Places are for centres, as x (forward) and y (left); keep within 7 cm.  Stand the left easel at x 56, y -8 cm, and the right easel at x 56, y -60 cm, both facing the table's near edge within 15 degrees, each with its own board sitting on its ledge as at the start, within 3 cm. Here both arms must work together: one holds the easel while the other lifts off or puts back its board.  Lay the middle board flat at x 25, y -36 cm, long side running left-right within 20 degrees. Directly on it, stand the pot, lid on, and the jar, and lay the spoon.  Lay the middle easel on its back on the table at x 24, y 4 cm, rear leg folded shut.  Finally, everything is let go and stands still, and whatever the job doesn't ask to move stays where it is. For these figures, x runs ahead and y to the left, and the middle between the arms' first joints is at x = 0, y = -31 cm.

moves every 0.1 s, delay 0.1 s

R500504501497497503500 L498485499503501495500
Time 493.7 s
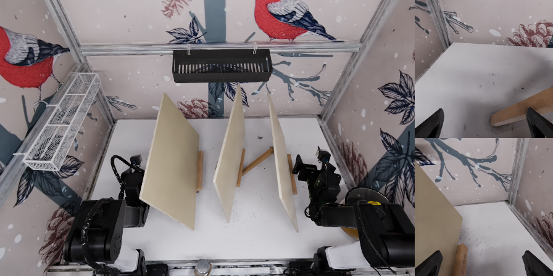C551 R596683380516513598599502483094 L428695376484532594599501516094

R501508503493494507500 L495470497505501491500
R499510504491491510500 L493456497508502487500
R498504505494493509500 L496464499506502489500
R494503505494491510484 L498468499504504488484
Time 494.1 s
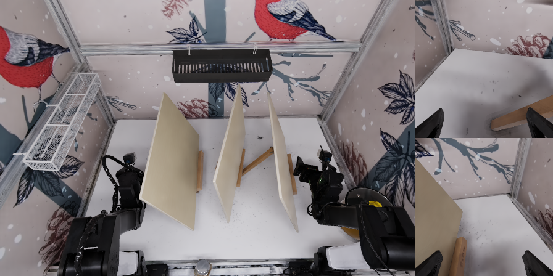C551 R597687380513521597599505486094 L425686375485526595598494517094

R493505504493491511484 L499471498502505488484
R495504504492490512491 L495460496504505487491
R495500504494492510500 L498464498505504489500
R493501503493491511485 L500464497504505490483
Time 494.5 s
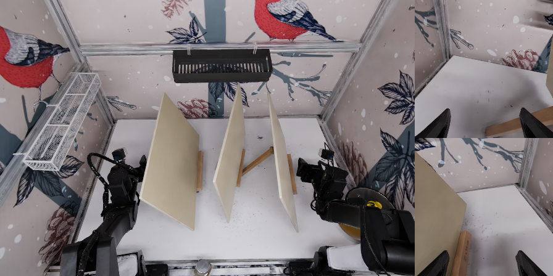C551 R597690381504530595599513492078 L423675374490522597598484514078

R493501502492491512485 L501467495502506491483
R494501502492491513492 L498457494503506491491
R494499501494492510500 L499461496504505493500
R492499500493491511484 L503462495503506494484
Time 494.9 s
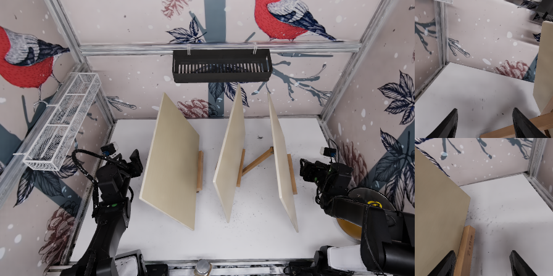C551 R597692381494539592597523497064 L421661373494516599596475510062

R493499500492491512484 L505465494502507495484
R494497501491491513491 L503456493503507495491
R493497501493492510500 L503461494504506497500
R492500499492491511500 L508460494504506498500
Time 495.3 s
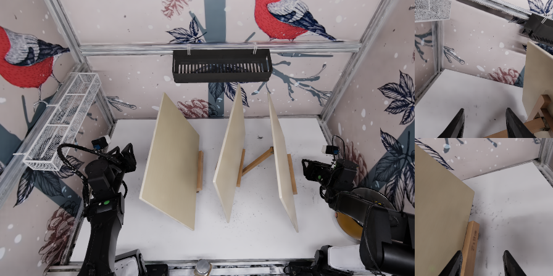C551 R597692381485545588595531501048 L421650372499513599596472504046

R492503498490491512500 L512462493502507499500
R494502499489490513500 L514454493503507500500
R493501499492491510500 L512459493504506500500
R491502498491491511500 L518464492504507501500
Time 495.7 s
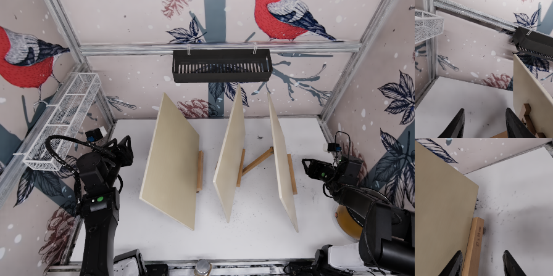C551 R596692381476550583592540503048 L423641371504511599596472499046

R491504497490490511500 L524469492503507502500
R492502499489489512500 L531463491503508503500
R493500498492490509500 L525466492504506503500
R492502496492490510500 L524469488505504504500
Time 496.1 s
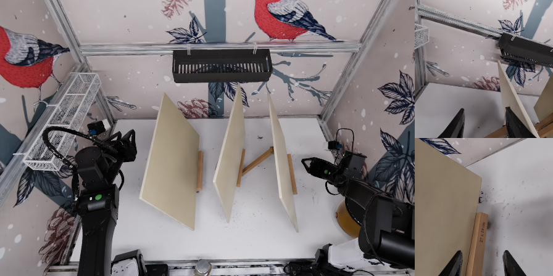C551 R596693382465555576587549504048 L432630370513507599596474489046

R491503495491489511500 L527476486504504504500
R492503496490489512500 L535475484504505505500
R492501496493490510500 L524475487505503504500
R491501494493490511500 L522476484505502504500
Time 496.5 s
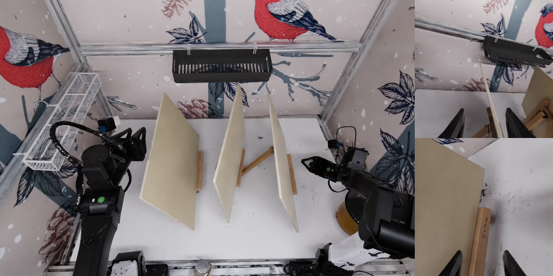C551 R595695381455558568582557505048 L443625366522505598595477480046

R491502494492490512500 L524481481505501503500
R492502496491489514500 L532480476505503503500
R492501496493491511500 L522480480506501502500
R491501494492491512500 L516482479506500502500
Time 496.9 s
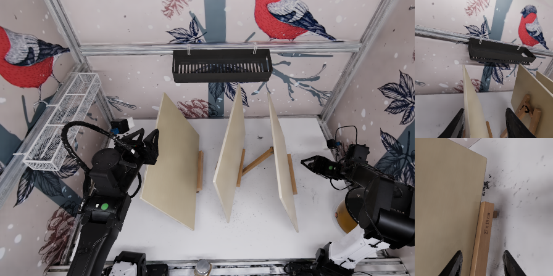C551 R595697381447559561577564506048 L453622361527503596594479474046

R490502493491490513500 L518486477505500502500
R492502495491490515500 L526486471505502501500
R492502494493492512500 L517489477505501501500
R491502492492491514500 L512494478504499500500
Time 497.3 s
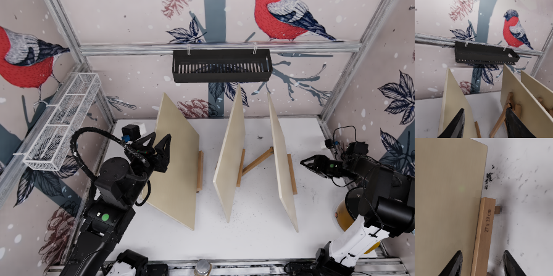C551 R595699381438559551571571505048 L463619354534498594592481466046

R490501493491490515500 L512498477503498500500
R492502496490490516500 L520502473502501500500
R490504492488489517500 L518506472502501500500
R488504490487489518500 L514508473502499499500
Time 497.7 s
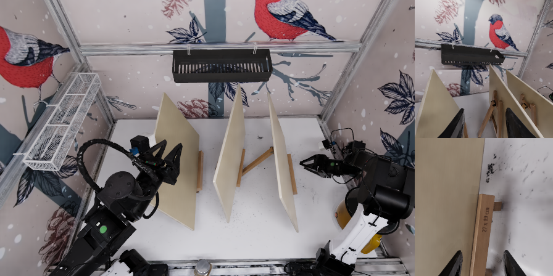C551 R594702382429557541564577504048 L472617344541495591589481459046

R488502490488490518500 L510508477502498498500
R487501489488491518500 L510508478502497498500
R487500489487491519500 L510509478502497497500
R488498491488491519500 L512510477501498496500
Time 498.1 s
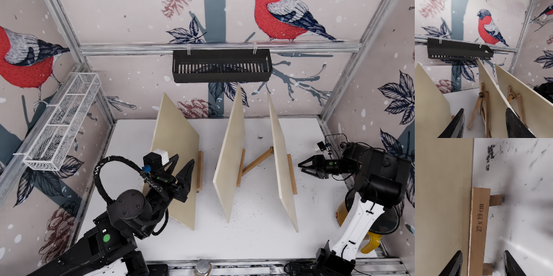C551 R593706382419552528555584501048 L480622335546495589587482454046

R489495491490494516500 L512514479501497496500
R489491489493497512500 L512515482500495496500
R490487491495500509500 L516519482500495497500
R493487495497501508500 L511513489500495497500
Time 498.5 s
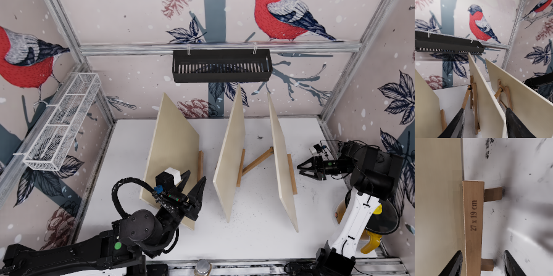C551 R592708380414547518547588498048 L488628326550494587584480450046

R494488496497501507500 L510516490500494497500
R494488496497501507500 L510517490499494496500
R495490497497501506500 L516523485499496497500
R497493498498501504500 L512518489499497498500
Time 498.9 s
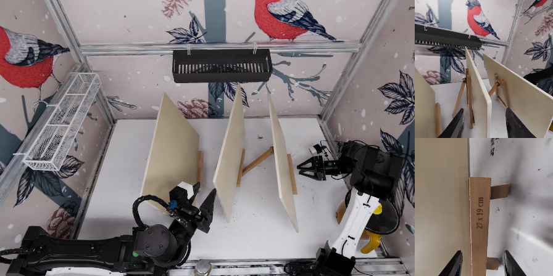C551 R591706379412543518543590496048 L496637320548496587585481452046

R499496499 L509520492499496498500
L509523493499495497500
L513530491499496497500
L510523493500497498500
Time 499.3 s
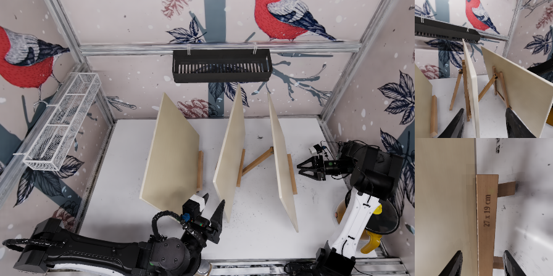C551 R590705379411541518541591495048 L500645318546497588587481454046

L506524496500497498500
L502522499500496495500
L504528499500496497500
L504523499500497498500
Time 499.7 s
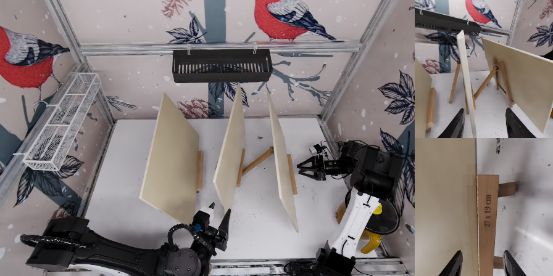C551 R590705379411541518541591495048 L505658316543498590589485457046

L501514502500498496500
L499509505499498495500
L498513507500498497500
L499513507
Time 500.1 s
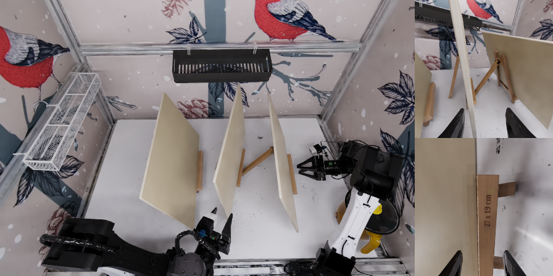C551 R590705379411541518541591495048 L506663317542498591589484458046

L499512507500498499500
L500508506
L500507505
L500508505
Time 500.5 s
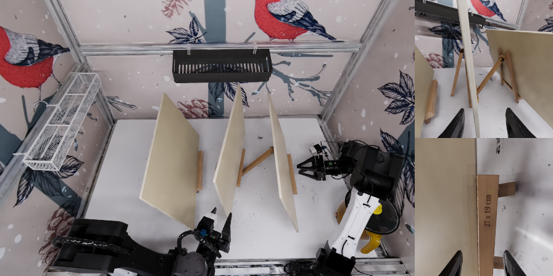C551 R590705379411541518541591495048 L506667318540497592590484460046

L501509504500500500500
L501508504
L501505503
L500503502
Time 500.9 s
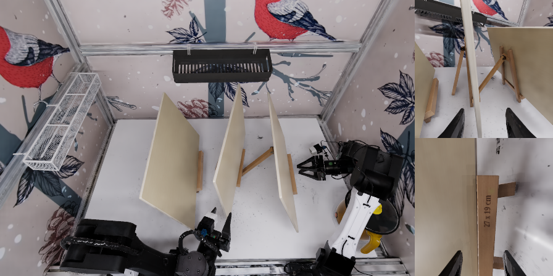C551 R590705379411541518541591495048 L506669320539498592591484461046

hold
L500502501
L500503501
L501503501
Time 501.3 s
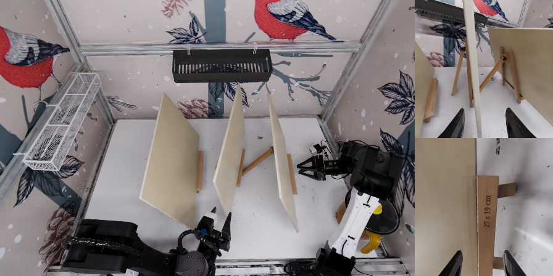C551 R590705379411541518541591496048 L506669320539497592591483461046

L501502501
hold
hold
hold
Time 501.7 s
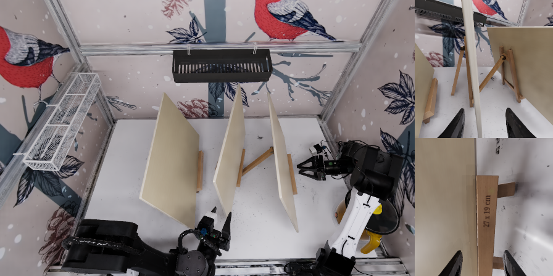C551 R590705379411542518541591495048 L506670320540497592590484461046

hold
L502502515499494500500
L505503530498488499500
L507502528498489499500
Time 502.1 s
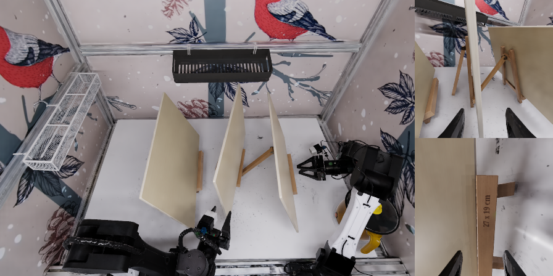C551 R590705379411542518542591495048 L505670323537498593592484464046

L510498524498491498500
L509497521498493498500
L507497520498493499500
L507498515498495499500
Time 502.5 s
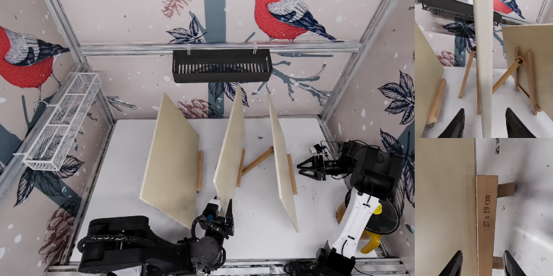C551 R590705379411542518542591495048 L507671332525499597595482475046

L506498507499497500500
L505498504
L504498503
L504497502
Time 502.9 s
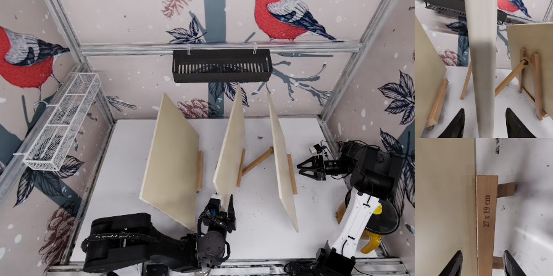C551 R590705379411542518542591495048 L507672334522501597596482478046

L504496502500499499460
L504495501500499499460
L504495501500499499474
L502496501500499499492
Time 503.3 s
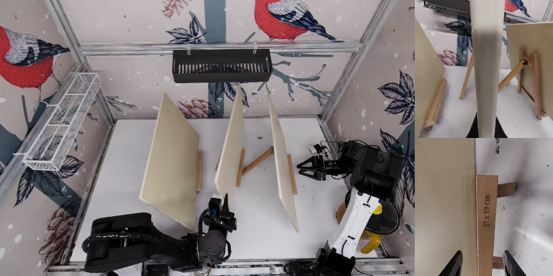C551 R590705379411542518542591495048 L509671335523501597596482478008

L500497500500499499492
L499497500500499499492
L499495499
L499492497
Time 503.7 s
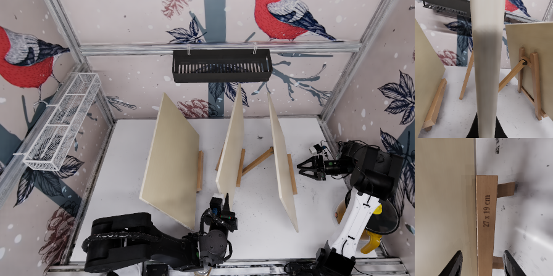C551 R590705379411542518542591495048 L509671335523501597596482478008

L499488493
L498484490
R494504501 L495476489
R490507502 L494470489501499497492
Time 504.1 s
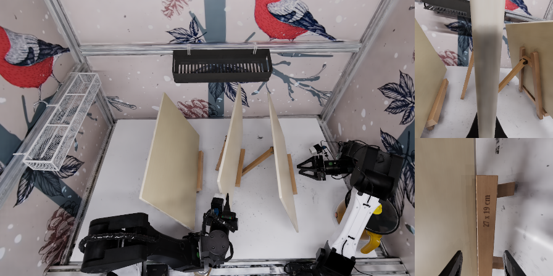C551 R590705379411542518542591495048 L509671334522502598597485479008

R488509502 L494466491501499494492
R486508501 L494466493501499493492
R487505502 L495470494501499493492
R489503503 L496473494501499494492
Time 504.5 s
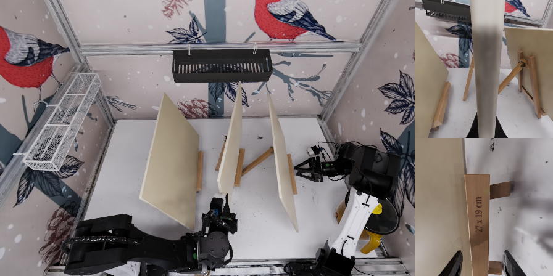C551 R588709379411543517542590493048 L508665331522503598597487479008

R491500504 L496475494501499494492
R492498503 L497477495501499493492
R491497503 L497479496501499492492
R490497502 L497481497501499492492
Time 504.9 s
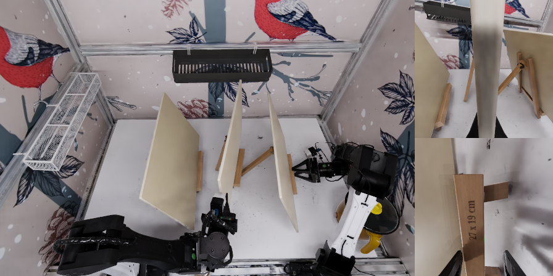C551 R587711380412543517543590493048 L508663331522503598597488479008

R490496502 L497482498501499492492
R491494503503501501500 L497482498501499492492
R492492504503501501500 L497482498501499492492
R494491504504501501500 L497483498501499492492
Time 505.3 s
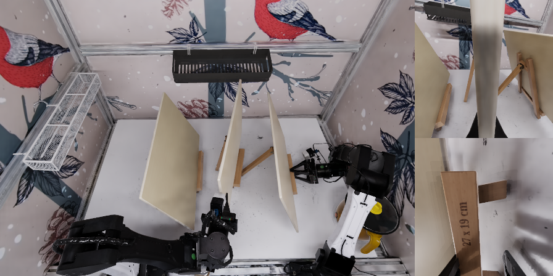C551 R585712379412543517543590492048 L507662330522503598597488479008

R494491503504500501500 L498487499500500493492
R495490503504500501460 L500493499500500495492
R495490502504500501460 L502498499
R499497502504499498471 L502501499
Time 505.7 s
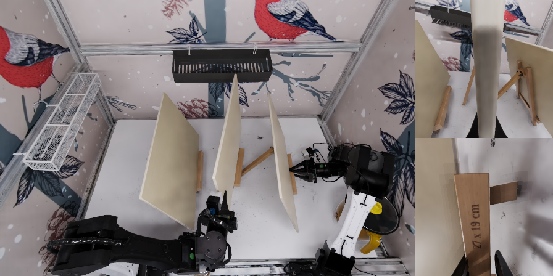C551 R583710380411541519540591494023 L506658330520500598596482481008

R500501499501500498477 L502502500
R500501499501500499478 L502502500
R500501499501500499478 L502502500
L502502500
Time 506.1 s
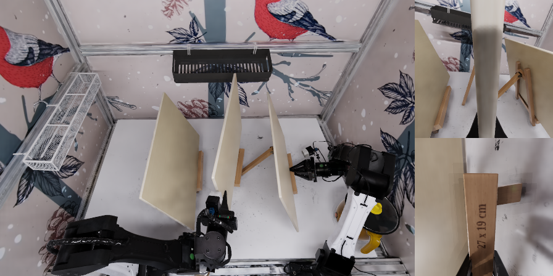C551 R583710380411541519541591495023 L506658330520500598596481481008

L502502500
L502502500
L502502500
L502502500
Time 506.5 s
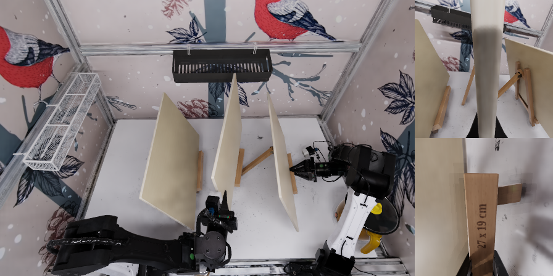C551 R583710380411541520541591495023 L506658330520500598596481481008

L501502500
hold
hold
hold
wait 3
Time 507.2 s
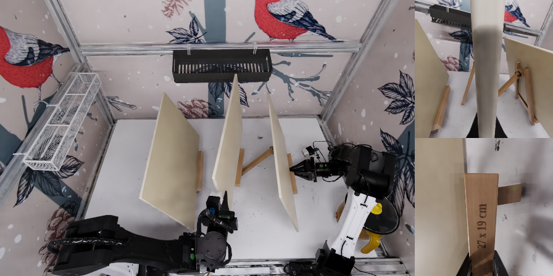C551 R583710380411541520541591495023 L507658330520501598596481480008

hold
R504500501499501501490 L500486496500501498492
R508499504499503501490 L501471492500502495492
R511498506499505502490 L501457488500503492492
R509498506500504502490 L498462491500502492492
R515498510500508504490 L493464491500501492492
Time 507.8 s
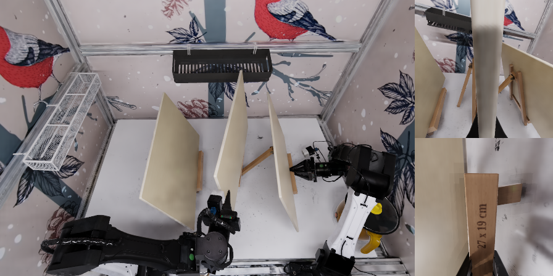C551 R583710380411541520541591495023 L508651327524500597595477477008

R521497514500511505490 L491467491500501493492
R526497518500515506490 L490461488500501492492
R521497517501513506490 L492466492500501493492
R519497518501514506490 L488464493500501492492
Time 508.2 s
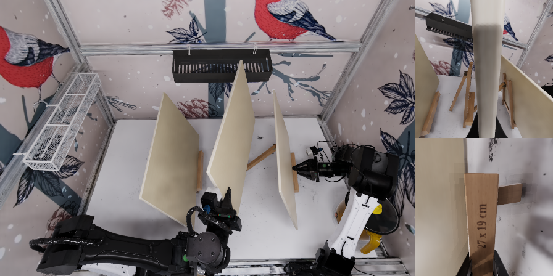C551 R588710382412540526540591493023 L508640324526497597591468474008

R519496520501514504490 L485465493499502493492
R522496523500517503490 L483460490499503492492
R520496520500514502490 L487467493500503493492
R521496521500514502490 L484469495499503492492
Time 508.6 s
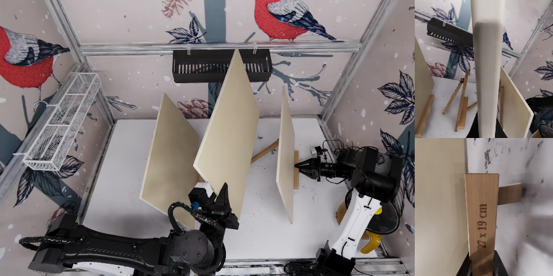C551 R591710386414538535536592489023 L504628322528495596587459473008

R521496521500514502490 L482471496499503493492
R522496522500516502490 L479464494499504491492
R519496518500513502490 L484470496500504492492
R520496520500514502490 L481471499500504490492
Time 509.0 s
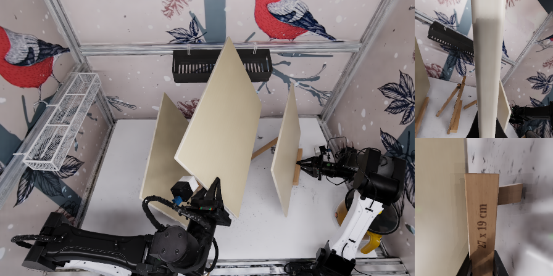C551 R594710389419537544535593486023 L498618320529494596582449472008

R521496522500515502490 L480473500500505490492
R521496521499515502490 L480472500500506489492
R524496525499519502490 L476469504501507485492
R526496529499522502490 L476470507503508482492
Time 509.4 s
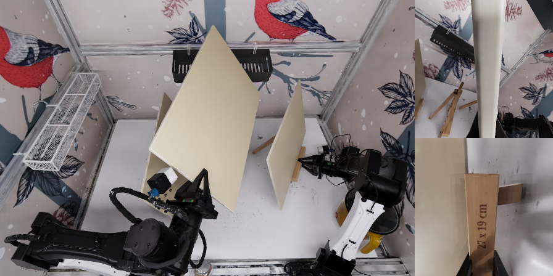C551 R596710393423537553532593482023 L490610321528492596574438473008

R527495532499525502490 L481476511505509481492
R529495536499527501490 L486480514508510481492
R529494538499528501490 L494485516510512481492
R528495538498529501490 L502490516512514482492
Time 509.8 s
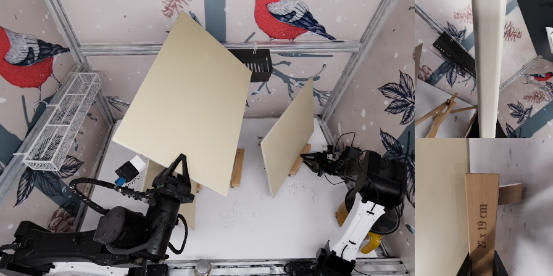C551 R601710400434536566528593477023 L478602326523484596558423473008

R528495538499530502490 L509493517514517483492
R526496537499530502490 L512492517515519484492
R525496536499528502490 L511486516517522484492
R524497535500526502490 L507479513517524483492
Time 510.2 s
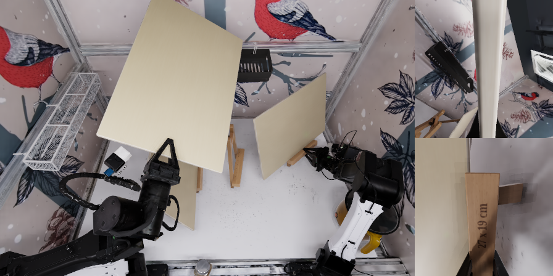C551 R607710409456540580522592467023 L471600337519469593541416464008

R521498529499521501490 L501474510518525483492
R520499525498517500490 L497471507518526482492
R517499519498512501490 L491474503518526481492
R514499515498508501490 L486475500518526479492
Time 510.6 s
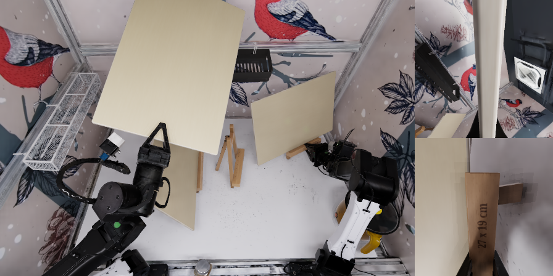C551 R610710414468542585519591462023 L466597345522458588527416453008

R511500511499506501490 L480482495518526477492
R510500510499505501490 L474485490518524476492
R509500509500505500534 L472492482519523475492
R509500509500505500534 L471495477519521475492
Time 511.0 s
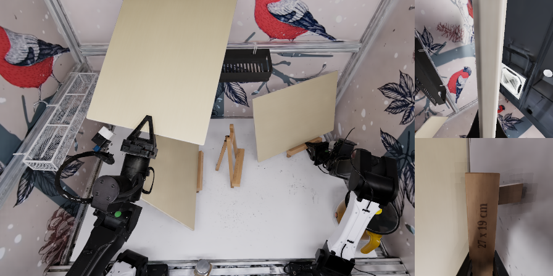C551 R611710416470543585517590460025 L456600353523450583504415448008

R507500508500503500527 L480490472519518481492
R502492500 L491481471518514487492
R502485493503497500500 L500473469518510493492
R500477482504495499500 L502472470518506496492
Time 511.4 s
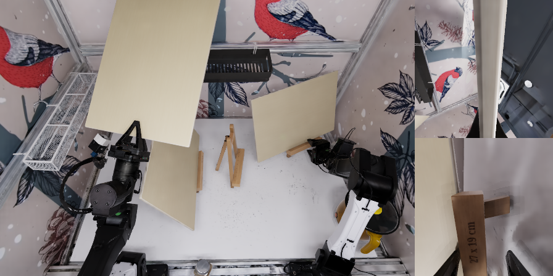C551 R614712417476546585514589456055 L449604353522443579482418446008

R497469473506493498500 L501477474515503498492
R485462471511486494500 L498481478513501498492
R472459475516480491500 L497484481511500498492
R460464478519476488500 L497486482510499498492
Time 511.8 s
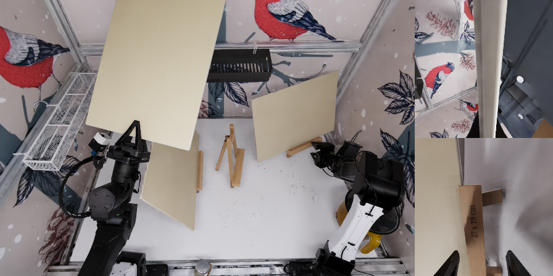C551 R614707409474545586517589458055 L450601350524438574478422442008

R455467479521474487500 L497487485509499499492
R452465479523473485500 L497489488507499499492
R449461481525472484500 L498493493505499499492
R448459480526472484500 L499498498
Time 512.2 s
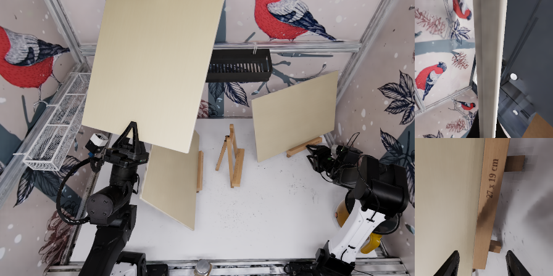C551 R605705403463539584529591470055 L450598347524432570478426436008

R448460479526472484500 L499501502
R460467484522478488500 L499504505
R460469483521479488495 L500505506497499500492
R457470481521479488495 L500505506497500501492
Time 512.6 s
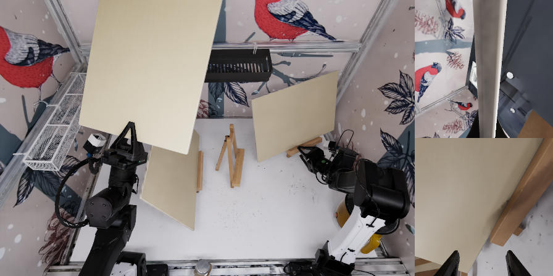C551 R593698398451531581543590493053 L449596345523430567478429434008

R460473481519481489500 L500505506497500501492
R457471481520480489500 L501505505497500501492
R456471481520479489500 L502505505
R458474481518481490500 L501504503
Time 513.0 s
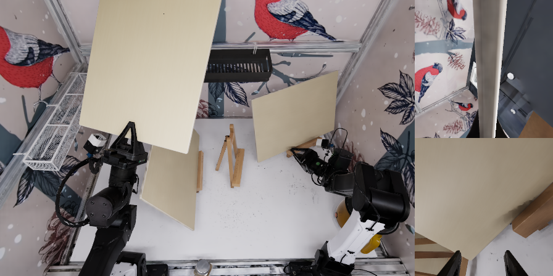C551 R584695395443527578550586506051 L449597346523431568478428435008

R455473480519480489500 L500502502
R454474479519480489500
R455476480518481490500 L501498499
R454476478518480490500 L501498498
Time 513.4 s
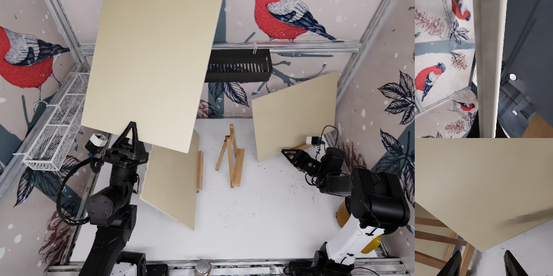C551 R573691391434524571555580523051 L449598347523432570478426436008

R453478477518479491500 L500498498
R459480478516481492500 L500498498
R463484478517479491500 L500498498
R467486479518478491500 L500498498
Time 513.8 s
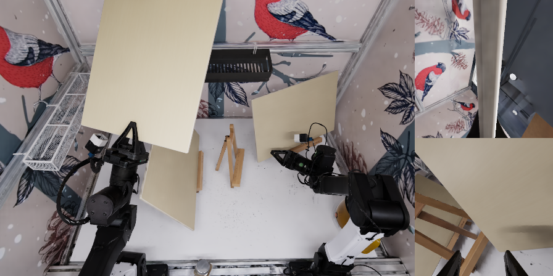C551 R560686388425522563556571542051 L450598347524433570478426436008

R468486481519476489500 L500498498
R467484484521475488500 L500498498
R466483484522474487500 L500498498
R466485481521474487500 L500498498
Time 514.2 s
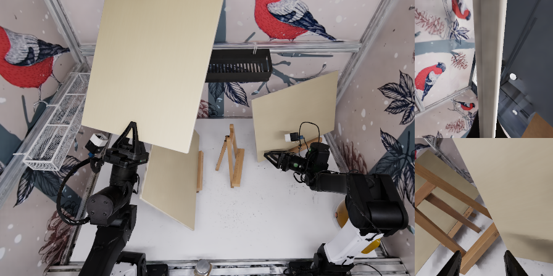C551 R553685386419523553555559559051 L450598347524433570478426436008

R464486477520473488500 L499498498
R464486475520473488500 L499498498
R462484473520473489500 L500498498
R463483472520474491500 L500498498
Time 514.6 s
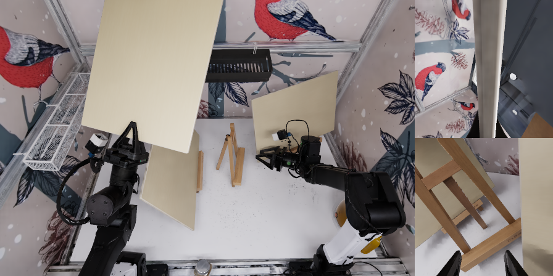C551 R543683383412527540548542577051 L450598347524433570478426436008

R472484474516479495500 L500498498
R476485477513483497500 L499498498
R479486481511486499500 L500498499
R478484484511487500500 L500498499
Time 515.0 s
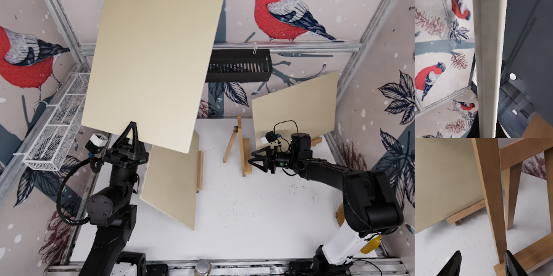C551 R535683379409531529538530588051 L450598347524432570478426436008

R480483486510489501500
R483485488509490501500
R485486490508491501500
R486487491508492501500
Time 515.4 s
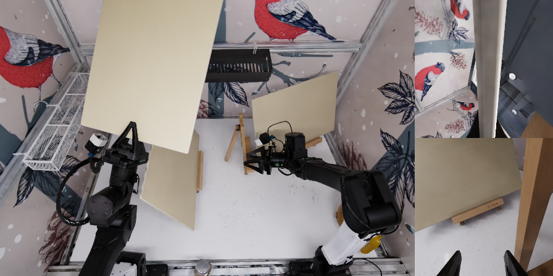C551 R530682377408532524532525591051 L450598346524432569478427436008

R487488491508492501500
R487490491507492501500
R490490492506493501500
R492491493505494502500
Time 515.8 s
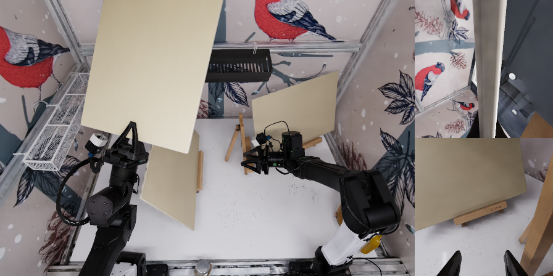C551 R528681376408532522529521593051 L450598346524432569478427436008

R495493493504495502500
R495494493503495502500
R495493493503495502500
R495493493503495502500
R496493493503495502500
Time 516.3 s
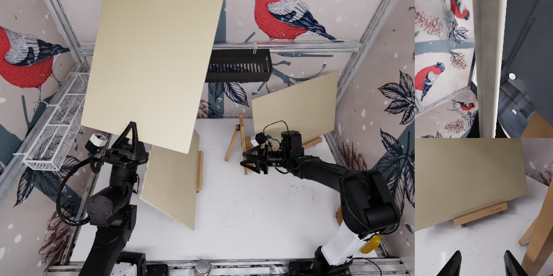C551 R527680376408532521528519594051 L450598346524432569478427436008

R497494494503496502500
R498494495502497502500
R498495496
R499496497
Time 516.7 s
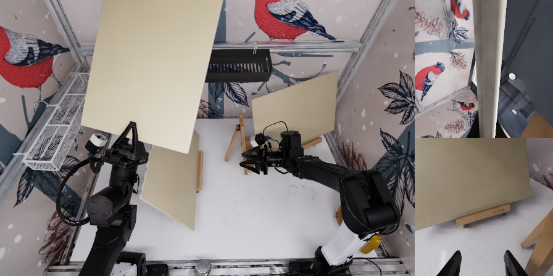C551 R526680375407530519525518595051 L450598346524432569478427436008

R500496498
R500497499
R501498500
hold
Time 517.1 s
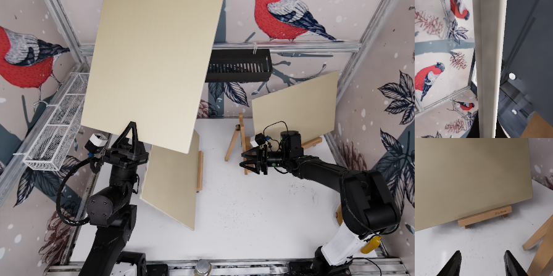C551 R526679375406529518524517595051 L450598346524432569478427436008

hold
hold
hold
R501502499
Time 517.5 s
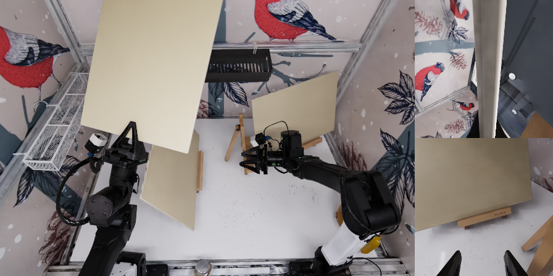C551 R526679375406529519524517596051 L450598346524432569478427436008

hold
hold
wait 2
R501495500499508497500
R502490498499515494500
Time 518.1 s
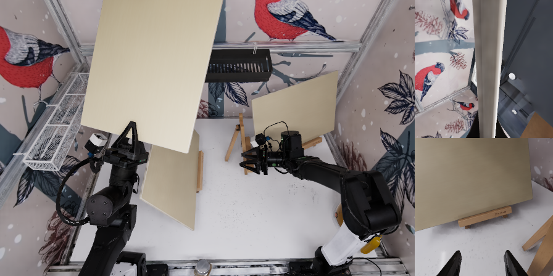C551 R526679374406529519524517595051 L450598346524432569478427436008

R502487500499521491500
R502486505499525490500
R504495510496528490500
R506503512493531489500
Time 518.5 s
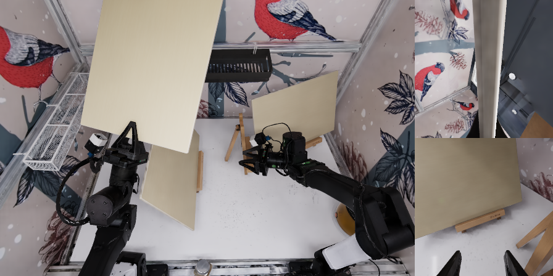C551 R525671372412533534539511591051 L450598346524432569478427436008

R508506514492532489500
R510504515494533489500
R512502517495533490500
R513499518496533490500
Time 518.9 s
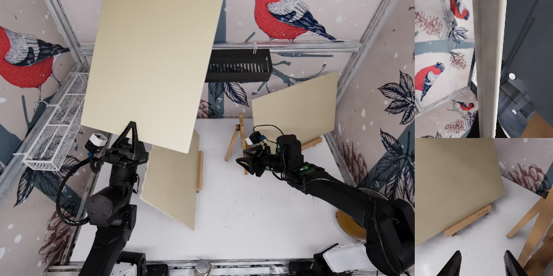C551 R524671373426542552561510578051 L450598346524432569478427436008

R513494520497533490500
R512488521498533490500
R513486520499533490500
R513490519499534489500
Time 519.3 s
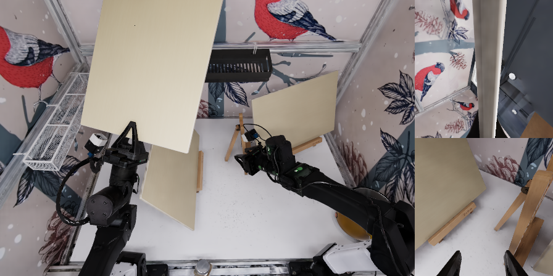C551 R524667376448550569581504558051 L450598346524432569478427436008

R514496518498534488500
R515499517497534487500
R516498517498534487500
R516495516499534488500
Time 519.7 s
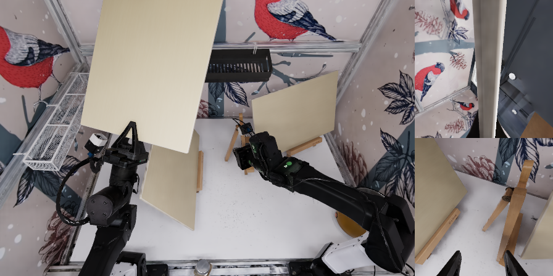C551 R524664379473554579594496535051 L450598346524432569478427436008

R516495515500533488500
R517495514500533487500
R517499510500525489500
R517501506500518492500
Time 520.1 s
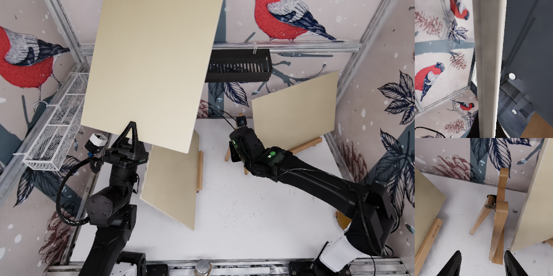C551 R524662383495556583599489513051 L450598346524432569478427436008

R516504501500511493500
R511501502501508495500
R507500503502506496500
R505499504502505497500
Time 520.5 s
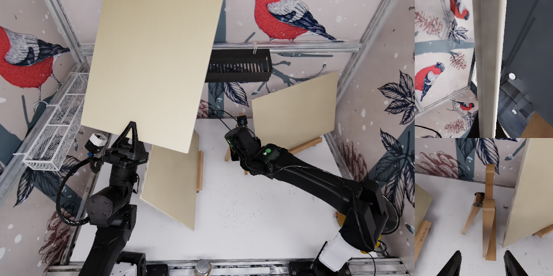C551 R527662383505557582599485504051 L450598346524432569478427436008

R503500503501504497500
R501500502501503498500
hold
hold
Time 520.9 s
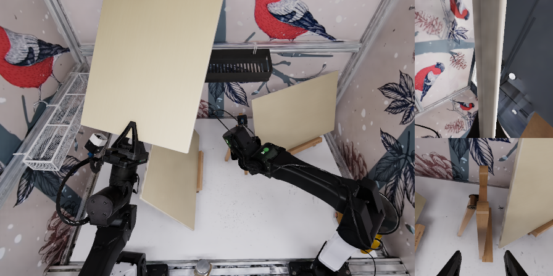C551 R528662384509555583598483501051 L450598346524432569478427436008

hold
hold
hold
R499509513500501501500
R500517525500503501500
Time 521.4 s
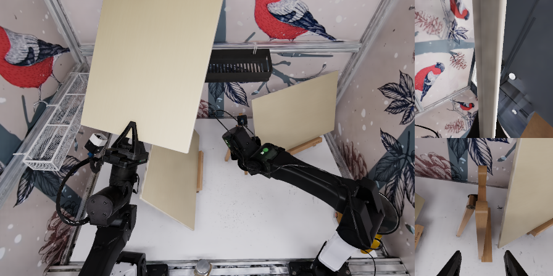C551 R528663384510555583598482500051 L450598346524432569478427436008

R500517526500503501500
R503515527500503502500
R503509526501501503500
R501503523502500504500
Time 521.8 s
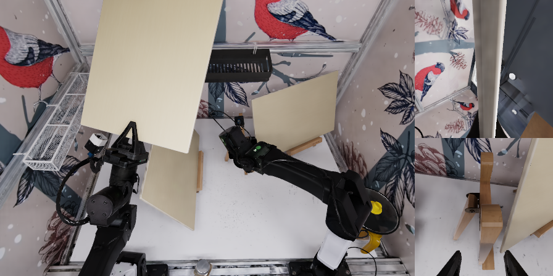C551 R528669390514557581598480497051 L450598346524432569478427436008

R499504519502498503500
R498503513501497502500
R497501510501497502500
R498501507501498502500
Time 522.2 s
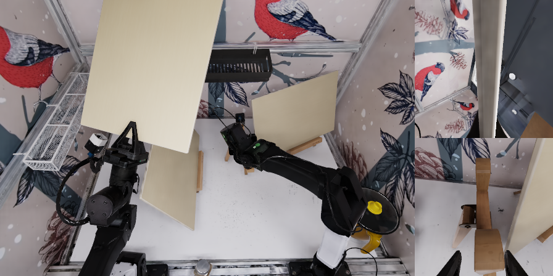C551 R529671395514556582598482495051 L450598346524432569478427436008

R498501506
R499501506500498502460
R499501505500498501460
R499501505500498501468
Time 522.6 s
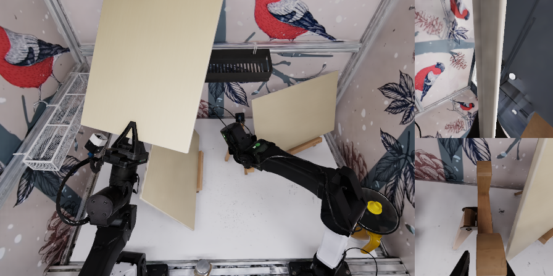C551 R528670395513555582598483495013 L450598346524432569478427436008

R499501504500498501487
R500502503500499501487
R501502502500499500487
R499500492
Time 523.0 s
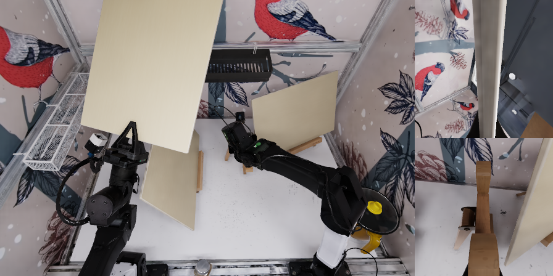C551 R528670396512555582599484497013 L450598346524432569478427436008

R498498482500501500490
R498498468
R499498455499503500490
R499499454
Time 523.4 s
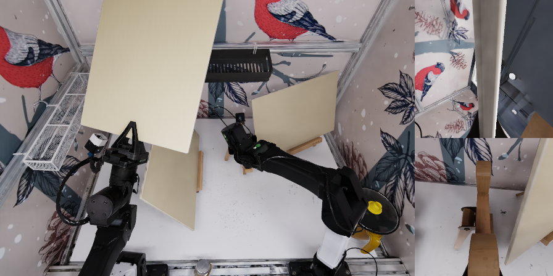C551 R527670394512554583599484496013 L450598346524432569478427436008

R501499451498503499490
R505499451499505499490
R508499452499505498490
R508499449499505498490
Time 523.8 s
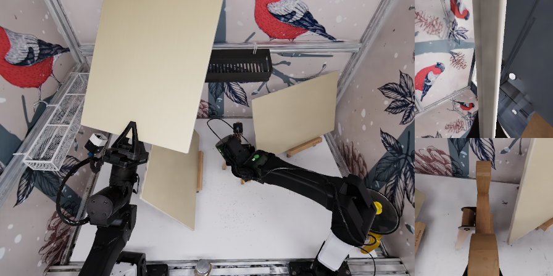C551 R524670381511555583599485497013 L450598346524432569478427436008

R511499448499505498490
R512499451499505498490
R515499449499506497490
R517499449500507496490
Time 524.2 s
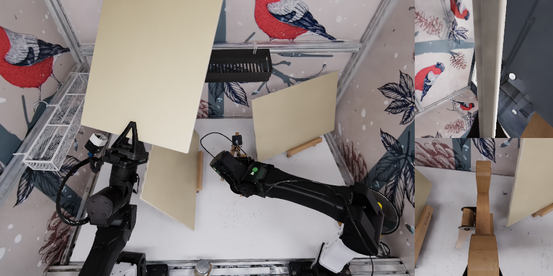C551 R522670368512556582599485496013 L450598346524432569478427436008

R519499452500507495490
R530500454499509493490
R541501456499513490490
R541500465499512490490
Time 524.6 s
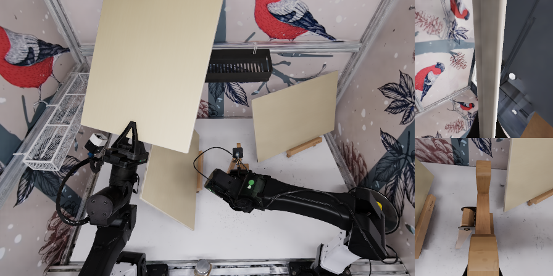C551 R523670356515555582599486491013 L450598346524432569478427436008

R550501477498513488490
R559502488496515487490
R557503492495513486490
R562502496495514485490
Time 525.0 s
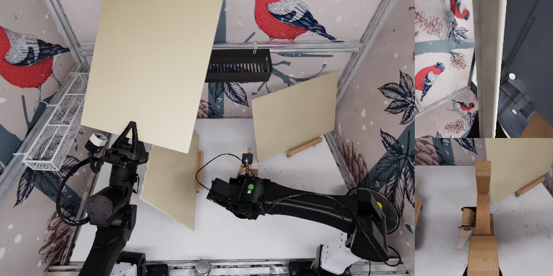C551 R530670352525555580597488478013 L450598346524432569478427436008

R564502498495514485490
R563502498494513486490
R563502499494514488490
R561502500494514490490
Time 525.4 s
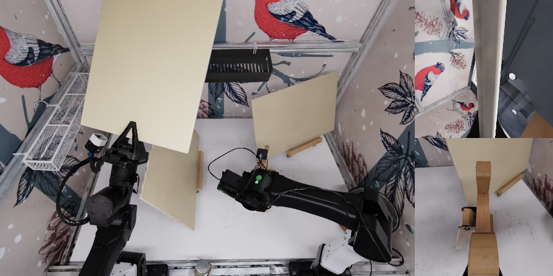C551 R544670355538554575592484465013 L450598346524432569478427436008

R555502500495513491490
R554502500495514492490
R553502501494514492490
R549501500494513493490
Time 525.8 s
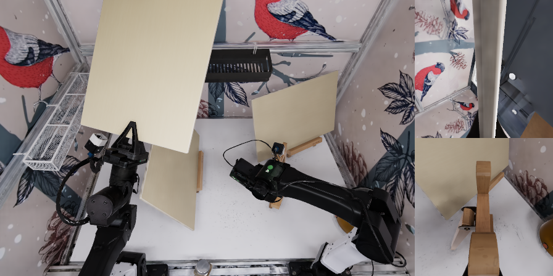C551 R558671360551554567585483450013 L450598346524432569478427436008

R550501501494513493490
R550501501494513494490
R546501500494511494490
R546501501494512495490
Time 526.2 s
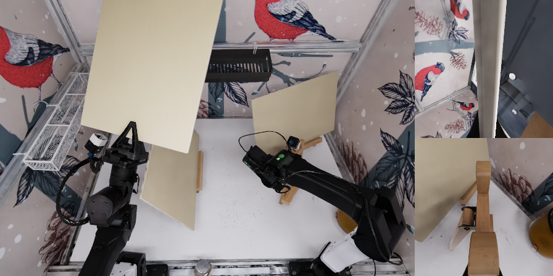C551 R573671365563554556574481435013 L450598346524432569478427436008

R545501502494512495490
R542501502494511495490
R538502502494510496490
R531501502494508496490
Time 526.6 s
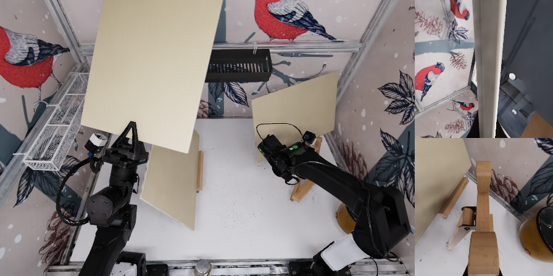C551 R586671368570554546564480426013 L450598346524432569478427436008

R526501501495508496490
R522501500495507497490
R518501497495505497490
R516501496495504497490
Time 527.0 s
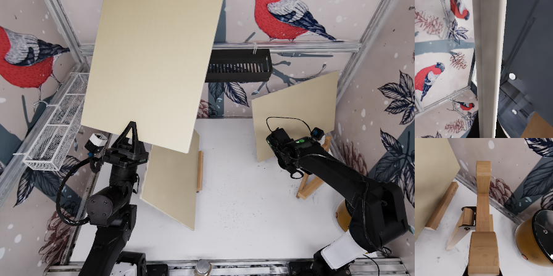C551 R592671371574554541558480421013 L450598346524432569478427436008

R514501495495503497490
R513501495494503497490
R513500495495503497490
R512500495495503498490
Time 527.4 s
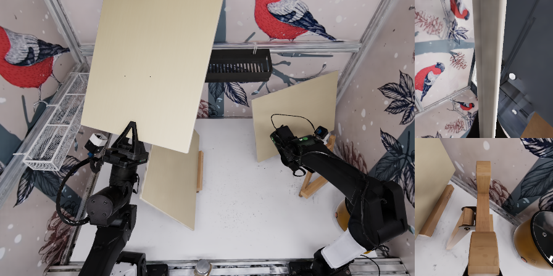C551 R596671372575554538556480419013 L450598346524432569478427436008

R510501494495503498490
R508501494495502498490
R507501493495502497490
R506501492495501498490
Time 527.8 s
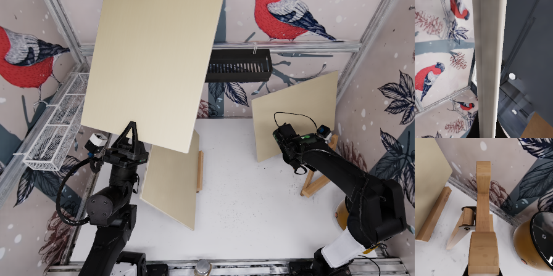C551 R598671373576554536554480418013 L450598346524432569478427436008

R506501492495501498490
R505501492495501497490
R505501492495501498490
R505501492495501498490
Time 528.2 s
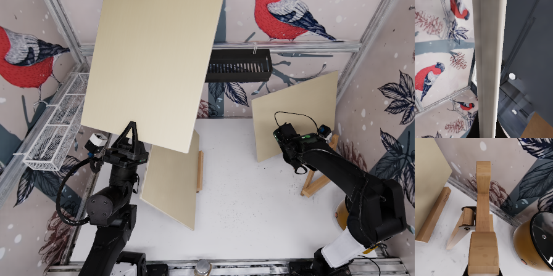C551 R598671373576554536553480418013 L450598346524432569478427436008

R505501492495501497490
R504501492495501497490
R504501492495501498490
R502500495496500498490
R500500498
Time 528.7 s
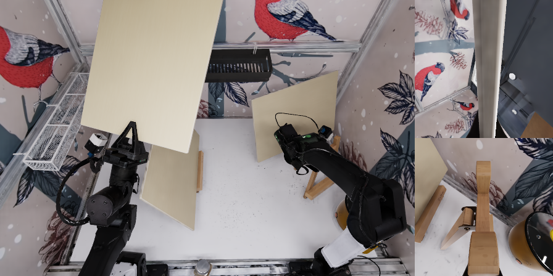C551 R600671371578554533552475418013 L450598346524432569478427436008

R498500500
R498500501
R498500501
R499500502
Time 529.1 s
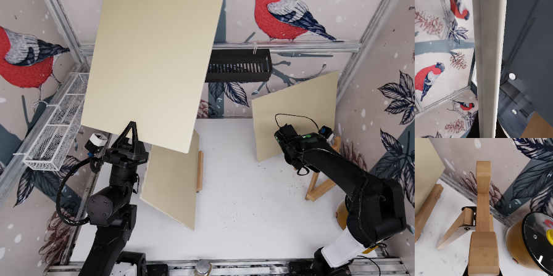C551 R600671370578554532552473419013 L450598346524432569478427436008

hold
R499500501501500501532
R499500501501500501532
R499499501501500501525
R500498501
R500497501
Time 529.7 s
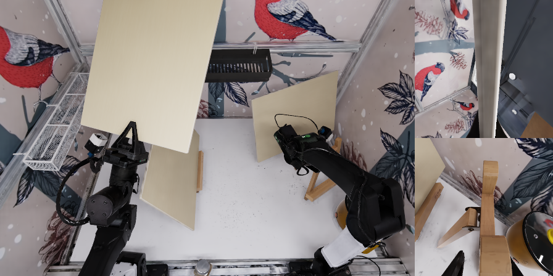C551 R600672371578554532552473419044 L450598346524432569478427436008

R500497501
R500497501
R494494499
R489491497
R480485492
R473483487
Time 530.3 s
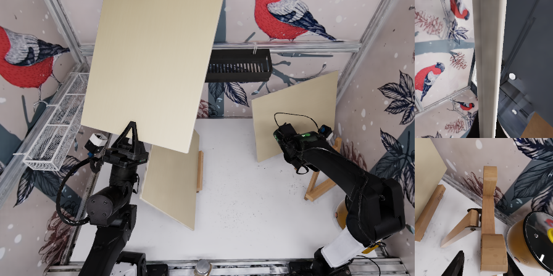C551 R598669371577554533552476418044 L450598346524432569478427436008

R465492486498499502500
R462503486496497506500
R466510487495497507500
R466517492495495510500
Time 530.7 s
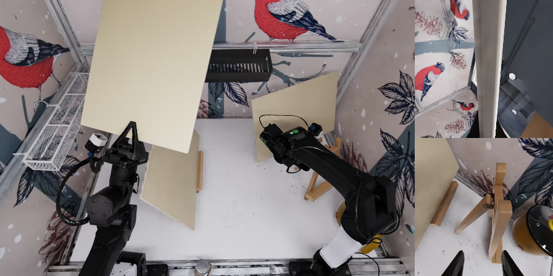C551 R586666369573557537557479421044 L450598346524432569478427436008

R465522497495494513500
R466524499496493513500
R461526502496491515500
R458528503496489516500
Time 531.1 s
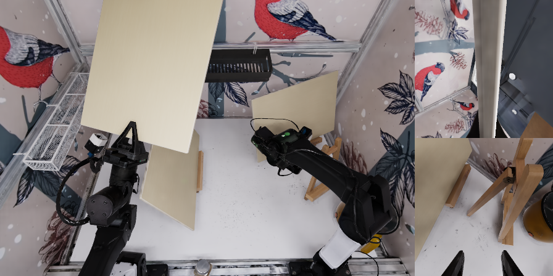C551 R576670369563567540564485425044 L450598346524432569478427436008

R462528502495489513500
R460526502494488514500
R456523503494487514500
R457520503495488513500
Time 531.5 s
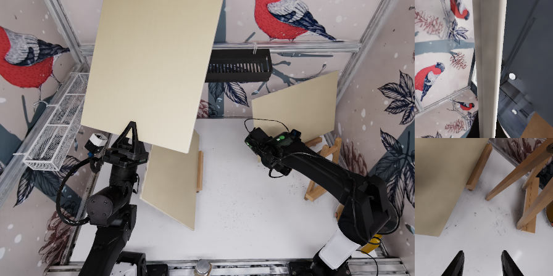C551 R564676370547576544573494432044 L450598346524432569478427436008

R455519505495488513500
R453518507497488514500
R449516509498487514500
R460512507499490511500
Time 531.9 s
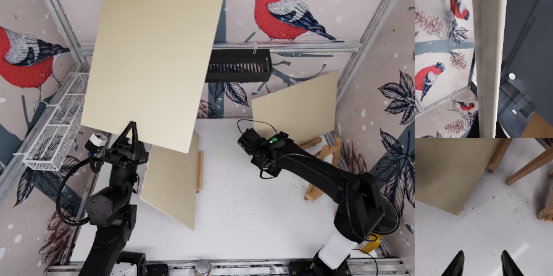C551 R552681371532583545580501440044 L450598346524432569478427436008

R459511507499489511500
R457512507499489512500
R451513507499487514500
R447515506498486515500
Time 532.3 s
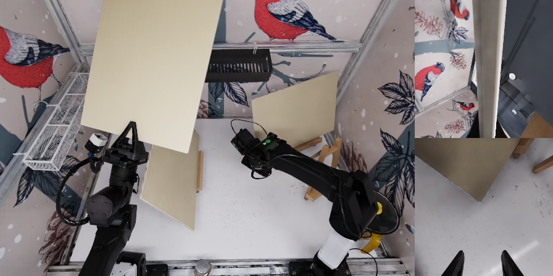C551 R541684373519587546584510447044 L450598346524432569478427436008

R446515506498485516500
R450513506498486516500
R448513506498485517500
R446513506497484518500
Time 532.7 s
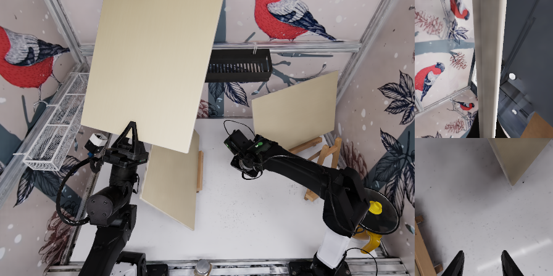C551 R528689374501589545588521457044 L450598346524432569478427436008

R453510505498486516500
R451511505497485518500
R450511505497483520500
R449513507496481523500
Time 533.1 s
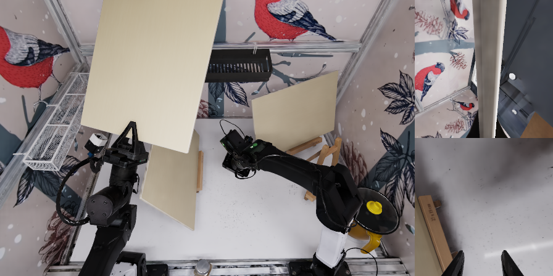C551 R516693375482590540588532466044 L450598346524432569478427436008

R451514509496481524500
R457512510496481525500
R463511512496481526500
R468508512497481527500
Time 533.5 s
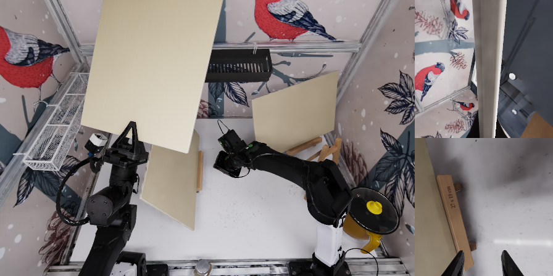C551 R504698377459586530584549477044 L450598346524432569478427436008

R472508510497480527500
R476506508498480527500
R481506506498480528500
R486505505499480528500
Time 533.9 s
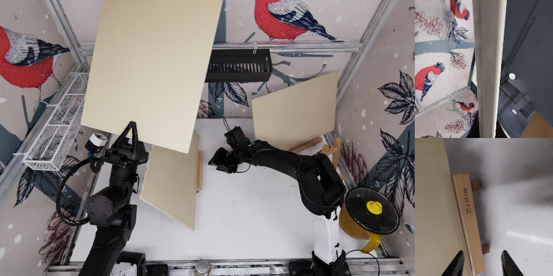C551 R499701382436575519573566484044 L450598346524432569478427436008

R490505503500481527500
R491503500501484522500
R489502497502486518500
R488502496502488516500
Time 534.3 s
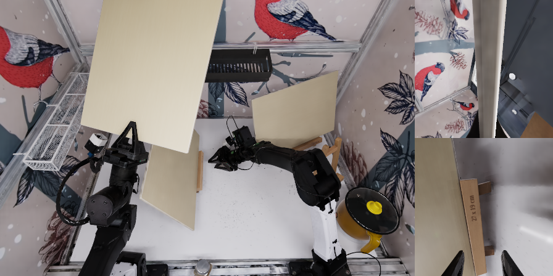C551 R498703386420560509559580490044 L450598346524432569478427436008

R488504496502489515500
R490506497502489515500
R491506497502490513500
R494503498502493510500
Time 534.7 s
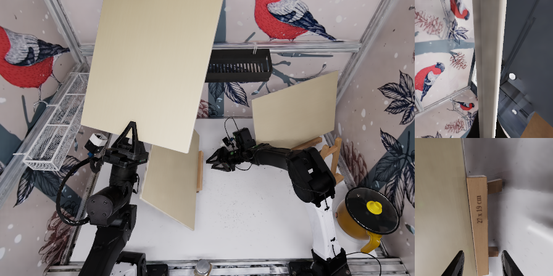C551 R495705385413549502549587494044 L450598346524432569478427436008

R496500498502495507500
R497497498502496505500
R498498497502496504500
R498499497502496504500
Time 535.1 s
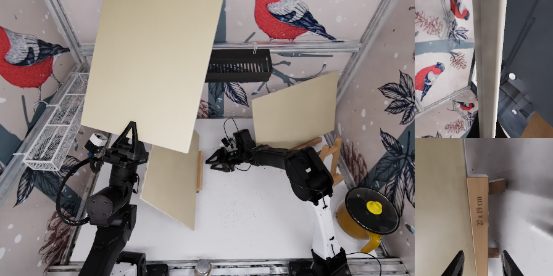C551 R495705385411546500546588495044 L450598346524432569478427436008

R498500498502497504500
R499501498501497503500
R500503498
R501504498
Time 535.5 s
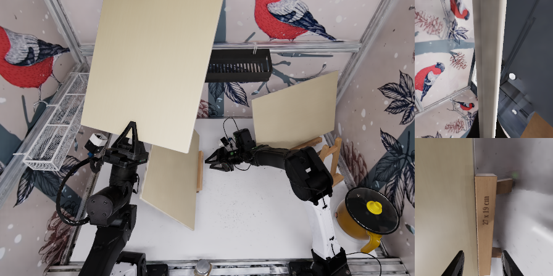C551 R494704385410544499544590498044 L450598346524432569478427436008

R501503498
hold
hold
hold
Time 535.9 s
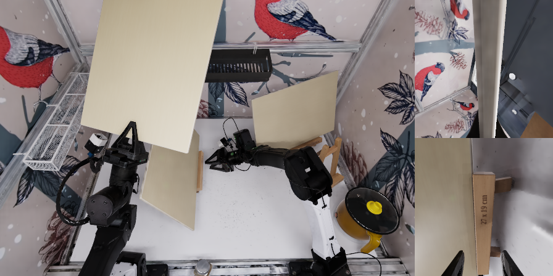C551 R494705385410543498543590498044 L450598346524432569478427436008

R494505500
R487508501
R479511502
R473511503
R472504504
R476498505502502500500
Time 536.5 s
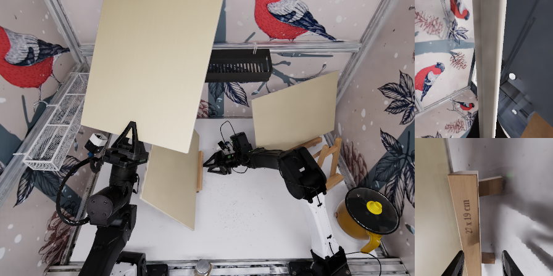C551 R489711384410544496544590497044 L450598346524432569478427436008

R485495507503503500500
R489496507502503500500
R490496506502503500500
R490497505
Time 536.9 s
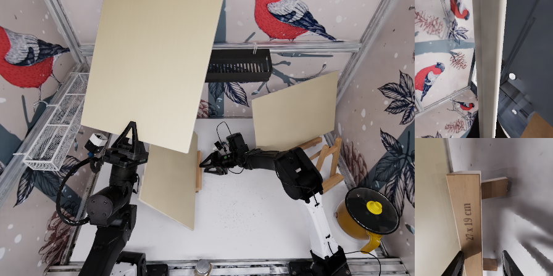C551 R488711384410543497543590497044 L450598346524432569478427436008

R491497504501502499460
R491497504501502499460
R495504502499503497476
R496503500498503497500
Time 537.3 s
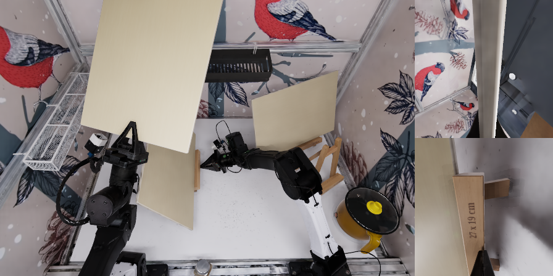C551 R486709386409542498542591500001 L450598346524432569478427436008

R496500500
R497500500
R499498501
R497497508500501501500
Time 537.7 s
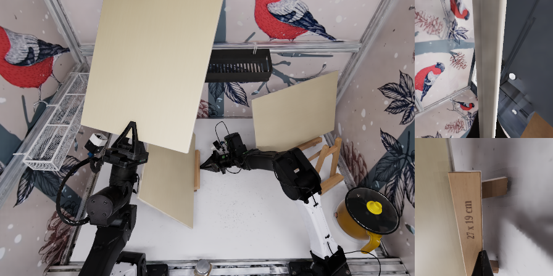C551 R486710385410543499543590497000 L450598346524432569478427436008

R495495514501502503500
R487495521501506505500
R480496524501510507500
R472497526502515506500
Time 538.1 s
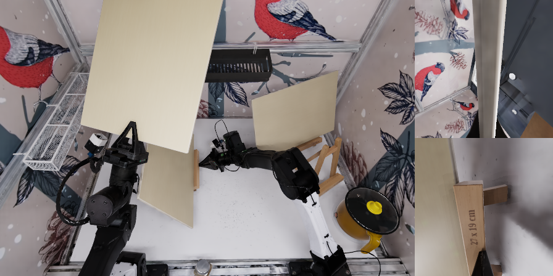C551 R483710390409542503541591494000 L450598346524432569478427436008

R464496526503518504500
R460495524503520503500
R461494523503520503500
R474496519502516502500
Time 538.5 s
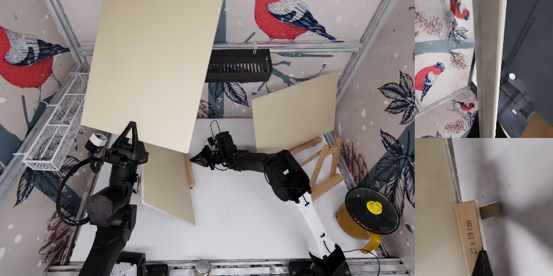C551 R473710395410540517539592489000 L450598346524432569478427436008

R480498518502515502500
R484499518501514501500
R484498517502513502500
R485498512502510502500
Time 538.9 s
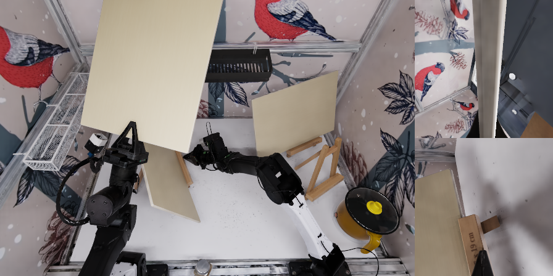C551 R465709400414540531537592484000 L450598346524432569478427436008

R487499508501509501500
R488500507501508500500
R489500506501507500500
R490502505500506499500
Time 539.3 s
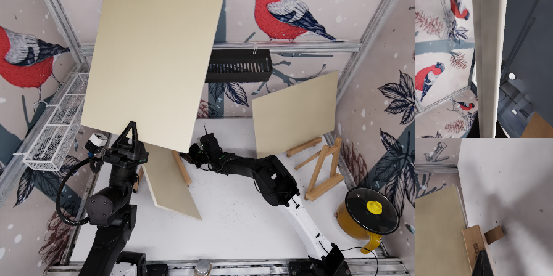C551 R462709402417540538535592482000 L450598346524432569478427436008

R490503504499506499500
R493504503499504499500
R495505502498504497500
R496507501497504496500
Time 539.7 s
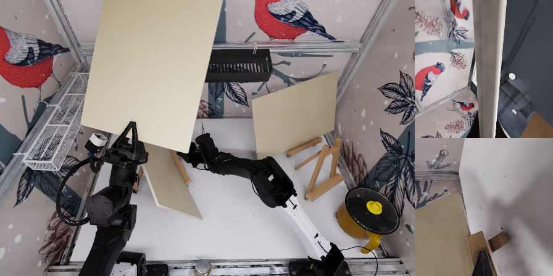C551 R459708404419541543535591480000 L450598346524432569478427436008

R496506501498503496500
R497506499499501497500
R499507498
R499507498
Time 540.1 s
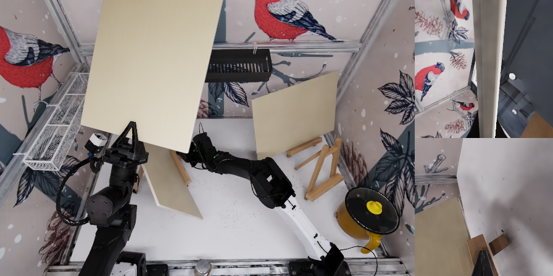C551 R459708405422544545537590477000 L450598346524432569478427436008

R499506498
R499506498
R498505498
R498505498
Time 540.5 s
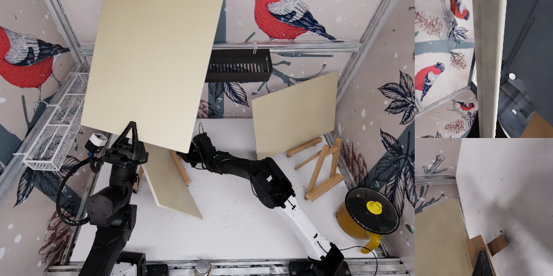C551 R459709405423544546537590477000 L450598346524432569478427436008

R498504498
R499503497
R499501497
R499500497
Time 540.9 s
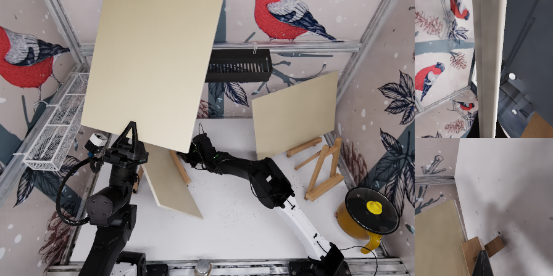C551 R459710405423544546538590477000 L450598346524432569478427436008

R499500497
R499501497
R499500497
R499501497
R499500498
R499500498
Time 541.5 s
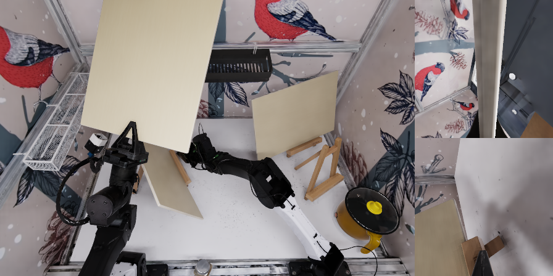C551 R459710405422544545538590477000 L450598346524432569478427436008

hold
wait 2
R508497498500493499500
R516493497501486498500
R519491494502480497517
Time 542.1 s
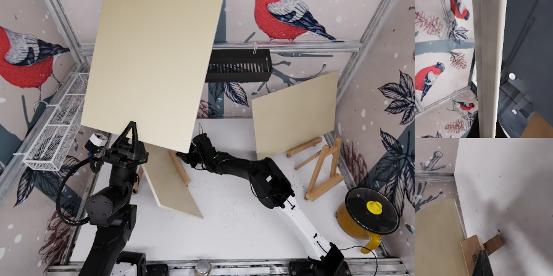C551 R459711403421545542539589478000 L450598346524432569478427436008

R519483496504477498517
R515473496506476500530
R514466498508475502518
R513462498509475504527
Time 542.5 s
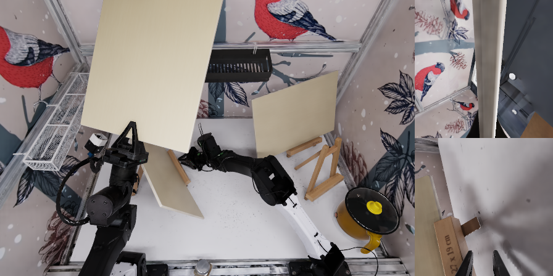C551 R463715397415550518548587488033 L450598346524432569478427436008

R512463495510474505519
R514472492508475505510
R516479491506477504500
R515486494505483503500
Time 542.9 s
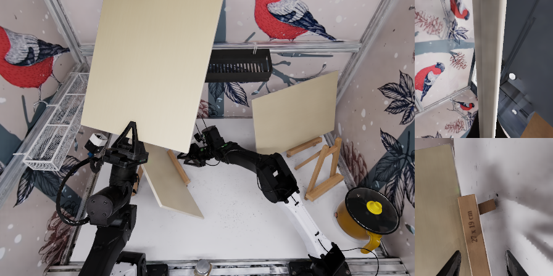C551 R464707393411545500545589505051 L450598346524432569478427436008

R516494497503487502500
R516498499502490501500
R515498501502492501500
R515495503502493501500
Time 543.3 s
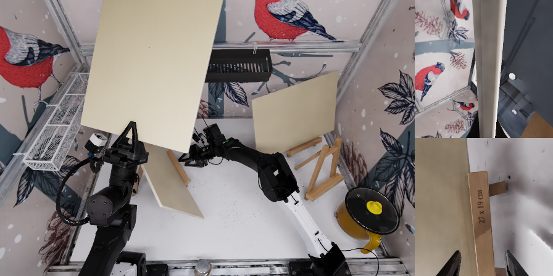C551 R466707388411543484541590514051 L450598346524432569478427436008

R515494504503494501500
R514493505503494502500
R513494506502497501500
R512495509
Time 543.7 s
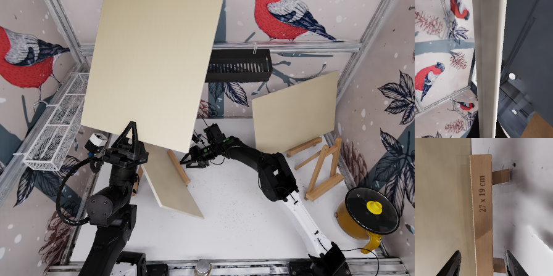C551 R468706386412542477539590518052 L450598346524432569478427436008

R510495511
R509494513
R509494514
R509494514502502501500
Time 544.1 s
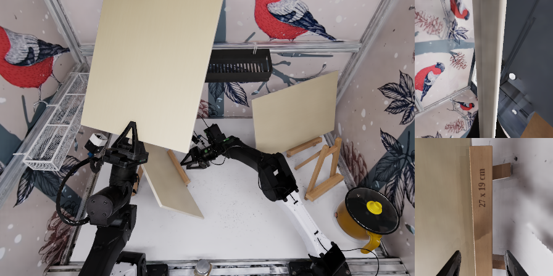C551 R468706385413542476539590518051 L450598346524432569478427436008

R508494513
R505496509
R502499503
hold
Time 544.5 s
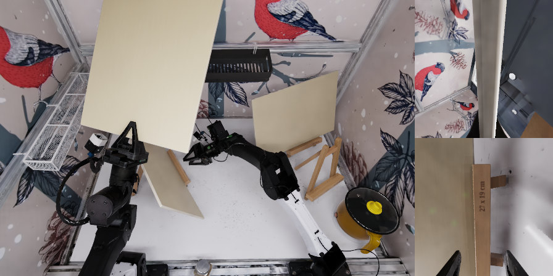C551 R471705389412542479538590519051 L450598346524432569478427436008

R499502498
R498501498
R498500499
R498500499
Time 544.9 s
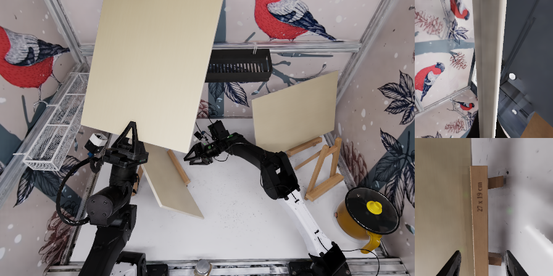C551 R471705390412542479539590519051 L450598346524432569478427436008

R498500499
R498499499
R499498499
R499498499
R499499499
R499499499
R490502497
R483504496500498500500
R482506496
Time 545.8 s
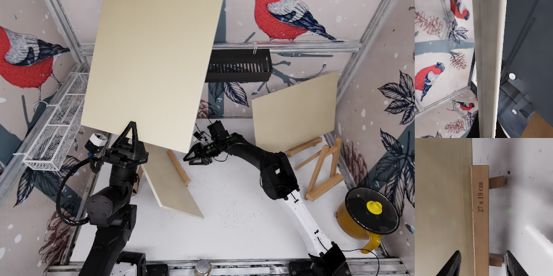C551 R470705389412542479538590520052 L450598346524432569478427436008

R484509496
R490511496497500498500
R492508499
R493507500
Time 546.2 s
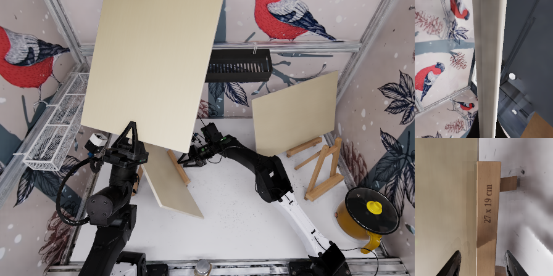C551 R464707387412541476536591522052 L450598346524432569478427436008

R494506500
R493506500
R493507500
R494507501499502499500
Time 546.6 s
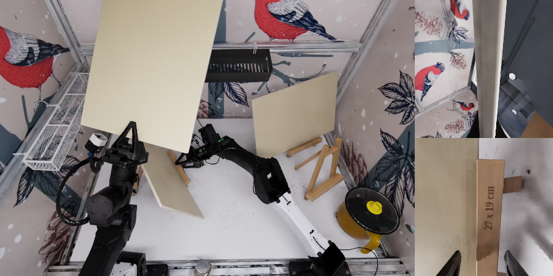C551 R461708386412540475536591521052 L450598346524432569478427436008

R496506503499503499500
R497504504500503499500
R498502505501503499500
R498502505501503499500
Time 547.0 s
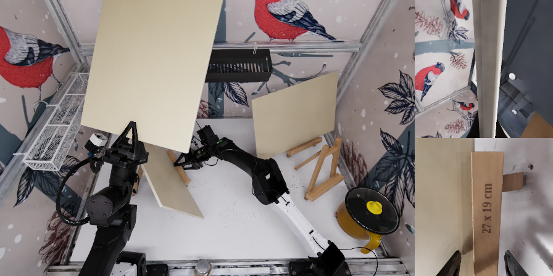C551 R460709385412540474536591520052 L450598346524432569478427436008

R499502505501503499460
R499502506501503499460
R499502506501503499467
R499499505501502500478
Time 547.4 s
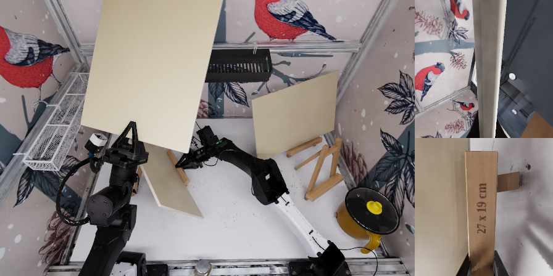C551 R460710385412541475537591520023 L450598346524432569478427436008

R499499505501502500478
R499499505501502500478
R500499505
R500499504
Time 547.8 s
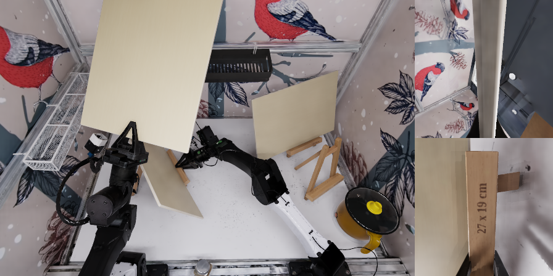C551 R460710385412541475537591520023 L450598346524432569478427436008

R500499504
R500499503
R501499502
R501499502
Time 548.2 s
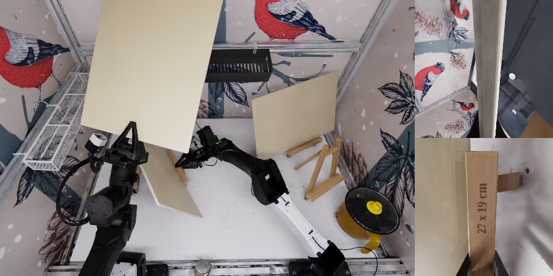C551 R460710386412541476537591520023 L450598346524432569478427436008

R501499502
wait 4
R501498506500503501490
R502497510499506502490
R502497517498510504490
R503495520497514505490
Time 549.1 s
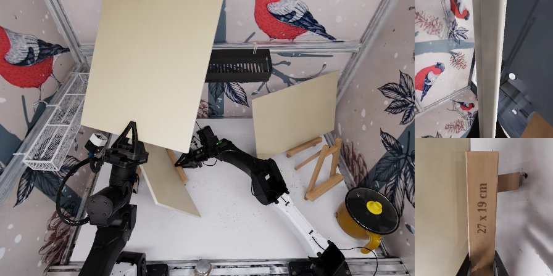C551 R459710387411540478536591519023 L450598346524432569478427436008

R503495526498518504490
R502494528498521503490
R503494526499518501490
R501495524499520500490
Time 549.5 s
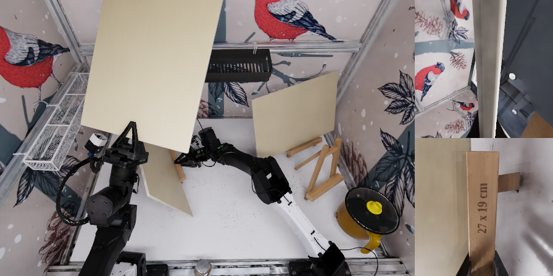C551 R458710392407536491535593512023 L450598346524432569478427436008

R500495520499520500490
R500495515499517499490
R499495513499519499490
R498495511499521499490
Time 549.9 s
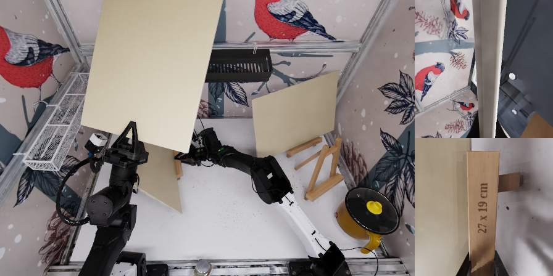C551 R458710397407536504536593507023 L450598346524432569478427436008

R497496507499523499490
R496496506499524500490
R498496505499525500490
R499496504499525500490
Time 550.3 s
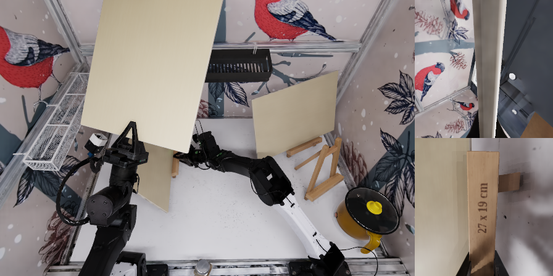C551 R456710399411537525538593499023 L450598346524432569478427436008

R501496503499525500490
R502496503500525500490
R504496503500525500490
R504496503500525500490
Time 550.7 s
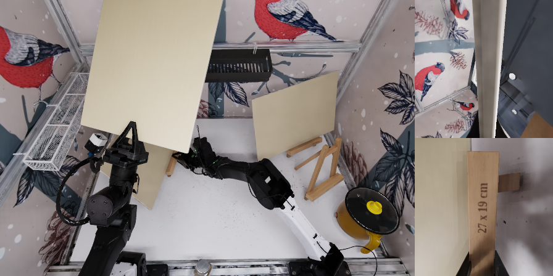C551 R455710400417537542537592492023 L450598346524432569478427436008

R505497503499524499490
R507497503499523498490
R508498502498519496490
R508499502497515494490
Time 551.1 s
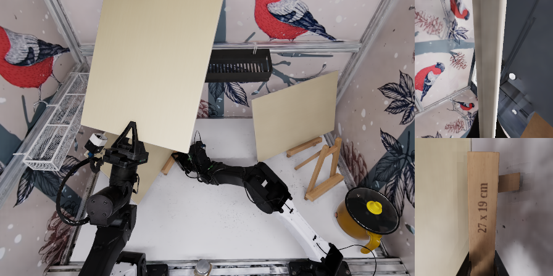C551 R455710400428538559535592484023 L450598346524432569478427436008

R508499501497510494490
R507500501498507495490
R507500500498504497490
R507499500499503497490
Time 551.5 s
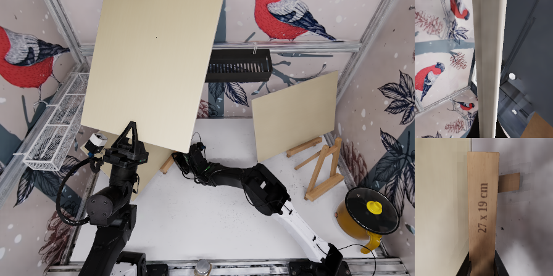C551 R455710401435540564536591480023 L450598346524432569478427436008

R507499500499503497490
R507499500499503497490
R506499500499502497490
R506500500499502497490
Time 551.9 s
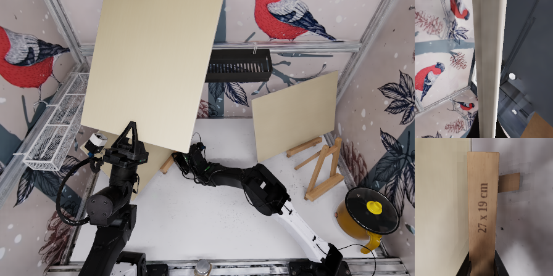C551 R455710401435541564536591479023 L450598346524432569478427436008

R506500500499502497490
R504500499
R503501499
R501503499
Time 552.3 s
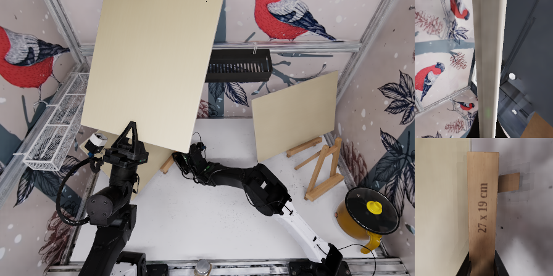C551 R456709400437542565538590478023 L450598346524432569478427436008

R501503499
R500503499
R500503499
R500503499
R500503499
R500503499
R500503499
R500503500
R500503500500499500534
R500503500500499500534
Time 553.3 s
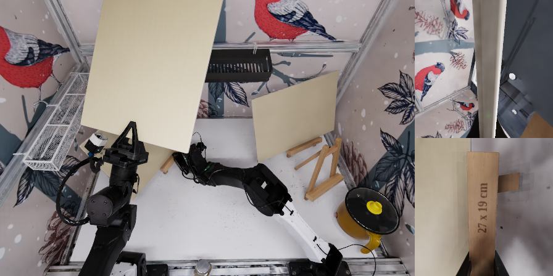C551 R456709400438543565538590477028 L450598346524432569478427436008

R499501499500499500527
R495494500501498503500
R494492500502498504500
R494492500502498504500
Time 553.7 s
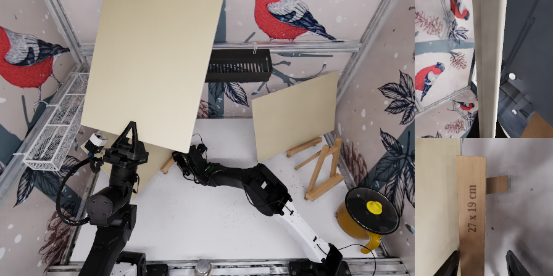C551 R458712400440546565541588476055 L450598346524432569478427436008

R498487496502498504500
R503484491501498503500
R514477485501498501500
R521464483503498501500
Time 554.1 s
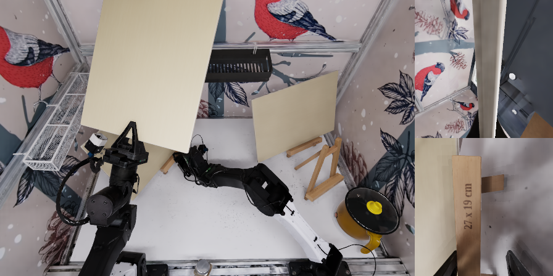C551 R460712397439547564541588475055 L450598346524432569478427436008

R516463488503498502500
R518463493505498501500
R525468497505497499500
R535475494504497495500
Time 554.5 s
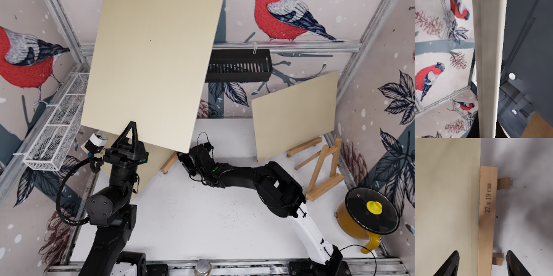C551 R467702393439545565542588478055 L450598346524432569478427436008

R526478497504497496500
R525476495505497496500
R528479492504496495500
R536482488503495493500
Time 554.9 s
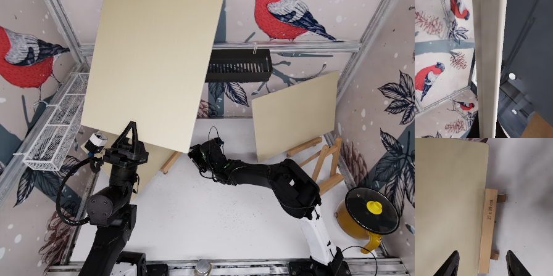C551 R478695393441546567547586482055 L450598346524432569478427436008

R526482491503495494500
R529481493504496494500
R531485491504496493500
R537489487503496491500
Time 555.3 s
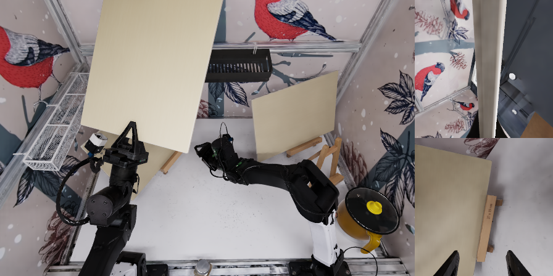C551 R486689392441545567551585487055 L450598346524432569478427436008

R529489490502496493500
R529487491503496494492
R531488490503496493492
R537490487503496491500
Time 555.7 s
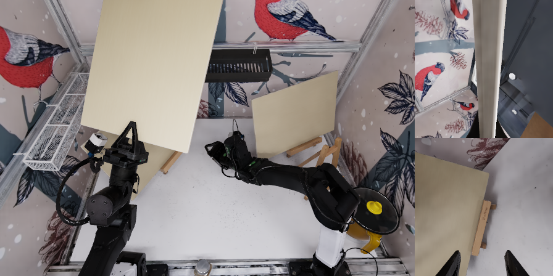C551 R497684389443546568556582492050 L450598346524432569478427436008

R529491490502497493500
R529489490503496493500
R531491489503496493500
R537492486503496491500
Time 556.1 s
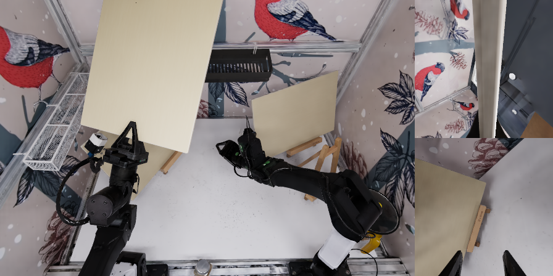C551 R509678387445546570562578497048 L450598346524432569478427436008

R530492489502497493500
R528490489503496493492
R530492488503496492492
R536493486503496491495
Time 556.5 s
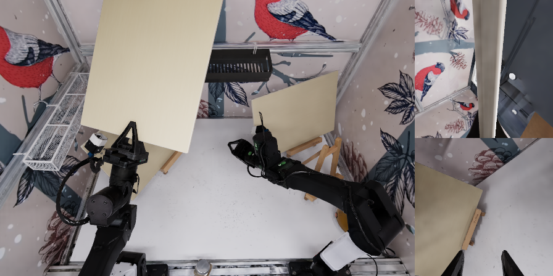C551 R519673386447545572566575502043 L450598346524432569478427436008

R529494489502497493500
R527492488503496493500 L506503499498503503492
R528493486503496492500 L512506498496505507492
R534493484503497490500 L517509498494508510492
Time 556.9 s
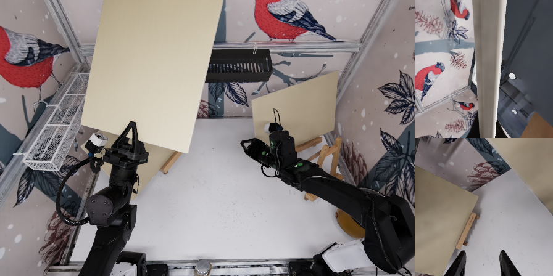C551 R531667383450544575571570507040 L450598346525433569478426436008

R527494487503497492500 L516508499494507509492
R526493487503497492500 L516510499493508510492
R527496485503497491500 L516510499492508511492
R533494484503497491500 L517509497492508512492
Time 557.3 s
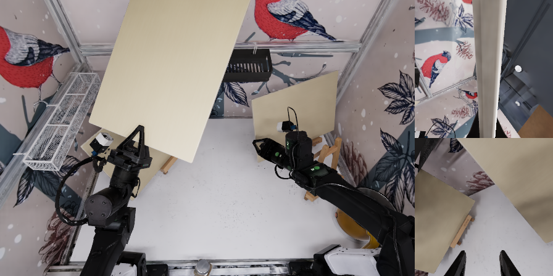C551 R542661380453542578576564511040 L455602346538440571480420443008

R526495486503497493500 L514505497494507509492
R524493486503497492500 L514504495495507509492
R525496484503497491500 L514504494495507510492
R530494482504498490500 L514505492495508511492
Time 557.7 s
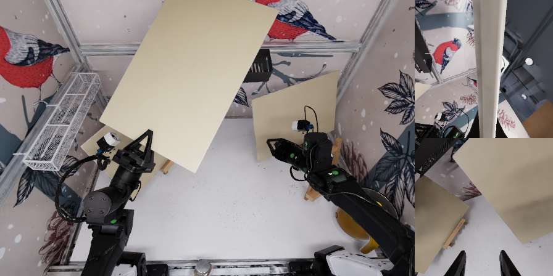C551 R553655377457539582581557515040 L460606345549450571483414452008

R524496485503498492500 L511502493496506509492
R522495485503497492500 L511502492496507509492
R524496484503497492500 L511503492495507509492
R530493482504498491500 L512504491495508510492
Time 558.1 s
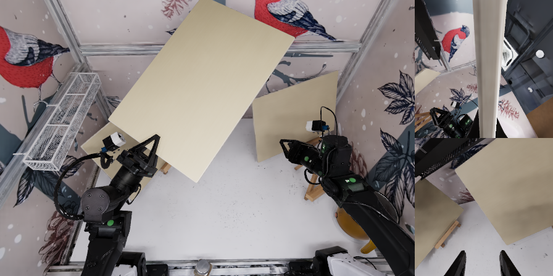C551 R564650373462535586586549518040 L464608343560460569487410459008

R522495484503498493500 L509503492496506508492
R519494484503497493500 L509504492496507509492
R520494484503498492500 L508504492495507509492
R526490482505499491500 L509505492495508510492
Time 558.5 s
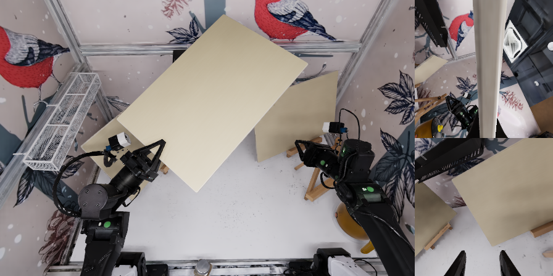C551 R573646369467532589589541518040 L467611341568468566491407465008

R520491485504499493500 L507503493496506508492
R518489484505498492500 L507504494496507508492
R519487484505498492500 L506505495495507509492
R524482482507499491500 L506506496494508510492
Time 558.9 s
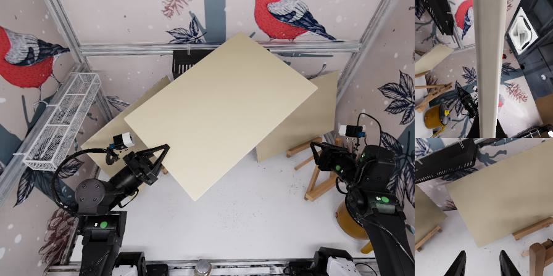C551 R583642364474528593593531517040 L469613339576477561495405470008

R518483485506498493500 L505504496495507508492
R515479486507497492500 L505509499494507509492
R517478485508497491500 L504512501493508510492
R523475483509499490500 L504514501493509511492
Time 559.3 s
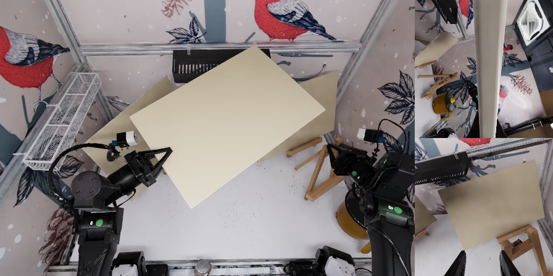C551 R593636359482522596597521514040 L471614337582486555501403474008

R516480487507498492500 L503512501494507509492
R513478487507496491500 L507520494495509508492
R515477486507496491500 L510527488495511508492
R524474483509499490500 L512533483495513509492
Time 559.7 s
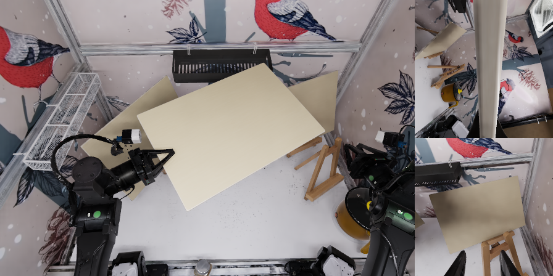C551 R603630354489516598599510510040 L472617337587496549508403479008

R516479488507497492500 L511529484495511507492
R502486495504494495500 L514536484492513508492
R494491500502492497500 L516542484490515509492
R493493501502494499500 L516542485490515508492
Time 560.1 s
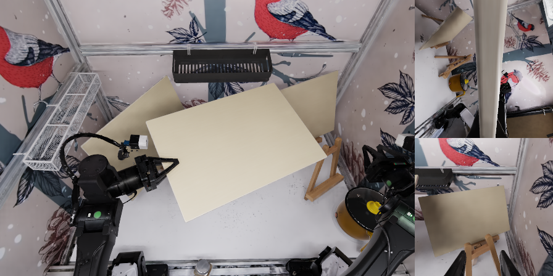C551 R610626350494511599600501506040 L475625334591504541513403480008

R495494502501495500500 L516540489487518508492
R496495502501496501500 L515538494485519508492
R497496502501497501500 L516534498482522507492
R499496502 L516531498481524505492
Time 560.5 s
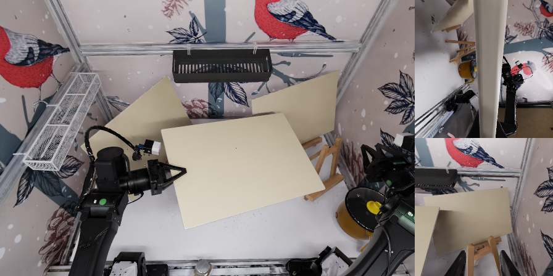C551 R609625350490510599600500510040 L479636336594518529521403489008

R499497501 L517529498479525501492
R500498500 L518525495478526497492
L517527489481522493492
L515528483483518490492
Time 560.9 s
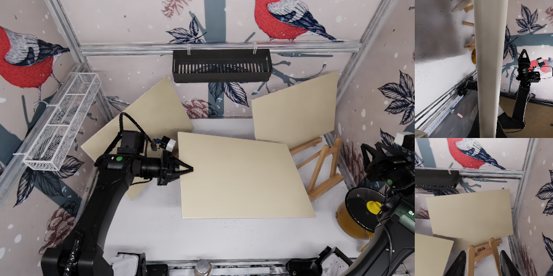C551 R608624350489509599599500511040 L482650344594532508532405502008

L513521478485513488492
L511519477487510488492
L510519478486507487492
L507524479487505485492
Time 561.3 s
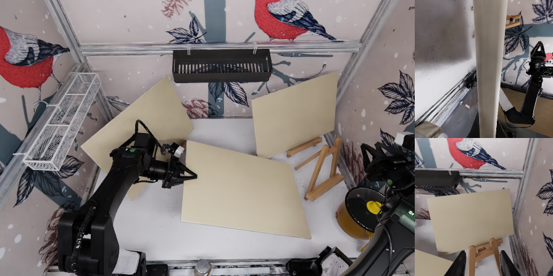C551 R608624350489509599599500511040 L484662344594535498535406503008

L505528482487503484492
L505518484487503484492
L504516485488503482492
L504516486489502481492
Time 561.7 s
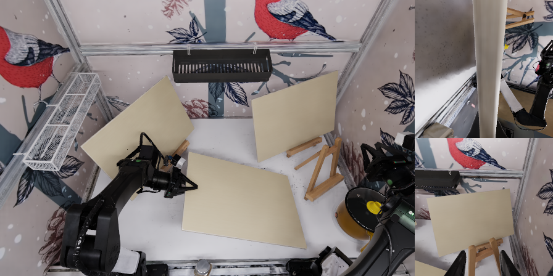C551 R608624350489509599599501511040 L484675342593535496535407505008

L504517484488502480492
L503521483487501481492
L502520485487501482492
L501523485487500483492
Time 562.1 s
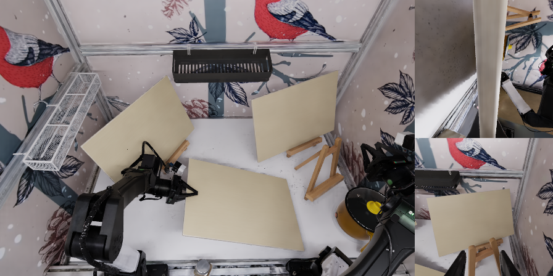C551 R608624350489509599599501511040 L484686342595532496532405503008

L501515485486500485492
L500516483485500488492
L500516484484500490492
L499519482482499490492
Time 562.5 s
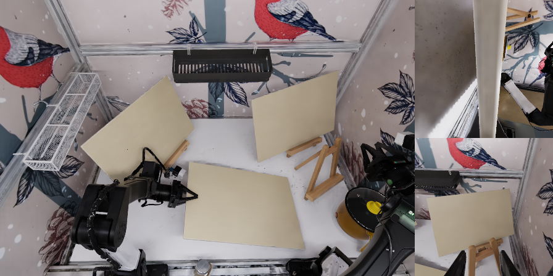C551 R608624350489509599599501511040 L484694342597526498526403500008

L499519480482499491492
L499514481482500493492
L500509487485500495517
L500506490488500496517
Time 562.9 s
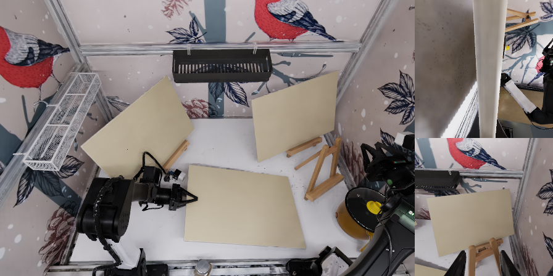C551 R608624350489509599599501511040 L484699342598521499521402500010

L500504490489500497514
L499505491490501497511
L499506491491501498511
L499506493492501498506
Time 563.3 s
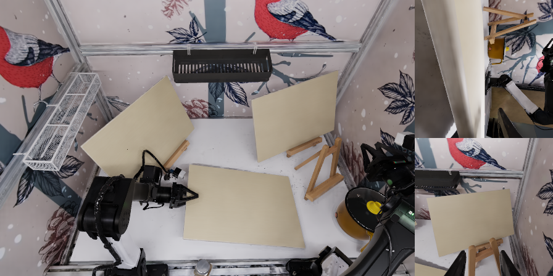C551 R608624350489509599599501511040 L484698344598521500521402496031

L500505494494501498500
L500505492493501498500
L499505490491501498500
L499505488489501498500
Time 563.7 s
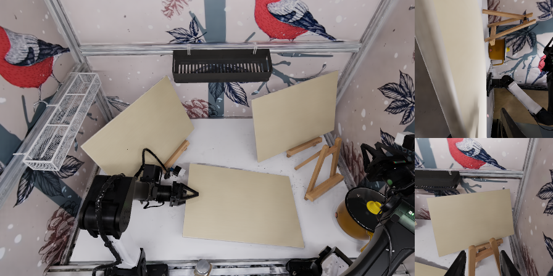C551 R608624350489509599599501511040 L484699346598521501521403491034

L499506487488501498500
L499506487488501498500
L499506487488501498500
L500505487488501498500
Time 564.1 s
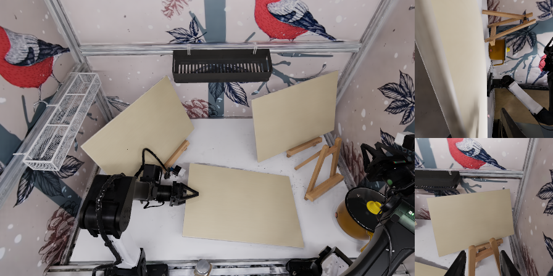C551 R608624350489509599599501511040 L484699346598521501521403492034

L500502488489501498500
L500500489491501498500
L501500490492501498500
L501500493494501498500
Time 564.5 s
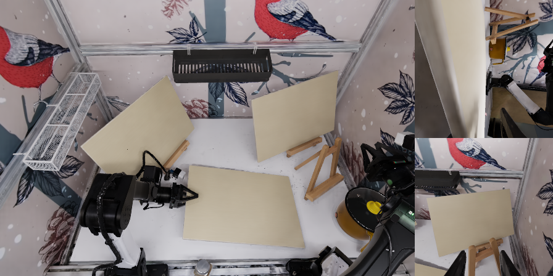C551 R608624350489509599599501511040 L483700344598521499521402497034

L501500495496501499500
L500500496
L500499498
hold
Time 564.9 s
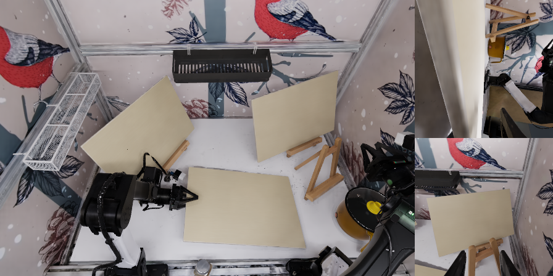C551 R608624350489509599599501511040 L483700342598520498520402501034

hold
L501499502
L501499502
L500499502
L500499502
L500499502
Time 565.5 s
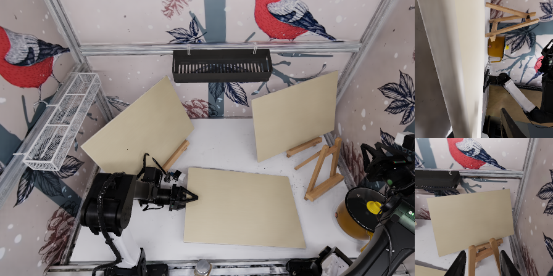C551 R608624350489509599599501511040 L484700342598520498520402501034

hold
hold
hold
L497510500500500507505
L494520500500500514505
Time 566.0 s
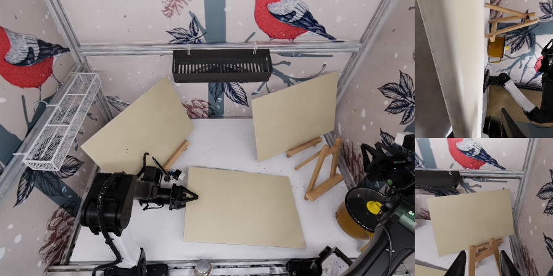C551 R608624350489509599599501511040 L484700343598520497520402500036

L492528500501499520500
L491534498500499523500
L488534497500499524500
L486532498500499524500
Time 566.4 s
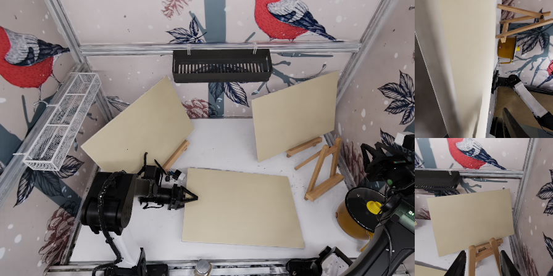C551 R608624350489509599599501511040 L482705343595532498532405499039

L483528499500500523500
L481524500500500522500
L478520499500500520500
L475517497500500518500
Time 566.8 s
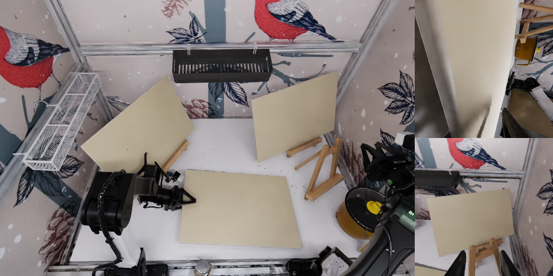C551 R608624350489509599599501511040 L479710344588547498547412499039

L473512497500499516500
L472508498500500515500
L477499504503502518509
L481491510506505523509
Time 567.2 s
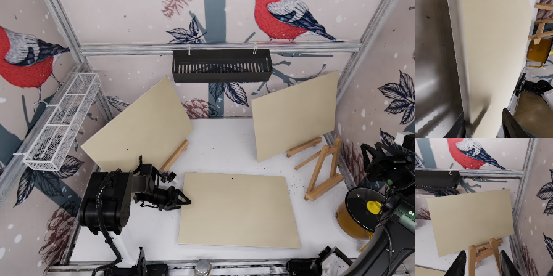C551 R608624350489509599599501511040 L473713344582557499557418500041

L485491514508506526505
L486496516509506529500
L486505514509506531500
L484511513508504532500
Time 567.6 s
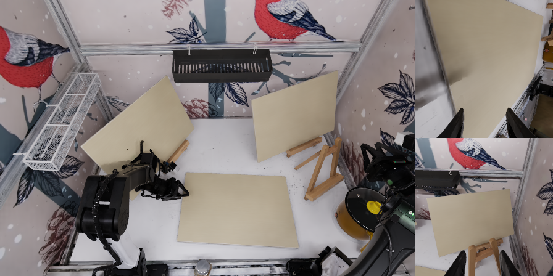C551 R608624350489509599599501511040 L471708352569573501572432486047

L483509516509502533500
L482506520511501533500
L483501521513500533500
L483498520513498533500
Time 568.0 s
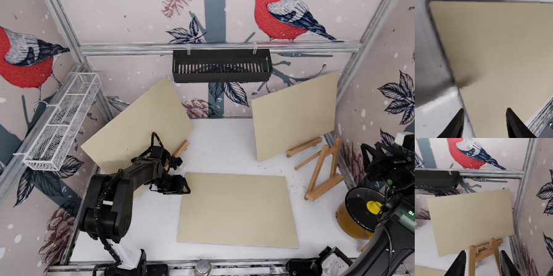C551 R608624350489509599599501511040 L471710356552585504584450476047

L483496518514498533500
L482494518514497533500
L480494518515497533500
L479494519515497533500
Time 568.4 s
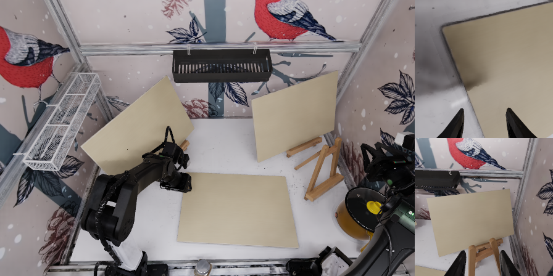C551 R608624350489509599599501511040 L471709359530595512591475468047

L478494521515498533500
L477495523515498533500
L476497525514498534500
L475500525514498535500
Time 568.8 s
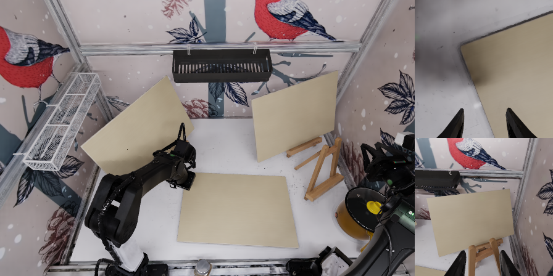C551 R608624350489509599599501511040 L470707364507597523593502463047

L476499526514499535500
L477495527515500534500
L479492529516501534500
L480489530517501534500
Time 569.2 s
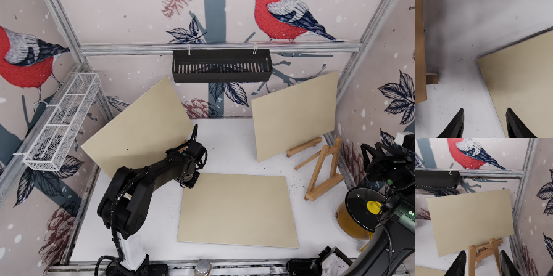C551 R608624350489509599599501511040 L469709370484593532588529461047

L483488531517501534500
L484486531518502534500
L486483532519502534500
L488481531519502534500
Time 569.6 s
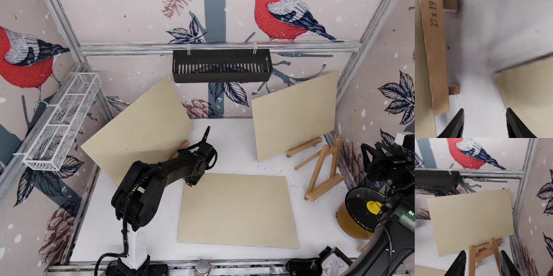C551 R608624350489509599599501511040 L468709377464583542575553460047

L489480531520502533500
L490480528519501531500
L490481522517500527500
L489482519515499523500
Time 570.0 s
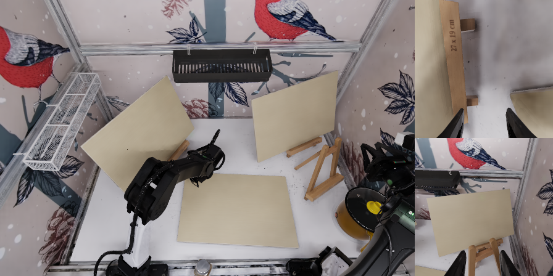C551 R608624350489509599599501511040 L468708385448567553557573463047

L488483517514499519500
L488484515513498517500
L488486514512498516500
L487489513511497516500
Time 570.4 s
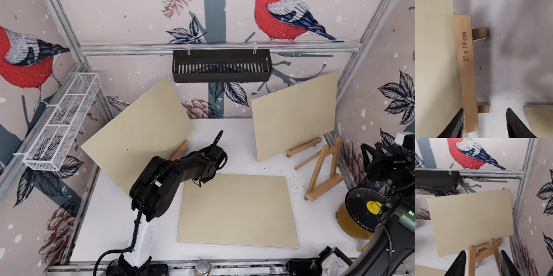C551 R608624350489509599599501511040 L467707389442558558548581467047

L487489513511497515500
L489488511511497513500
L489487509510497511500
L489486506509496510500
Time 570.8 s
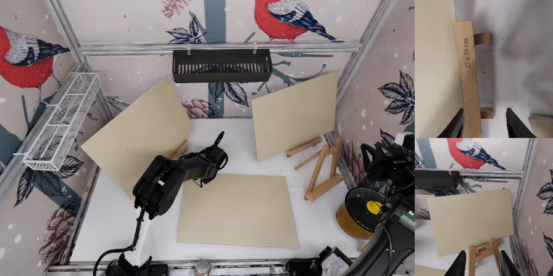C551 R608624350489509599599501511040 L467707391440552561541585468047

L488488504508496509500
L488489503507496509500
L488490502507496508500
L489491501506496508500
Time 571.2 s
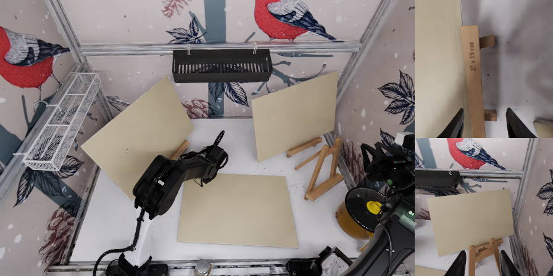C551 R608624350489509599599501511040 L467706392439549562540587471047

L490493500505496507500
L492495499503497506500
L494496499503498504500
L496497499
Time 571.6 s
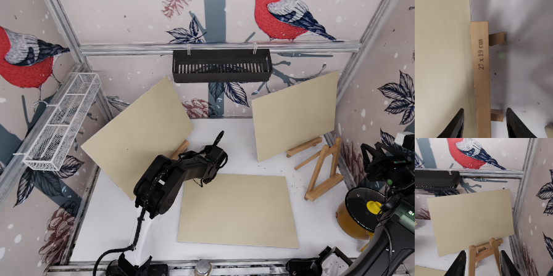C551 R608624350489509599599501511040 L465705393435543562535590475047

L498499498
hold
hold
hold
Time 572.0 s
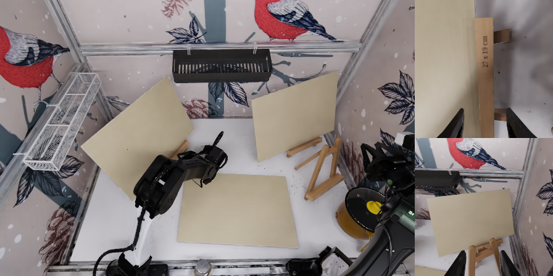C551 R608624350489509599599501511040 L464704392434541562534591476047

hold
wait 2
L495502504500499498500
L489505509
L482509513500498498500
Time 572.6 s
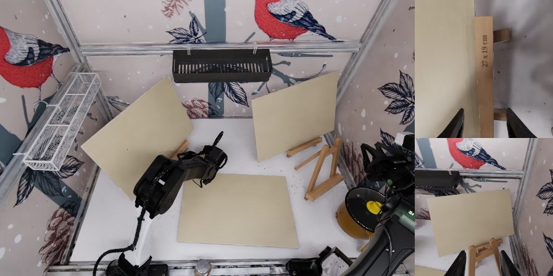C551 R608624350489509599599501511040 L463705393434541562535591477047

L479513516
L486513515
L493513512498502500500
L499511508497503500500
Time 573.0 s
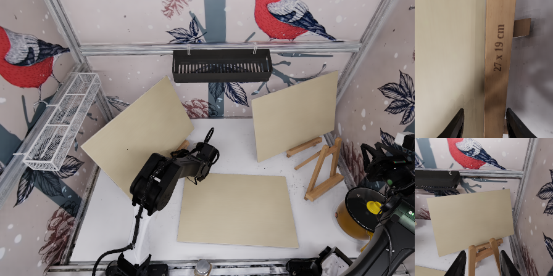C551 R608624350489509599599501511040 L456706396431541560537591480047

L501509506497503500500
L501508504497503500500
L500508503497502500500
L501508502497502500460
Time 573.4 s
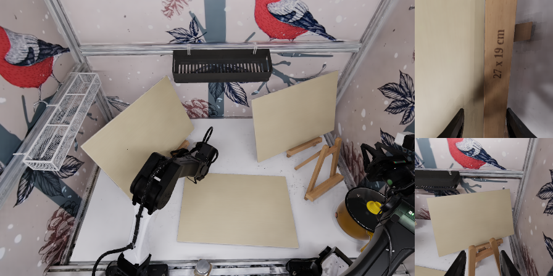C551 R608624350489509599599501511040 L456707398432540561536591480047

L501508502497502500460
L500505502498501501471
L500501502499501500478
L500501502499501500478
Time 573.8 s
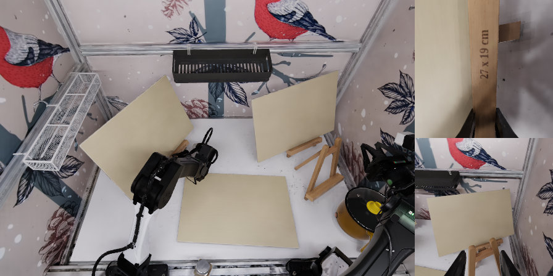C551 R608624350489509599599501511040 L456709398433542561536591478023

L500501502499501499478
L499500493500499501490
L498499484501498502490
L497498469502496504490
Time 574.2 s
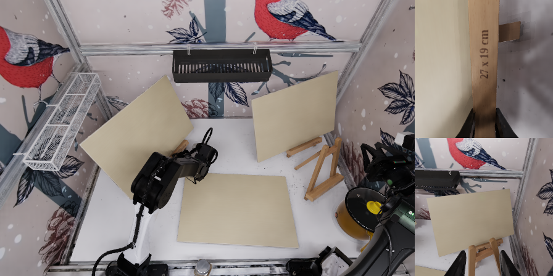C551 R608624350489509599599501511040 L456709398433542561536591478023

L496497456502495505490
L495496459502495504490
L498495456502498503490
L500495453501502502490
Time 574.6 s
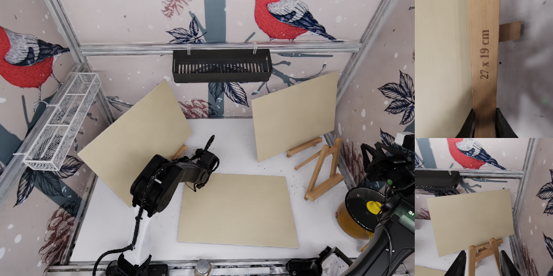C551 R608624350489509599599501511040 L455709388430538560533592481023

L501495457501503502490
L506495467501509501490
L510495479501513501490
L513494487501518500490
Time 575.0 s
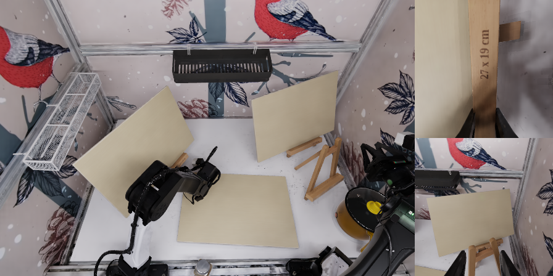C551 R608624350489509599599501511040 L456709378433537564531593479023

L517494496501520500490
L519494504500522500490
L521493509500524500490
R488506507499495501500 L521493512499524500490
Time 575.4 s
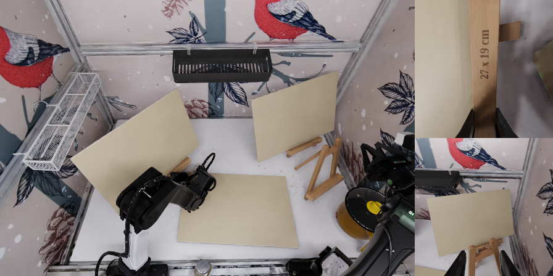C551 R608624350489509599599501511040 L457709375443536574527593475023

R476514514498490503500 L521493514499523500490
R467519520498486504500 L521493515499522499490
R477512514500491502500 L519493511499518500490
R479507516500492502500 L518494510500518500490
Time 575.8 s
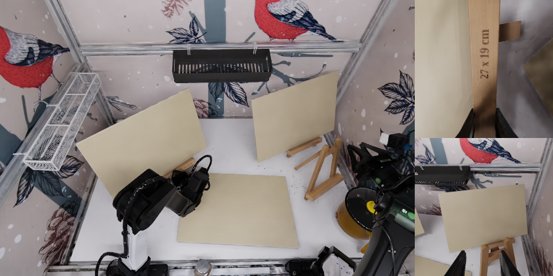C551 R600630354477512597597505522040 L459709378456537582523593471023

R477506519501491502500 L517494510500518500490
R468509524500487503500 L516494511500519500490
R479508518500491503500 L514494509500516500490
R480505519500492503500 L514494509500517500490
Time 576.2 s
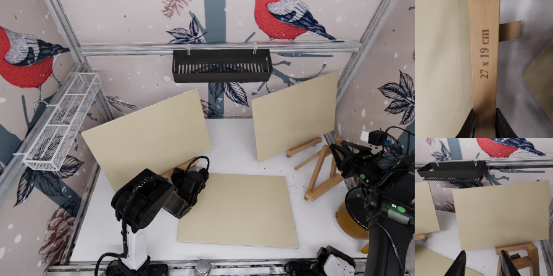C551 R591635359465513593594508534040 L460709380467537587520593468023

R475502520501491503500 L514494509500518500490
R465504524501488504500 L514494511501519500490
R477503518501492503500 L514494508501516500490
R478502518501493503500 L514494508501517500490
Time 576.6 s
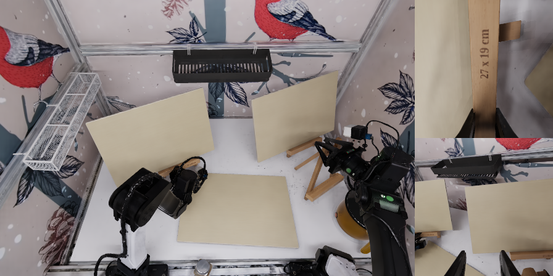C551 R582639365453515587588513545040 L460709383477538589516592465023

R474501520501492503500 L514494509501518500490
R463500522501489504500 L513494511501519500490
R474498518501492503500 L513494508501516500490
R476497517502494503500 L513495508502517500490
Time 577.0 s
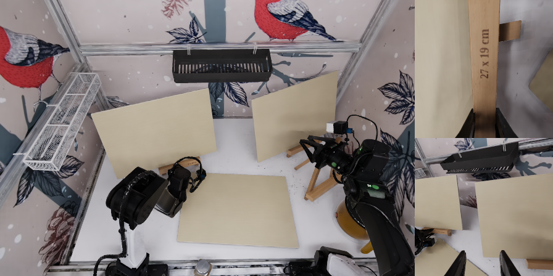C551 R572644372443518580582519554040 L460709386488539591512592462023

R472494518503493503500 L512495509502518500490
R463495521502490504500 L511495511502520500490
R473493518502493503500 L511495508502516500490
R474489518504494503500 L510495508502516500490
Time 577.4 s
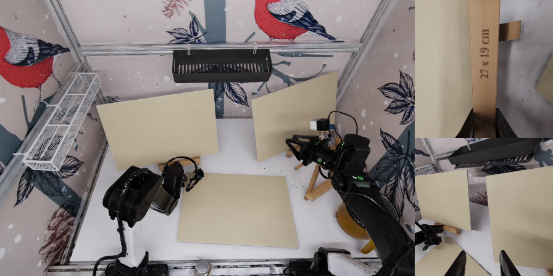C551 R563648375436519574577523560040 L460709389498540592508592461023

R470486518505493504500 L509495509502517499490
R461488520505491505500 L508495511502519499490
R472489516504494504500 L509495509502516499490
R472489516504494504500 L508495509502516499490
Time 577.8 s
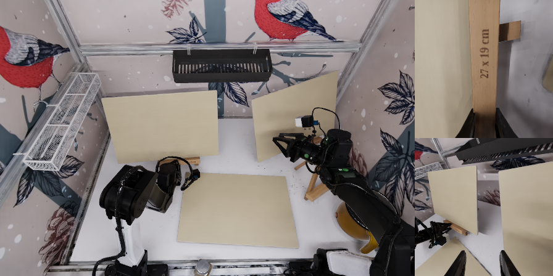C551 R553651380430520568571527565040 L459709391509540591504592460023

R469487517505494504500 L505495510502517499490
R459490520504492505500 L502495512502519499490
R469491515504494504500 L504495509502515499490
R470491515504494505500 L501495509502515499490
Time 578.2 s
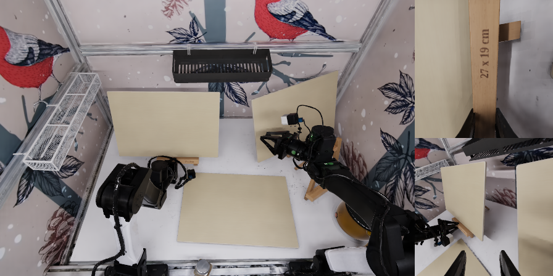C551 R543654384424519562565530570040 L457709394521540590499592460023

R468490515504494506500 L498495508502515499490
R459493517504492506500 L493495510502517499490
R469493513503494505500 L496495508501514499490
R470493513504494506500 L493495507501513499490
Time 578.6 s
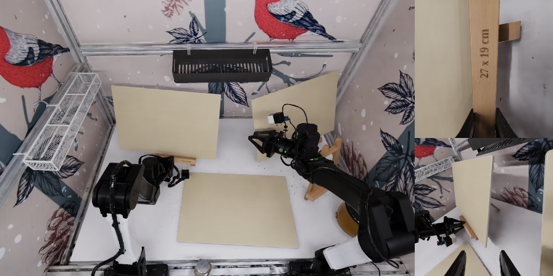C551 R533658387419519556559534573040 L453709396531539586494592461023

R467492514504493507500 L490496506500513499490
R458496516504491507500 L485496506499515499490
R467495511503492506500 L490496505500512499490
R468496511503492507500 L494497502498509499490
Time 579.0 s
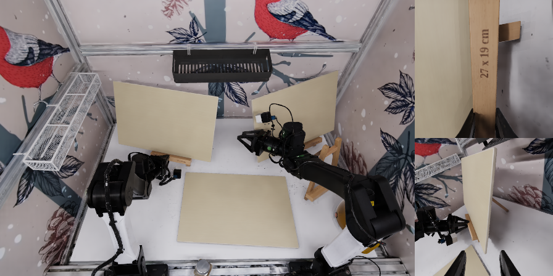C551 R522663391415517550552538576040 L447709398541540582489591460023

R466495513503490509500 L499497500497508499490
R460498515503488510500 L499498500496508499490
R466499510502489508500 L501499499496507499490
R474495510503491508500 L504499498496505499490
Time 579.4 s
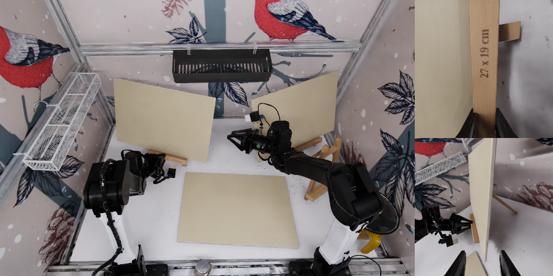C551 R513668395411514543545543579040 L444709399544541580487591460023

R478488511505492508500 L506500497497504499490
R479487513505492508500 L506499497497503499490
R481491511504492507500 L506499497497503498490
R483493507503493505500 L506499497497503498490
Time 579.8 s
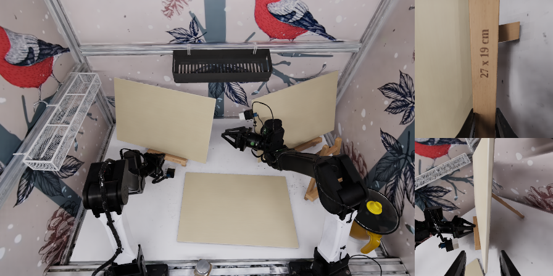C551 R509668399409509540540544581040 L444709399545542579486590460023

R484493505503493505500 L506499497497502498490
R485493504503494505500 L506499496498502498490
R486493505503494504500 L505500496
R486495505503494504500 L504501497
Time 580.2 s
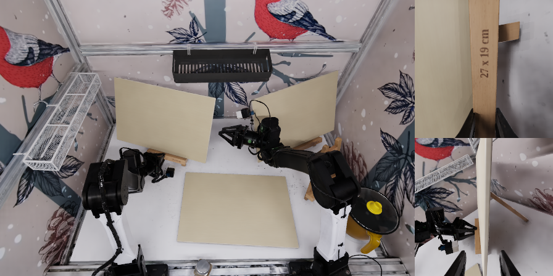C551 R507668401407507537536545582040 L444708399545543578486590459023

R487495504503494504500 L504501497
R489495502503495503500 L504501497
R490495500502496503500 L503501497
R491493499503496502500 L503501497
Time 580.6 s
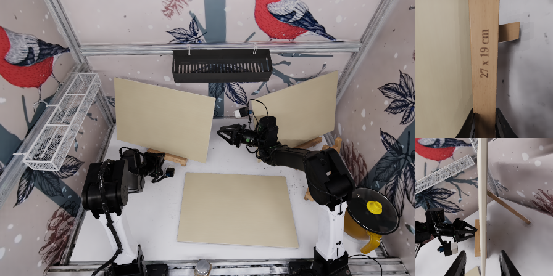C551 R505669403406505535533545583040 L444708399545543578486590459023

R491493499503497502500 L503501497
R492493499503497502500 L503501497
R492495499503497502500 L503501498
R493495499502497502500 L502501498
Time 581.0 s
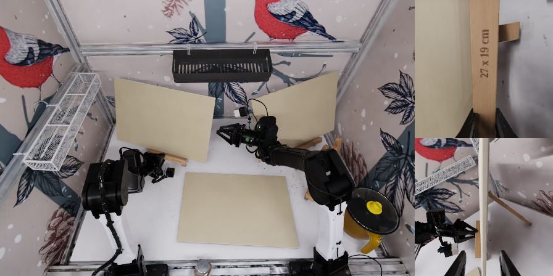C551 R505668403406504534532545584040 L444708398546543578487590458023

R496497499 L502501499
hold
hold
hold
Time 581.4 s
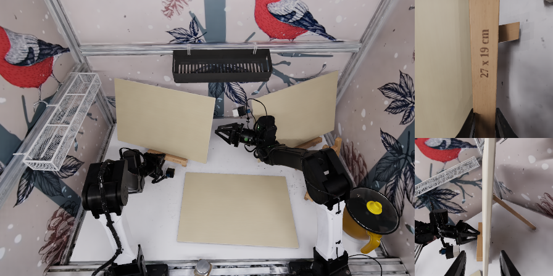C551 R503667403405502532530544585040 L445708398546543578487590458023

hold
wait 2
R488500509
R475499516500499500500
R473500517
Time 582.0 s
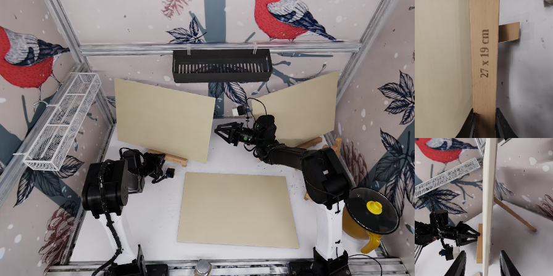C551 R501666404405501531528543586040 L445708398547543578487590458023

R474506513496500499500
R478509512495501499500
R483508512495502499500
R487509510496503498500
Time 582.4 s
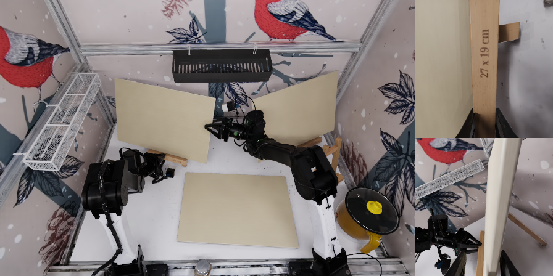C551 R491664408404499527524541588040 L445708398547543578487590458023

R493509507496503498500
R497507506496503498500
R500507506497503498500
R501508505497503498500
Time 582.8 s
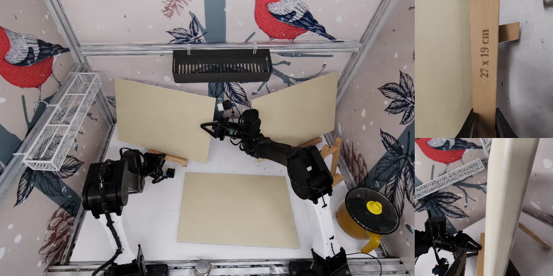C551 R489664408404499527525542587040 L445708398547543577487590458023

R501508504497503498460
R501508504497503498460
R500508503497502498483
R499505499498500499492 L498500501
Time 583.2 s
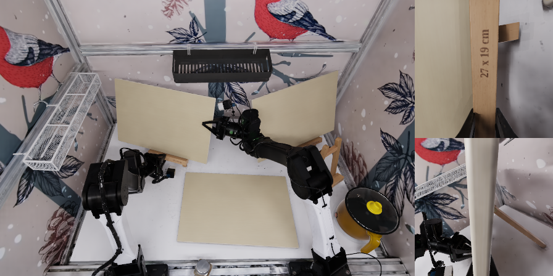C551 R489665410405500531528543586008 L445708398547543577487590458023

R499505498499499499492 L498500501
R499505498499499499492 L498500501
R499501499 L498500501
R499497500 L498500501
R499487501
R500479501 L498500501
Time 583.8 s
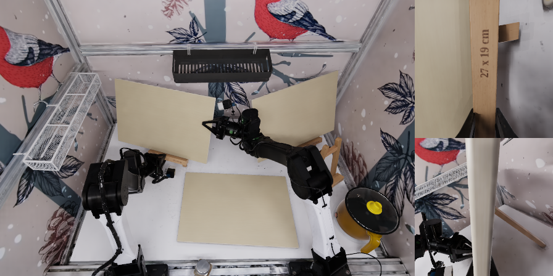C551 R489665410405501531528544585008 L445708398547543577488590458023

R500472498 L498500501
R500466495 L498500501
R501468494 L498500501
R502470494 L498500501
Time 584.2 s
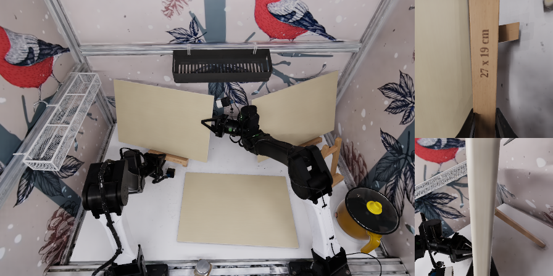C551 R488664411405504531529544585008 L445708398547542577488590458023

R503471494 L498500501
R503471494 L498500501
R503471494 L498500501
R503471494501500503492 L498500501
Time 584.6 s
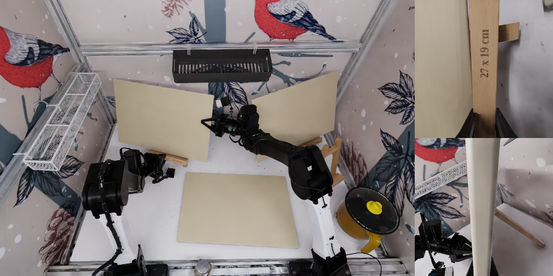C551 R488663411405505531530544585008 L445708398547542577488590458023

R503473494501499503492
R502475495501499504492
R501478495502499504492
R500480496502498505492
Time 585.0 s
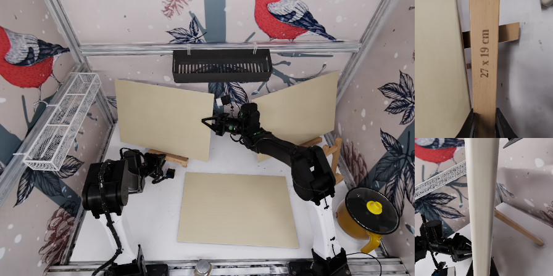C551 R489661411405507532531546583008 L445709398547543577486590459023

R500482497505498504492
R500484499508499503492
R500485500509500502492
R500486500509500502492
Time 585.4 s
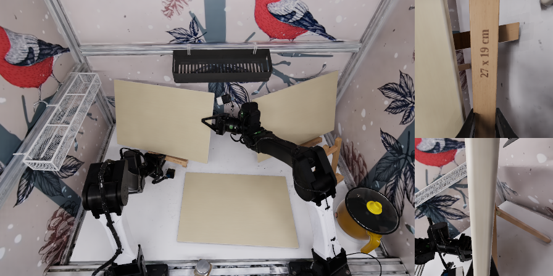C551 R489660409405506530529551581008 L445709398547543577486590459023

R500487501509501502492
R501489502508501501492
R501492503506502501492
R501496503504502500492
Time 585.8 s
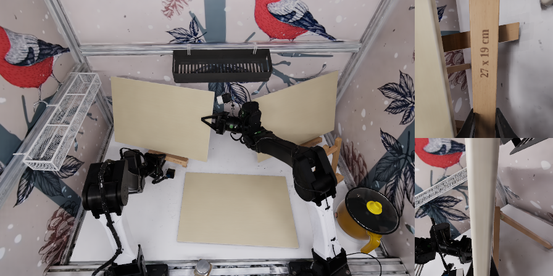C551 R488657409404503529527547584008 L445709398547543577486590459023

R501499503
R501501503
R501502503
R501502502
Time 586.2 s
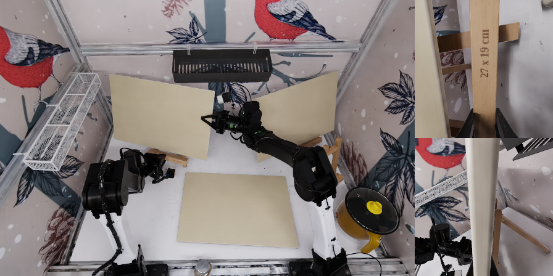C551 R489656409404502529527544586008 L445708398547543577487590458023

R500502502
R500502502
R500502501
hold
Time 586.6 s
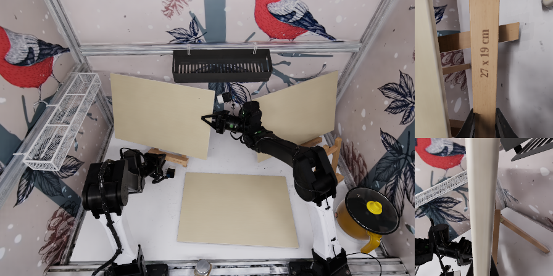C551 R489656409405502530528544585008 L445708398547543577487590458023

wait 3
R497501501 L496500502
R494502502 L492500503
R489501503 L488500505
R485502505 L483500505
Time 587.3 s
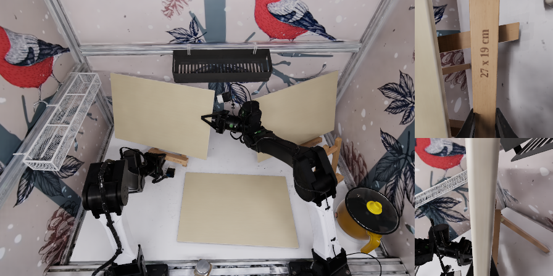C551 R488655409405502530528544585008 L445708398547543577487590458023

R486511507 L483500504
R488523510497500499492 L486501502
R493544512495500498492 L492501500
R496558513494501497492 L496501499
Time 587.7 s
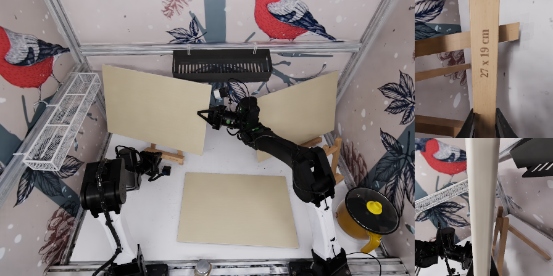C551 R485649409404498529526541588008 L441708400546543578489590457023

R497559510494501497492 L497501499
R499554507495501498492 L497501499
R499545504497501499492 L497501499
R499539503 L498501499
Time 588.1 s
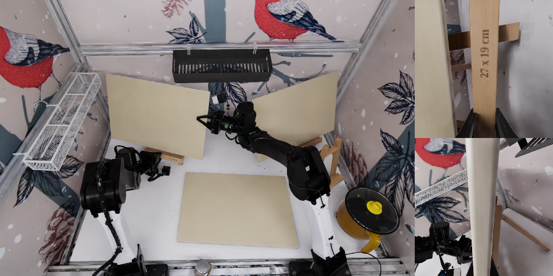C551 R484659410404501529527543586008 L440708400547543577488590458023

R499533503
R498532503
R498531503497500498492
R498532504496500498492
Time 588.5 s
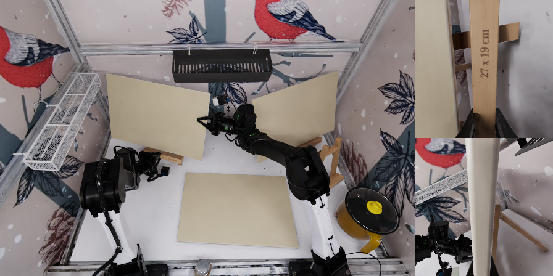C551 R484659410405499530527542587008 L439709400547543577487590458023

R498533504495500498528
R498533504495500498528
R498534503494500497521
R498541503490500495500
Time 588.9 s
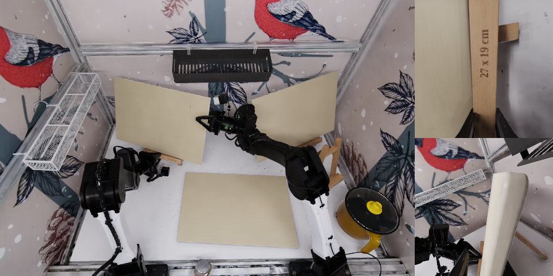C551 R484657410405494530526537589035 L439709400547543577487590458023

R498541502488500494500
R499533501489500495500
R507521498492500496500
R514511495495500497500
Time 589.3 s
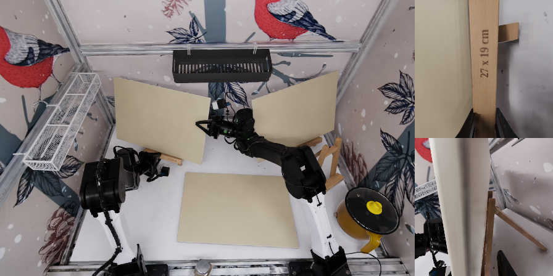C551 R484666411405499530527542587035 L439709400547543577487590458023

R528503491497500498500
R539490488
R541469479504505499500
R538451473508509499500
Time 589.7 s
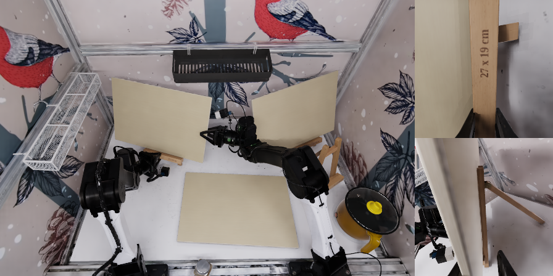C551 R490677407405508530530550581035 L439709400547543577487590458023

R529444467511511498500
R525451465511513495500 L503498500501498500490
R526467466509514493500 L506497501501496500490
R528481466506515490500 L506497501502494500490
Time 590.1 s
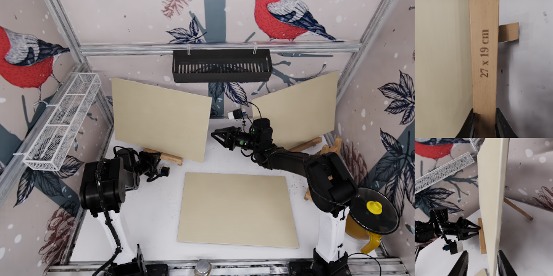C551 R500666397409509540540545580035 L439709400547543577487590458023

R522488479505512492500 L505496502502494499490
R524492481505511491500 L507495502502492498490
R528495479505511490500 L511495502503491498490
R534500471504512489500 L514494502503489498490
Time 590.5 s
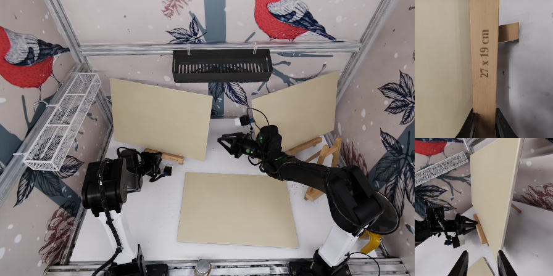C551 R507665388415515550552539576035 L441709400542542580489590459023

R526493478505509492500 L512494502503492498490
R526493481506508492507 L515494502502492499490
R530499481505507490507 L516494502502491499490
R537506475503508488500 L519495502502489499490
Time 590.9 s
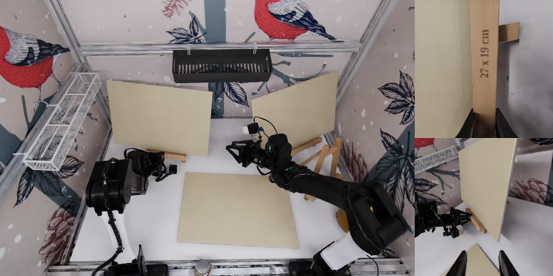C551 R515666381421521558561533572040 L443709402534541585493591459023

R530500482504506491500 L516495501502492499490
R532499485504506491500 L514495501501492499490
R537504487504506490500 L512496501499492499490
R544510483502506488500 L513497501498492500490
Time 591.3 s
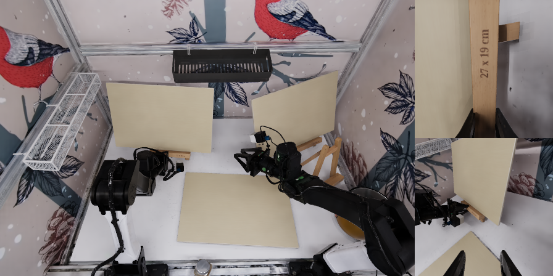C551 R523668374426527562567527569041 L448709402526541587497591458023

R534504486503504490500 L510497500498494500490
R534501488503502491506 L506497500498495500490
R537502488502500491506 L503497499498497499490
R545504485501500490500 L502497500498497500490
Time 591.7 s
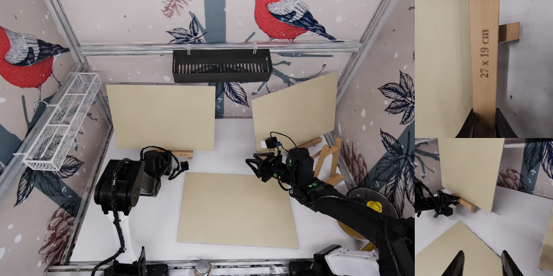C551 R537671371433533567574519565047 L451709403521542588499591458023

R531501485501498493500 L501497500498498500490
R528498482501495494500 L501497500498498500490
R530498481500494496500 L500498500498498500490
R538496479500493496500 L500498500498498500490
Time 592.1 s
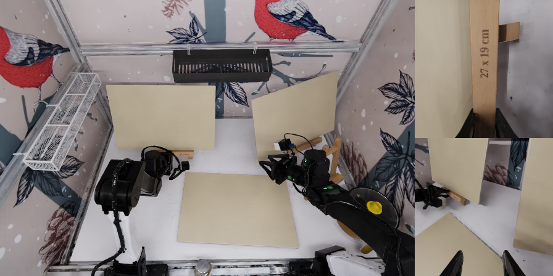C551 R548671369437536568576514563047 L451709403521542588499590457023

R526495481501494497500
R521496475500492498500 L500499499499498500534
R522495472501492499500 L500500499499499500534
R532492469501494500500 L499499500500499500528
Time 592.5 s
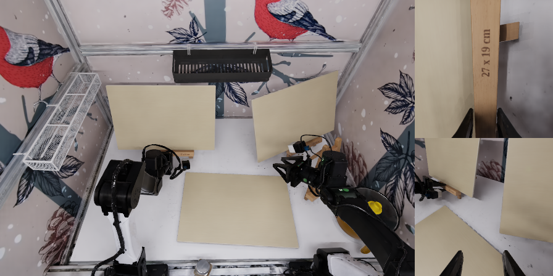C551 R559671365437538568576512563047 L451710402519545587500589454041

R521493475501494500500 L501493502503500499500
R516497472500494501500 L501488501505501499500
R518499471500495501500 L501485498505501499500
R529499469500498501500 L501484495505501499500
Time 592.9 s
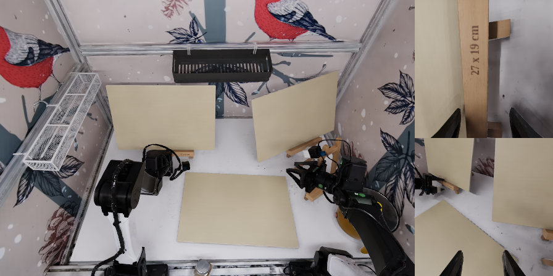C551 R570671360439539569577513562047 L451710402518547586500588452055

R519498475501497501500 L501488495504501499500
R517498479500497502500 L500488490503501500500
R521495484502497502500 L500487485
R533495487502501502500 L499483480
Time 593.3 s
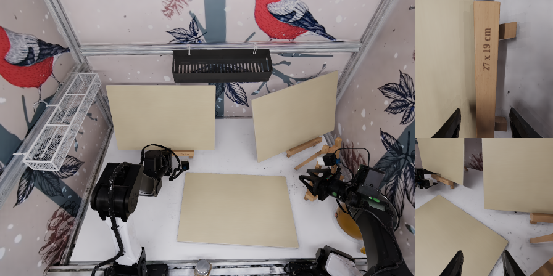C551 R582673355442540571581514557047 L451706399518545588500589454055

R535494491503501503500 L499476478
R532494493504501503500 L498473476
R530492496506501504500 L498473474
R519488496507499502500 L499483480
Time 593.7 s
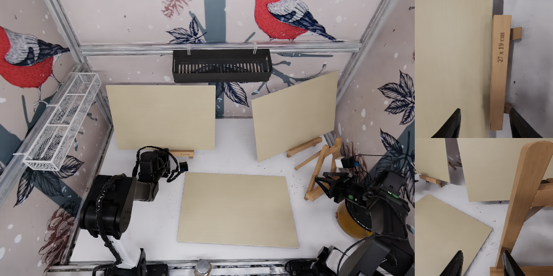C551 R596676354447541574584518551047 L450697393518541589501591458055

R509488500507498502500 L499489483497501500500
R502488503506498502500 L500494486495501500500
R500489505506499503500 L500493486495501500500
R500488504505499502500 L500495490497501500500
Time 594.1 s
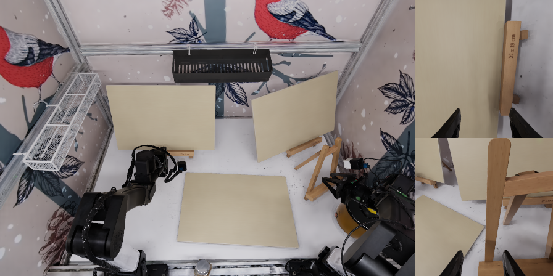C551 R602677355449540576585516549047 L449688388518541589501591458055

R499489504505499503500 L501496492497501500500
R498491503504499504500 L501498494497502500500
R498491503504499504500 L501494494
R497492502503499504500 L501491496
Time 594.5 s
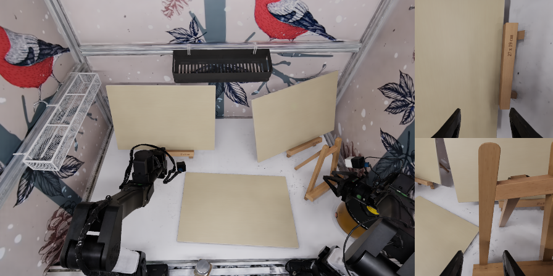C551 R603677357450538577586515549047 L449686386518544588501590456055

R496492501503499504500 L502490498
R496493501503499504500 L502490499
R496494501503499505500 L502488500
R495495500502499505500 L502488501
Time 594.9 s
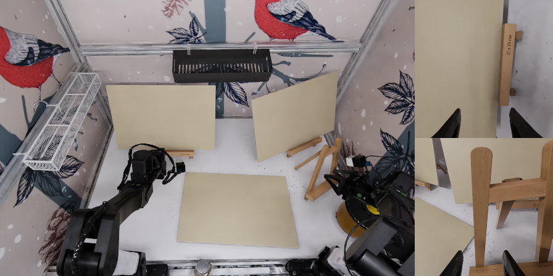C551 R604677358451538579587514548047 L449685384518545588501589454055

R494494499502498505500 L503489502
R493493498502498504500 L503493503
R492493498502498504500 L503494503
R492493498502498504500 L503494503
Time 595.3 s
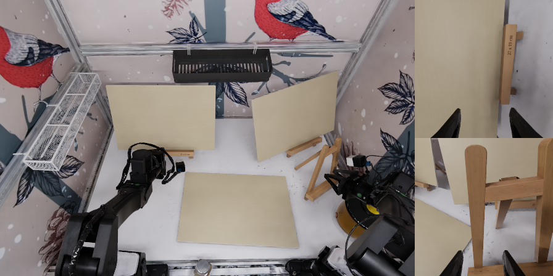C551 R605677358451537579587515547047 L449684384518545588501589454055

R492493497502498504500 L503493504
R494493497502498503500 L503493504
R495494497502498502500 L502495503
R496496498 L501498501
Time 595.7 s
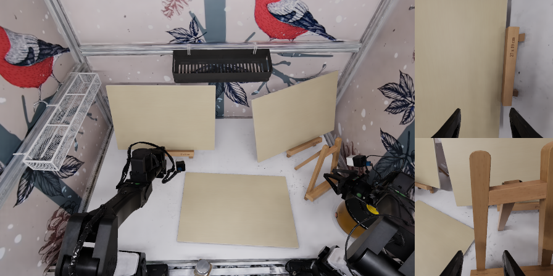C551 R603676358449535579586516549047 L450682384519544588501589455055

R498498498
hold
hold
hold
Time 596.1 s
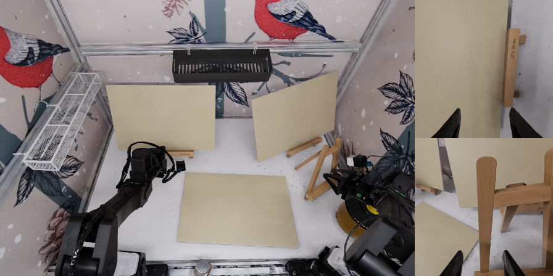C551 R602675358447534578585518550047 L450682384520544588500589455055

hold
hold
hold
L499502500
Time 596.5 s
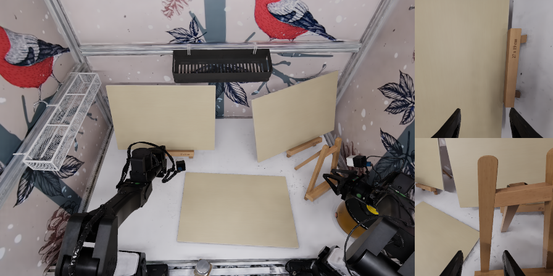C551 R602675358447534578585517550047 L450682385520543588500590456055

L499502500
R497506510 L499502500
R492511520 L500502500
R489514526 L499502500
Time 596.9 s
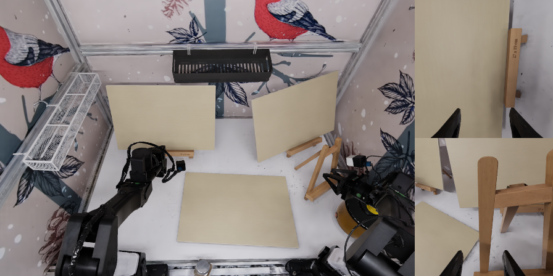C551 R601676359447533578585517551047 L450682385520543588500590456055

R491514527 L499502500
R500509522499504499500 L500502500
R503507518499505499500 L500502500
R504506516500504499500 L499502500
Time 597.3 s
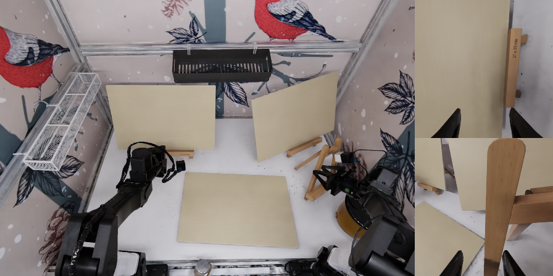C551 R596679364444533576583517553047 L450682385520543588500590456055

R502507512499504499500 L499502500
R502507509499503499500
R503506507499503499500
R503505506499503499500
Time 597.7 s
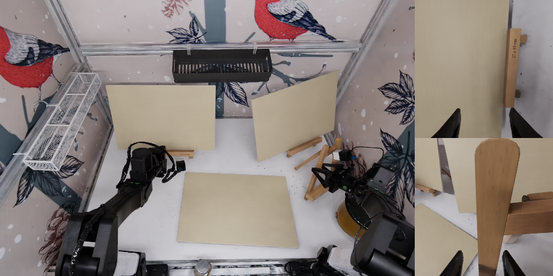C551 R596679367445533577583517552047 L450682385520543588500590456055

R503506505498503500460
R503506504498503500460
R503506504498502500473
R502506503498502499482
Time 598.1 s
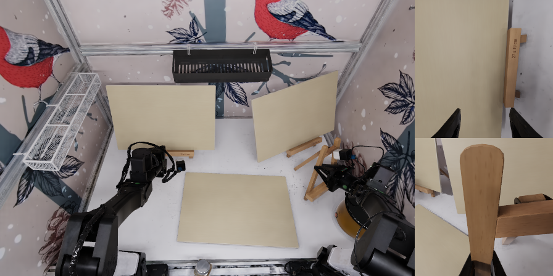C551 R596679367446532578584517552019 L450682385520543588500590456055

R502506502498502499482
R502506501498502499482
R502503500
R502500499
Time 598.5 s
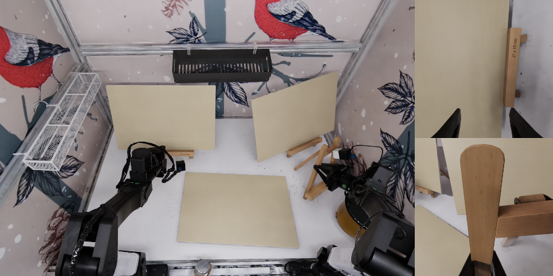C551 R596679368445532578584517552019 L450682385520543588500590456055

R502492499
R502484499
R502484499
R501485500
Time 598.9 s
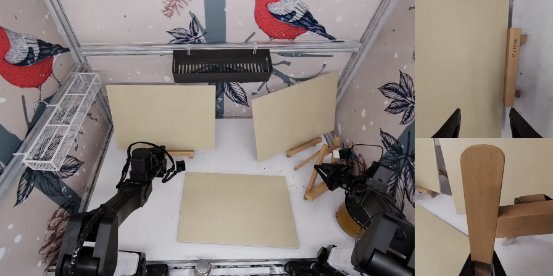C551 R597679368447534578585518550019 L450682385520543588500590456055

R500486500
R500486500
R500486501
R499486501
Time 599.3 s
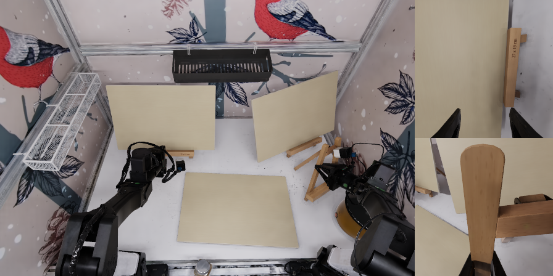C551 R597679368448536577585519549019 L450682385520543588500590456055

R499487501503499499490
R499487501504498499490
R499488502505498499490
R499490502505498499490
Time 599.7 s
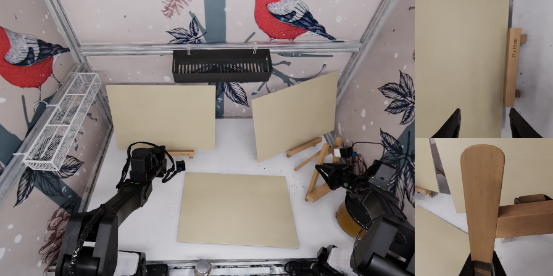C551 R597678367448537577586520548019 L450682385520543588500590456055

R499493501504498499490
R499494501504498500490
R499495501503498500490
R500496501503499500490
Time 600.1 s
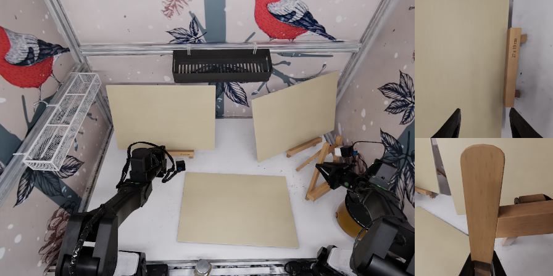C551 R597676368448535578585519549019 L450682385520543588500590456055

R500497501
hold
hold
hold
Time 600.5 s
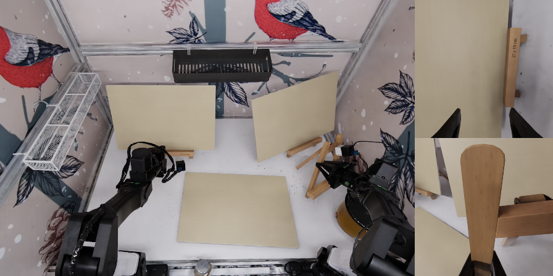C551 R597675368447533578585517550019 L450682385520543588500590456055

hold
R500502499
R500502499
R500502499
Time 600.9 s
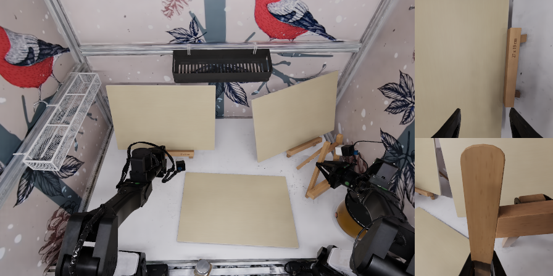C551 R597675368447533578585517550019 L450682385520543588500590456055

R500502499
R500502500
R487497494499496500506 L498496497499499495500
R474491489500493500500 L496492495498498490500
R463487484500490501500 L494488492498498485500
R457487481500487501500 L495483490498498482495
R456493479497487502500 L497481489498499480495
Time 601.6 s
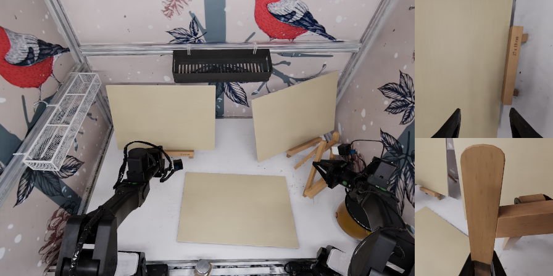C551 R590670366443531576582513556019 L447681384521543588508589455054

R456497479495487503500 L499484488497499479500
R456498479495486502500 L499485488496499479494
R456498479495486502500 L499485487495499479495
R457498480494486502500 L499484487495499479500
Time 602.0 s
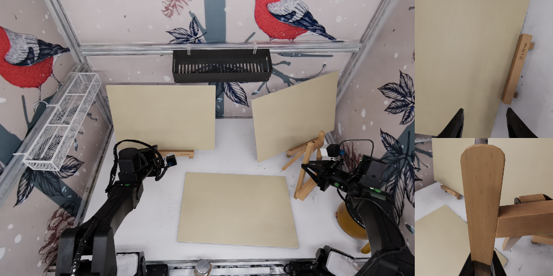C551 R574665359431531565571513569019 L444675381526539588527585454046

R457498482494486501500 L499482487496499478494
R458497484494486500500 L499480488496500478495
R460495487495487498500 L499479488497500479500
R461493491495489497500 L499477488496500479500
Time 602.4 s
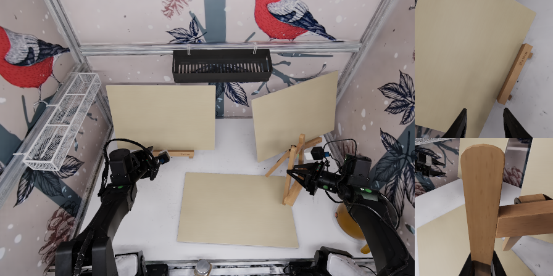C551 R559663353419531550556516581019 L442672378530537588543577453041

R461493494496490495500 L500475488497500479500
R461494496496490495500 L499473488497500479500
R461497500496492495500 L499470489498499479500
R462499503496493494500 L499469488498499479500
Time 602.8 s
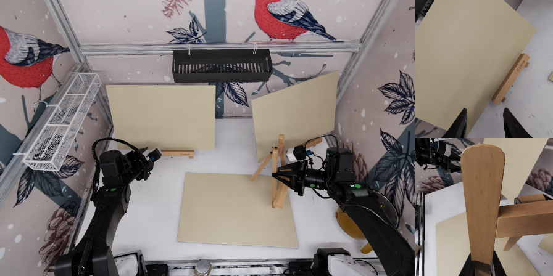C551 R546660349413534537544516589019 L440668375534535587556567452041

R461500505497494494500 L499469488498500479500
R461498507499495495500 L498469487498500479500
R460497509501496495500 L497469487497500479500
R460497509501497495500 L498469486497500480500
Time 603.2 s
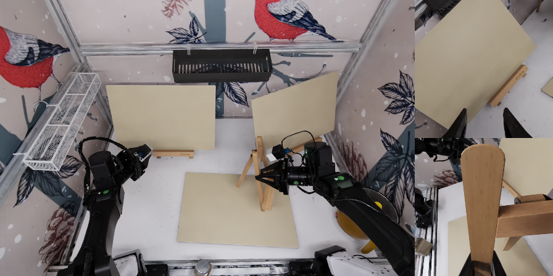C551 R532661346411539523532519593019 L437662372537530588569554452041

R459497510502498496500 L498467486498500480500
R458497509503499496500 L499467485498500480500
R458499508503499497500 L498468485497500480500
R457499507503499497500 L498467484497500479500
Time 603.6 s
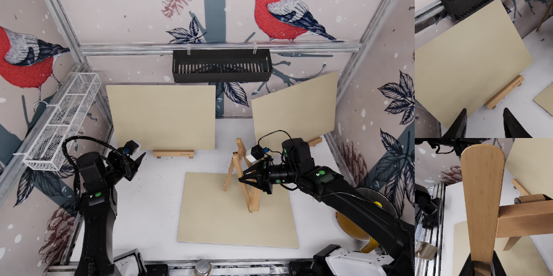C551 R518661345410542514524519595019 L434655369539525589579539454041

R456499507504500498500 L497466484497500479500
R456499506504500498500 L498466483498500480500
R456500503504501499500 L498465482498500480500
R456500502504502499500 L497464482498500480500
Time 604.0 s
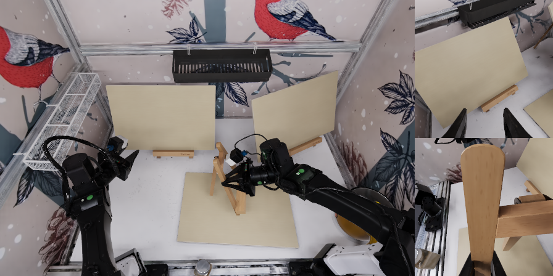C551 R505663342411545508518519597019 L431647365540519590587523456041

R456500501504502499500 L497464482498500480500
R456501499504502500500 L496464481497501480500
R456501498504502500500 L496464480497501480500
R457502496504502500500 L496463479498501480500
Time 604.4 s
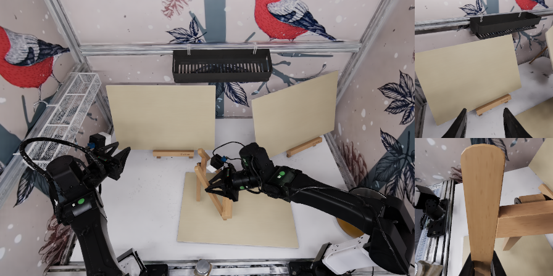C551 R491665337412547503514519597019 L427639360540513591591506459041

R458503494504502500500 L497462478498501480500
R458503492504503500500 L496462477498501480500
R460504490504503500500 L495460477498501480500
R461506487504503500500 L493462473498502480500
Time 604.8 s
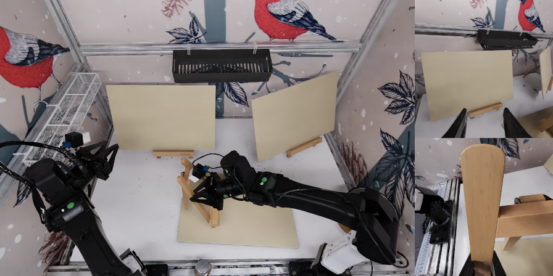C551 R478668329413549499509519598019 L421628354538507592592485464041

R463507485504503499500 L492463470497503480500
R465508483504503498500 L492463469498504482500
R467512489504504493500 L501470477499506488500
R470517495504506489500 L508480487499507493500
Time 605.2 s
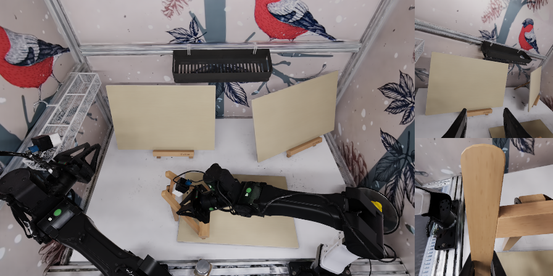C551 R468672319415552496506518598019 L414619346535501594588467467041

R467517505503507488500 L511489494499506497500
R466519509503507487500 L508493497499503499500
R464519511502506489500 L506495498
R464519510503506491500 L505494499
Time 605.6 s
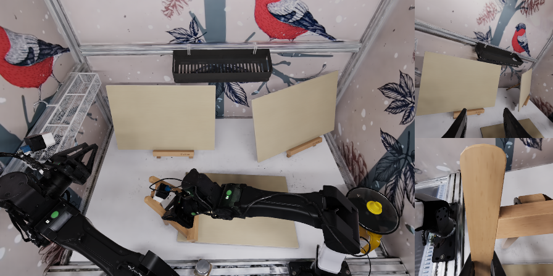C551 R458674319418558498509517598019 L416618345540500592586464463041

R464519508503505493500 L504495499
R464520507503505494500 L503497499
R464525508503505494500 L502498500
R465528508503506494500 L502499500
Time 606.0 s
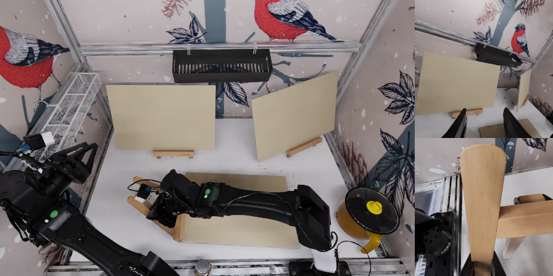C551 R445676320420560498510516598019 L416617344540501592586464463041

R467533508502506494500
R469537508503506494500
R471541508503506494500
R472544508504507493500
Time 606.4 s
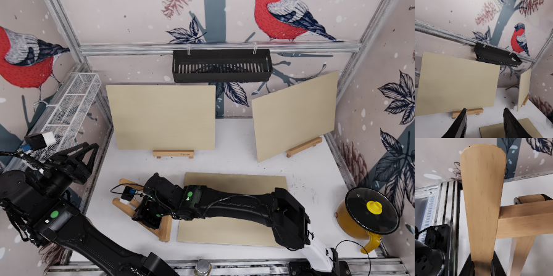C551 R431682320419559499510515598019 L417617344540501592586465463041

R474548508504507493500
R475550507505508493500
R478558507505508492500
R480565507506508491500
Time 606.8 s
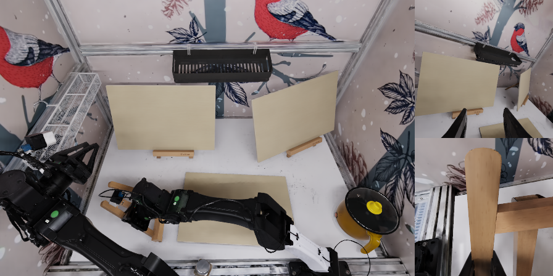C551 R422687321418557503513513598019 L417617344540501591586465462041

R484571506506507490500
R489574506506507490500
R497569506506506489500
R502569506505506488500
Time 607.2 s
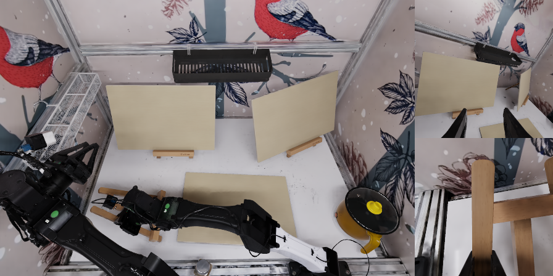C551 R415693321417555507515510598019 L417617344540501592586465463041

R506569506505505487500
R507571506505505486500
R508572506505505485500
R510570507505505485500
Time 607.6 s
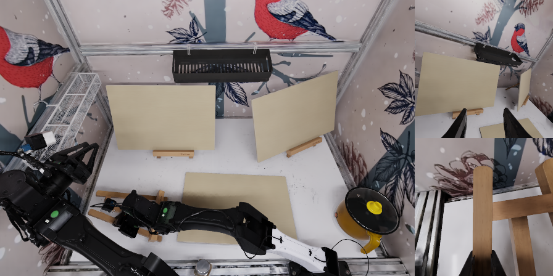C551 R412698321416554509516508598019 L417616344540501592586465463041

R511566506504504485500
R511560505504504486500
R510556504504504488500
R510555504504504488500
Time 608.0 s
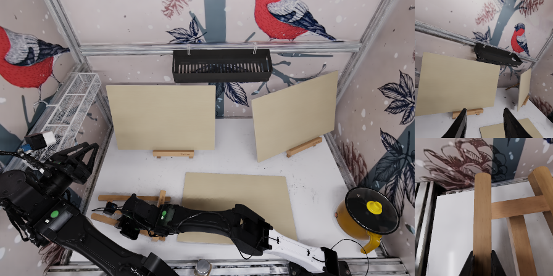C551 R412704322418556510517506598019 L417616344540501592586465463041

R510553504504504488500
R510551504504504489500
R510548504503504489500
R509545503503504490500
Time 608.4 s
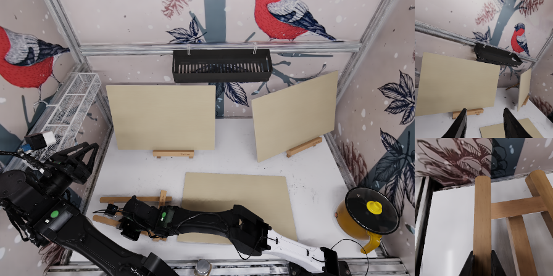C551 R412707322419557511517505598019 L417616344540501592586465463041

R509544504503504490521
R509543503503504490521
R509539503503504491514
R508534503503503492500
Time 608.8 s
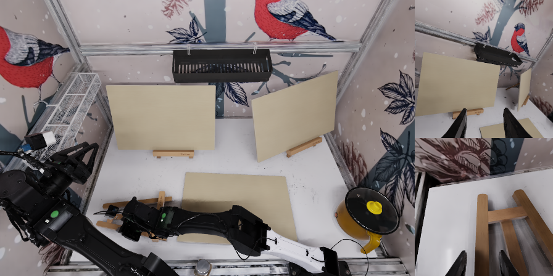C551 R413710322420559512518504598039 L417616344540501592586465463041

R507529502502502493500
R506522500502501494500
R505513499501501496500
R502503498
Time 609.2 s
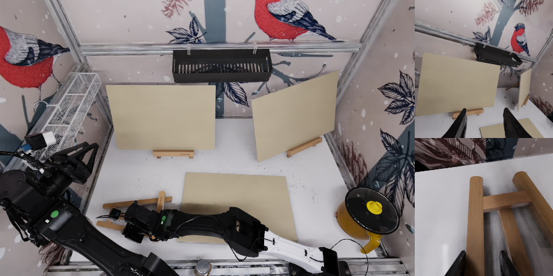C551 R414718323424563515521501598040 L417616344540501592586465463041

hold
R500497500
R500497501
R500497501
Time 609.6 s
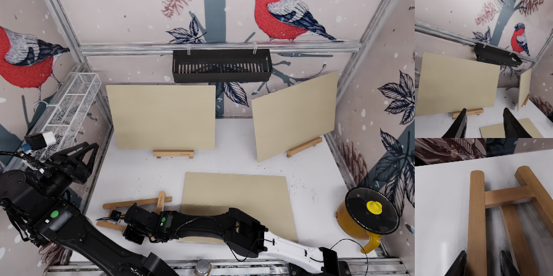C551 R415719323425564516521500598040 L417616344540501592586465463041

R500497501
R500497501
R500497501
R500497501
R500496501
R499495501
R499494501
R500487501
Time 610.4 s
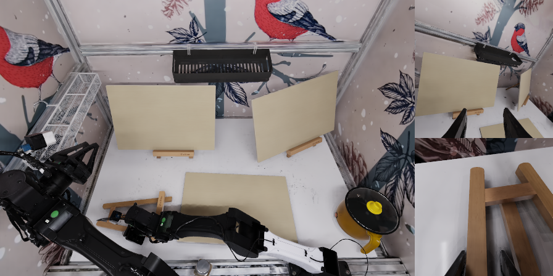C551 R415719323425564516521500598040 L417616344540501592586465463041

R501480501
R504465500
R507450500
R505450500
R513453508498501502500
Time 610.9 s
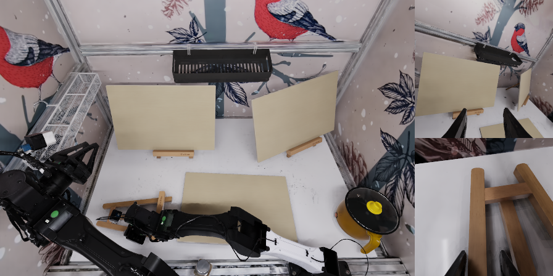C551 R417715322426566516521500598040 L417616344540501592586465463041

R524465514495502499500
R535476518493503495500
R539479523491505495500
R540479523490506497500
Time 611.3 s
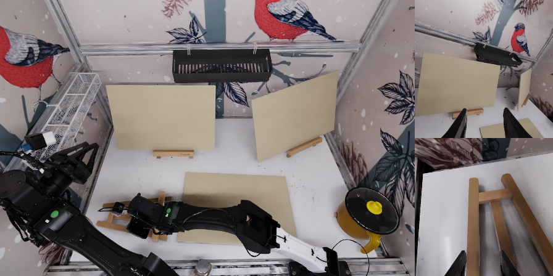C551 R424706325428568515522502597040 L417616344540501592586465463041

R540481520489505498500
R529483511491503499500
R527484510491504500500
R530486511490505500500
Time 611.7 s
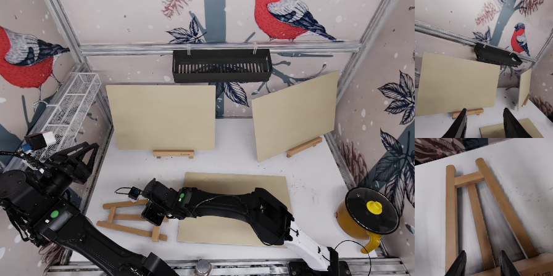C551 R437702334433572514530509595040 L417616344540501592586465463041

R538487513489506499500
R528484509491504501500
R529482513491505502500
R531483513491506502500
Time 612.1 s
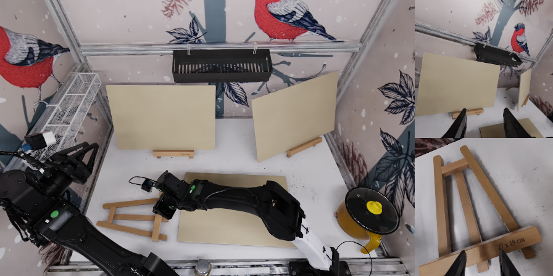C551 R447701338435575512535515592040 L417616344540501592586465463041

R537485514489507502500
R528485511491506502500
R528485512491507503506
R530486511490508503506
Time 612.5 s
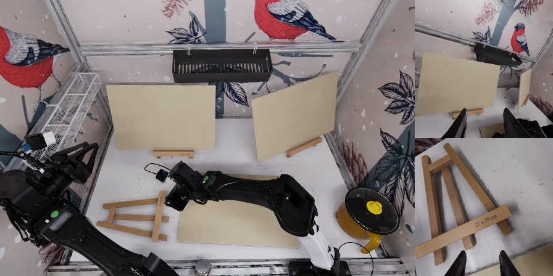C551 R458699344437577512543522588041 L417616344540501592586465463041

R537487512489509503500
R526486508491507504500
R528485512492508505500
R530486512491509505500
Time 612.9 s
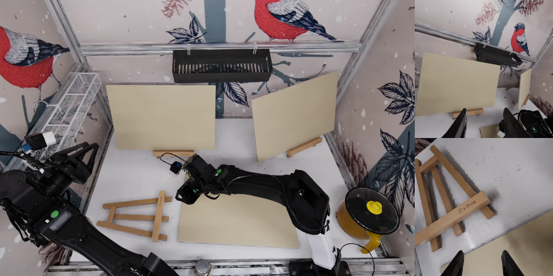C551 R469697349437577512551530580045 L417616344540501592586465463041

R536487513490510505500
R525486510492508505500
R527485512493509506500
R529487511492509506500
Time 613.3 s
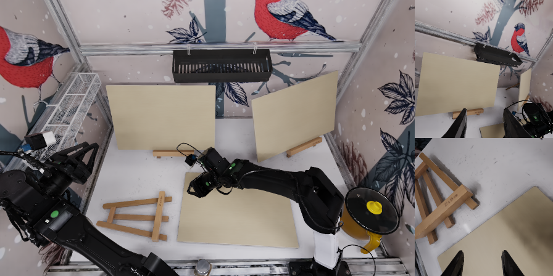C551 R479696354437577512558536573045 L417616344540501592586465463041

R536489511491510507500
R526488509493508507500
R527488511494509507500
R527488511494509508500
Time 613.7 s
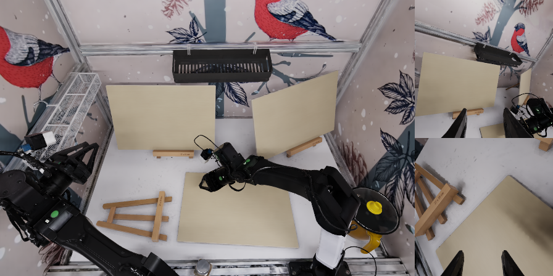C551 R492695359437576514566543562045 L417616344540501592586465463041

R533489511493510508500
R525488509495508508500
R527489511496509508500
R528491510496509509500
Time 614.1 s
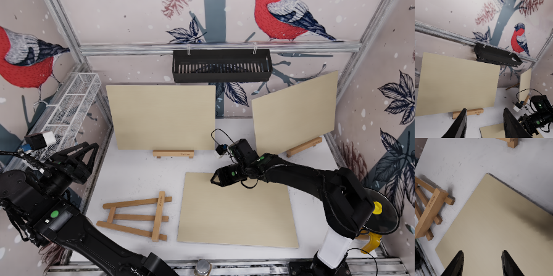C551 R503694363436575517570549551045 L417616344540501592586465463041

R534493510495510509500
R526491510496508508500
R526491510498508509500
R527492509498508510500
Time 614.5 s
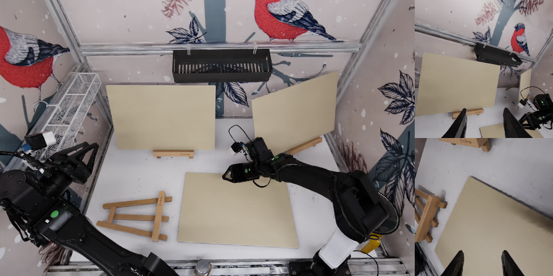C551 R514695366435573521573554541045 L417616344540501592586465463041

R534495508497510510500
R526492509499508509500
R526492510500508509500
R527493510500508509500
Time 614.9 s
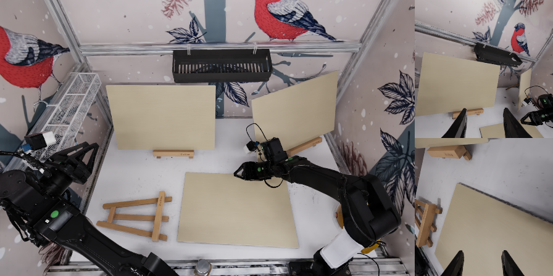C551 R525696368434570526575559531045 L417616344540501592586465463041

R534495511500510510500
R527494510500508508500
R526494511501508509500
R527493512502508509500
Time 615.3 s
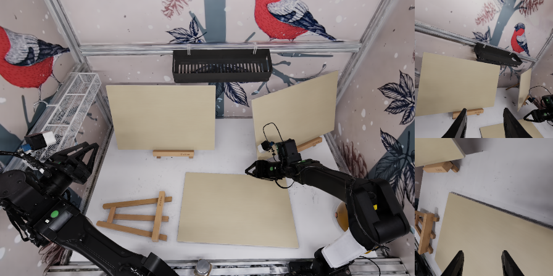C551 R538697372434567534574564520045 L417616344540501592586465463041

R533495513501510510500
R526494512501508508500
R525492513502508509500
R526493514502509509500
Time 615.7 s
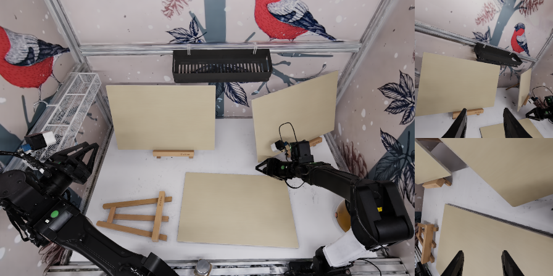C551 R548698376434564541573568511045 L417616344540501592586465463041

R533495516501511510500
R527495514501509509500
R525496515500509509500
R526499516499509509500
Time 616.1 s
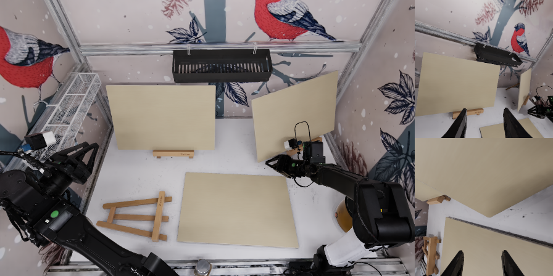C551 R559696380436559550569572503045 L417616344540501592586465463041

R532502519498511510500
R526501516498509509500
R526498519499508509500
R527495522500509510500
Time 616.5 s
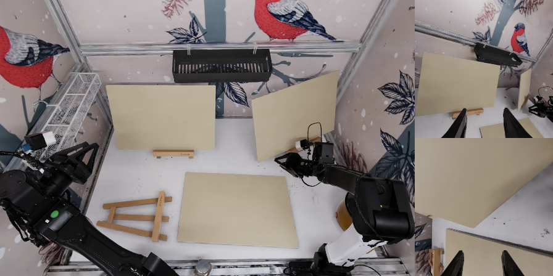C551 R569698384440557556564576492045 L417616344540501592586465463041

R534494526500510510500
R528494522501509508500
R528494522501508509500
R529495522501509509500
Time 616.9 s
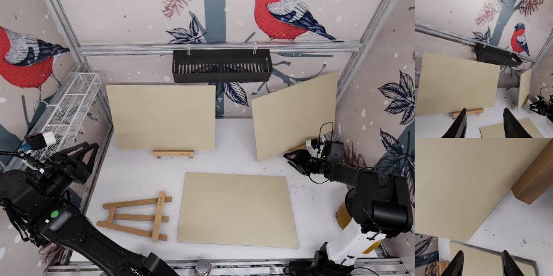C551 R579699390443554562557580482045 L417616344540501592586465463041

R535496525500510511500
R529496520500508509500
R529496520500508509500
R530497520500508509500
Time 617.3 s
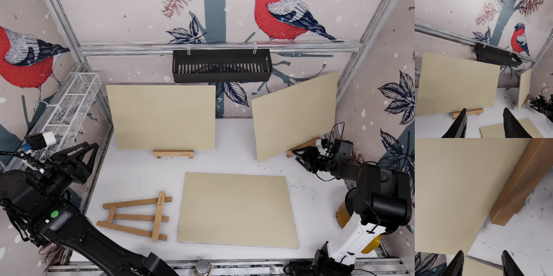C551 R590700395447552567549584474045 L417616344540501592586465463041

R537499523500510510500
R530499519501508508500
R531501518501508509500
R531501519501508509500
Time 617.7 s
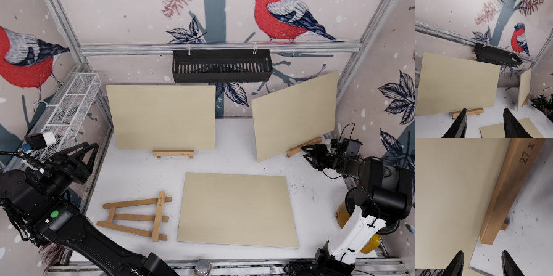C551 R600701400451549572539586468045 L417616344540501592586465463041

R535502521501509510500
R530501518501507508500
R525502517501506508500
R518503518501504507500
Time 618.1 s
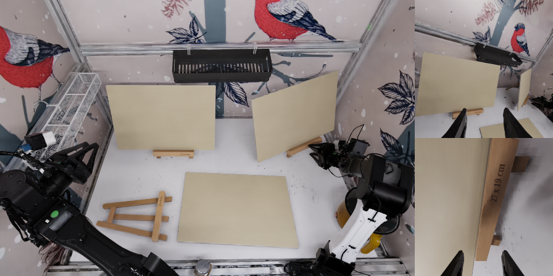C551 R610703404455547576530588463045 L417616344540501592586465463041

R516504517501504506500
R513504515501503505500
R513503513502503505500
R512502512502502504500
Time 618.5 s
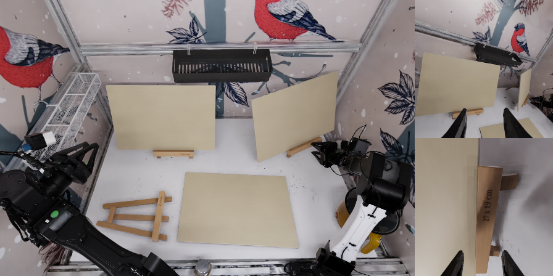C551 R614705408457546577524589460045 L417616344540501592586465463041

R511501511502502503500
R510501511502501503500
R509501511502501503500
R509502511502501503500
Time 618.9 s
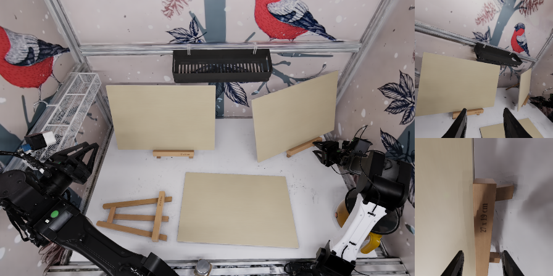C551 R617706410458545579520589460045 L417616344540501592586465463041

R507502508502501503500
R505501506
R504499505
R503499505
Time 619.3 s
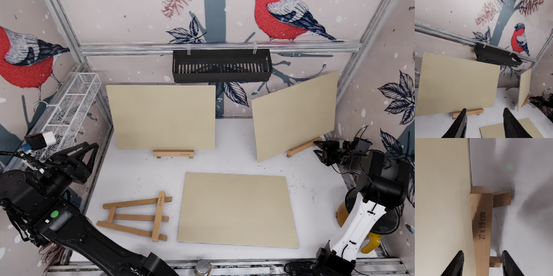C551 R618707412458545579518589459045 L417616344540501592586465463041

R503500504
R503500504
R502500503
R501499503
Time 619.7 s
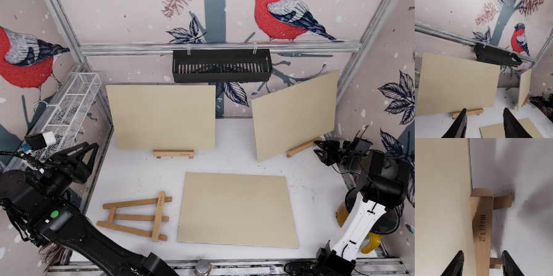C551 R619707412458544580517590460045 L417616344540501592586465463041

R500498502
hold
hold
hold
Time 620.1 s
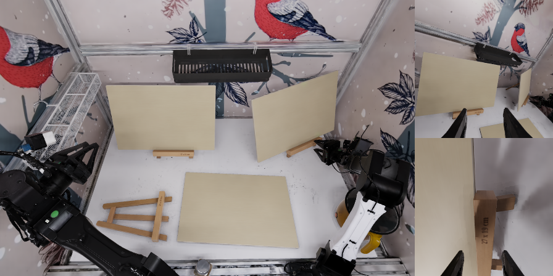C551 R619706413458542580518591461045 L417616344540501592586465463041

hold
R501506509499501499500
R502511519500502499500
R501512520
R499511516
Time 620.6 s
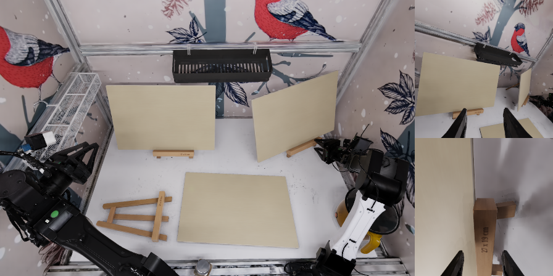C551 R620708416458542581517591462045 L417616344540501592586465463041

R495505510
R496501508
R498500506 L509506510500503499500
R499501504 L519512520500507499500
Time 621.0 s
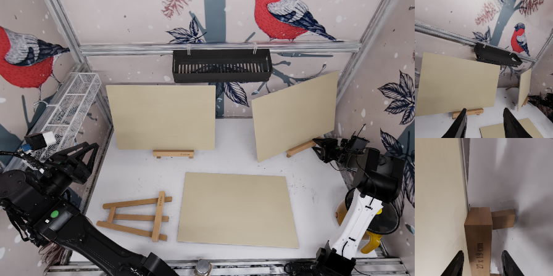C551 R620709418458542581516591462045 L418616345541501591586465462041

R498502504 L525517528500508499500
R498502503 L514517523500504500500
R498502503499501498460 L511519524500503501500
R498502502499501499460 L513521526500506501500
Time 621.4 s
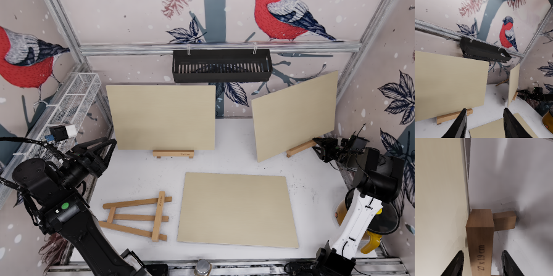C551 R619710419459542581517591461025 L427620352552501586580463452041

R499501502499501499475 L521524529500510501500
R498503500499500500478 L515519522501507502500
R499502500499500500478 L516517520502507503500
R499502500499500500478 L521516520503509503500
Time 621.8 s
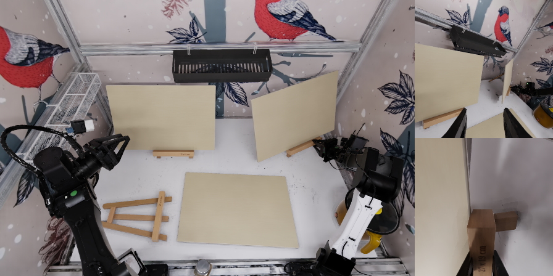C551 R620709419459542581517591462022 L433626360562502579572459444041

R499502500 L527521524502513503500
R499502500 L520519519502509502500
R495502497500501500490 L520517517503509502500
R491501494500502500490 L525516516504510503500
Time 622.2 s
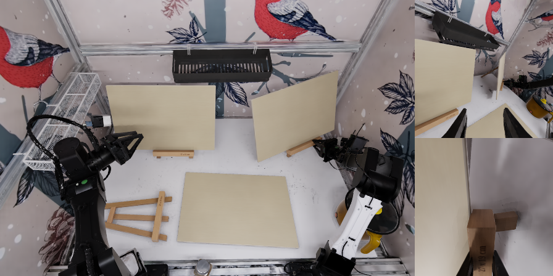C551 R620709419459542581517591462022 L441632366571503570565458436041

R488500491501503501490 L532519519503513502500
R488500491 L523516515503509502500
R484500487502503501490 L523514515504508502500
R478499484503503502490 L526512515505509502500
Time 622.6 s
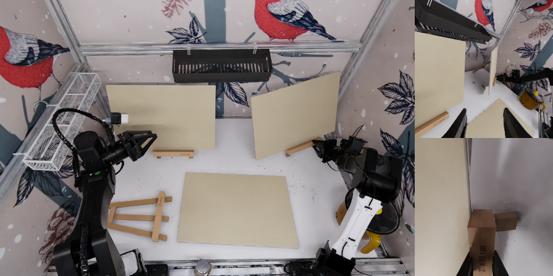C551 R619709419463541583515591462022 L450638372580503560555457429041

R473499480503504502490 L533516518504512501500
R475499484502502502490 L524512515503509501500
R472499482502502502490 L523507516505508501500
R470499478501504501490 L526503517506508501500
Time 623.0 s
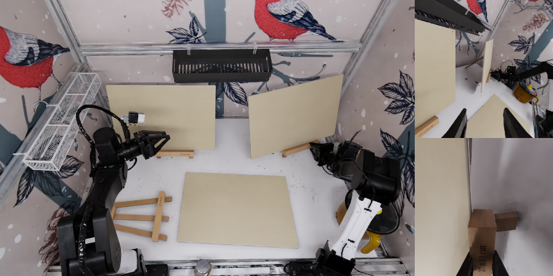C551 R614710415470538587512592464023 L460645377587504549546455423041

R466499474500506501490 L533506520506510501500
R470499479500504501490 L525507516504507500500
R472498479500503501490 L524507517504506500500
R473498477500504501490 L526507518504506500500
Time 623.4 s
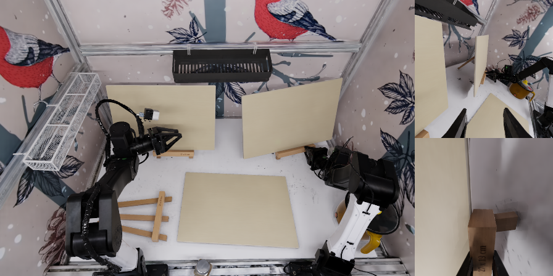C551 R606710409477538590509593463023 L470649382592504540537456418041

R470499473500505501490 L532509522504508500500
R474499478 L525508517503506500500
R475499479500501501490 L523509517503505499500
R476499478 L525509518503505499500
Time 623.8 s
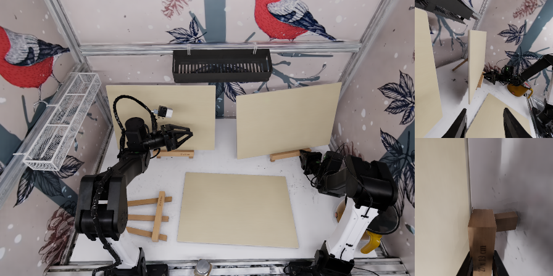C551 R600710404482538591507593463023 L479653387595504532530456415041

R472499474499501501490 L532512522503506499500
R475499477 L525511517502504499500
R479500481497498500490 L524512516502503499500
R484500484496497500490 L525512518502503499500
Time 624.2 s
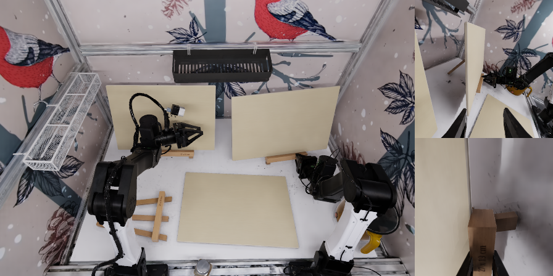C551 R594710399485538591506592462023 L488658392597503525524456413041

R486501484494497500490 L529513521503504499500
R487502485494497500490 L526513516502503499500
R489502487495497500490 L522512513501502499500
R492502489497497500490 L518508512
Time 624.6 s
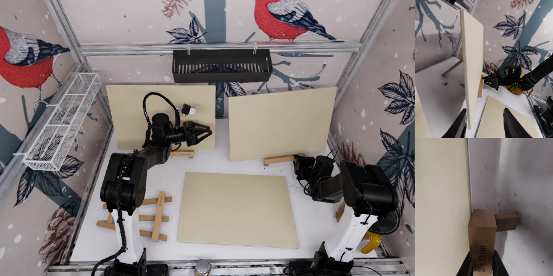C551 R592709397486541590506591459023 L497663397598502520519456412041

R493502489498497500490 L517505512
R493502489498496500490 L516506510502500499500
R493502489498496500490 L513506508
R494502491498496500490 L510506508
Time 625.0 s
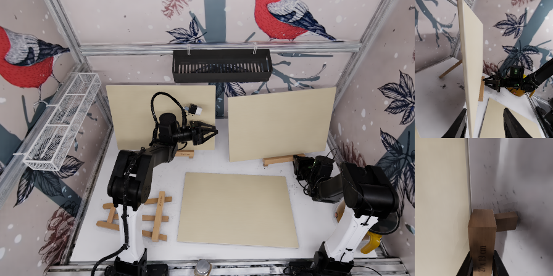C551 R591709396486542590506591458023 L503664400598502519517456412041

R495501494499497500490 L508505507
R496502496499497501490 L507504507501500499500
R496502497499497501490 L508505507
R496502498 L508506507
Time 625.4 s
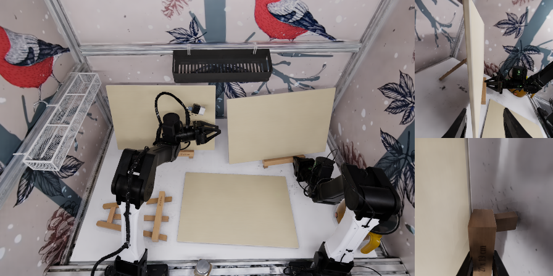C551 R591709395486543589507590458023 L505665401598501518517457412041

R496502498 L506505505
R497502499 L504503504
R498502499 L501502504
R499502499 L500502504
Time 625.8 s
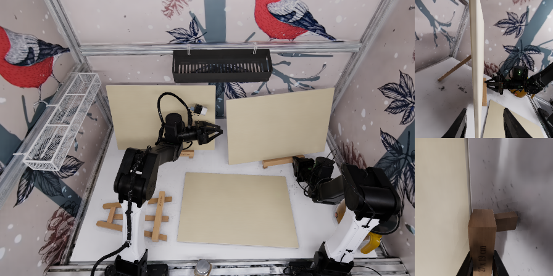C551 R590709395484543589507590458023 L507666402598501518516456412041

L500502504
L500503503
L500502503
L500501502
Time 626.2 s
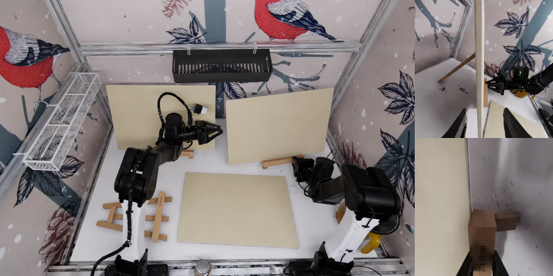C551 R590709395483543589507590458023 L507667402598501518517457411041

hold
hold
hold
hold
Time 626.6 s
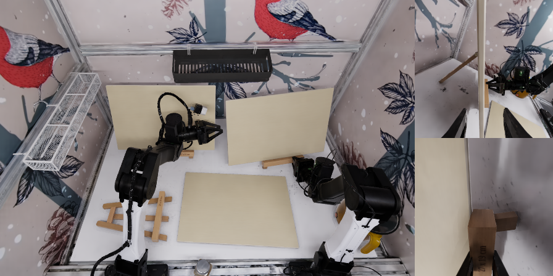C551 R590709395483543589507590458023 L507667403598501518517457411041

hold
L515501504
L529501509501502500500
L532503509
L531506506
L525507505497500501500
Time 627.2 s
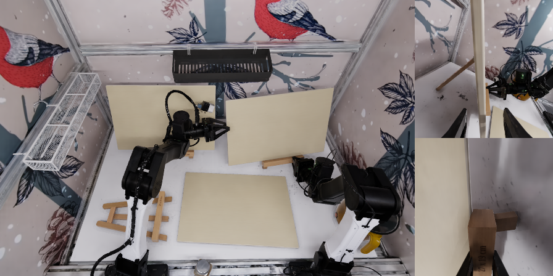C551 R590709395483543589507590458023 L517666405599499515514460409041

L519505506497499501500
L514505505497498501500
L509505502497499502500
L505506502497499502500
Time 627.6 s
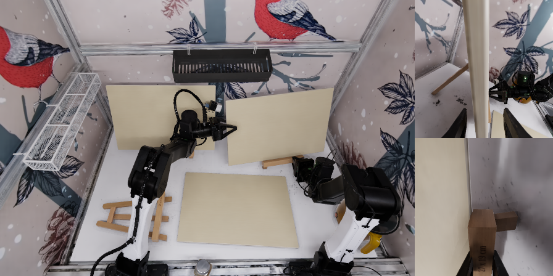C551 R590709395483543589507590458023 L522666406599499516514459410041

L502505502
L502506501
L502506500498500501460
L501506500499500501460
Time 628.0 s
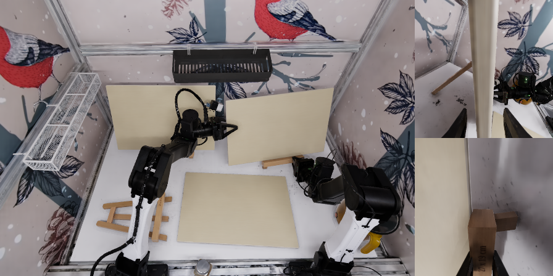C551 R590709395483543589507590458023 L522666407599500517515458410019

L501505500499500501481
L502505499499500501493
L501505499499500501493
L501505499499500501493
L501501500
L501496501
L501487501
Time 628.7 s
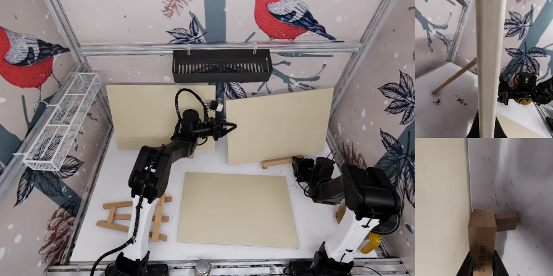C551 R590709395483543589507590458023 L522666407599500517515458411008

L500479501
L500472498
L499466495
L498468494
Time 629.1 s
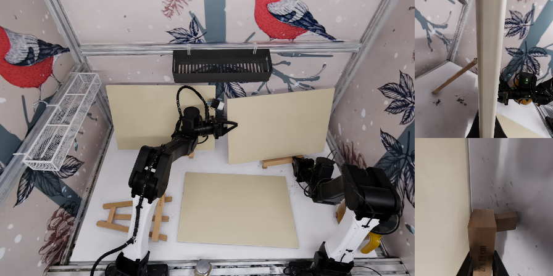C551 R590709395483543589506590458023 L523665408599502516516458411008

L498469494
L497470495
L497471495
L497471495
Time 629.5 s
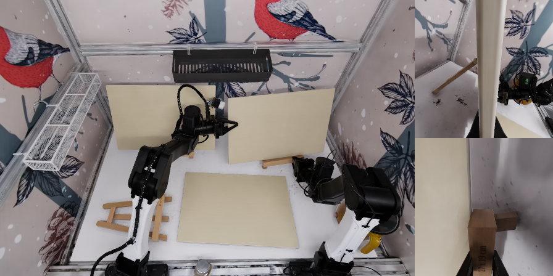C551 R590709395483543589506590458023 L524664407599503517516458411008

L497471495
L496473495
L496475496501500497493
L496478497502501497493
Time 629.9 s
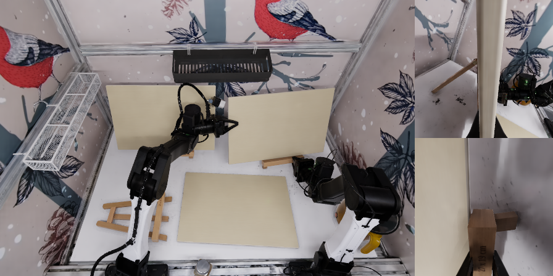C551 R590709395483543589507590458023 L524662407598504518518455413008

L498481498506501497493
L499483497508501497493
L500485497509501497493
L500487498510501498493
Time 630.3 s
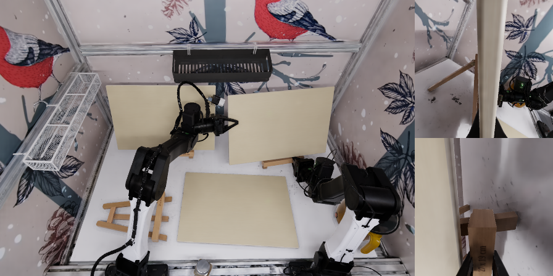C551 R590709395483543589507590458023 L523660406598504518517451415008

L500490499508501498493
L500495500506501499493
L500498501504500500493
hold
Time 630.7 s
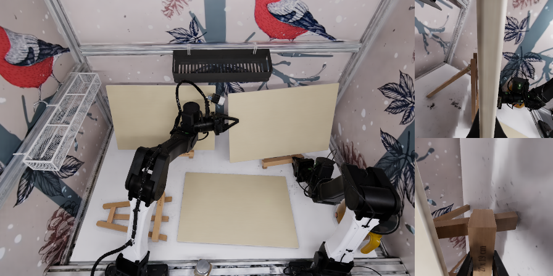C551 R590709395483543589507590458023 L523657405599501516515455412008

L500501502
L500501502
L500501503
L500501502
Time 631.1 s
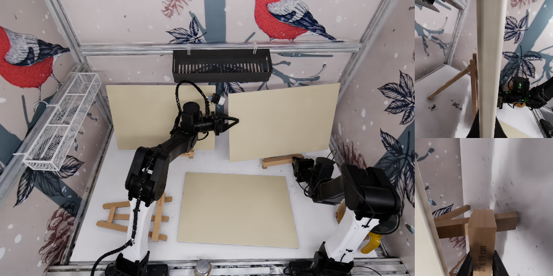C551 R590709395483543589507590458023 L523657405599501516515458411008

L500501502
L500501502
L500501502
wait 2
L500502501
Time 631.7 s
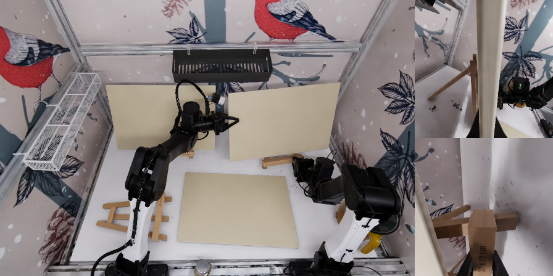C551 R590709395483543589507590458023 L523656406599501516515458410008

L500503501
L500502500
hold
hold
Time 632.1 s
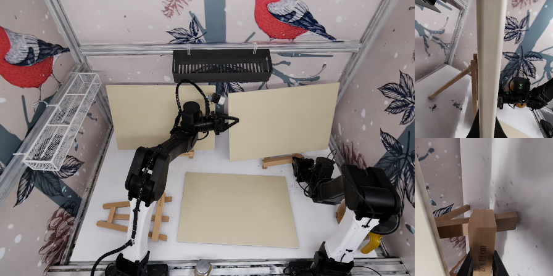C551 R590709395483543589507590458023 L523657406599501516515457411008

hold
R504500500 L503501500
R508500500 L507501500
R515500500 L513501500
R521499501 L516502501
R521499502 L518509501
R521499502 L516519502
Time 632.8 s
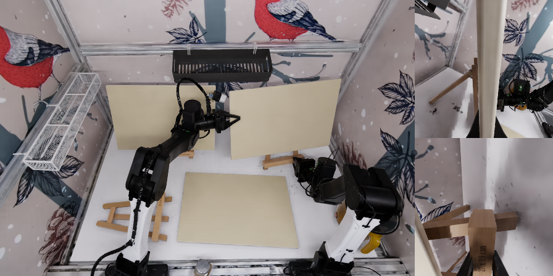C551 R591709394479543588509590458023 L526653406598500517516459410008

R518500502500504500490 L511532504497501501493
R517500502500505500490 L506540507496500501493
R517500502500506500490 L504542508497499501493
R517500502500506500490 L503535505
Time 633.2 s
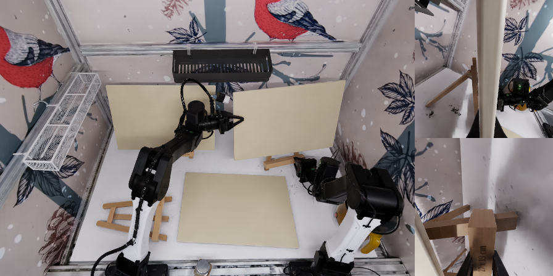C551 R591709394477543588509591459023 L528656406599500516515459410008

R517500502499506500490 L502530503
R517500502499506500490 L502530501
R515500502500506500490 L502533500
R512500502500505500490 L502536500497500501493
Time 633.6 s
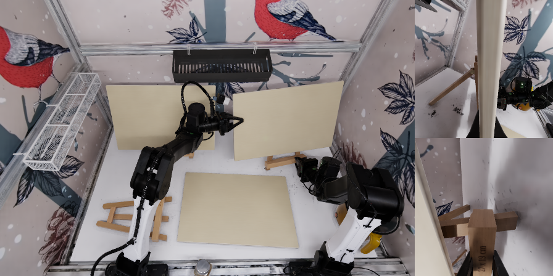C551 R593709394478543588509590458023 L528658407599499517516460410008

R507500502500504499490 L502537500496500501493
R505500501500503499490 L503536499496500501493
R504500501500503499490 L502533499496500501493
R504500501 L503530499496500501493
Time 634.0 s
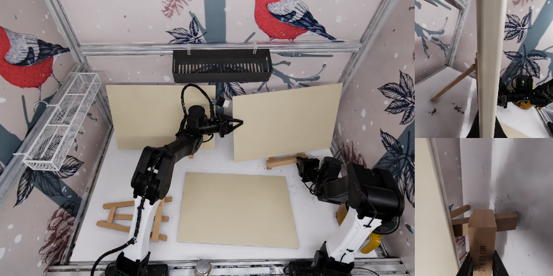C551 R595709395480543588508590458023 L528661407599499517516460410008

R503500501 L503528500497500501493
R502500500 L503527500497501501493
L503528500496501501529
L503528500496501502529
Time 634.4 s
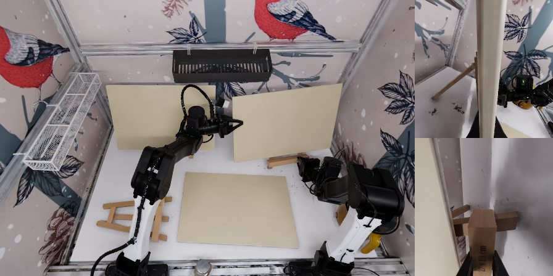C551 R596709395481543589507590458023 L528661407598499517515461409011

L502528499494501502521
L502533500491500504500
L502533500490500504500
L502525500491500504500
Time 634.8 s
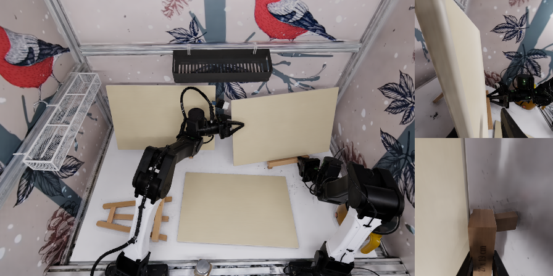C551 R596709395482543589508590458023 L528665406599498517515463408035

L501513500494500503500
L500504500496500502500
hold
L499498500
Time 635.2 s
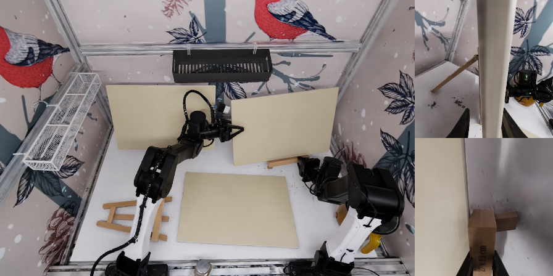C551 R596709395482543589508590458023 L529669406599501517516458411035

L499496500
L499495500
L499495500
L499495500
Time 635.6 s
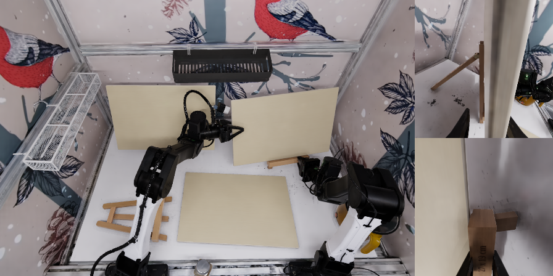C551 R596709395482543589508590458023 L529669406599502517516456411035

L499494500
L499494500
L499495500
L499495500
L499495500
L493495499
L485495498
L473495494
L461492492
L462487481501497502500
L470484469500494505500
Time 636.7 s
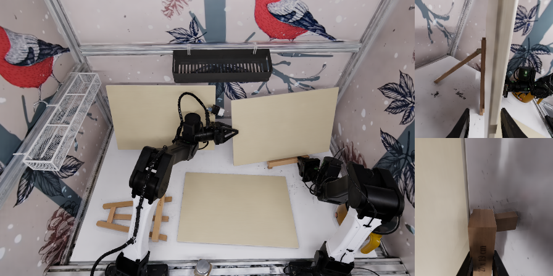C551 R596709395482543589508590458023 L521671405598504519518454413035

L481483460500493507500
R498499506501502501490 L489488459499493509500
R497498511502504501490 L493500460497492511500
R497497516503506501490 L494513459493491512500
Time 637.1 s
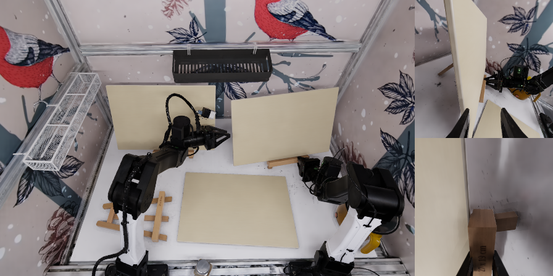C551 R596709395483543589508590458023 L513664393596509526527454415035

R499497515503506501490 L496517472494493510500
R497498520502506501490 L495518473494493511510
R495498524501506501490 L494518471494492512510
R493499528500507501490 L493521460492492513506
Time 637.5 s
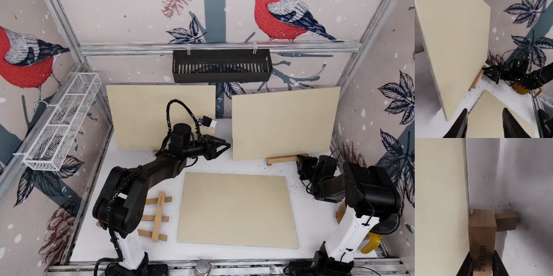C551 R596709398490543590505590457023 L512666382593520531537453420042

R493499522500504501490 L495514470494494510500
R493499515 L494514472494493510510
R493499511501499502490 L493520471493492512510
R493499511 L492525460491491514506
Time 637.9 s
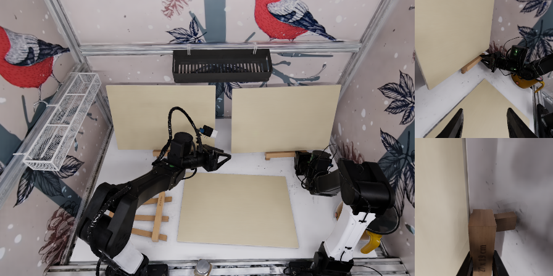C551 R595709403497544590502590456023 L511668371588530536546452425052

R493499510 L494518470493494511500
R493499509501498502490 L491517472493492511510
R493499509501498502490 L489521471492490512510
R493499509501497502490 L487525461490489514506
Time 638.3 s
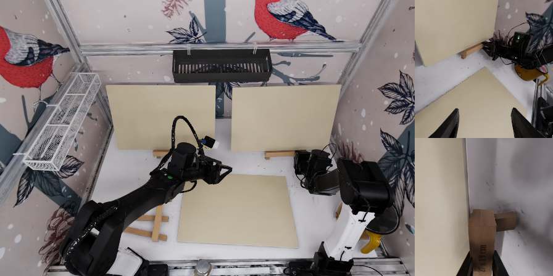C551 R595709404499544590502590456023 L509672358582542540557454431064

R494499509501497502490 L491519470492492511500
R493499506501497502534 L487518473492490511510
R493499505501496502534 L484521471491488512510
R492498505502496502528 L482524461490487514506
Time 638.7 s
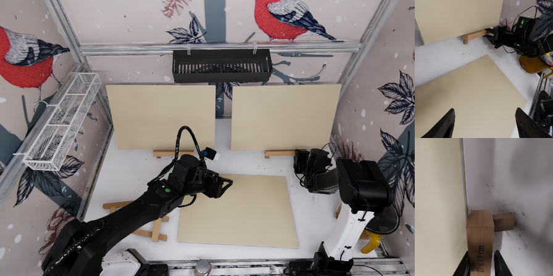C551 R596713403502549587500587451054 L508674347575551542565457438073

R489487510506494502500 L486518471492490511500
R489482506507494502500 L483519474492488511500
R489479502507494502500 L480522472491487512500
R491477497507494501500 L478522462491486513500
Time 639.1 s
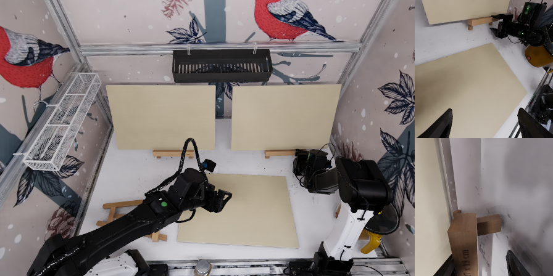C551 R596713403501549587500587451056 L505676336567559544573459445074

R491477497507495501500 L481517472492489510500
R494471491507495500500 L479517475493488511500
R496468486506495499500 L477519473492487513500
R498465480505494499500 L477518462492488514500
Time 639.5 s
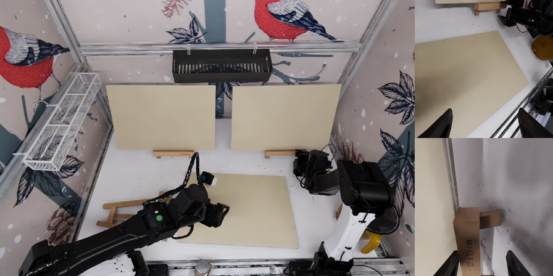C551 R595711401500548588500588452056 L503678326561566545578461451074

R497470486505494498500 L480513474494489510500
R506472484503491495500 L479509477496489510500
R512474480501487491500 L479505475496489511500
R517470473500485489500 L481503465496491512500
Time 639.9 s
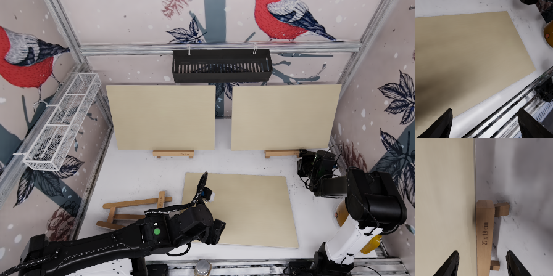C551 R597704396499547588503588453056 L499681314552574543583467456074

R509473480501486491500 L483501477497491509500
R503476478501483490500 L481504479498490511500
R503481473499482489500 L480507476498491513500
R507476467499480487500 L481505465498494515500
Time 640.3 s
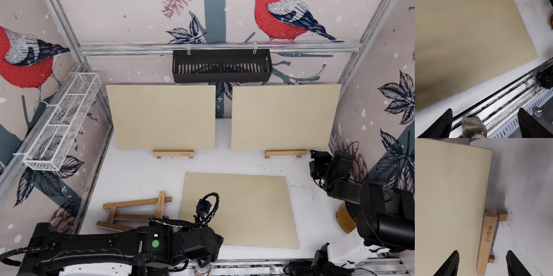C551 R605697389496549587514586452056 L496681303546579540586471459074

R504477475501484490500 L483504477499493511500
R500478474502483489500 L480503480501492512500
R499479471501482488500 L478504479503493513500
R503472466502481486500 L478503469504495515500
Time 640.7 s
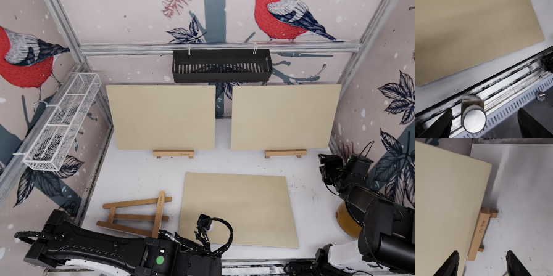C551 R610693381493553585527583451056 L494682291538585537589478459074

R502472474504484488500 L481502480505495513500
R498472474504483488500 L479507486507493513500
R498473471503483487500 L478512488509493513500
R499469465504482485500 L477516482511495514500
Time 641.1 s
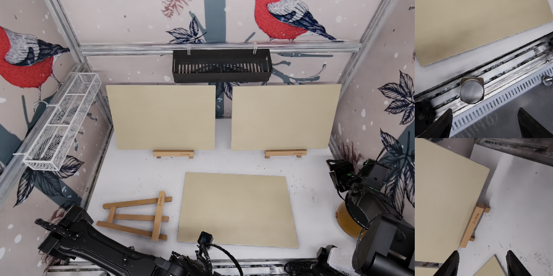C551 R614688369490556582541578452056 L491684279528588538590489459074

R499471475505485487500 L482511489510496511500
R495474474504484486500 L487503501508495507500
R494477470502484486500 L491497508506495503500
R495474467502485485500 L492495510506496503500
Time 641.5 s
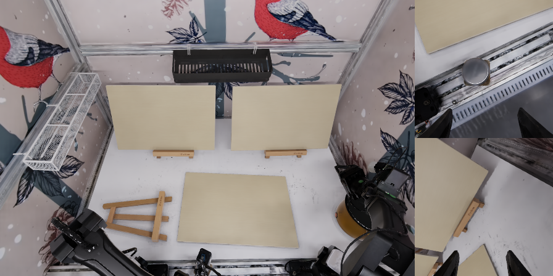C551 R617683361491558581552572455056 L488688274522588541591496459074

R497472463502485482500 L493496509506497503500
R494475462501484481500 L493496510506498503500
R492480467501485484500 L494497508506499503500
R491483466499484483500 L495499506504499503500
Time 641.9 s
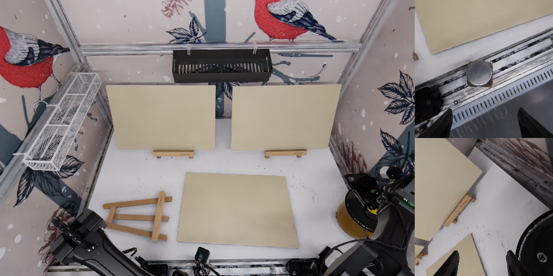C551 R621677347496562578567560456056 L487687276520587544592498461074

R491485464498484482500 L497500504503500502500
R491486472500486485500 L499500502
R491489471500485484500
R493491469499485484500
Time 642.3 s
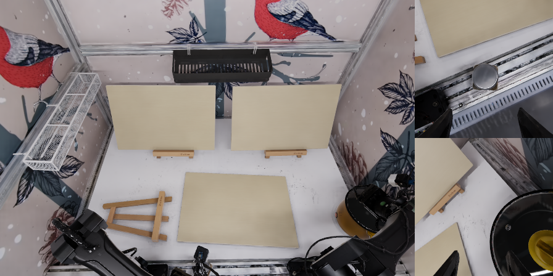C551 R622676336499568573578547457056 L486687277519586547592501462074

R498494465498485482500
R500496464498484481500
R500502466498483482500
R502505467498483483500
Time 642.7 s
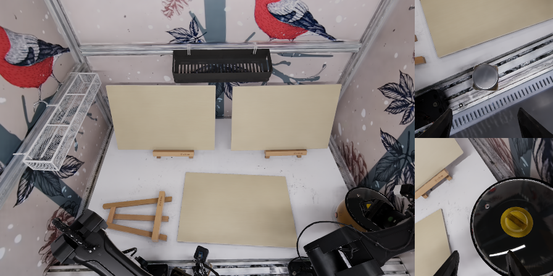C551 R626677324505573568585533458056 L486687277519586547592501462074

R499501481501485486500
R500503481502485486500
R502506478502486485500
R502504481502489487500
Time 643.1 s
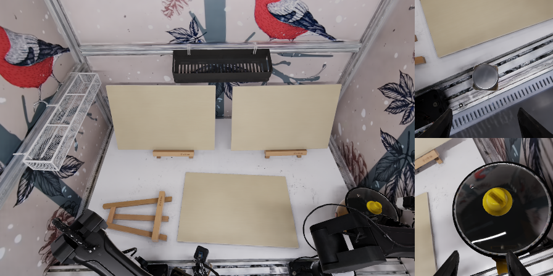C551 R629681314507576565591522465056 L486687277519586547592501462074

R500510481503489487500
R498513482503489488500
R498515481503491489500
R497514487503491490500
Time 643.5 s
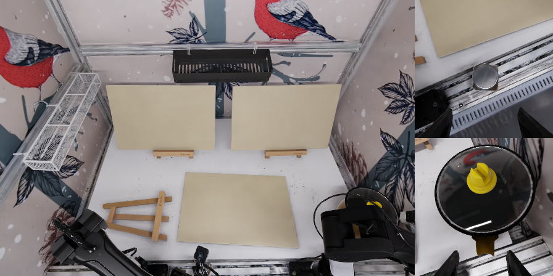C551 R631686304511576564594512469056 L486687277519586547592501462074

R495513493503492490500
R496512495504494492500
R498510496504495492500
R500508497504496493500
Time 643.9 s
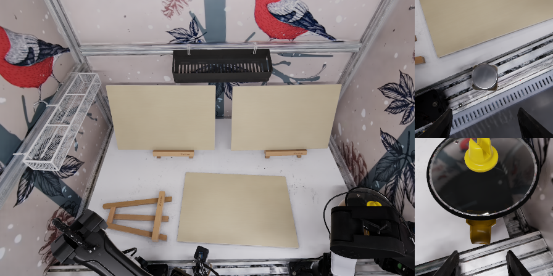C551 R630691299512575565596508474056 L486687277519587546592500462074

R499506499503497493500
R499505500503497494500
R499504501503498495500
R499504500504498495500
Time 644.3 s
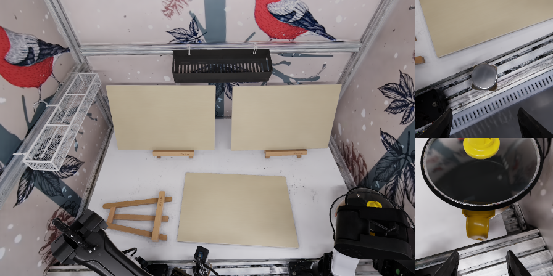C551 R631694297513575565597504476056 L486687277519587546592500462074

R499504501504499496500
R499502503504499496500
R499499505504499497500
R498497505504500497500
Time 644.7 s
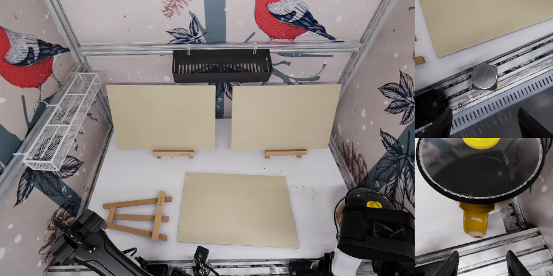C551 R631696296513575565597502478056 L486687277519587546592500462074

R498497505504500498500
R498497506504500498500
R498497506504500498500
R499496506504500498500
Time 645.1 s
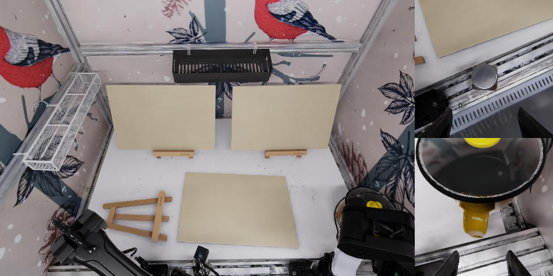C551 R631696296513575565598501478056 L486687277519587546592500462074

R500495505504501498500
R500495504503501498500
R500496503
R499498502
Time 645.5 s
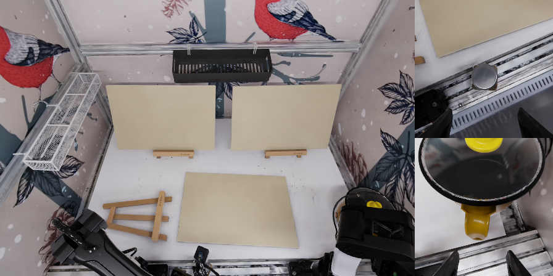C551 R631696297516573567598499478056 L486687277519587546592500462074

R499499502
hold
hold
hold
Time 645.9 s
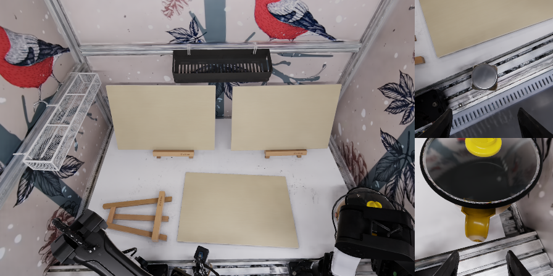C551 R631695297516572567598499478056 L486687277519587546592500462074

R499506506500502501500 L502513507500502501500
R499512513500504501500 L505526514500503501500
R500512512500504500500 L505526514500503500500
R507517516499505499500 L511526513498504497500
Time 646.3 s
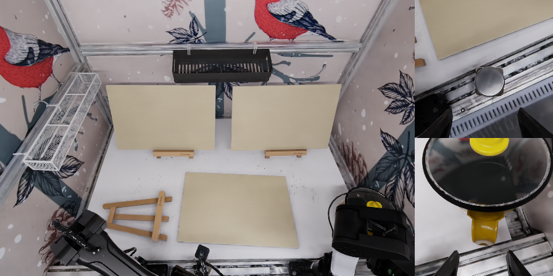C551 R628697300515572568597502477056 L485693280516586548592505461074

R513522519499506498500 L516525511497504495500
R515525521499505498500 L516526513497503495500
R520522517499506496500 L517524510498503495500
R521515511499506496500 L516517506498503495500
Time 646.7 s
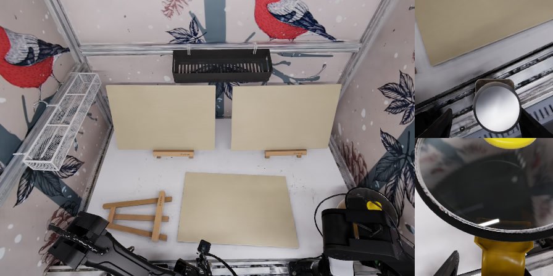C551 R627705308513572568597505476056 L486703286516587547591505459074

R521510507499505495500 L514512503498503496500
R520504503499504495500 L512506501499502496500
R517502501499503495500 L509503500499501497500
R513502500499503496500 L507502500
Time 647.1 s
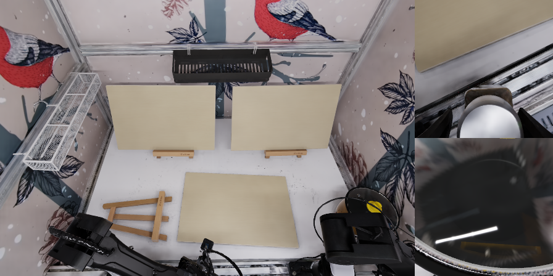C551 R630708310516572567596503473056 L489706287519587546590503457074

R510502500499502497500 L505501501
R509501500499501497460 L503501501499500498460
R509500500499500497460 L503501501500499498460
R508500499498500497462 L502500501500499499460
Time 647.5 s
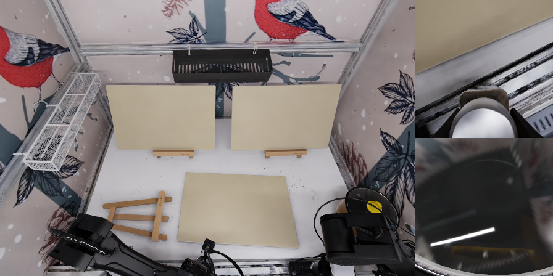C551 R630708310517572567596504472033 L490706287520587545590502457053

R507500500499500497472 L502500501500499499460
R506500499499500498472 L502500500499499499460
R505500499499500498472 L502500500500499499460
R505493499501500497490 L502496500
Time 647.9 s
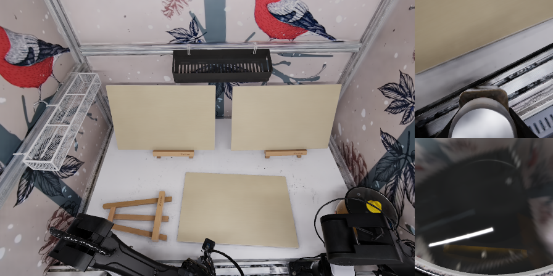C551 R631708311517572568596503472028 L490706287520587545590502457050

R504487498503500497490 L501493499
R504484498504500496490 L501492499
R504474500508500495490 L501482499
R505464501511500493490 L501472499
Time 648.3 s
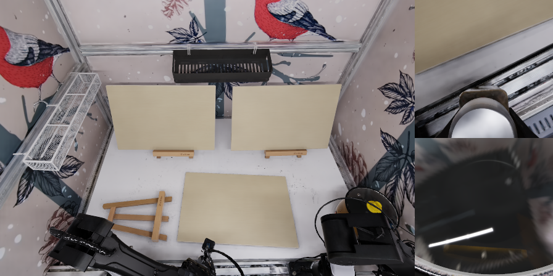C551 R630708310517572567596504471028 L490706287520587545590502457050

R506465503511499493490 L502473500
R506468507511498492490 L502478500
R505473510511497493490 L499487501
R506474511512498493490 L499490501
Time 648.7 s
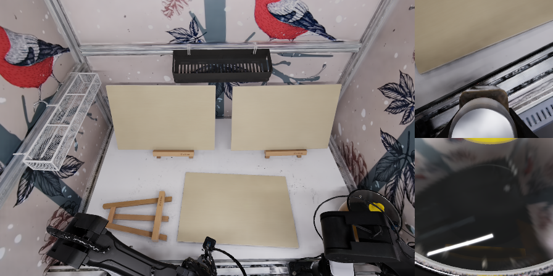C551 R631706308518572567595504470028 L490702287520587545590502457050

R506474511512498493490 L501490500
R506474511512498493490 L502490500
R507474511512498492490 L503491500
R508476511512498492490 L502493500
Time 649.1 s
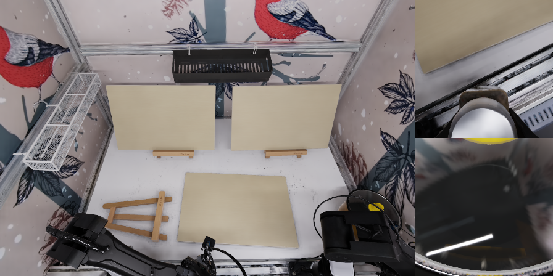C551 R630705308517572567596504471028 L490701287519587545590503457050

R507479512512499493490 L501496500
R505483513513499495490
R503485514513499496490
R503486513512499497490 L502499501
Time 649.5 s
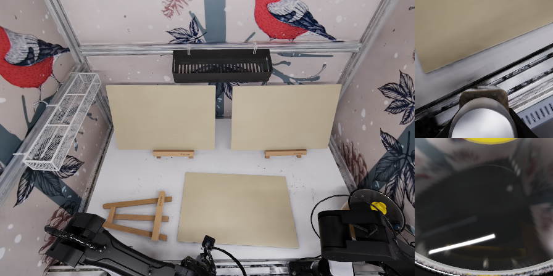C551 R631703307520571567596500472028 L490700287519587545591502458050

R502487512511499498490 L502499501
R502489510509500498490 L502499501
R502491508508500498490
R502493506506500499490
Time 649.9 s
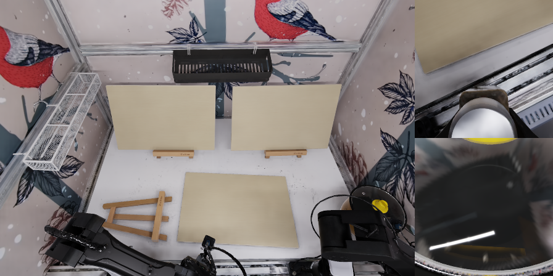C551 R632701309520568570596500472028 L490700287519587545591502458050

R501494506506500499490
R501494506505500499490
R501494506505500499490
R500494505505500499490
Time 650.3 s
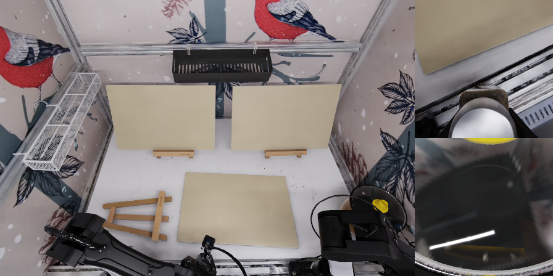C551 R632701309520568571596501472028 L490699287520587546591502458050

R501494505505500499490
R500494505505500499490
R500494506505499499490
R500494505505499499490
R500494505505499499490
R500494505505499499490
R497492517505497497490 L498497515
R493490528504496496490 L496494529
R491490531504495495490 L494493534499499500490
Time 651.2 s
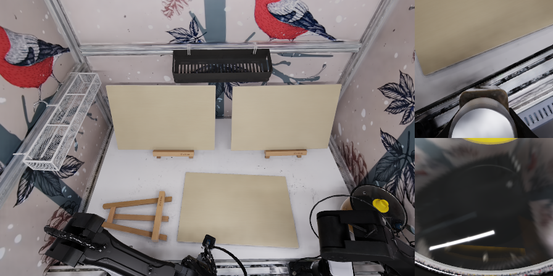C551 R632700310521567571596499473028 L490699289520587546591501459050

R489493533504497496490 L491496536500499501490
R492495531503499498490 L490503536499499504490
R497495528502500496490 L490506532499499504490
R502493527501502493490 L492506532498499503490
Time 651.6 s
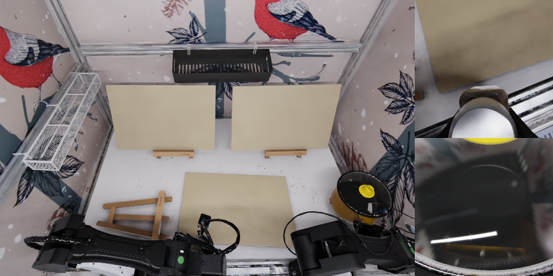C551 R624697322515564576598498483028 L488695303517586549594500467050

R507492526500505490490 L494505532497500502490
R511492524499507488490 L496504530497500501490
R513486526501509486490 L498504531497501500490
R517481529504511484490 L500503532497501499490
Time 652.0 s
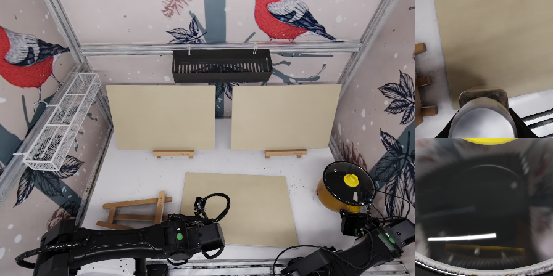C551 R616696331508564577599500490028 L485695315511586550596503474050

R522477528506512482490 L502502530497501499490
R522471532510514481490 L504501532497501499490
R522465535513515480490 L507499534498502497490
R524462536515516479490 L509497534499501495490
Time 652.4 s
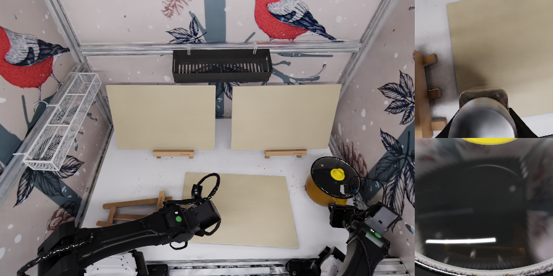C551 R607697337503566575600502494028 L481696326505587549598505479050

R521456537519517480490 L509497536499501495490
R520452539522519480490 L510498538499501495490
R522449539524520480490 L510498536499501495490
R517445539527521483490 L511503530500502495490
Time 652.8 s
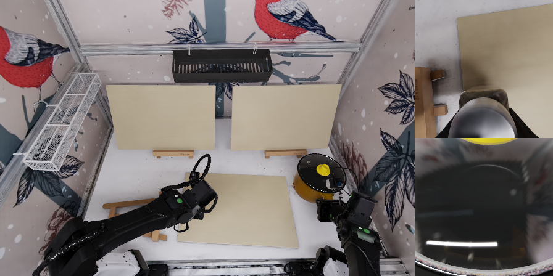C551 R596699342499569572600501500028 L479696340502588548599506486050

R514442539530523485490 L512508525500502494490
R517441538531524485490 L512509519500502494490
R528440536532524486490 L512505513500502494490
R540439534532526487490 L513500507501503494490
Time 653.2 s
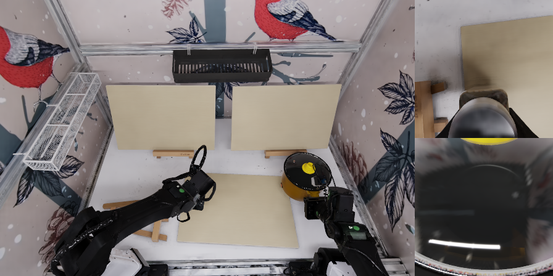C551 R587699344496570571600500505028 L479699346501588548599506487050

R546439534532527487490 L512498505501503494490
R544440534532525486490 L511498504501503494490
R541440534532523487490 L511499503500503494490
R539439534532521487490 L510499503500502494490
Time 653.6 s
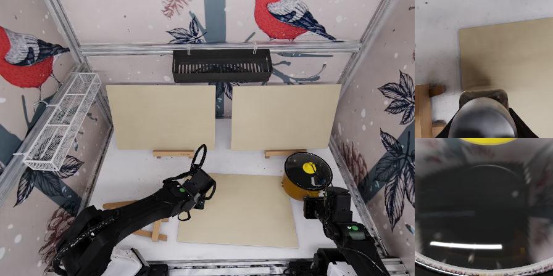C551 R589699344501570572600499499028 L480699346502588548599505486050

R537440533531520487490 L508499502500502495490
R535443531529519487490 L505499502500501497490
R517445528529517490490 L503506501
R499449525528515493490 L501512500
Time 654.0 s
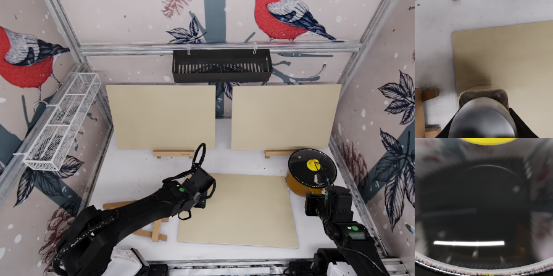C551 R591696346507565576600496493028 L482698347507587548599501484050

R493453522526513495490 L499514499
R486457517524512498490 L497518497
R489461511523516500490 L496519497
R499462510522520499490 L497517498
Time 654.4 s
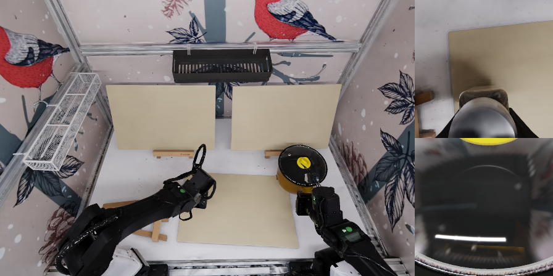C551 R580693347502560580600496500028 L483701347508587549599500484050

R498465505521520499490 L497513498
R498468500520520499490 L497510498
R505468501519522498490 L496508497
R501466498521520498490 L495508496
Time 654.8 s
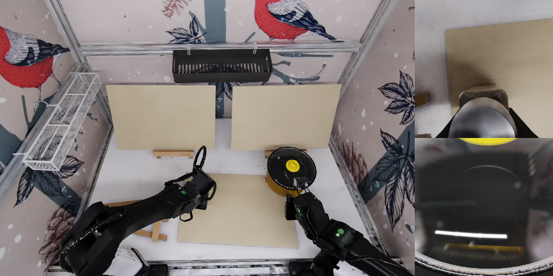C551 R567693342496558582600498506028 L483703348509587549599499484050

R501464496522520498490 L495509496
R507460499524521497490 L495508496
R503458500527519499490 L495508496499500502523
R503459500529518498490 L494508496498500502523
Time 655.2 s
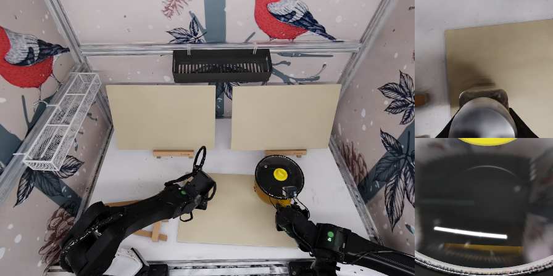C551 R559695335491559580599500511028 L483703348509587549599499484050

R512467505529520496490 L495500493498500502521
R518473511528519496490 L494493489498500502500
R527475518529521496490 L494482482498500502500
R530478521530521494490 L493470478
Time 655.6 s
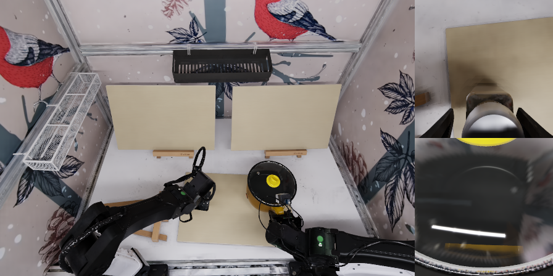C551 R553696330488558580599503513028 L482703347508587549599500484071

R531483519527519490490 L490460476
R531485517524516488490 L486456477
R530482516522514488490 L482461478499498503500
R527486513519511488490 L471469482499498503500
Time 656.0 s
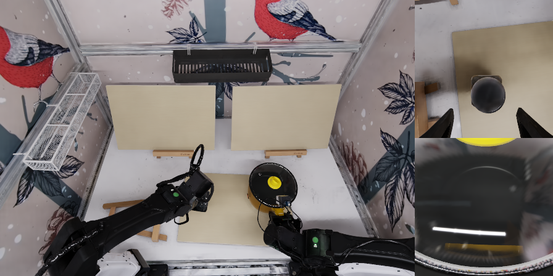C551 R554701331491558581600503509028 L481689342511585551598497482071

R526493510515509487490 L462475488499498503500
R525500508511507486490 L457476492500499502500
R523501506509506487490 L455476494502500502500
R521500507509505488490 L458478492503502501500
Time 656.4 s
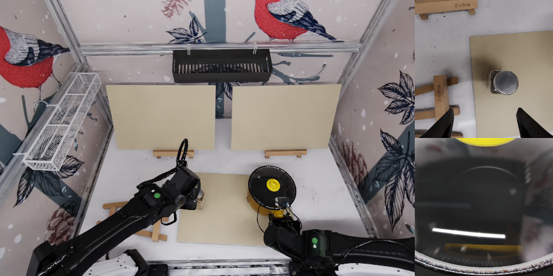C551 R554704329489563577599503511028 L471682341510584554599497486071

R520497508510505489490 L460479491504504501500
R523493512513507488540 L461482489505504502500
R523493512514507488540 L463485486506505504500
R524493512513507488535 L464488484506506504500
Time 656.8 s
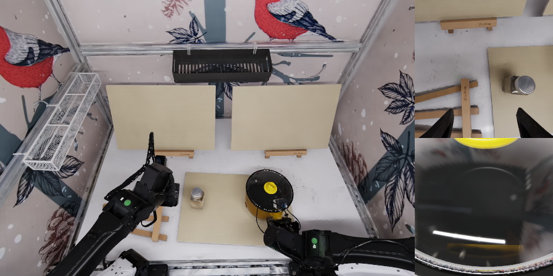C551 R552705328486565574599506514050 L457672341510578562599497489071

R529495508511508484505 L477495487503506504500
R530493505511507482500 L491501490500506503500
R531488500510507481500 L504507492497507502500
R533484496510507480500 L505509493495505502500
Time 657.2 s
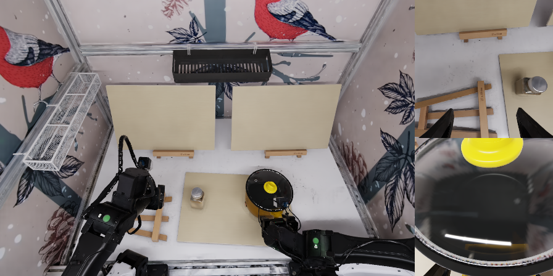C551 R550702328483563576599511513069 L448667339508572569599500489071

R538480491509507479500 L504508494496504501500
R543476489509508477500 L504507494496503501500
R544470488510507477500 L502505495497502500500
R545467489512507477500 L502503496
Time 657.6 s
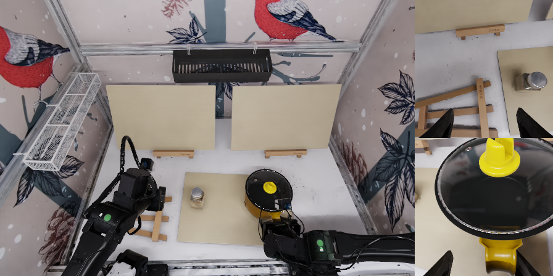C551 R548693321480565574598515513070 L449669338509574567599501486071

R541477484509504475493 L500502498
R536488480506500473493
R534495487506500474495
R531503487504498476491
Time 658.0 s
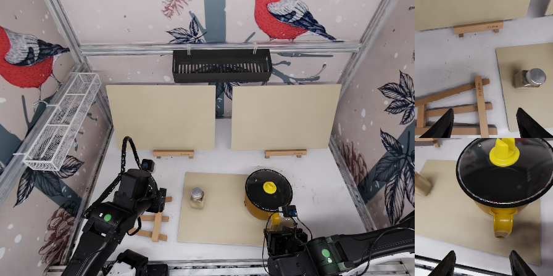C551 R547686310479571567598515515063 L450669337510575565599500485071

R528508485502496477492
R525508488503494478500
R524510487503493478492
R524513486503492477492
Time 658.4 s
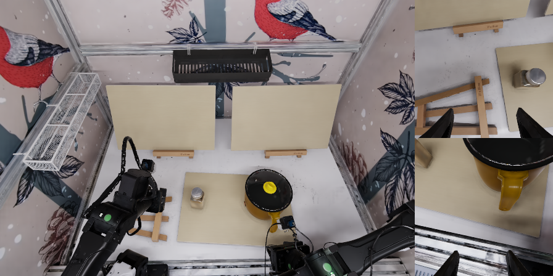C551 R547689298479581554597513519054 L450669337510575565599500485071

R524512489505491478495
R526512488505491478492
R526514487505491479492
R526513490505491481500
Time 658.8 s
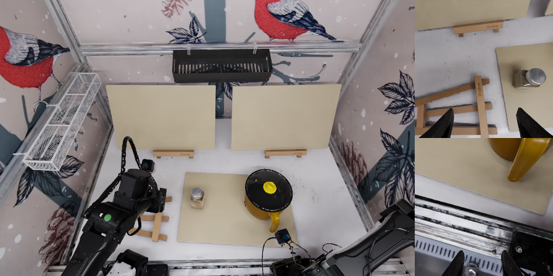C551 R547693285482590540596507528042 L450669337510575565599500485071

R526513489506492482500
R526512488506492483500
R525512487506491484500
R523508487506492486500
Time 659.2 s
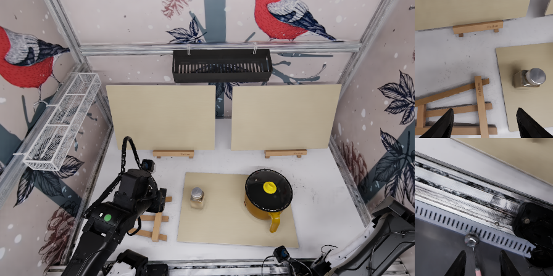C551 R549696271485596524593505537040 L450669337510575565599500485071

R521504488506493488500
R518501487506493489500
R517503503511495490500
R518505504512494490500
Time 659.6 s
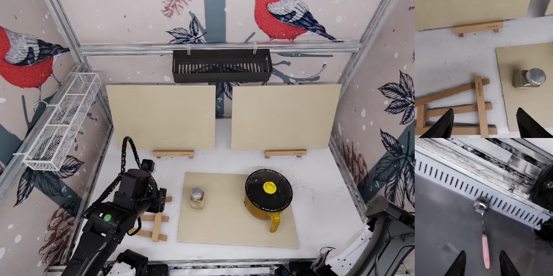C551 R551695256488599506590508543040 L450669337510575565599500485071

R520507502512493490500
R520507498511492490500
R518509505512494491500
R517515512514496492500
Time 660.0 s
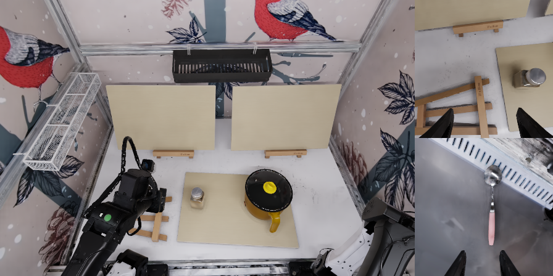C551 R553692245492599494587510549040 L450669337510575565599500485071

R517520517516496493500
R516523518517496493500
R515523521518496494500
R513524525519497495500
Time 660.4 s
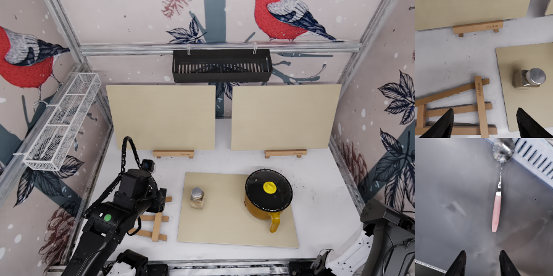C551 R555693237496599485585512552040 L450669337510575565599500485071

R513524528520497495500
R513525530521498495500
R513526531522498495500
R513527531522498495500
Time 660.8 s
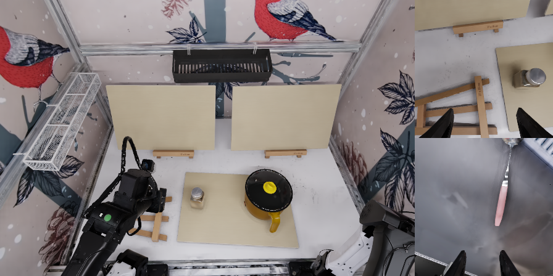C551 R556693233497598481584513553040 L450669337510575565599500485071

R512526533522498496500
R511526536523499496500
R511525539524499497500
R510525541525499497500
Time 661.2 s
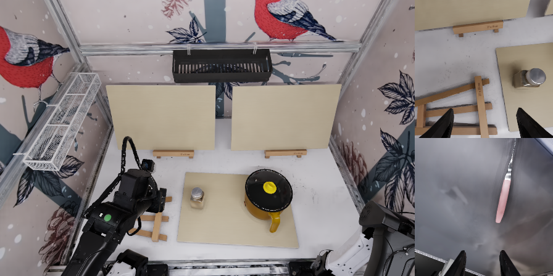C551 R557693232498598479583513554040 L450669337510575565599500485071

R511525542525499497500
R510525542525499497500
R508522540523500498500
R506514535519500499500
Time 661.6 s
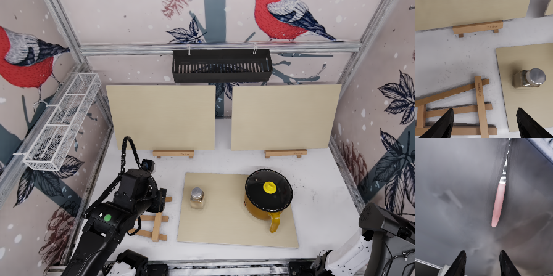C551 R558697234501599485583508555040 L450669337510575565599500485071

R503506528515500501500
R502502522511500501500
R502501516508500500500
R502501511505500500500
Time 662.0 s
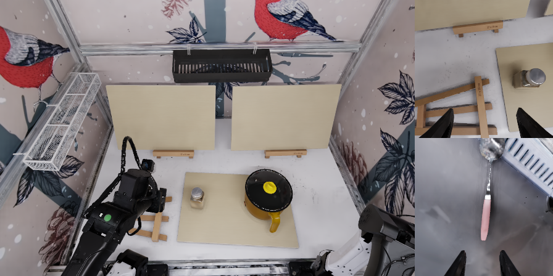C551 R559699240500600497583501556040 L450669337510575565599500485071

R501501506
R500500502
R500500500
hold
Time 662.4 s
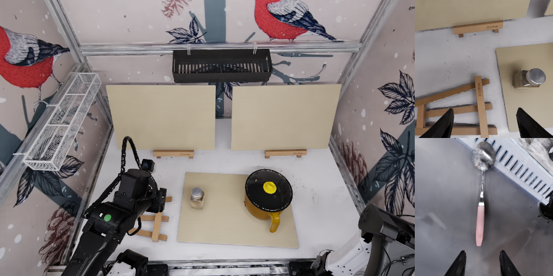C551 R559700242501600500583499556040 L450669337510575565599500485071

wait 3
R500499498
R500499498
R499499498
R499499498
R496513501499502500500
R494526503499504500500
R493538503499504500500
R492541499499504500500
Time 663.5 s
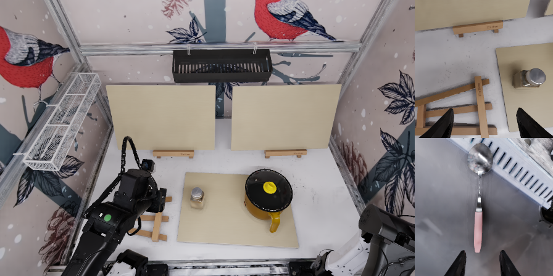C551 R559704244501600501584498554040 L450669337510575565599500485071

R492538494497502501500
R492533492496501502500
R493524491496500502500
R493517491496500502500
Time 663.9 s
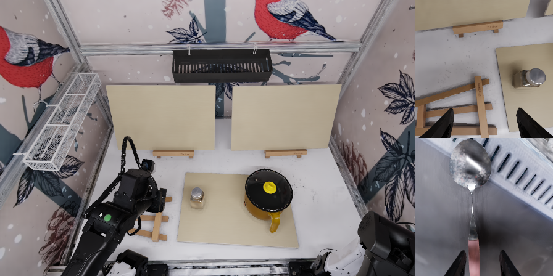C551 R559717245502600502585497552040 L450669337510575565599500485071

R494510492497500502500
R496507494
R498505496
R499504498
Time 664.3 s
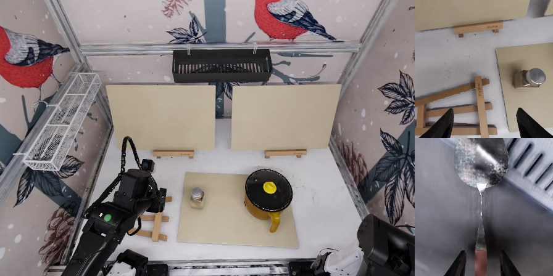C551 R557719244500600500585500552040 L450669337510575565599500485071

R500503500500500499460
R500503500500500499460
R500503500500500499483
R500503500500500499488
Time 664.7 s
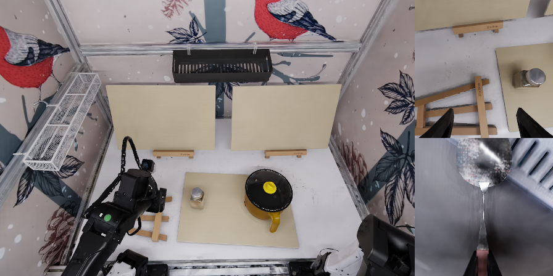C551 R557719243500600499585500552012 L450669337510575565599500485071

R500503500500500499488
R500503500500500499488
R500497500
R500491500
R500474500
R500458500
R499461499
R501473501
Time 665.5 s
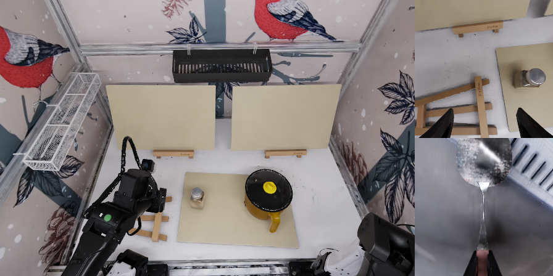C551 R557714242500600499585500552012 L450669337510575565599500485071

R505489506
R504493505
R502493502
R501493501
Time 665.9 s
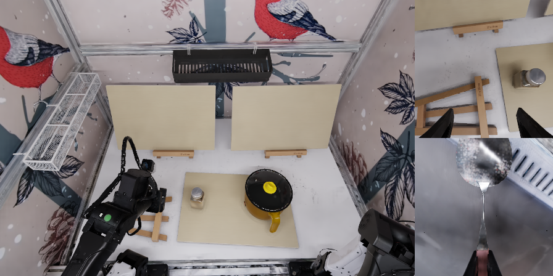C551 R557711243501600500585499552012 L450669337510575565599500485071

R500493499
R499494498
R499495498
R499498499
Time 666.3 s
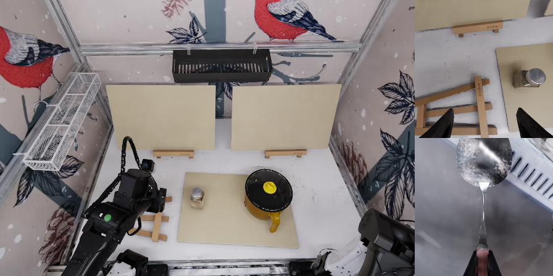C551 R557709243501600500585499552012 L450669337510575565599500485071

hold
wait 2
R490499511500498500490
R481498523500495500490
R475498531500493501490
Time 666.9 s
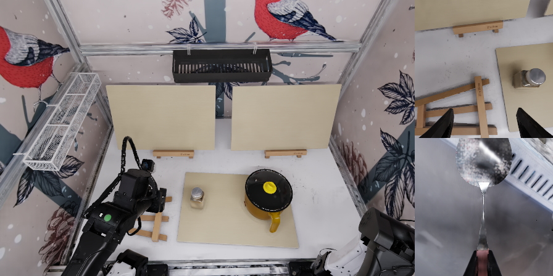C551 R556709245501600499586499552012 L450669337510575565599500485071

R474499534501489501490
R475501534502486500490
R476503532502486499490
R474503530502484499490
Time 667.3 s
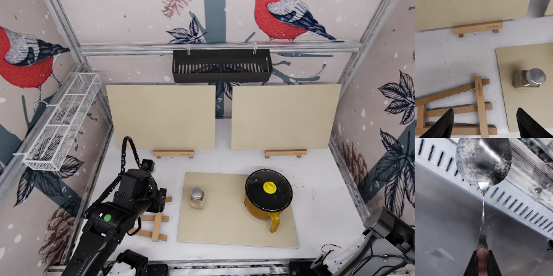C551 R546707255500600498584501554012 L450669337510575565599500485071

R470503528502483500490
R469503527501482500490
R467503528501481500490
R465504528501480501490
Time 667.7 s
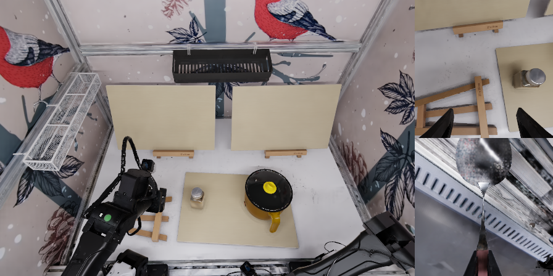C551 R537708265501600498578500562012 L450669337510575565599500485071

R464504528501480501490
R466503530501479501490
R466502532501478502490
R468501532501478502490
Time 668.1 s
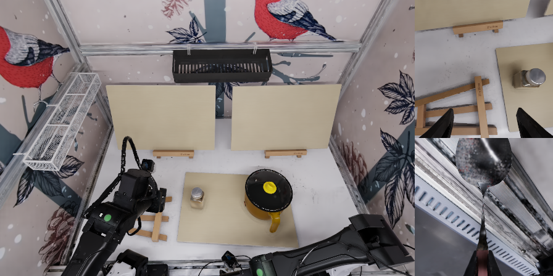C551 R526708274502600498568500573012 L450669337510575565599500485071

R472501535501477501490
R475500537501477500490
R479500538502477500490
R482499539502477499490
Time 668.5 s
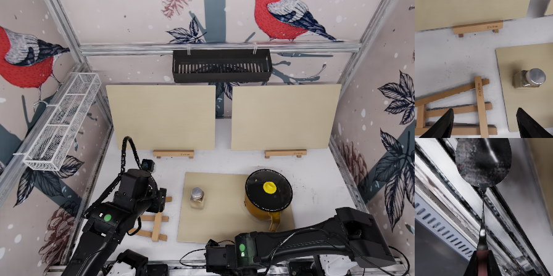C551 R517706286500600498555502584012 L450669337510575565599500485071

R485498539502477499490
R485498542501477498490
R491501528501482498490
R493502528501482498490
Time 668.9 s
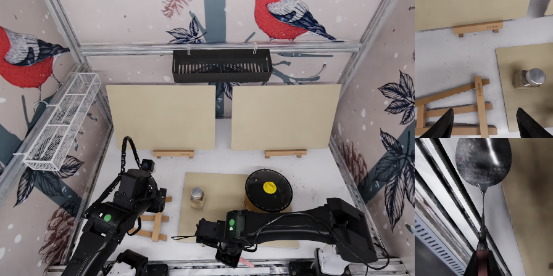C551 R510704299499600498539502592012 L450669337510575565599500485071

R494502531501481498490
R489500539501480498490
R491501531501485498490
R492506530500483498490
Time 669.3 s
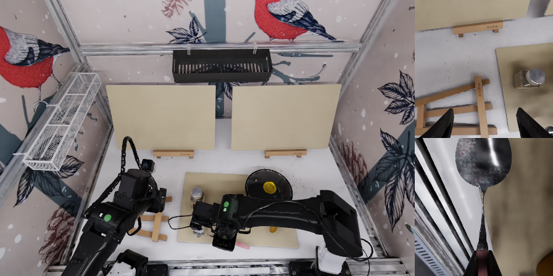C551 R507702310499600499525501597012 L450669337510575565599500485071

R494510531500481497490
R492512533500482498490
R494523525500487498490
R497533512500490499490
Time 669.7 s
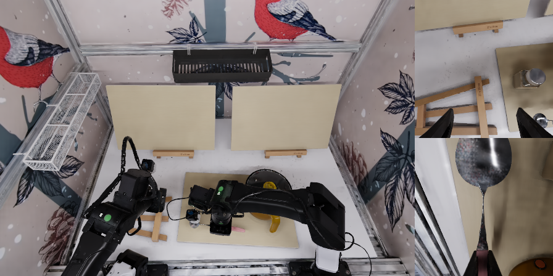C551 R505703320500600500512500599012 L450669337510575565599500485071

R497536504500493499490
R498536500500495500490
R497532501
R497529501
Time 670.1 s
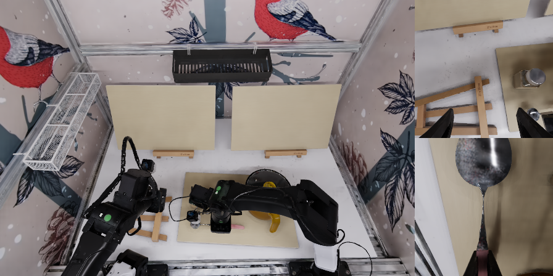C551 R505711322501600499505501600012 L450669337510575565599500485071

R496524501
R498520500
R499516500
R500514500
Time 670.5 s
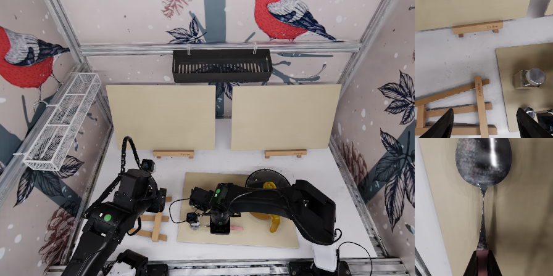C551 R504714322500600500505500600012 L450669337510575565599500485071

R501514499499500499523
R501513499499500498523
R502513499499500498519
R502512498
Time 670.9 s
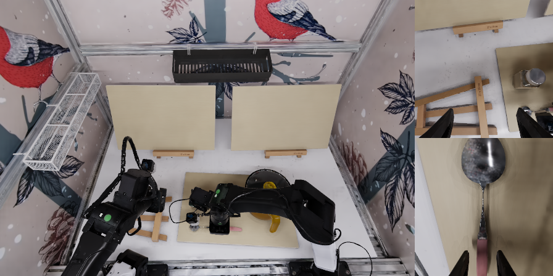C551 R504715322500600500505500600034 L450669337510575565599500485071

R501507499
R500502500
R499494500
R500488500
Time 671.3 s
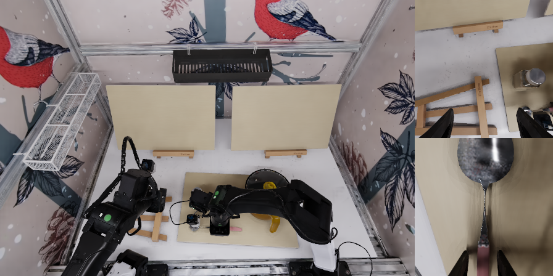C551 R504718322501600499505501600034 L450669337510575565599500485071

R500472500500500500507
R500455500500500500507
R498435501502500503510
R500422500503500506506
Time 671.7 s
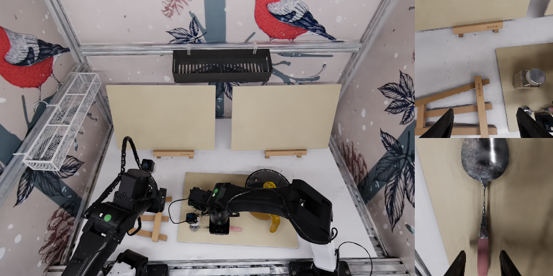C551 R504713323502600499505501600042 L450669337510575565599500485071

R501417499504500510510
R502419499506500513507
R500430499507500515510
R496437500508500517507
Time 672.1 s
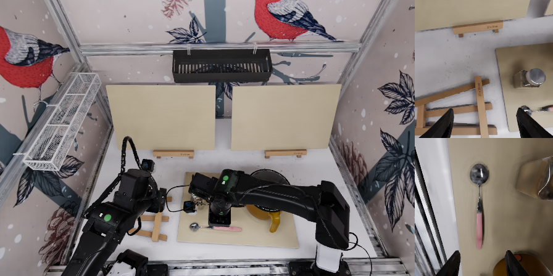C551 R502691324490599504505496600054 L450669337510575565599500485071

R496456501506500513500
R496471500504500508500
R498482500502500504500
R498486500502500503500
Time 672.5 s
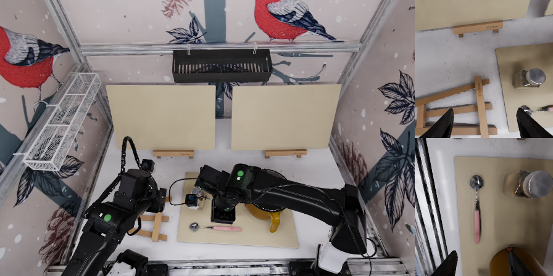C551 R502681324481598508506493600059 L450669337510575565599500485071

R498486499502500503500
R498487499502500503500
R498488499501500503500
R499490499
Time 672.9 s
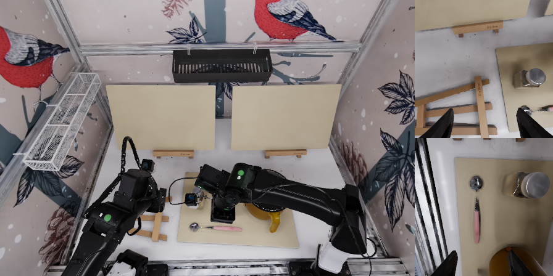C551 R501680324480598509506492600059 L450669337510575565599500485071

R500493499
R500495499
hold
hold
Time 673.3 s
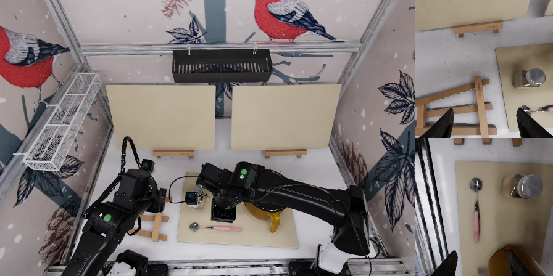C551 R501678324478597509506492599059 L450669337510575565599500485071

hold
hold
hold
hold
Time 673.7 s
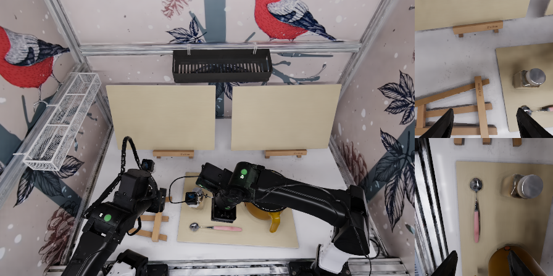C551 R501677324478597509506492599059 L450669337510575565599500485071

hold
hold
hold
hold
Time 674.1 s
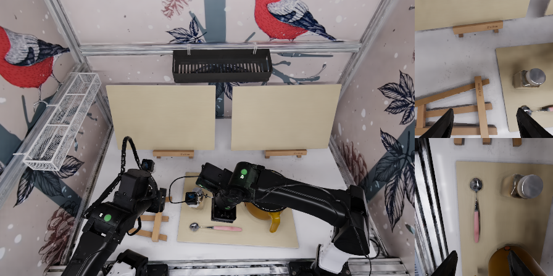C551 R501677324478597509506492599059 L450669337510575565599500485071

hold
hold
hold
hold
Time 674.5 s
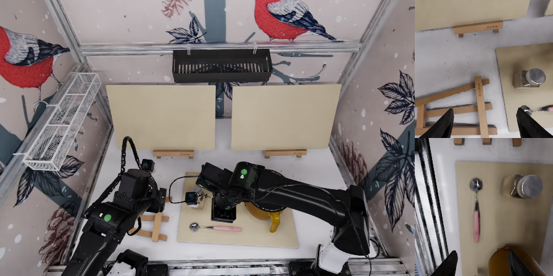C551 R501677324478597509506492599059 L450669337510575565599500485071

done
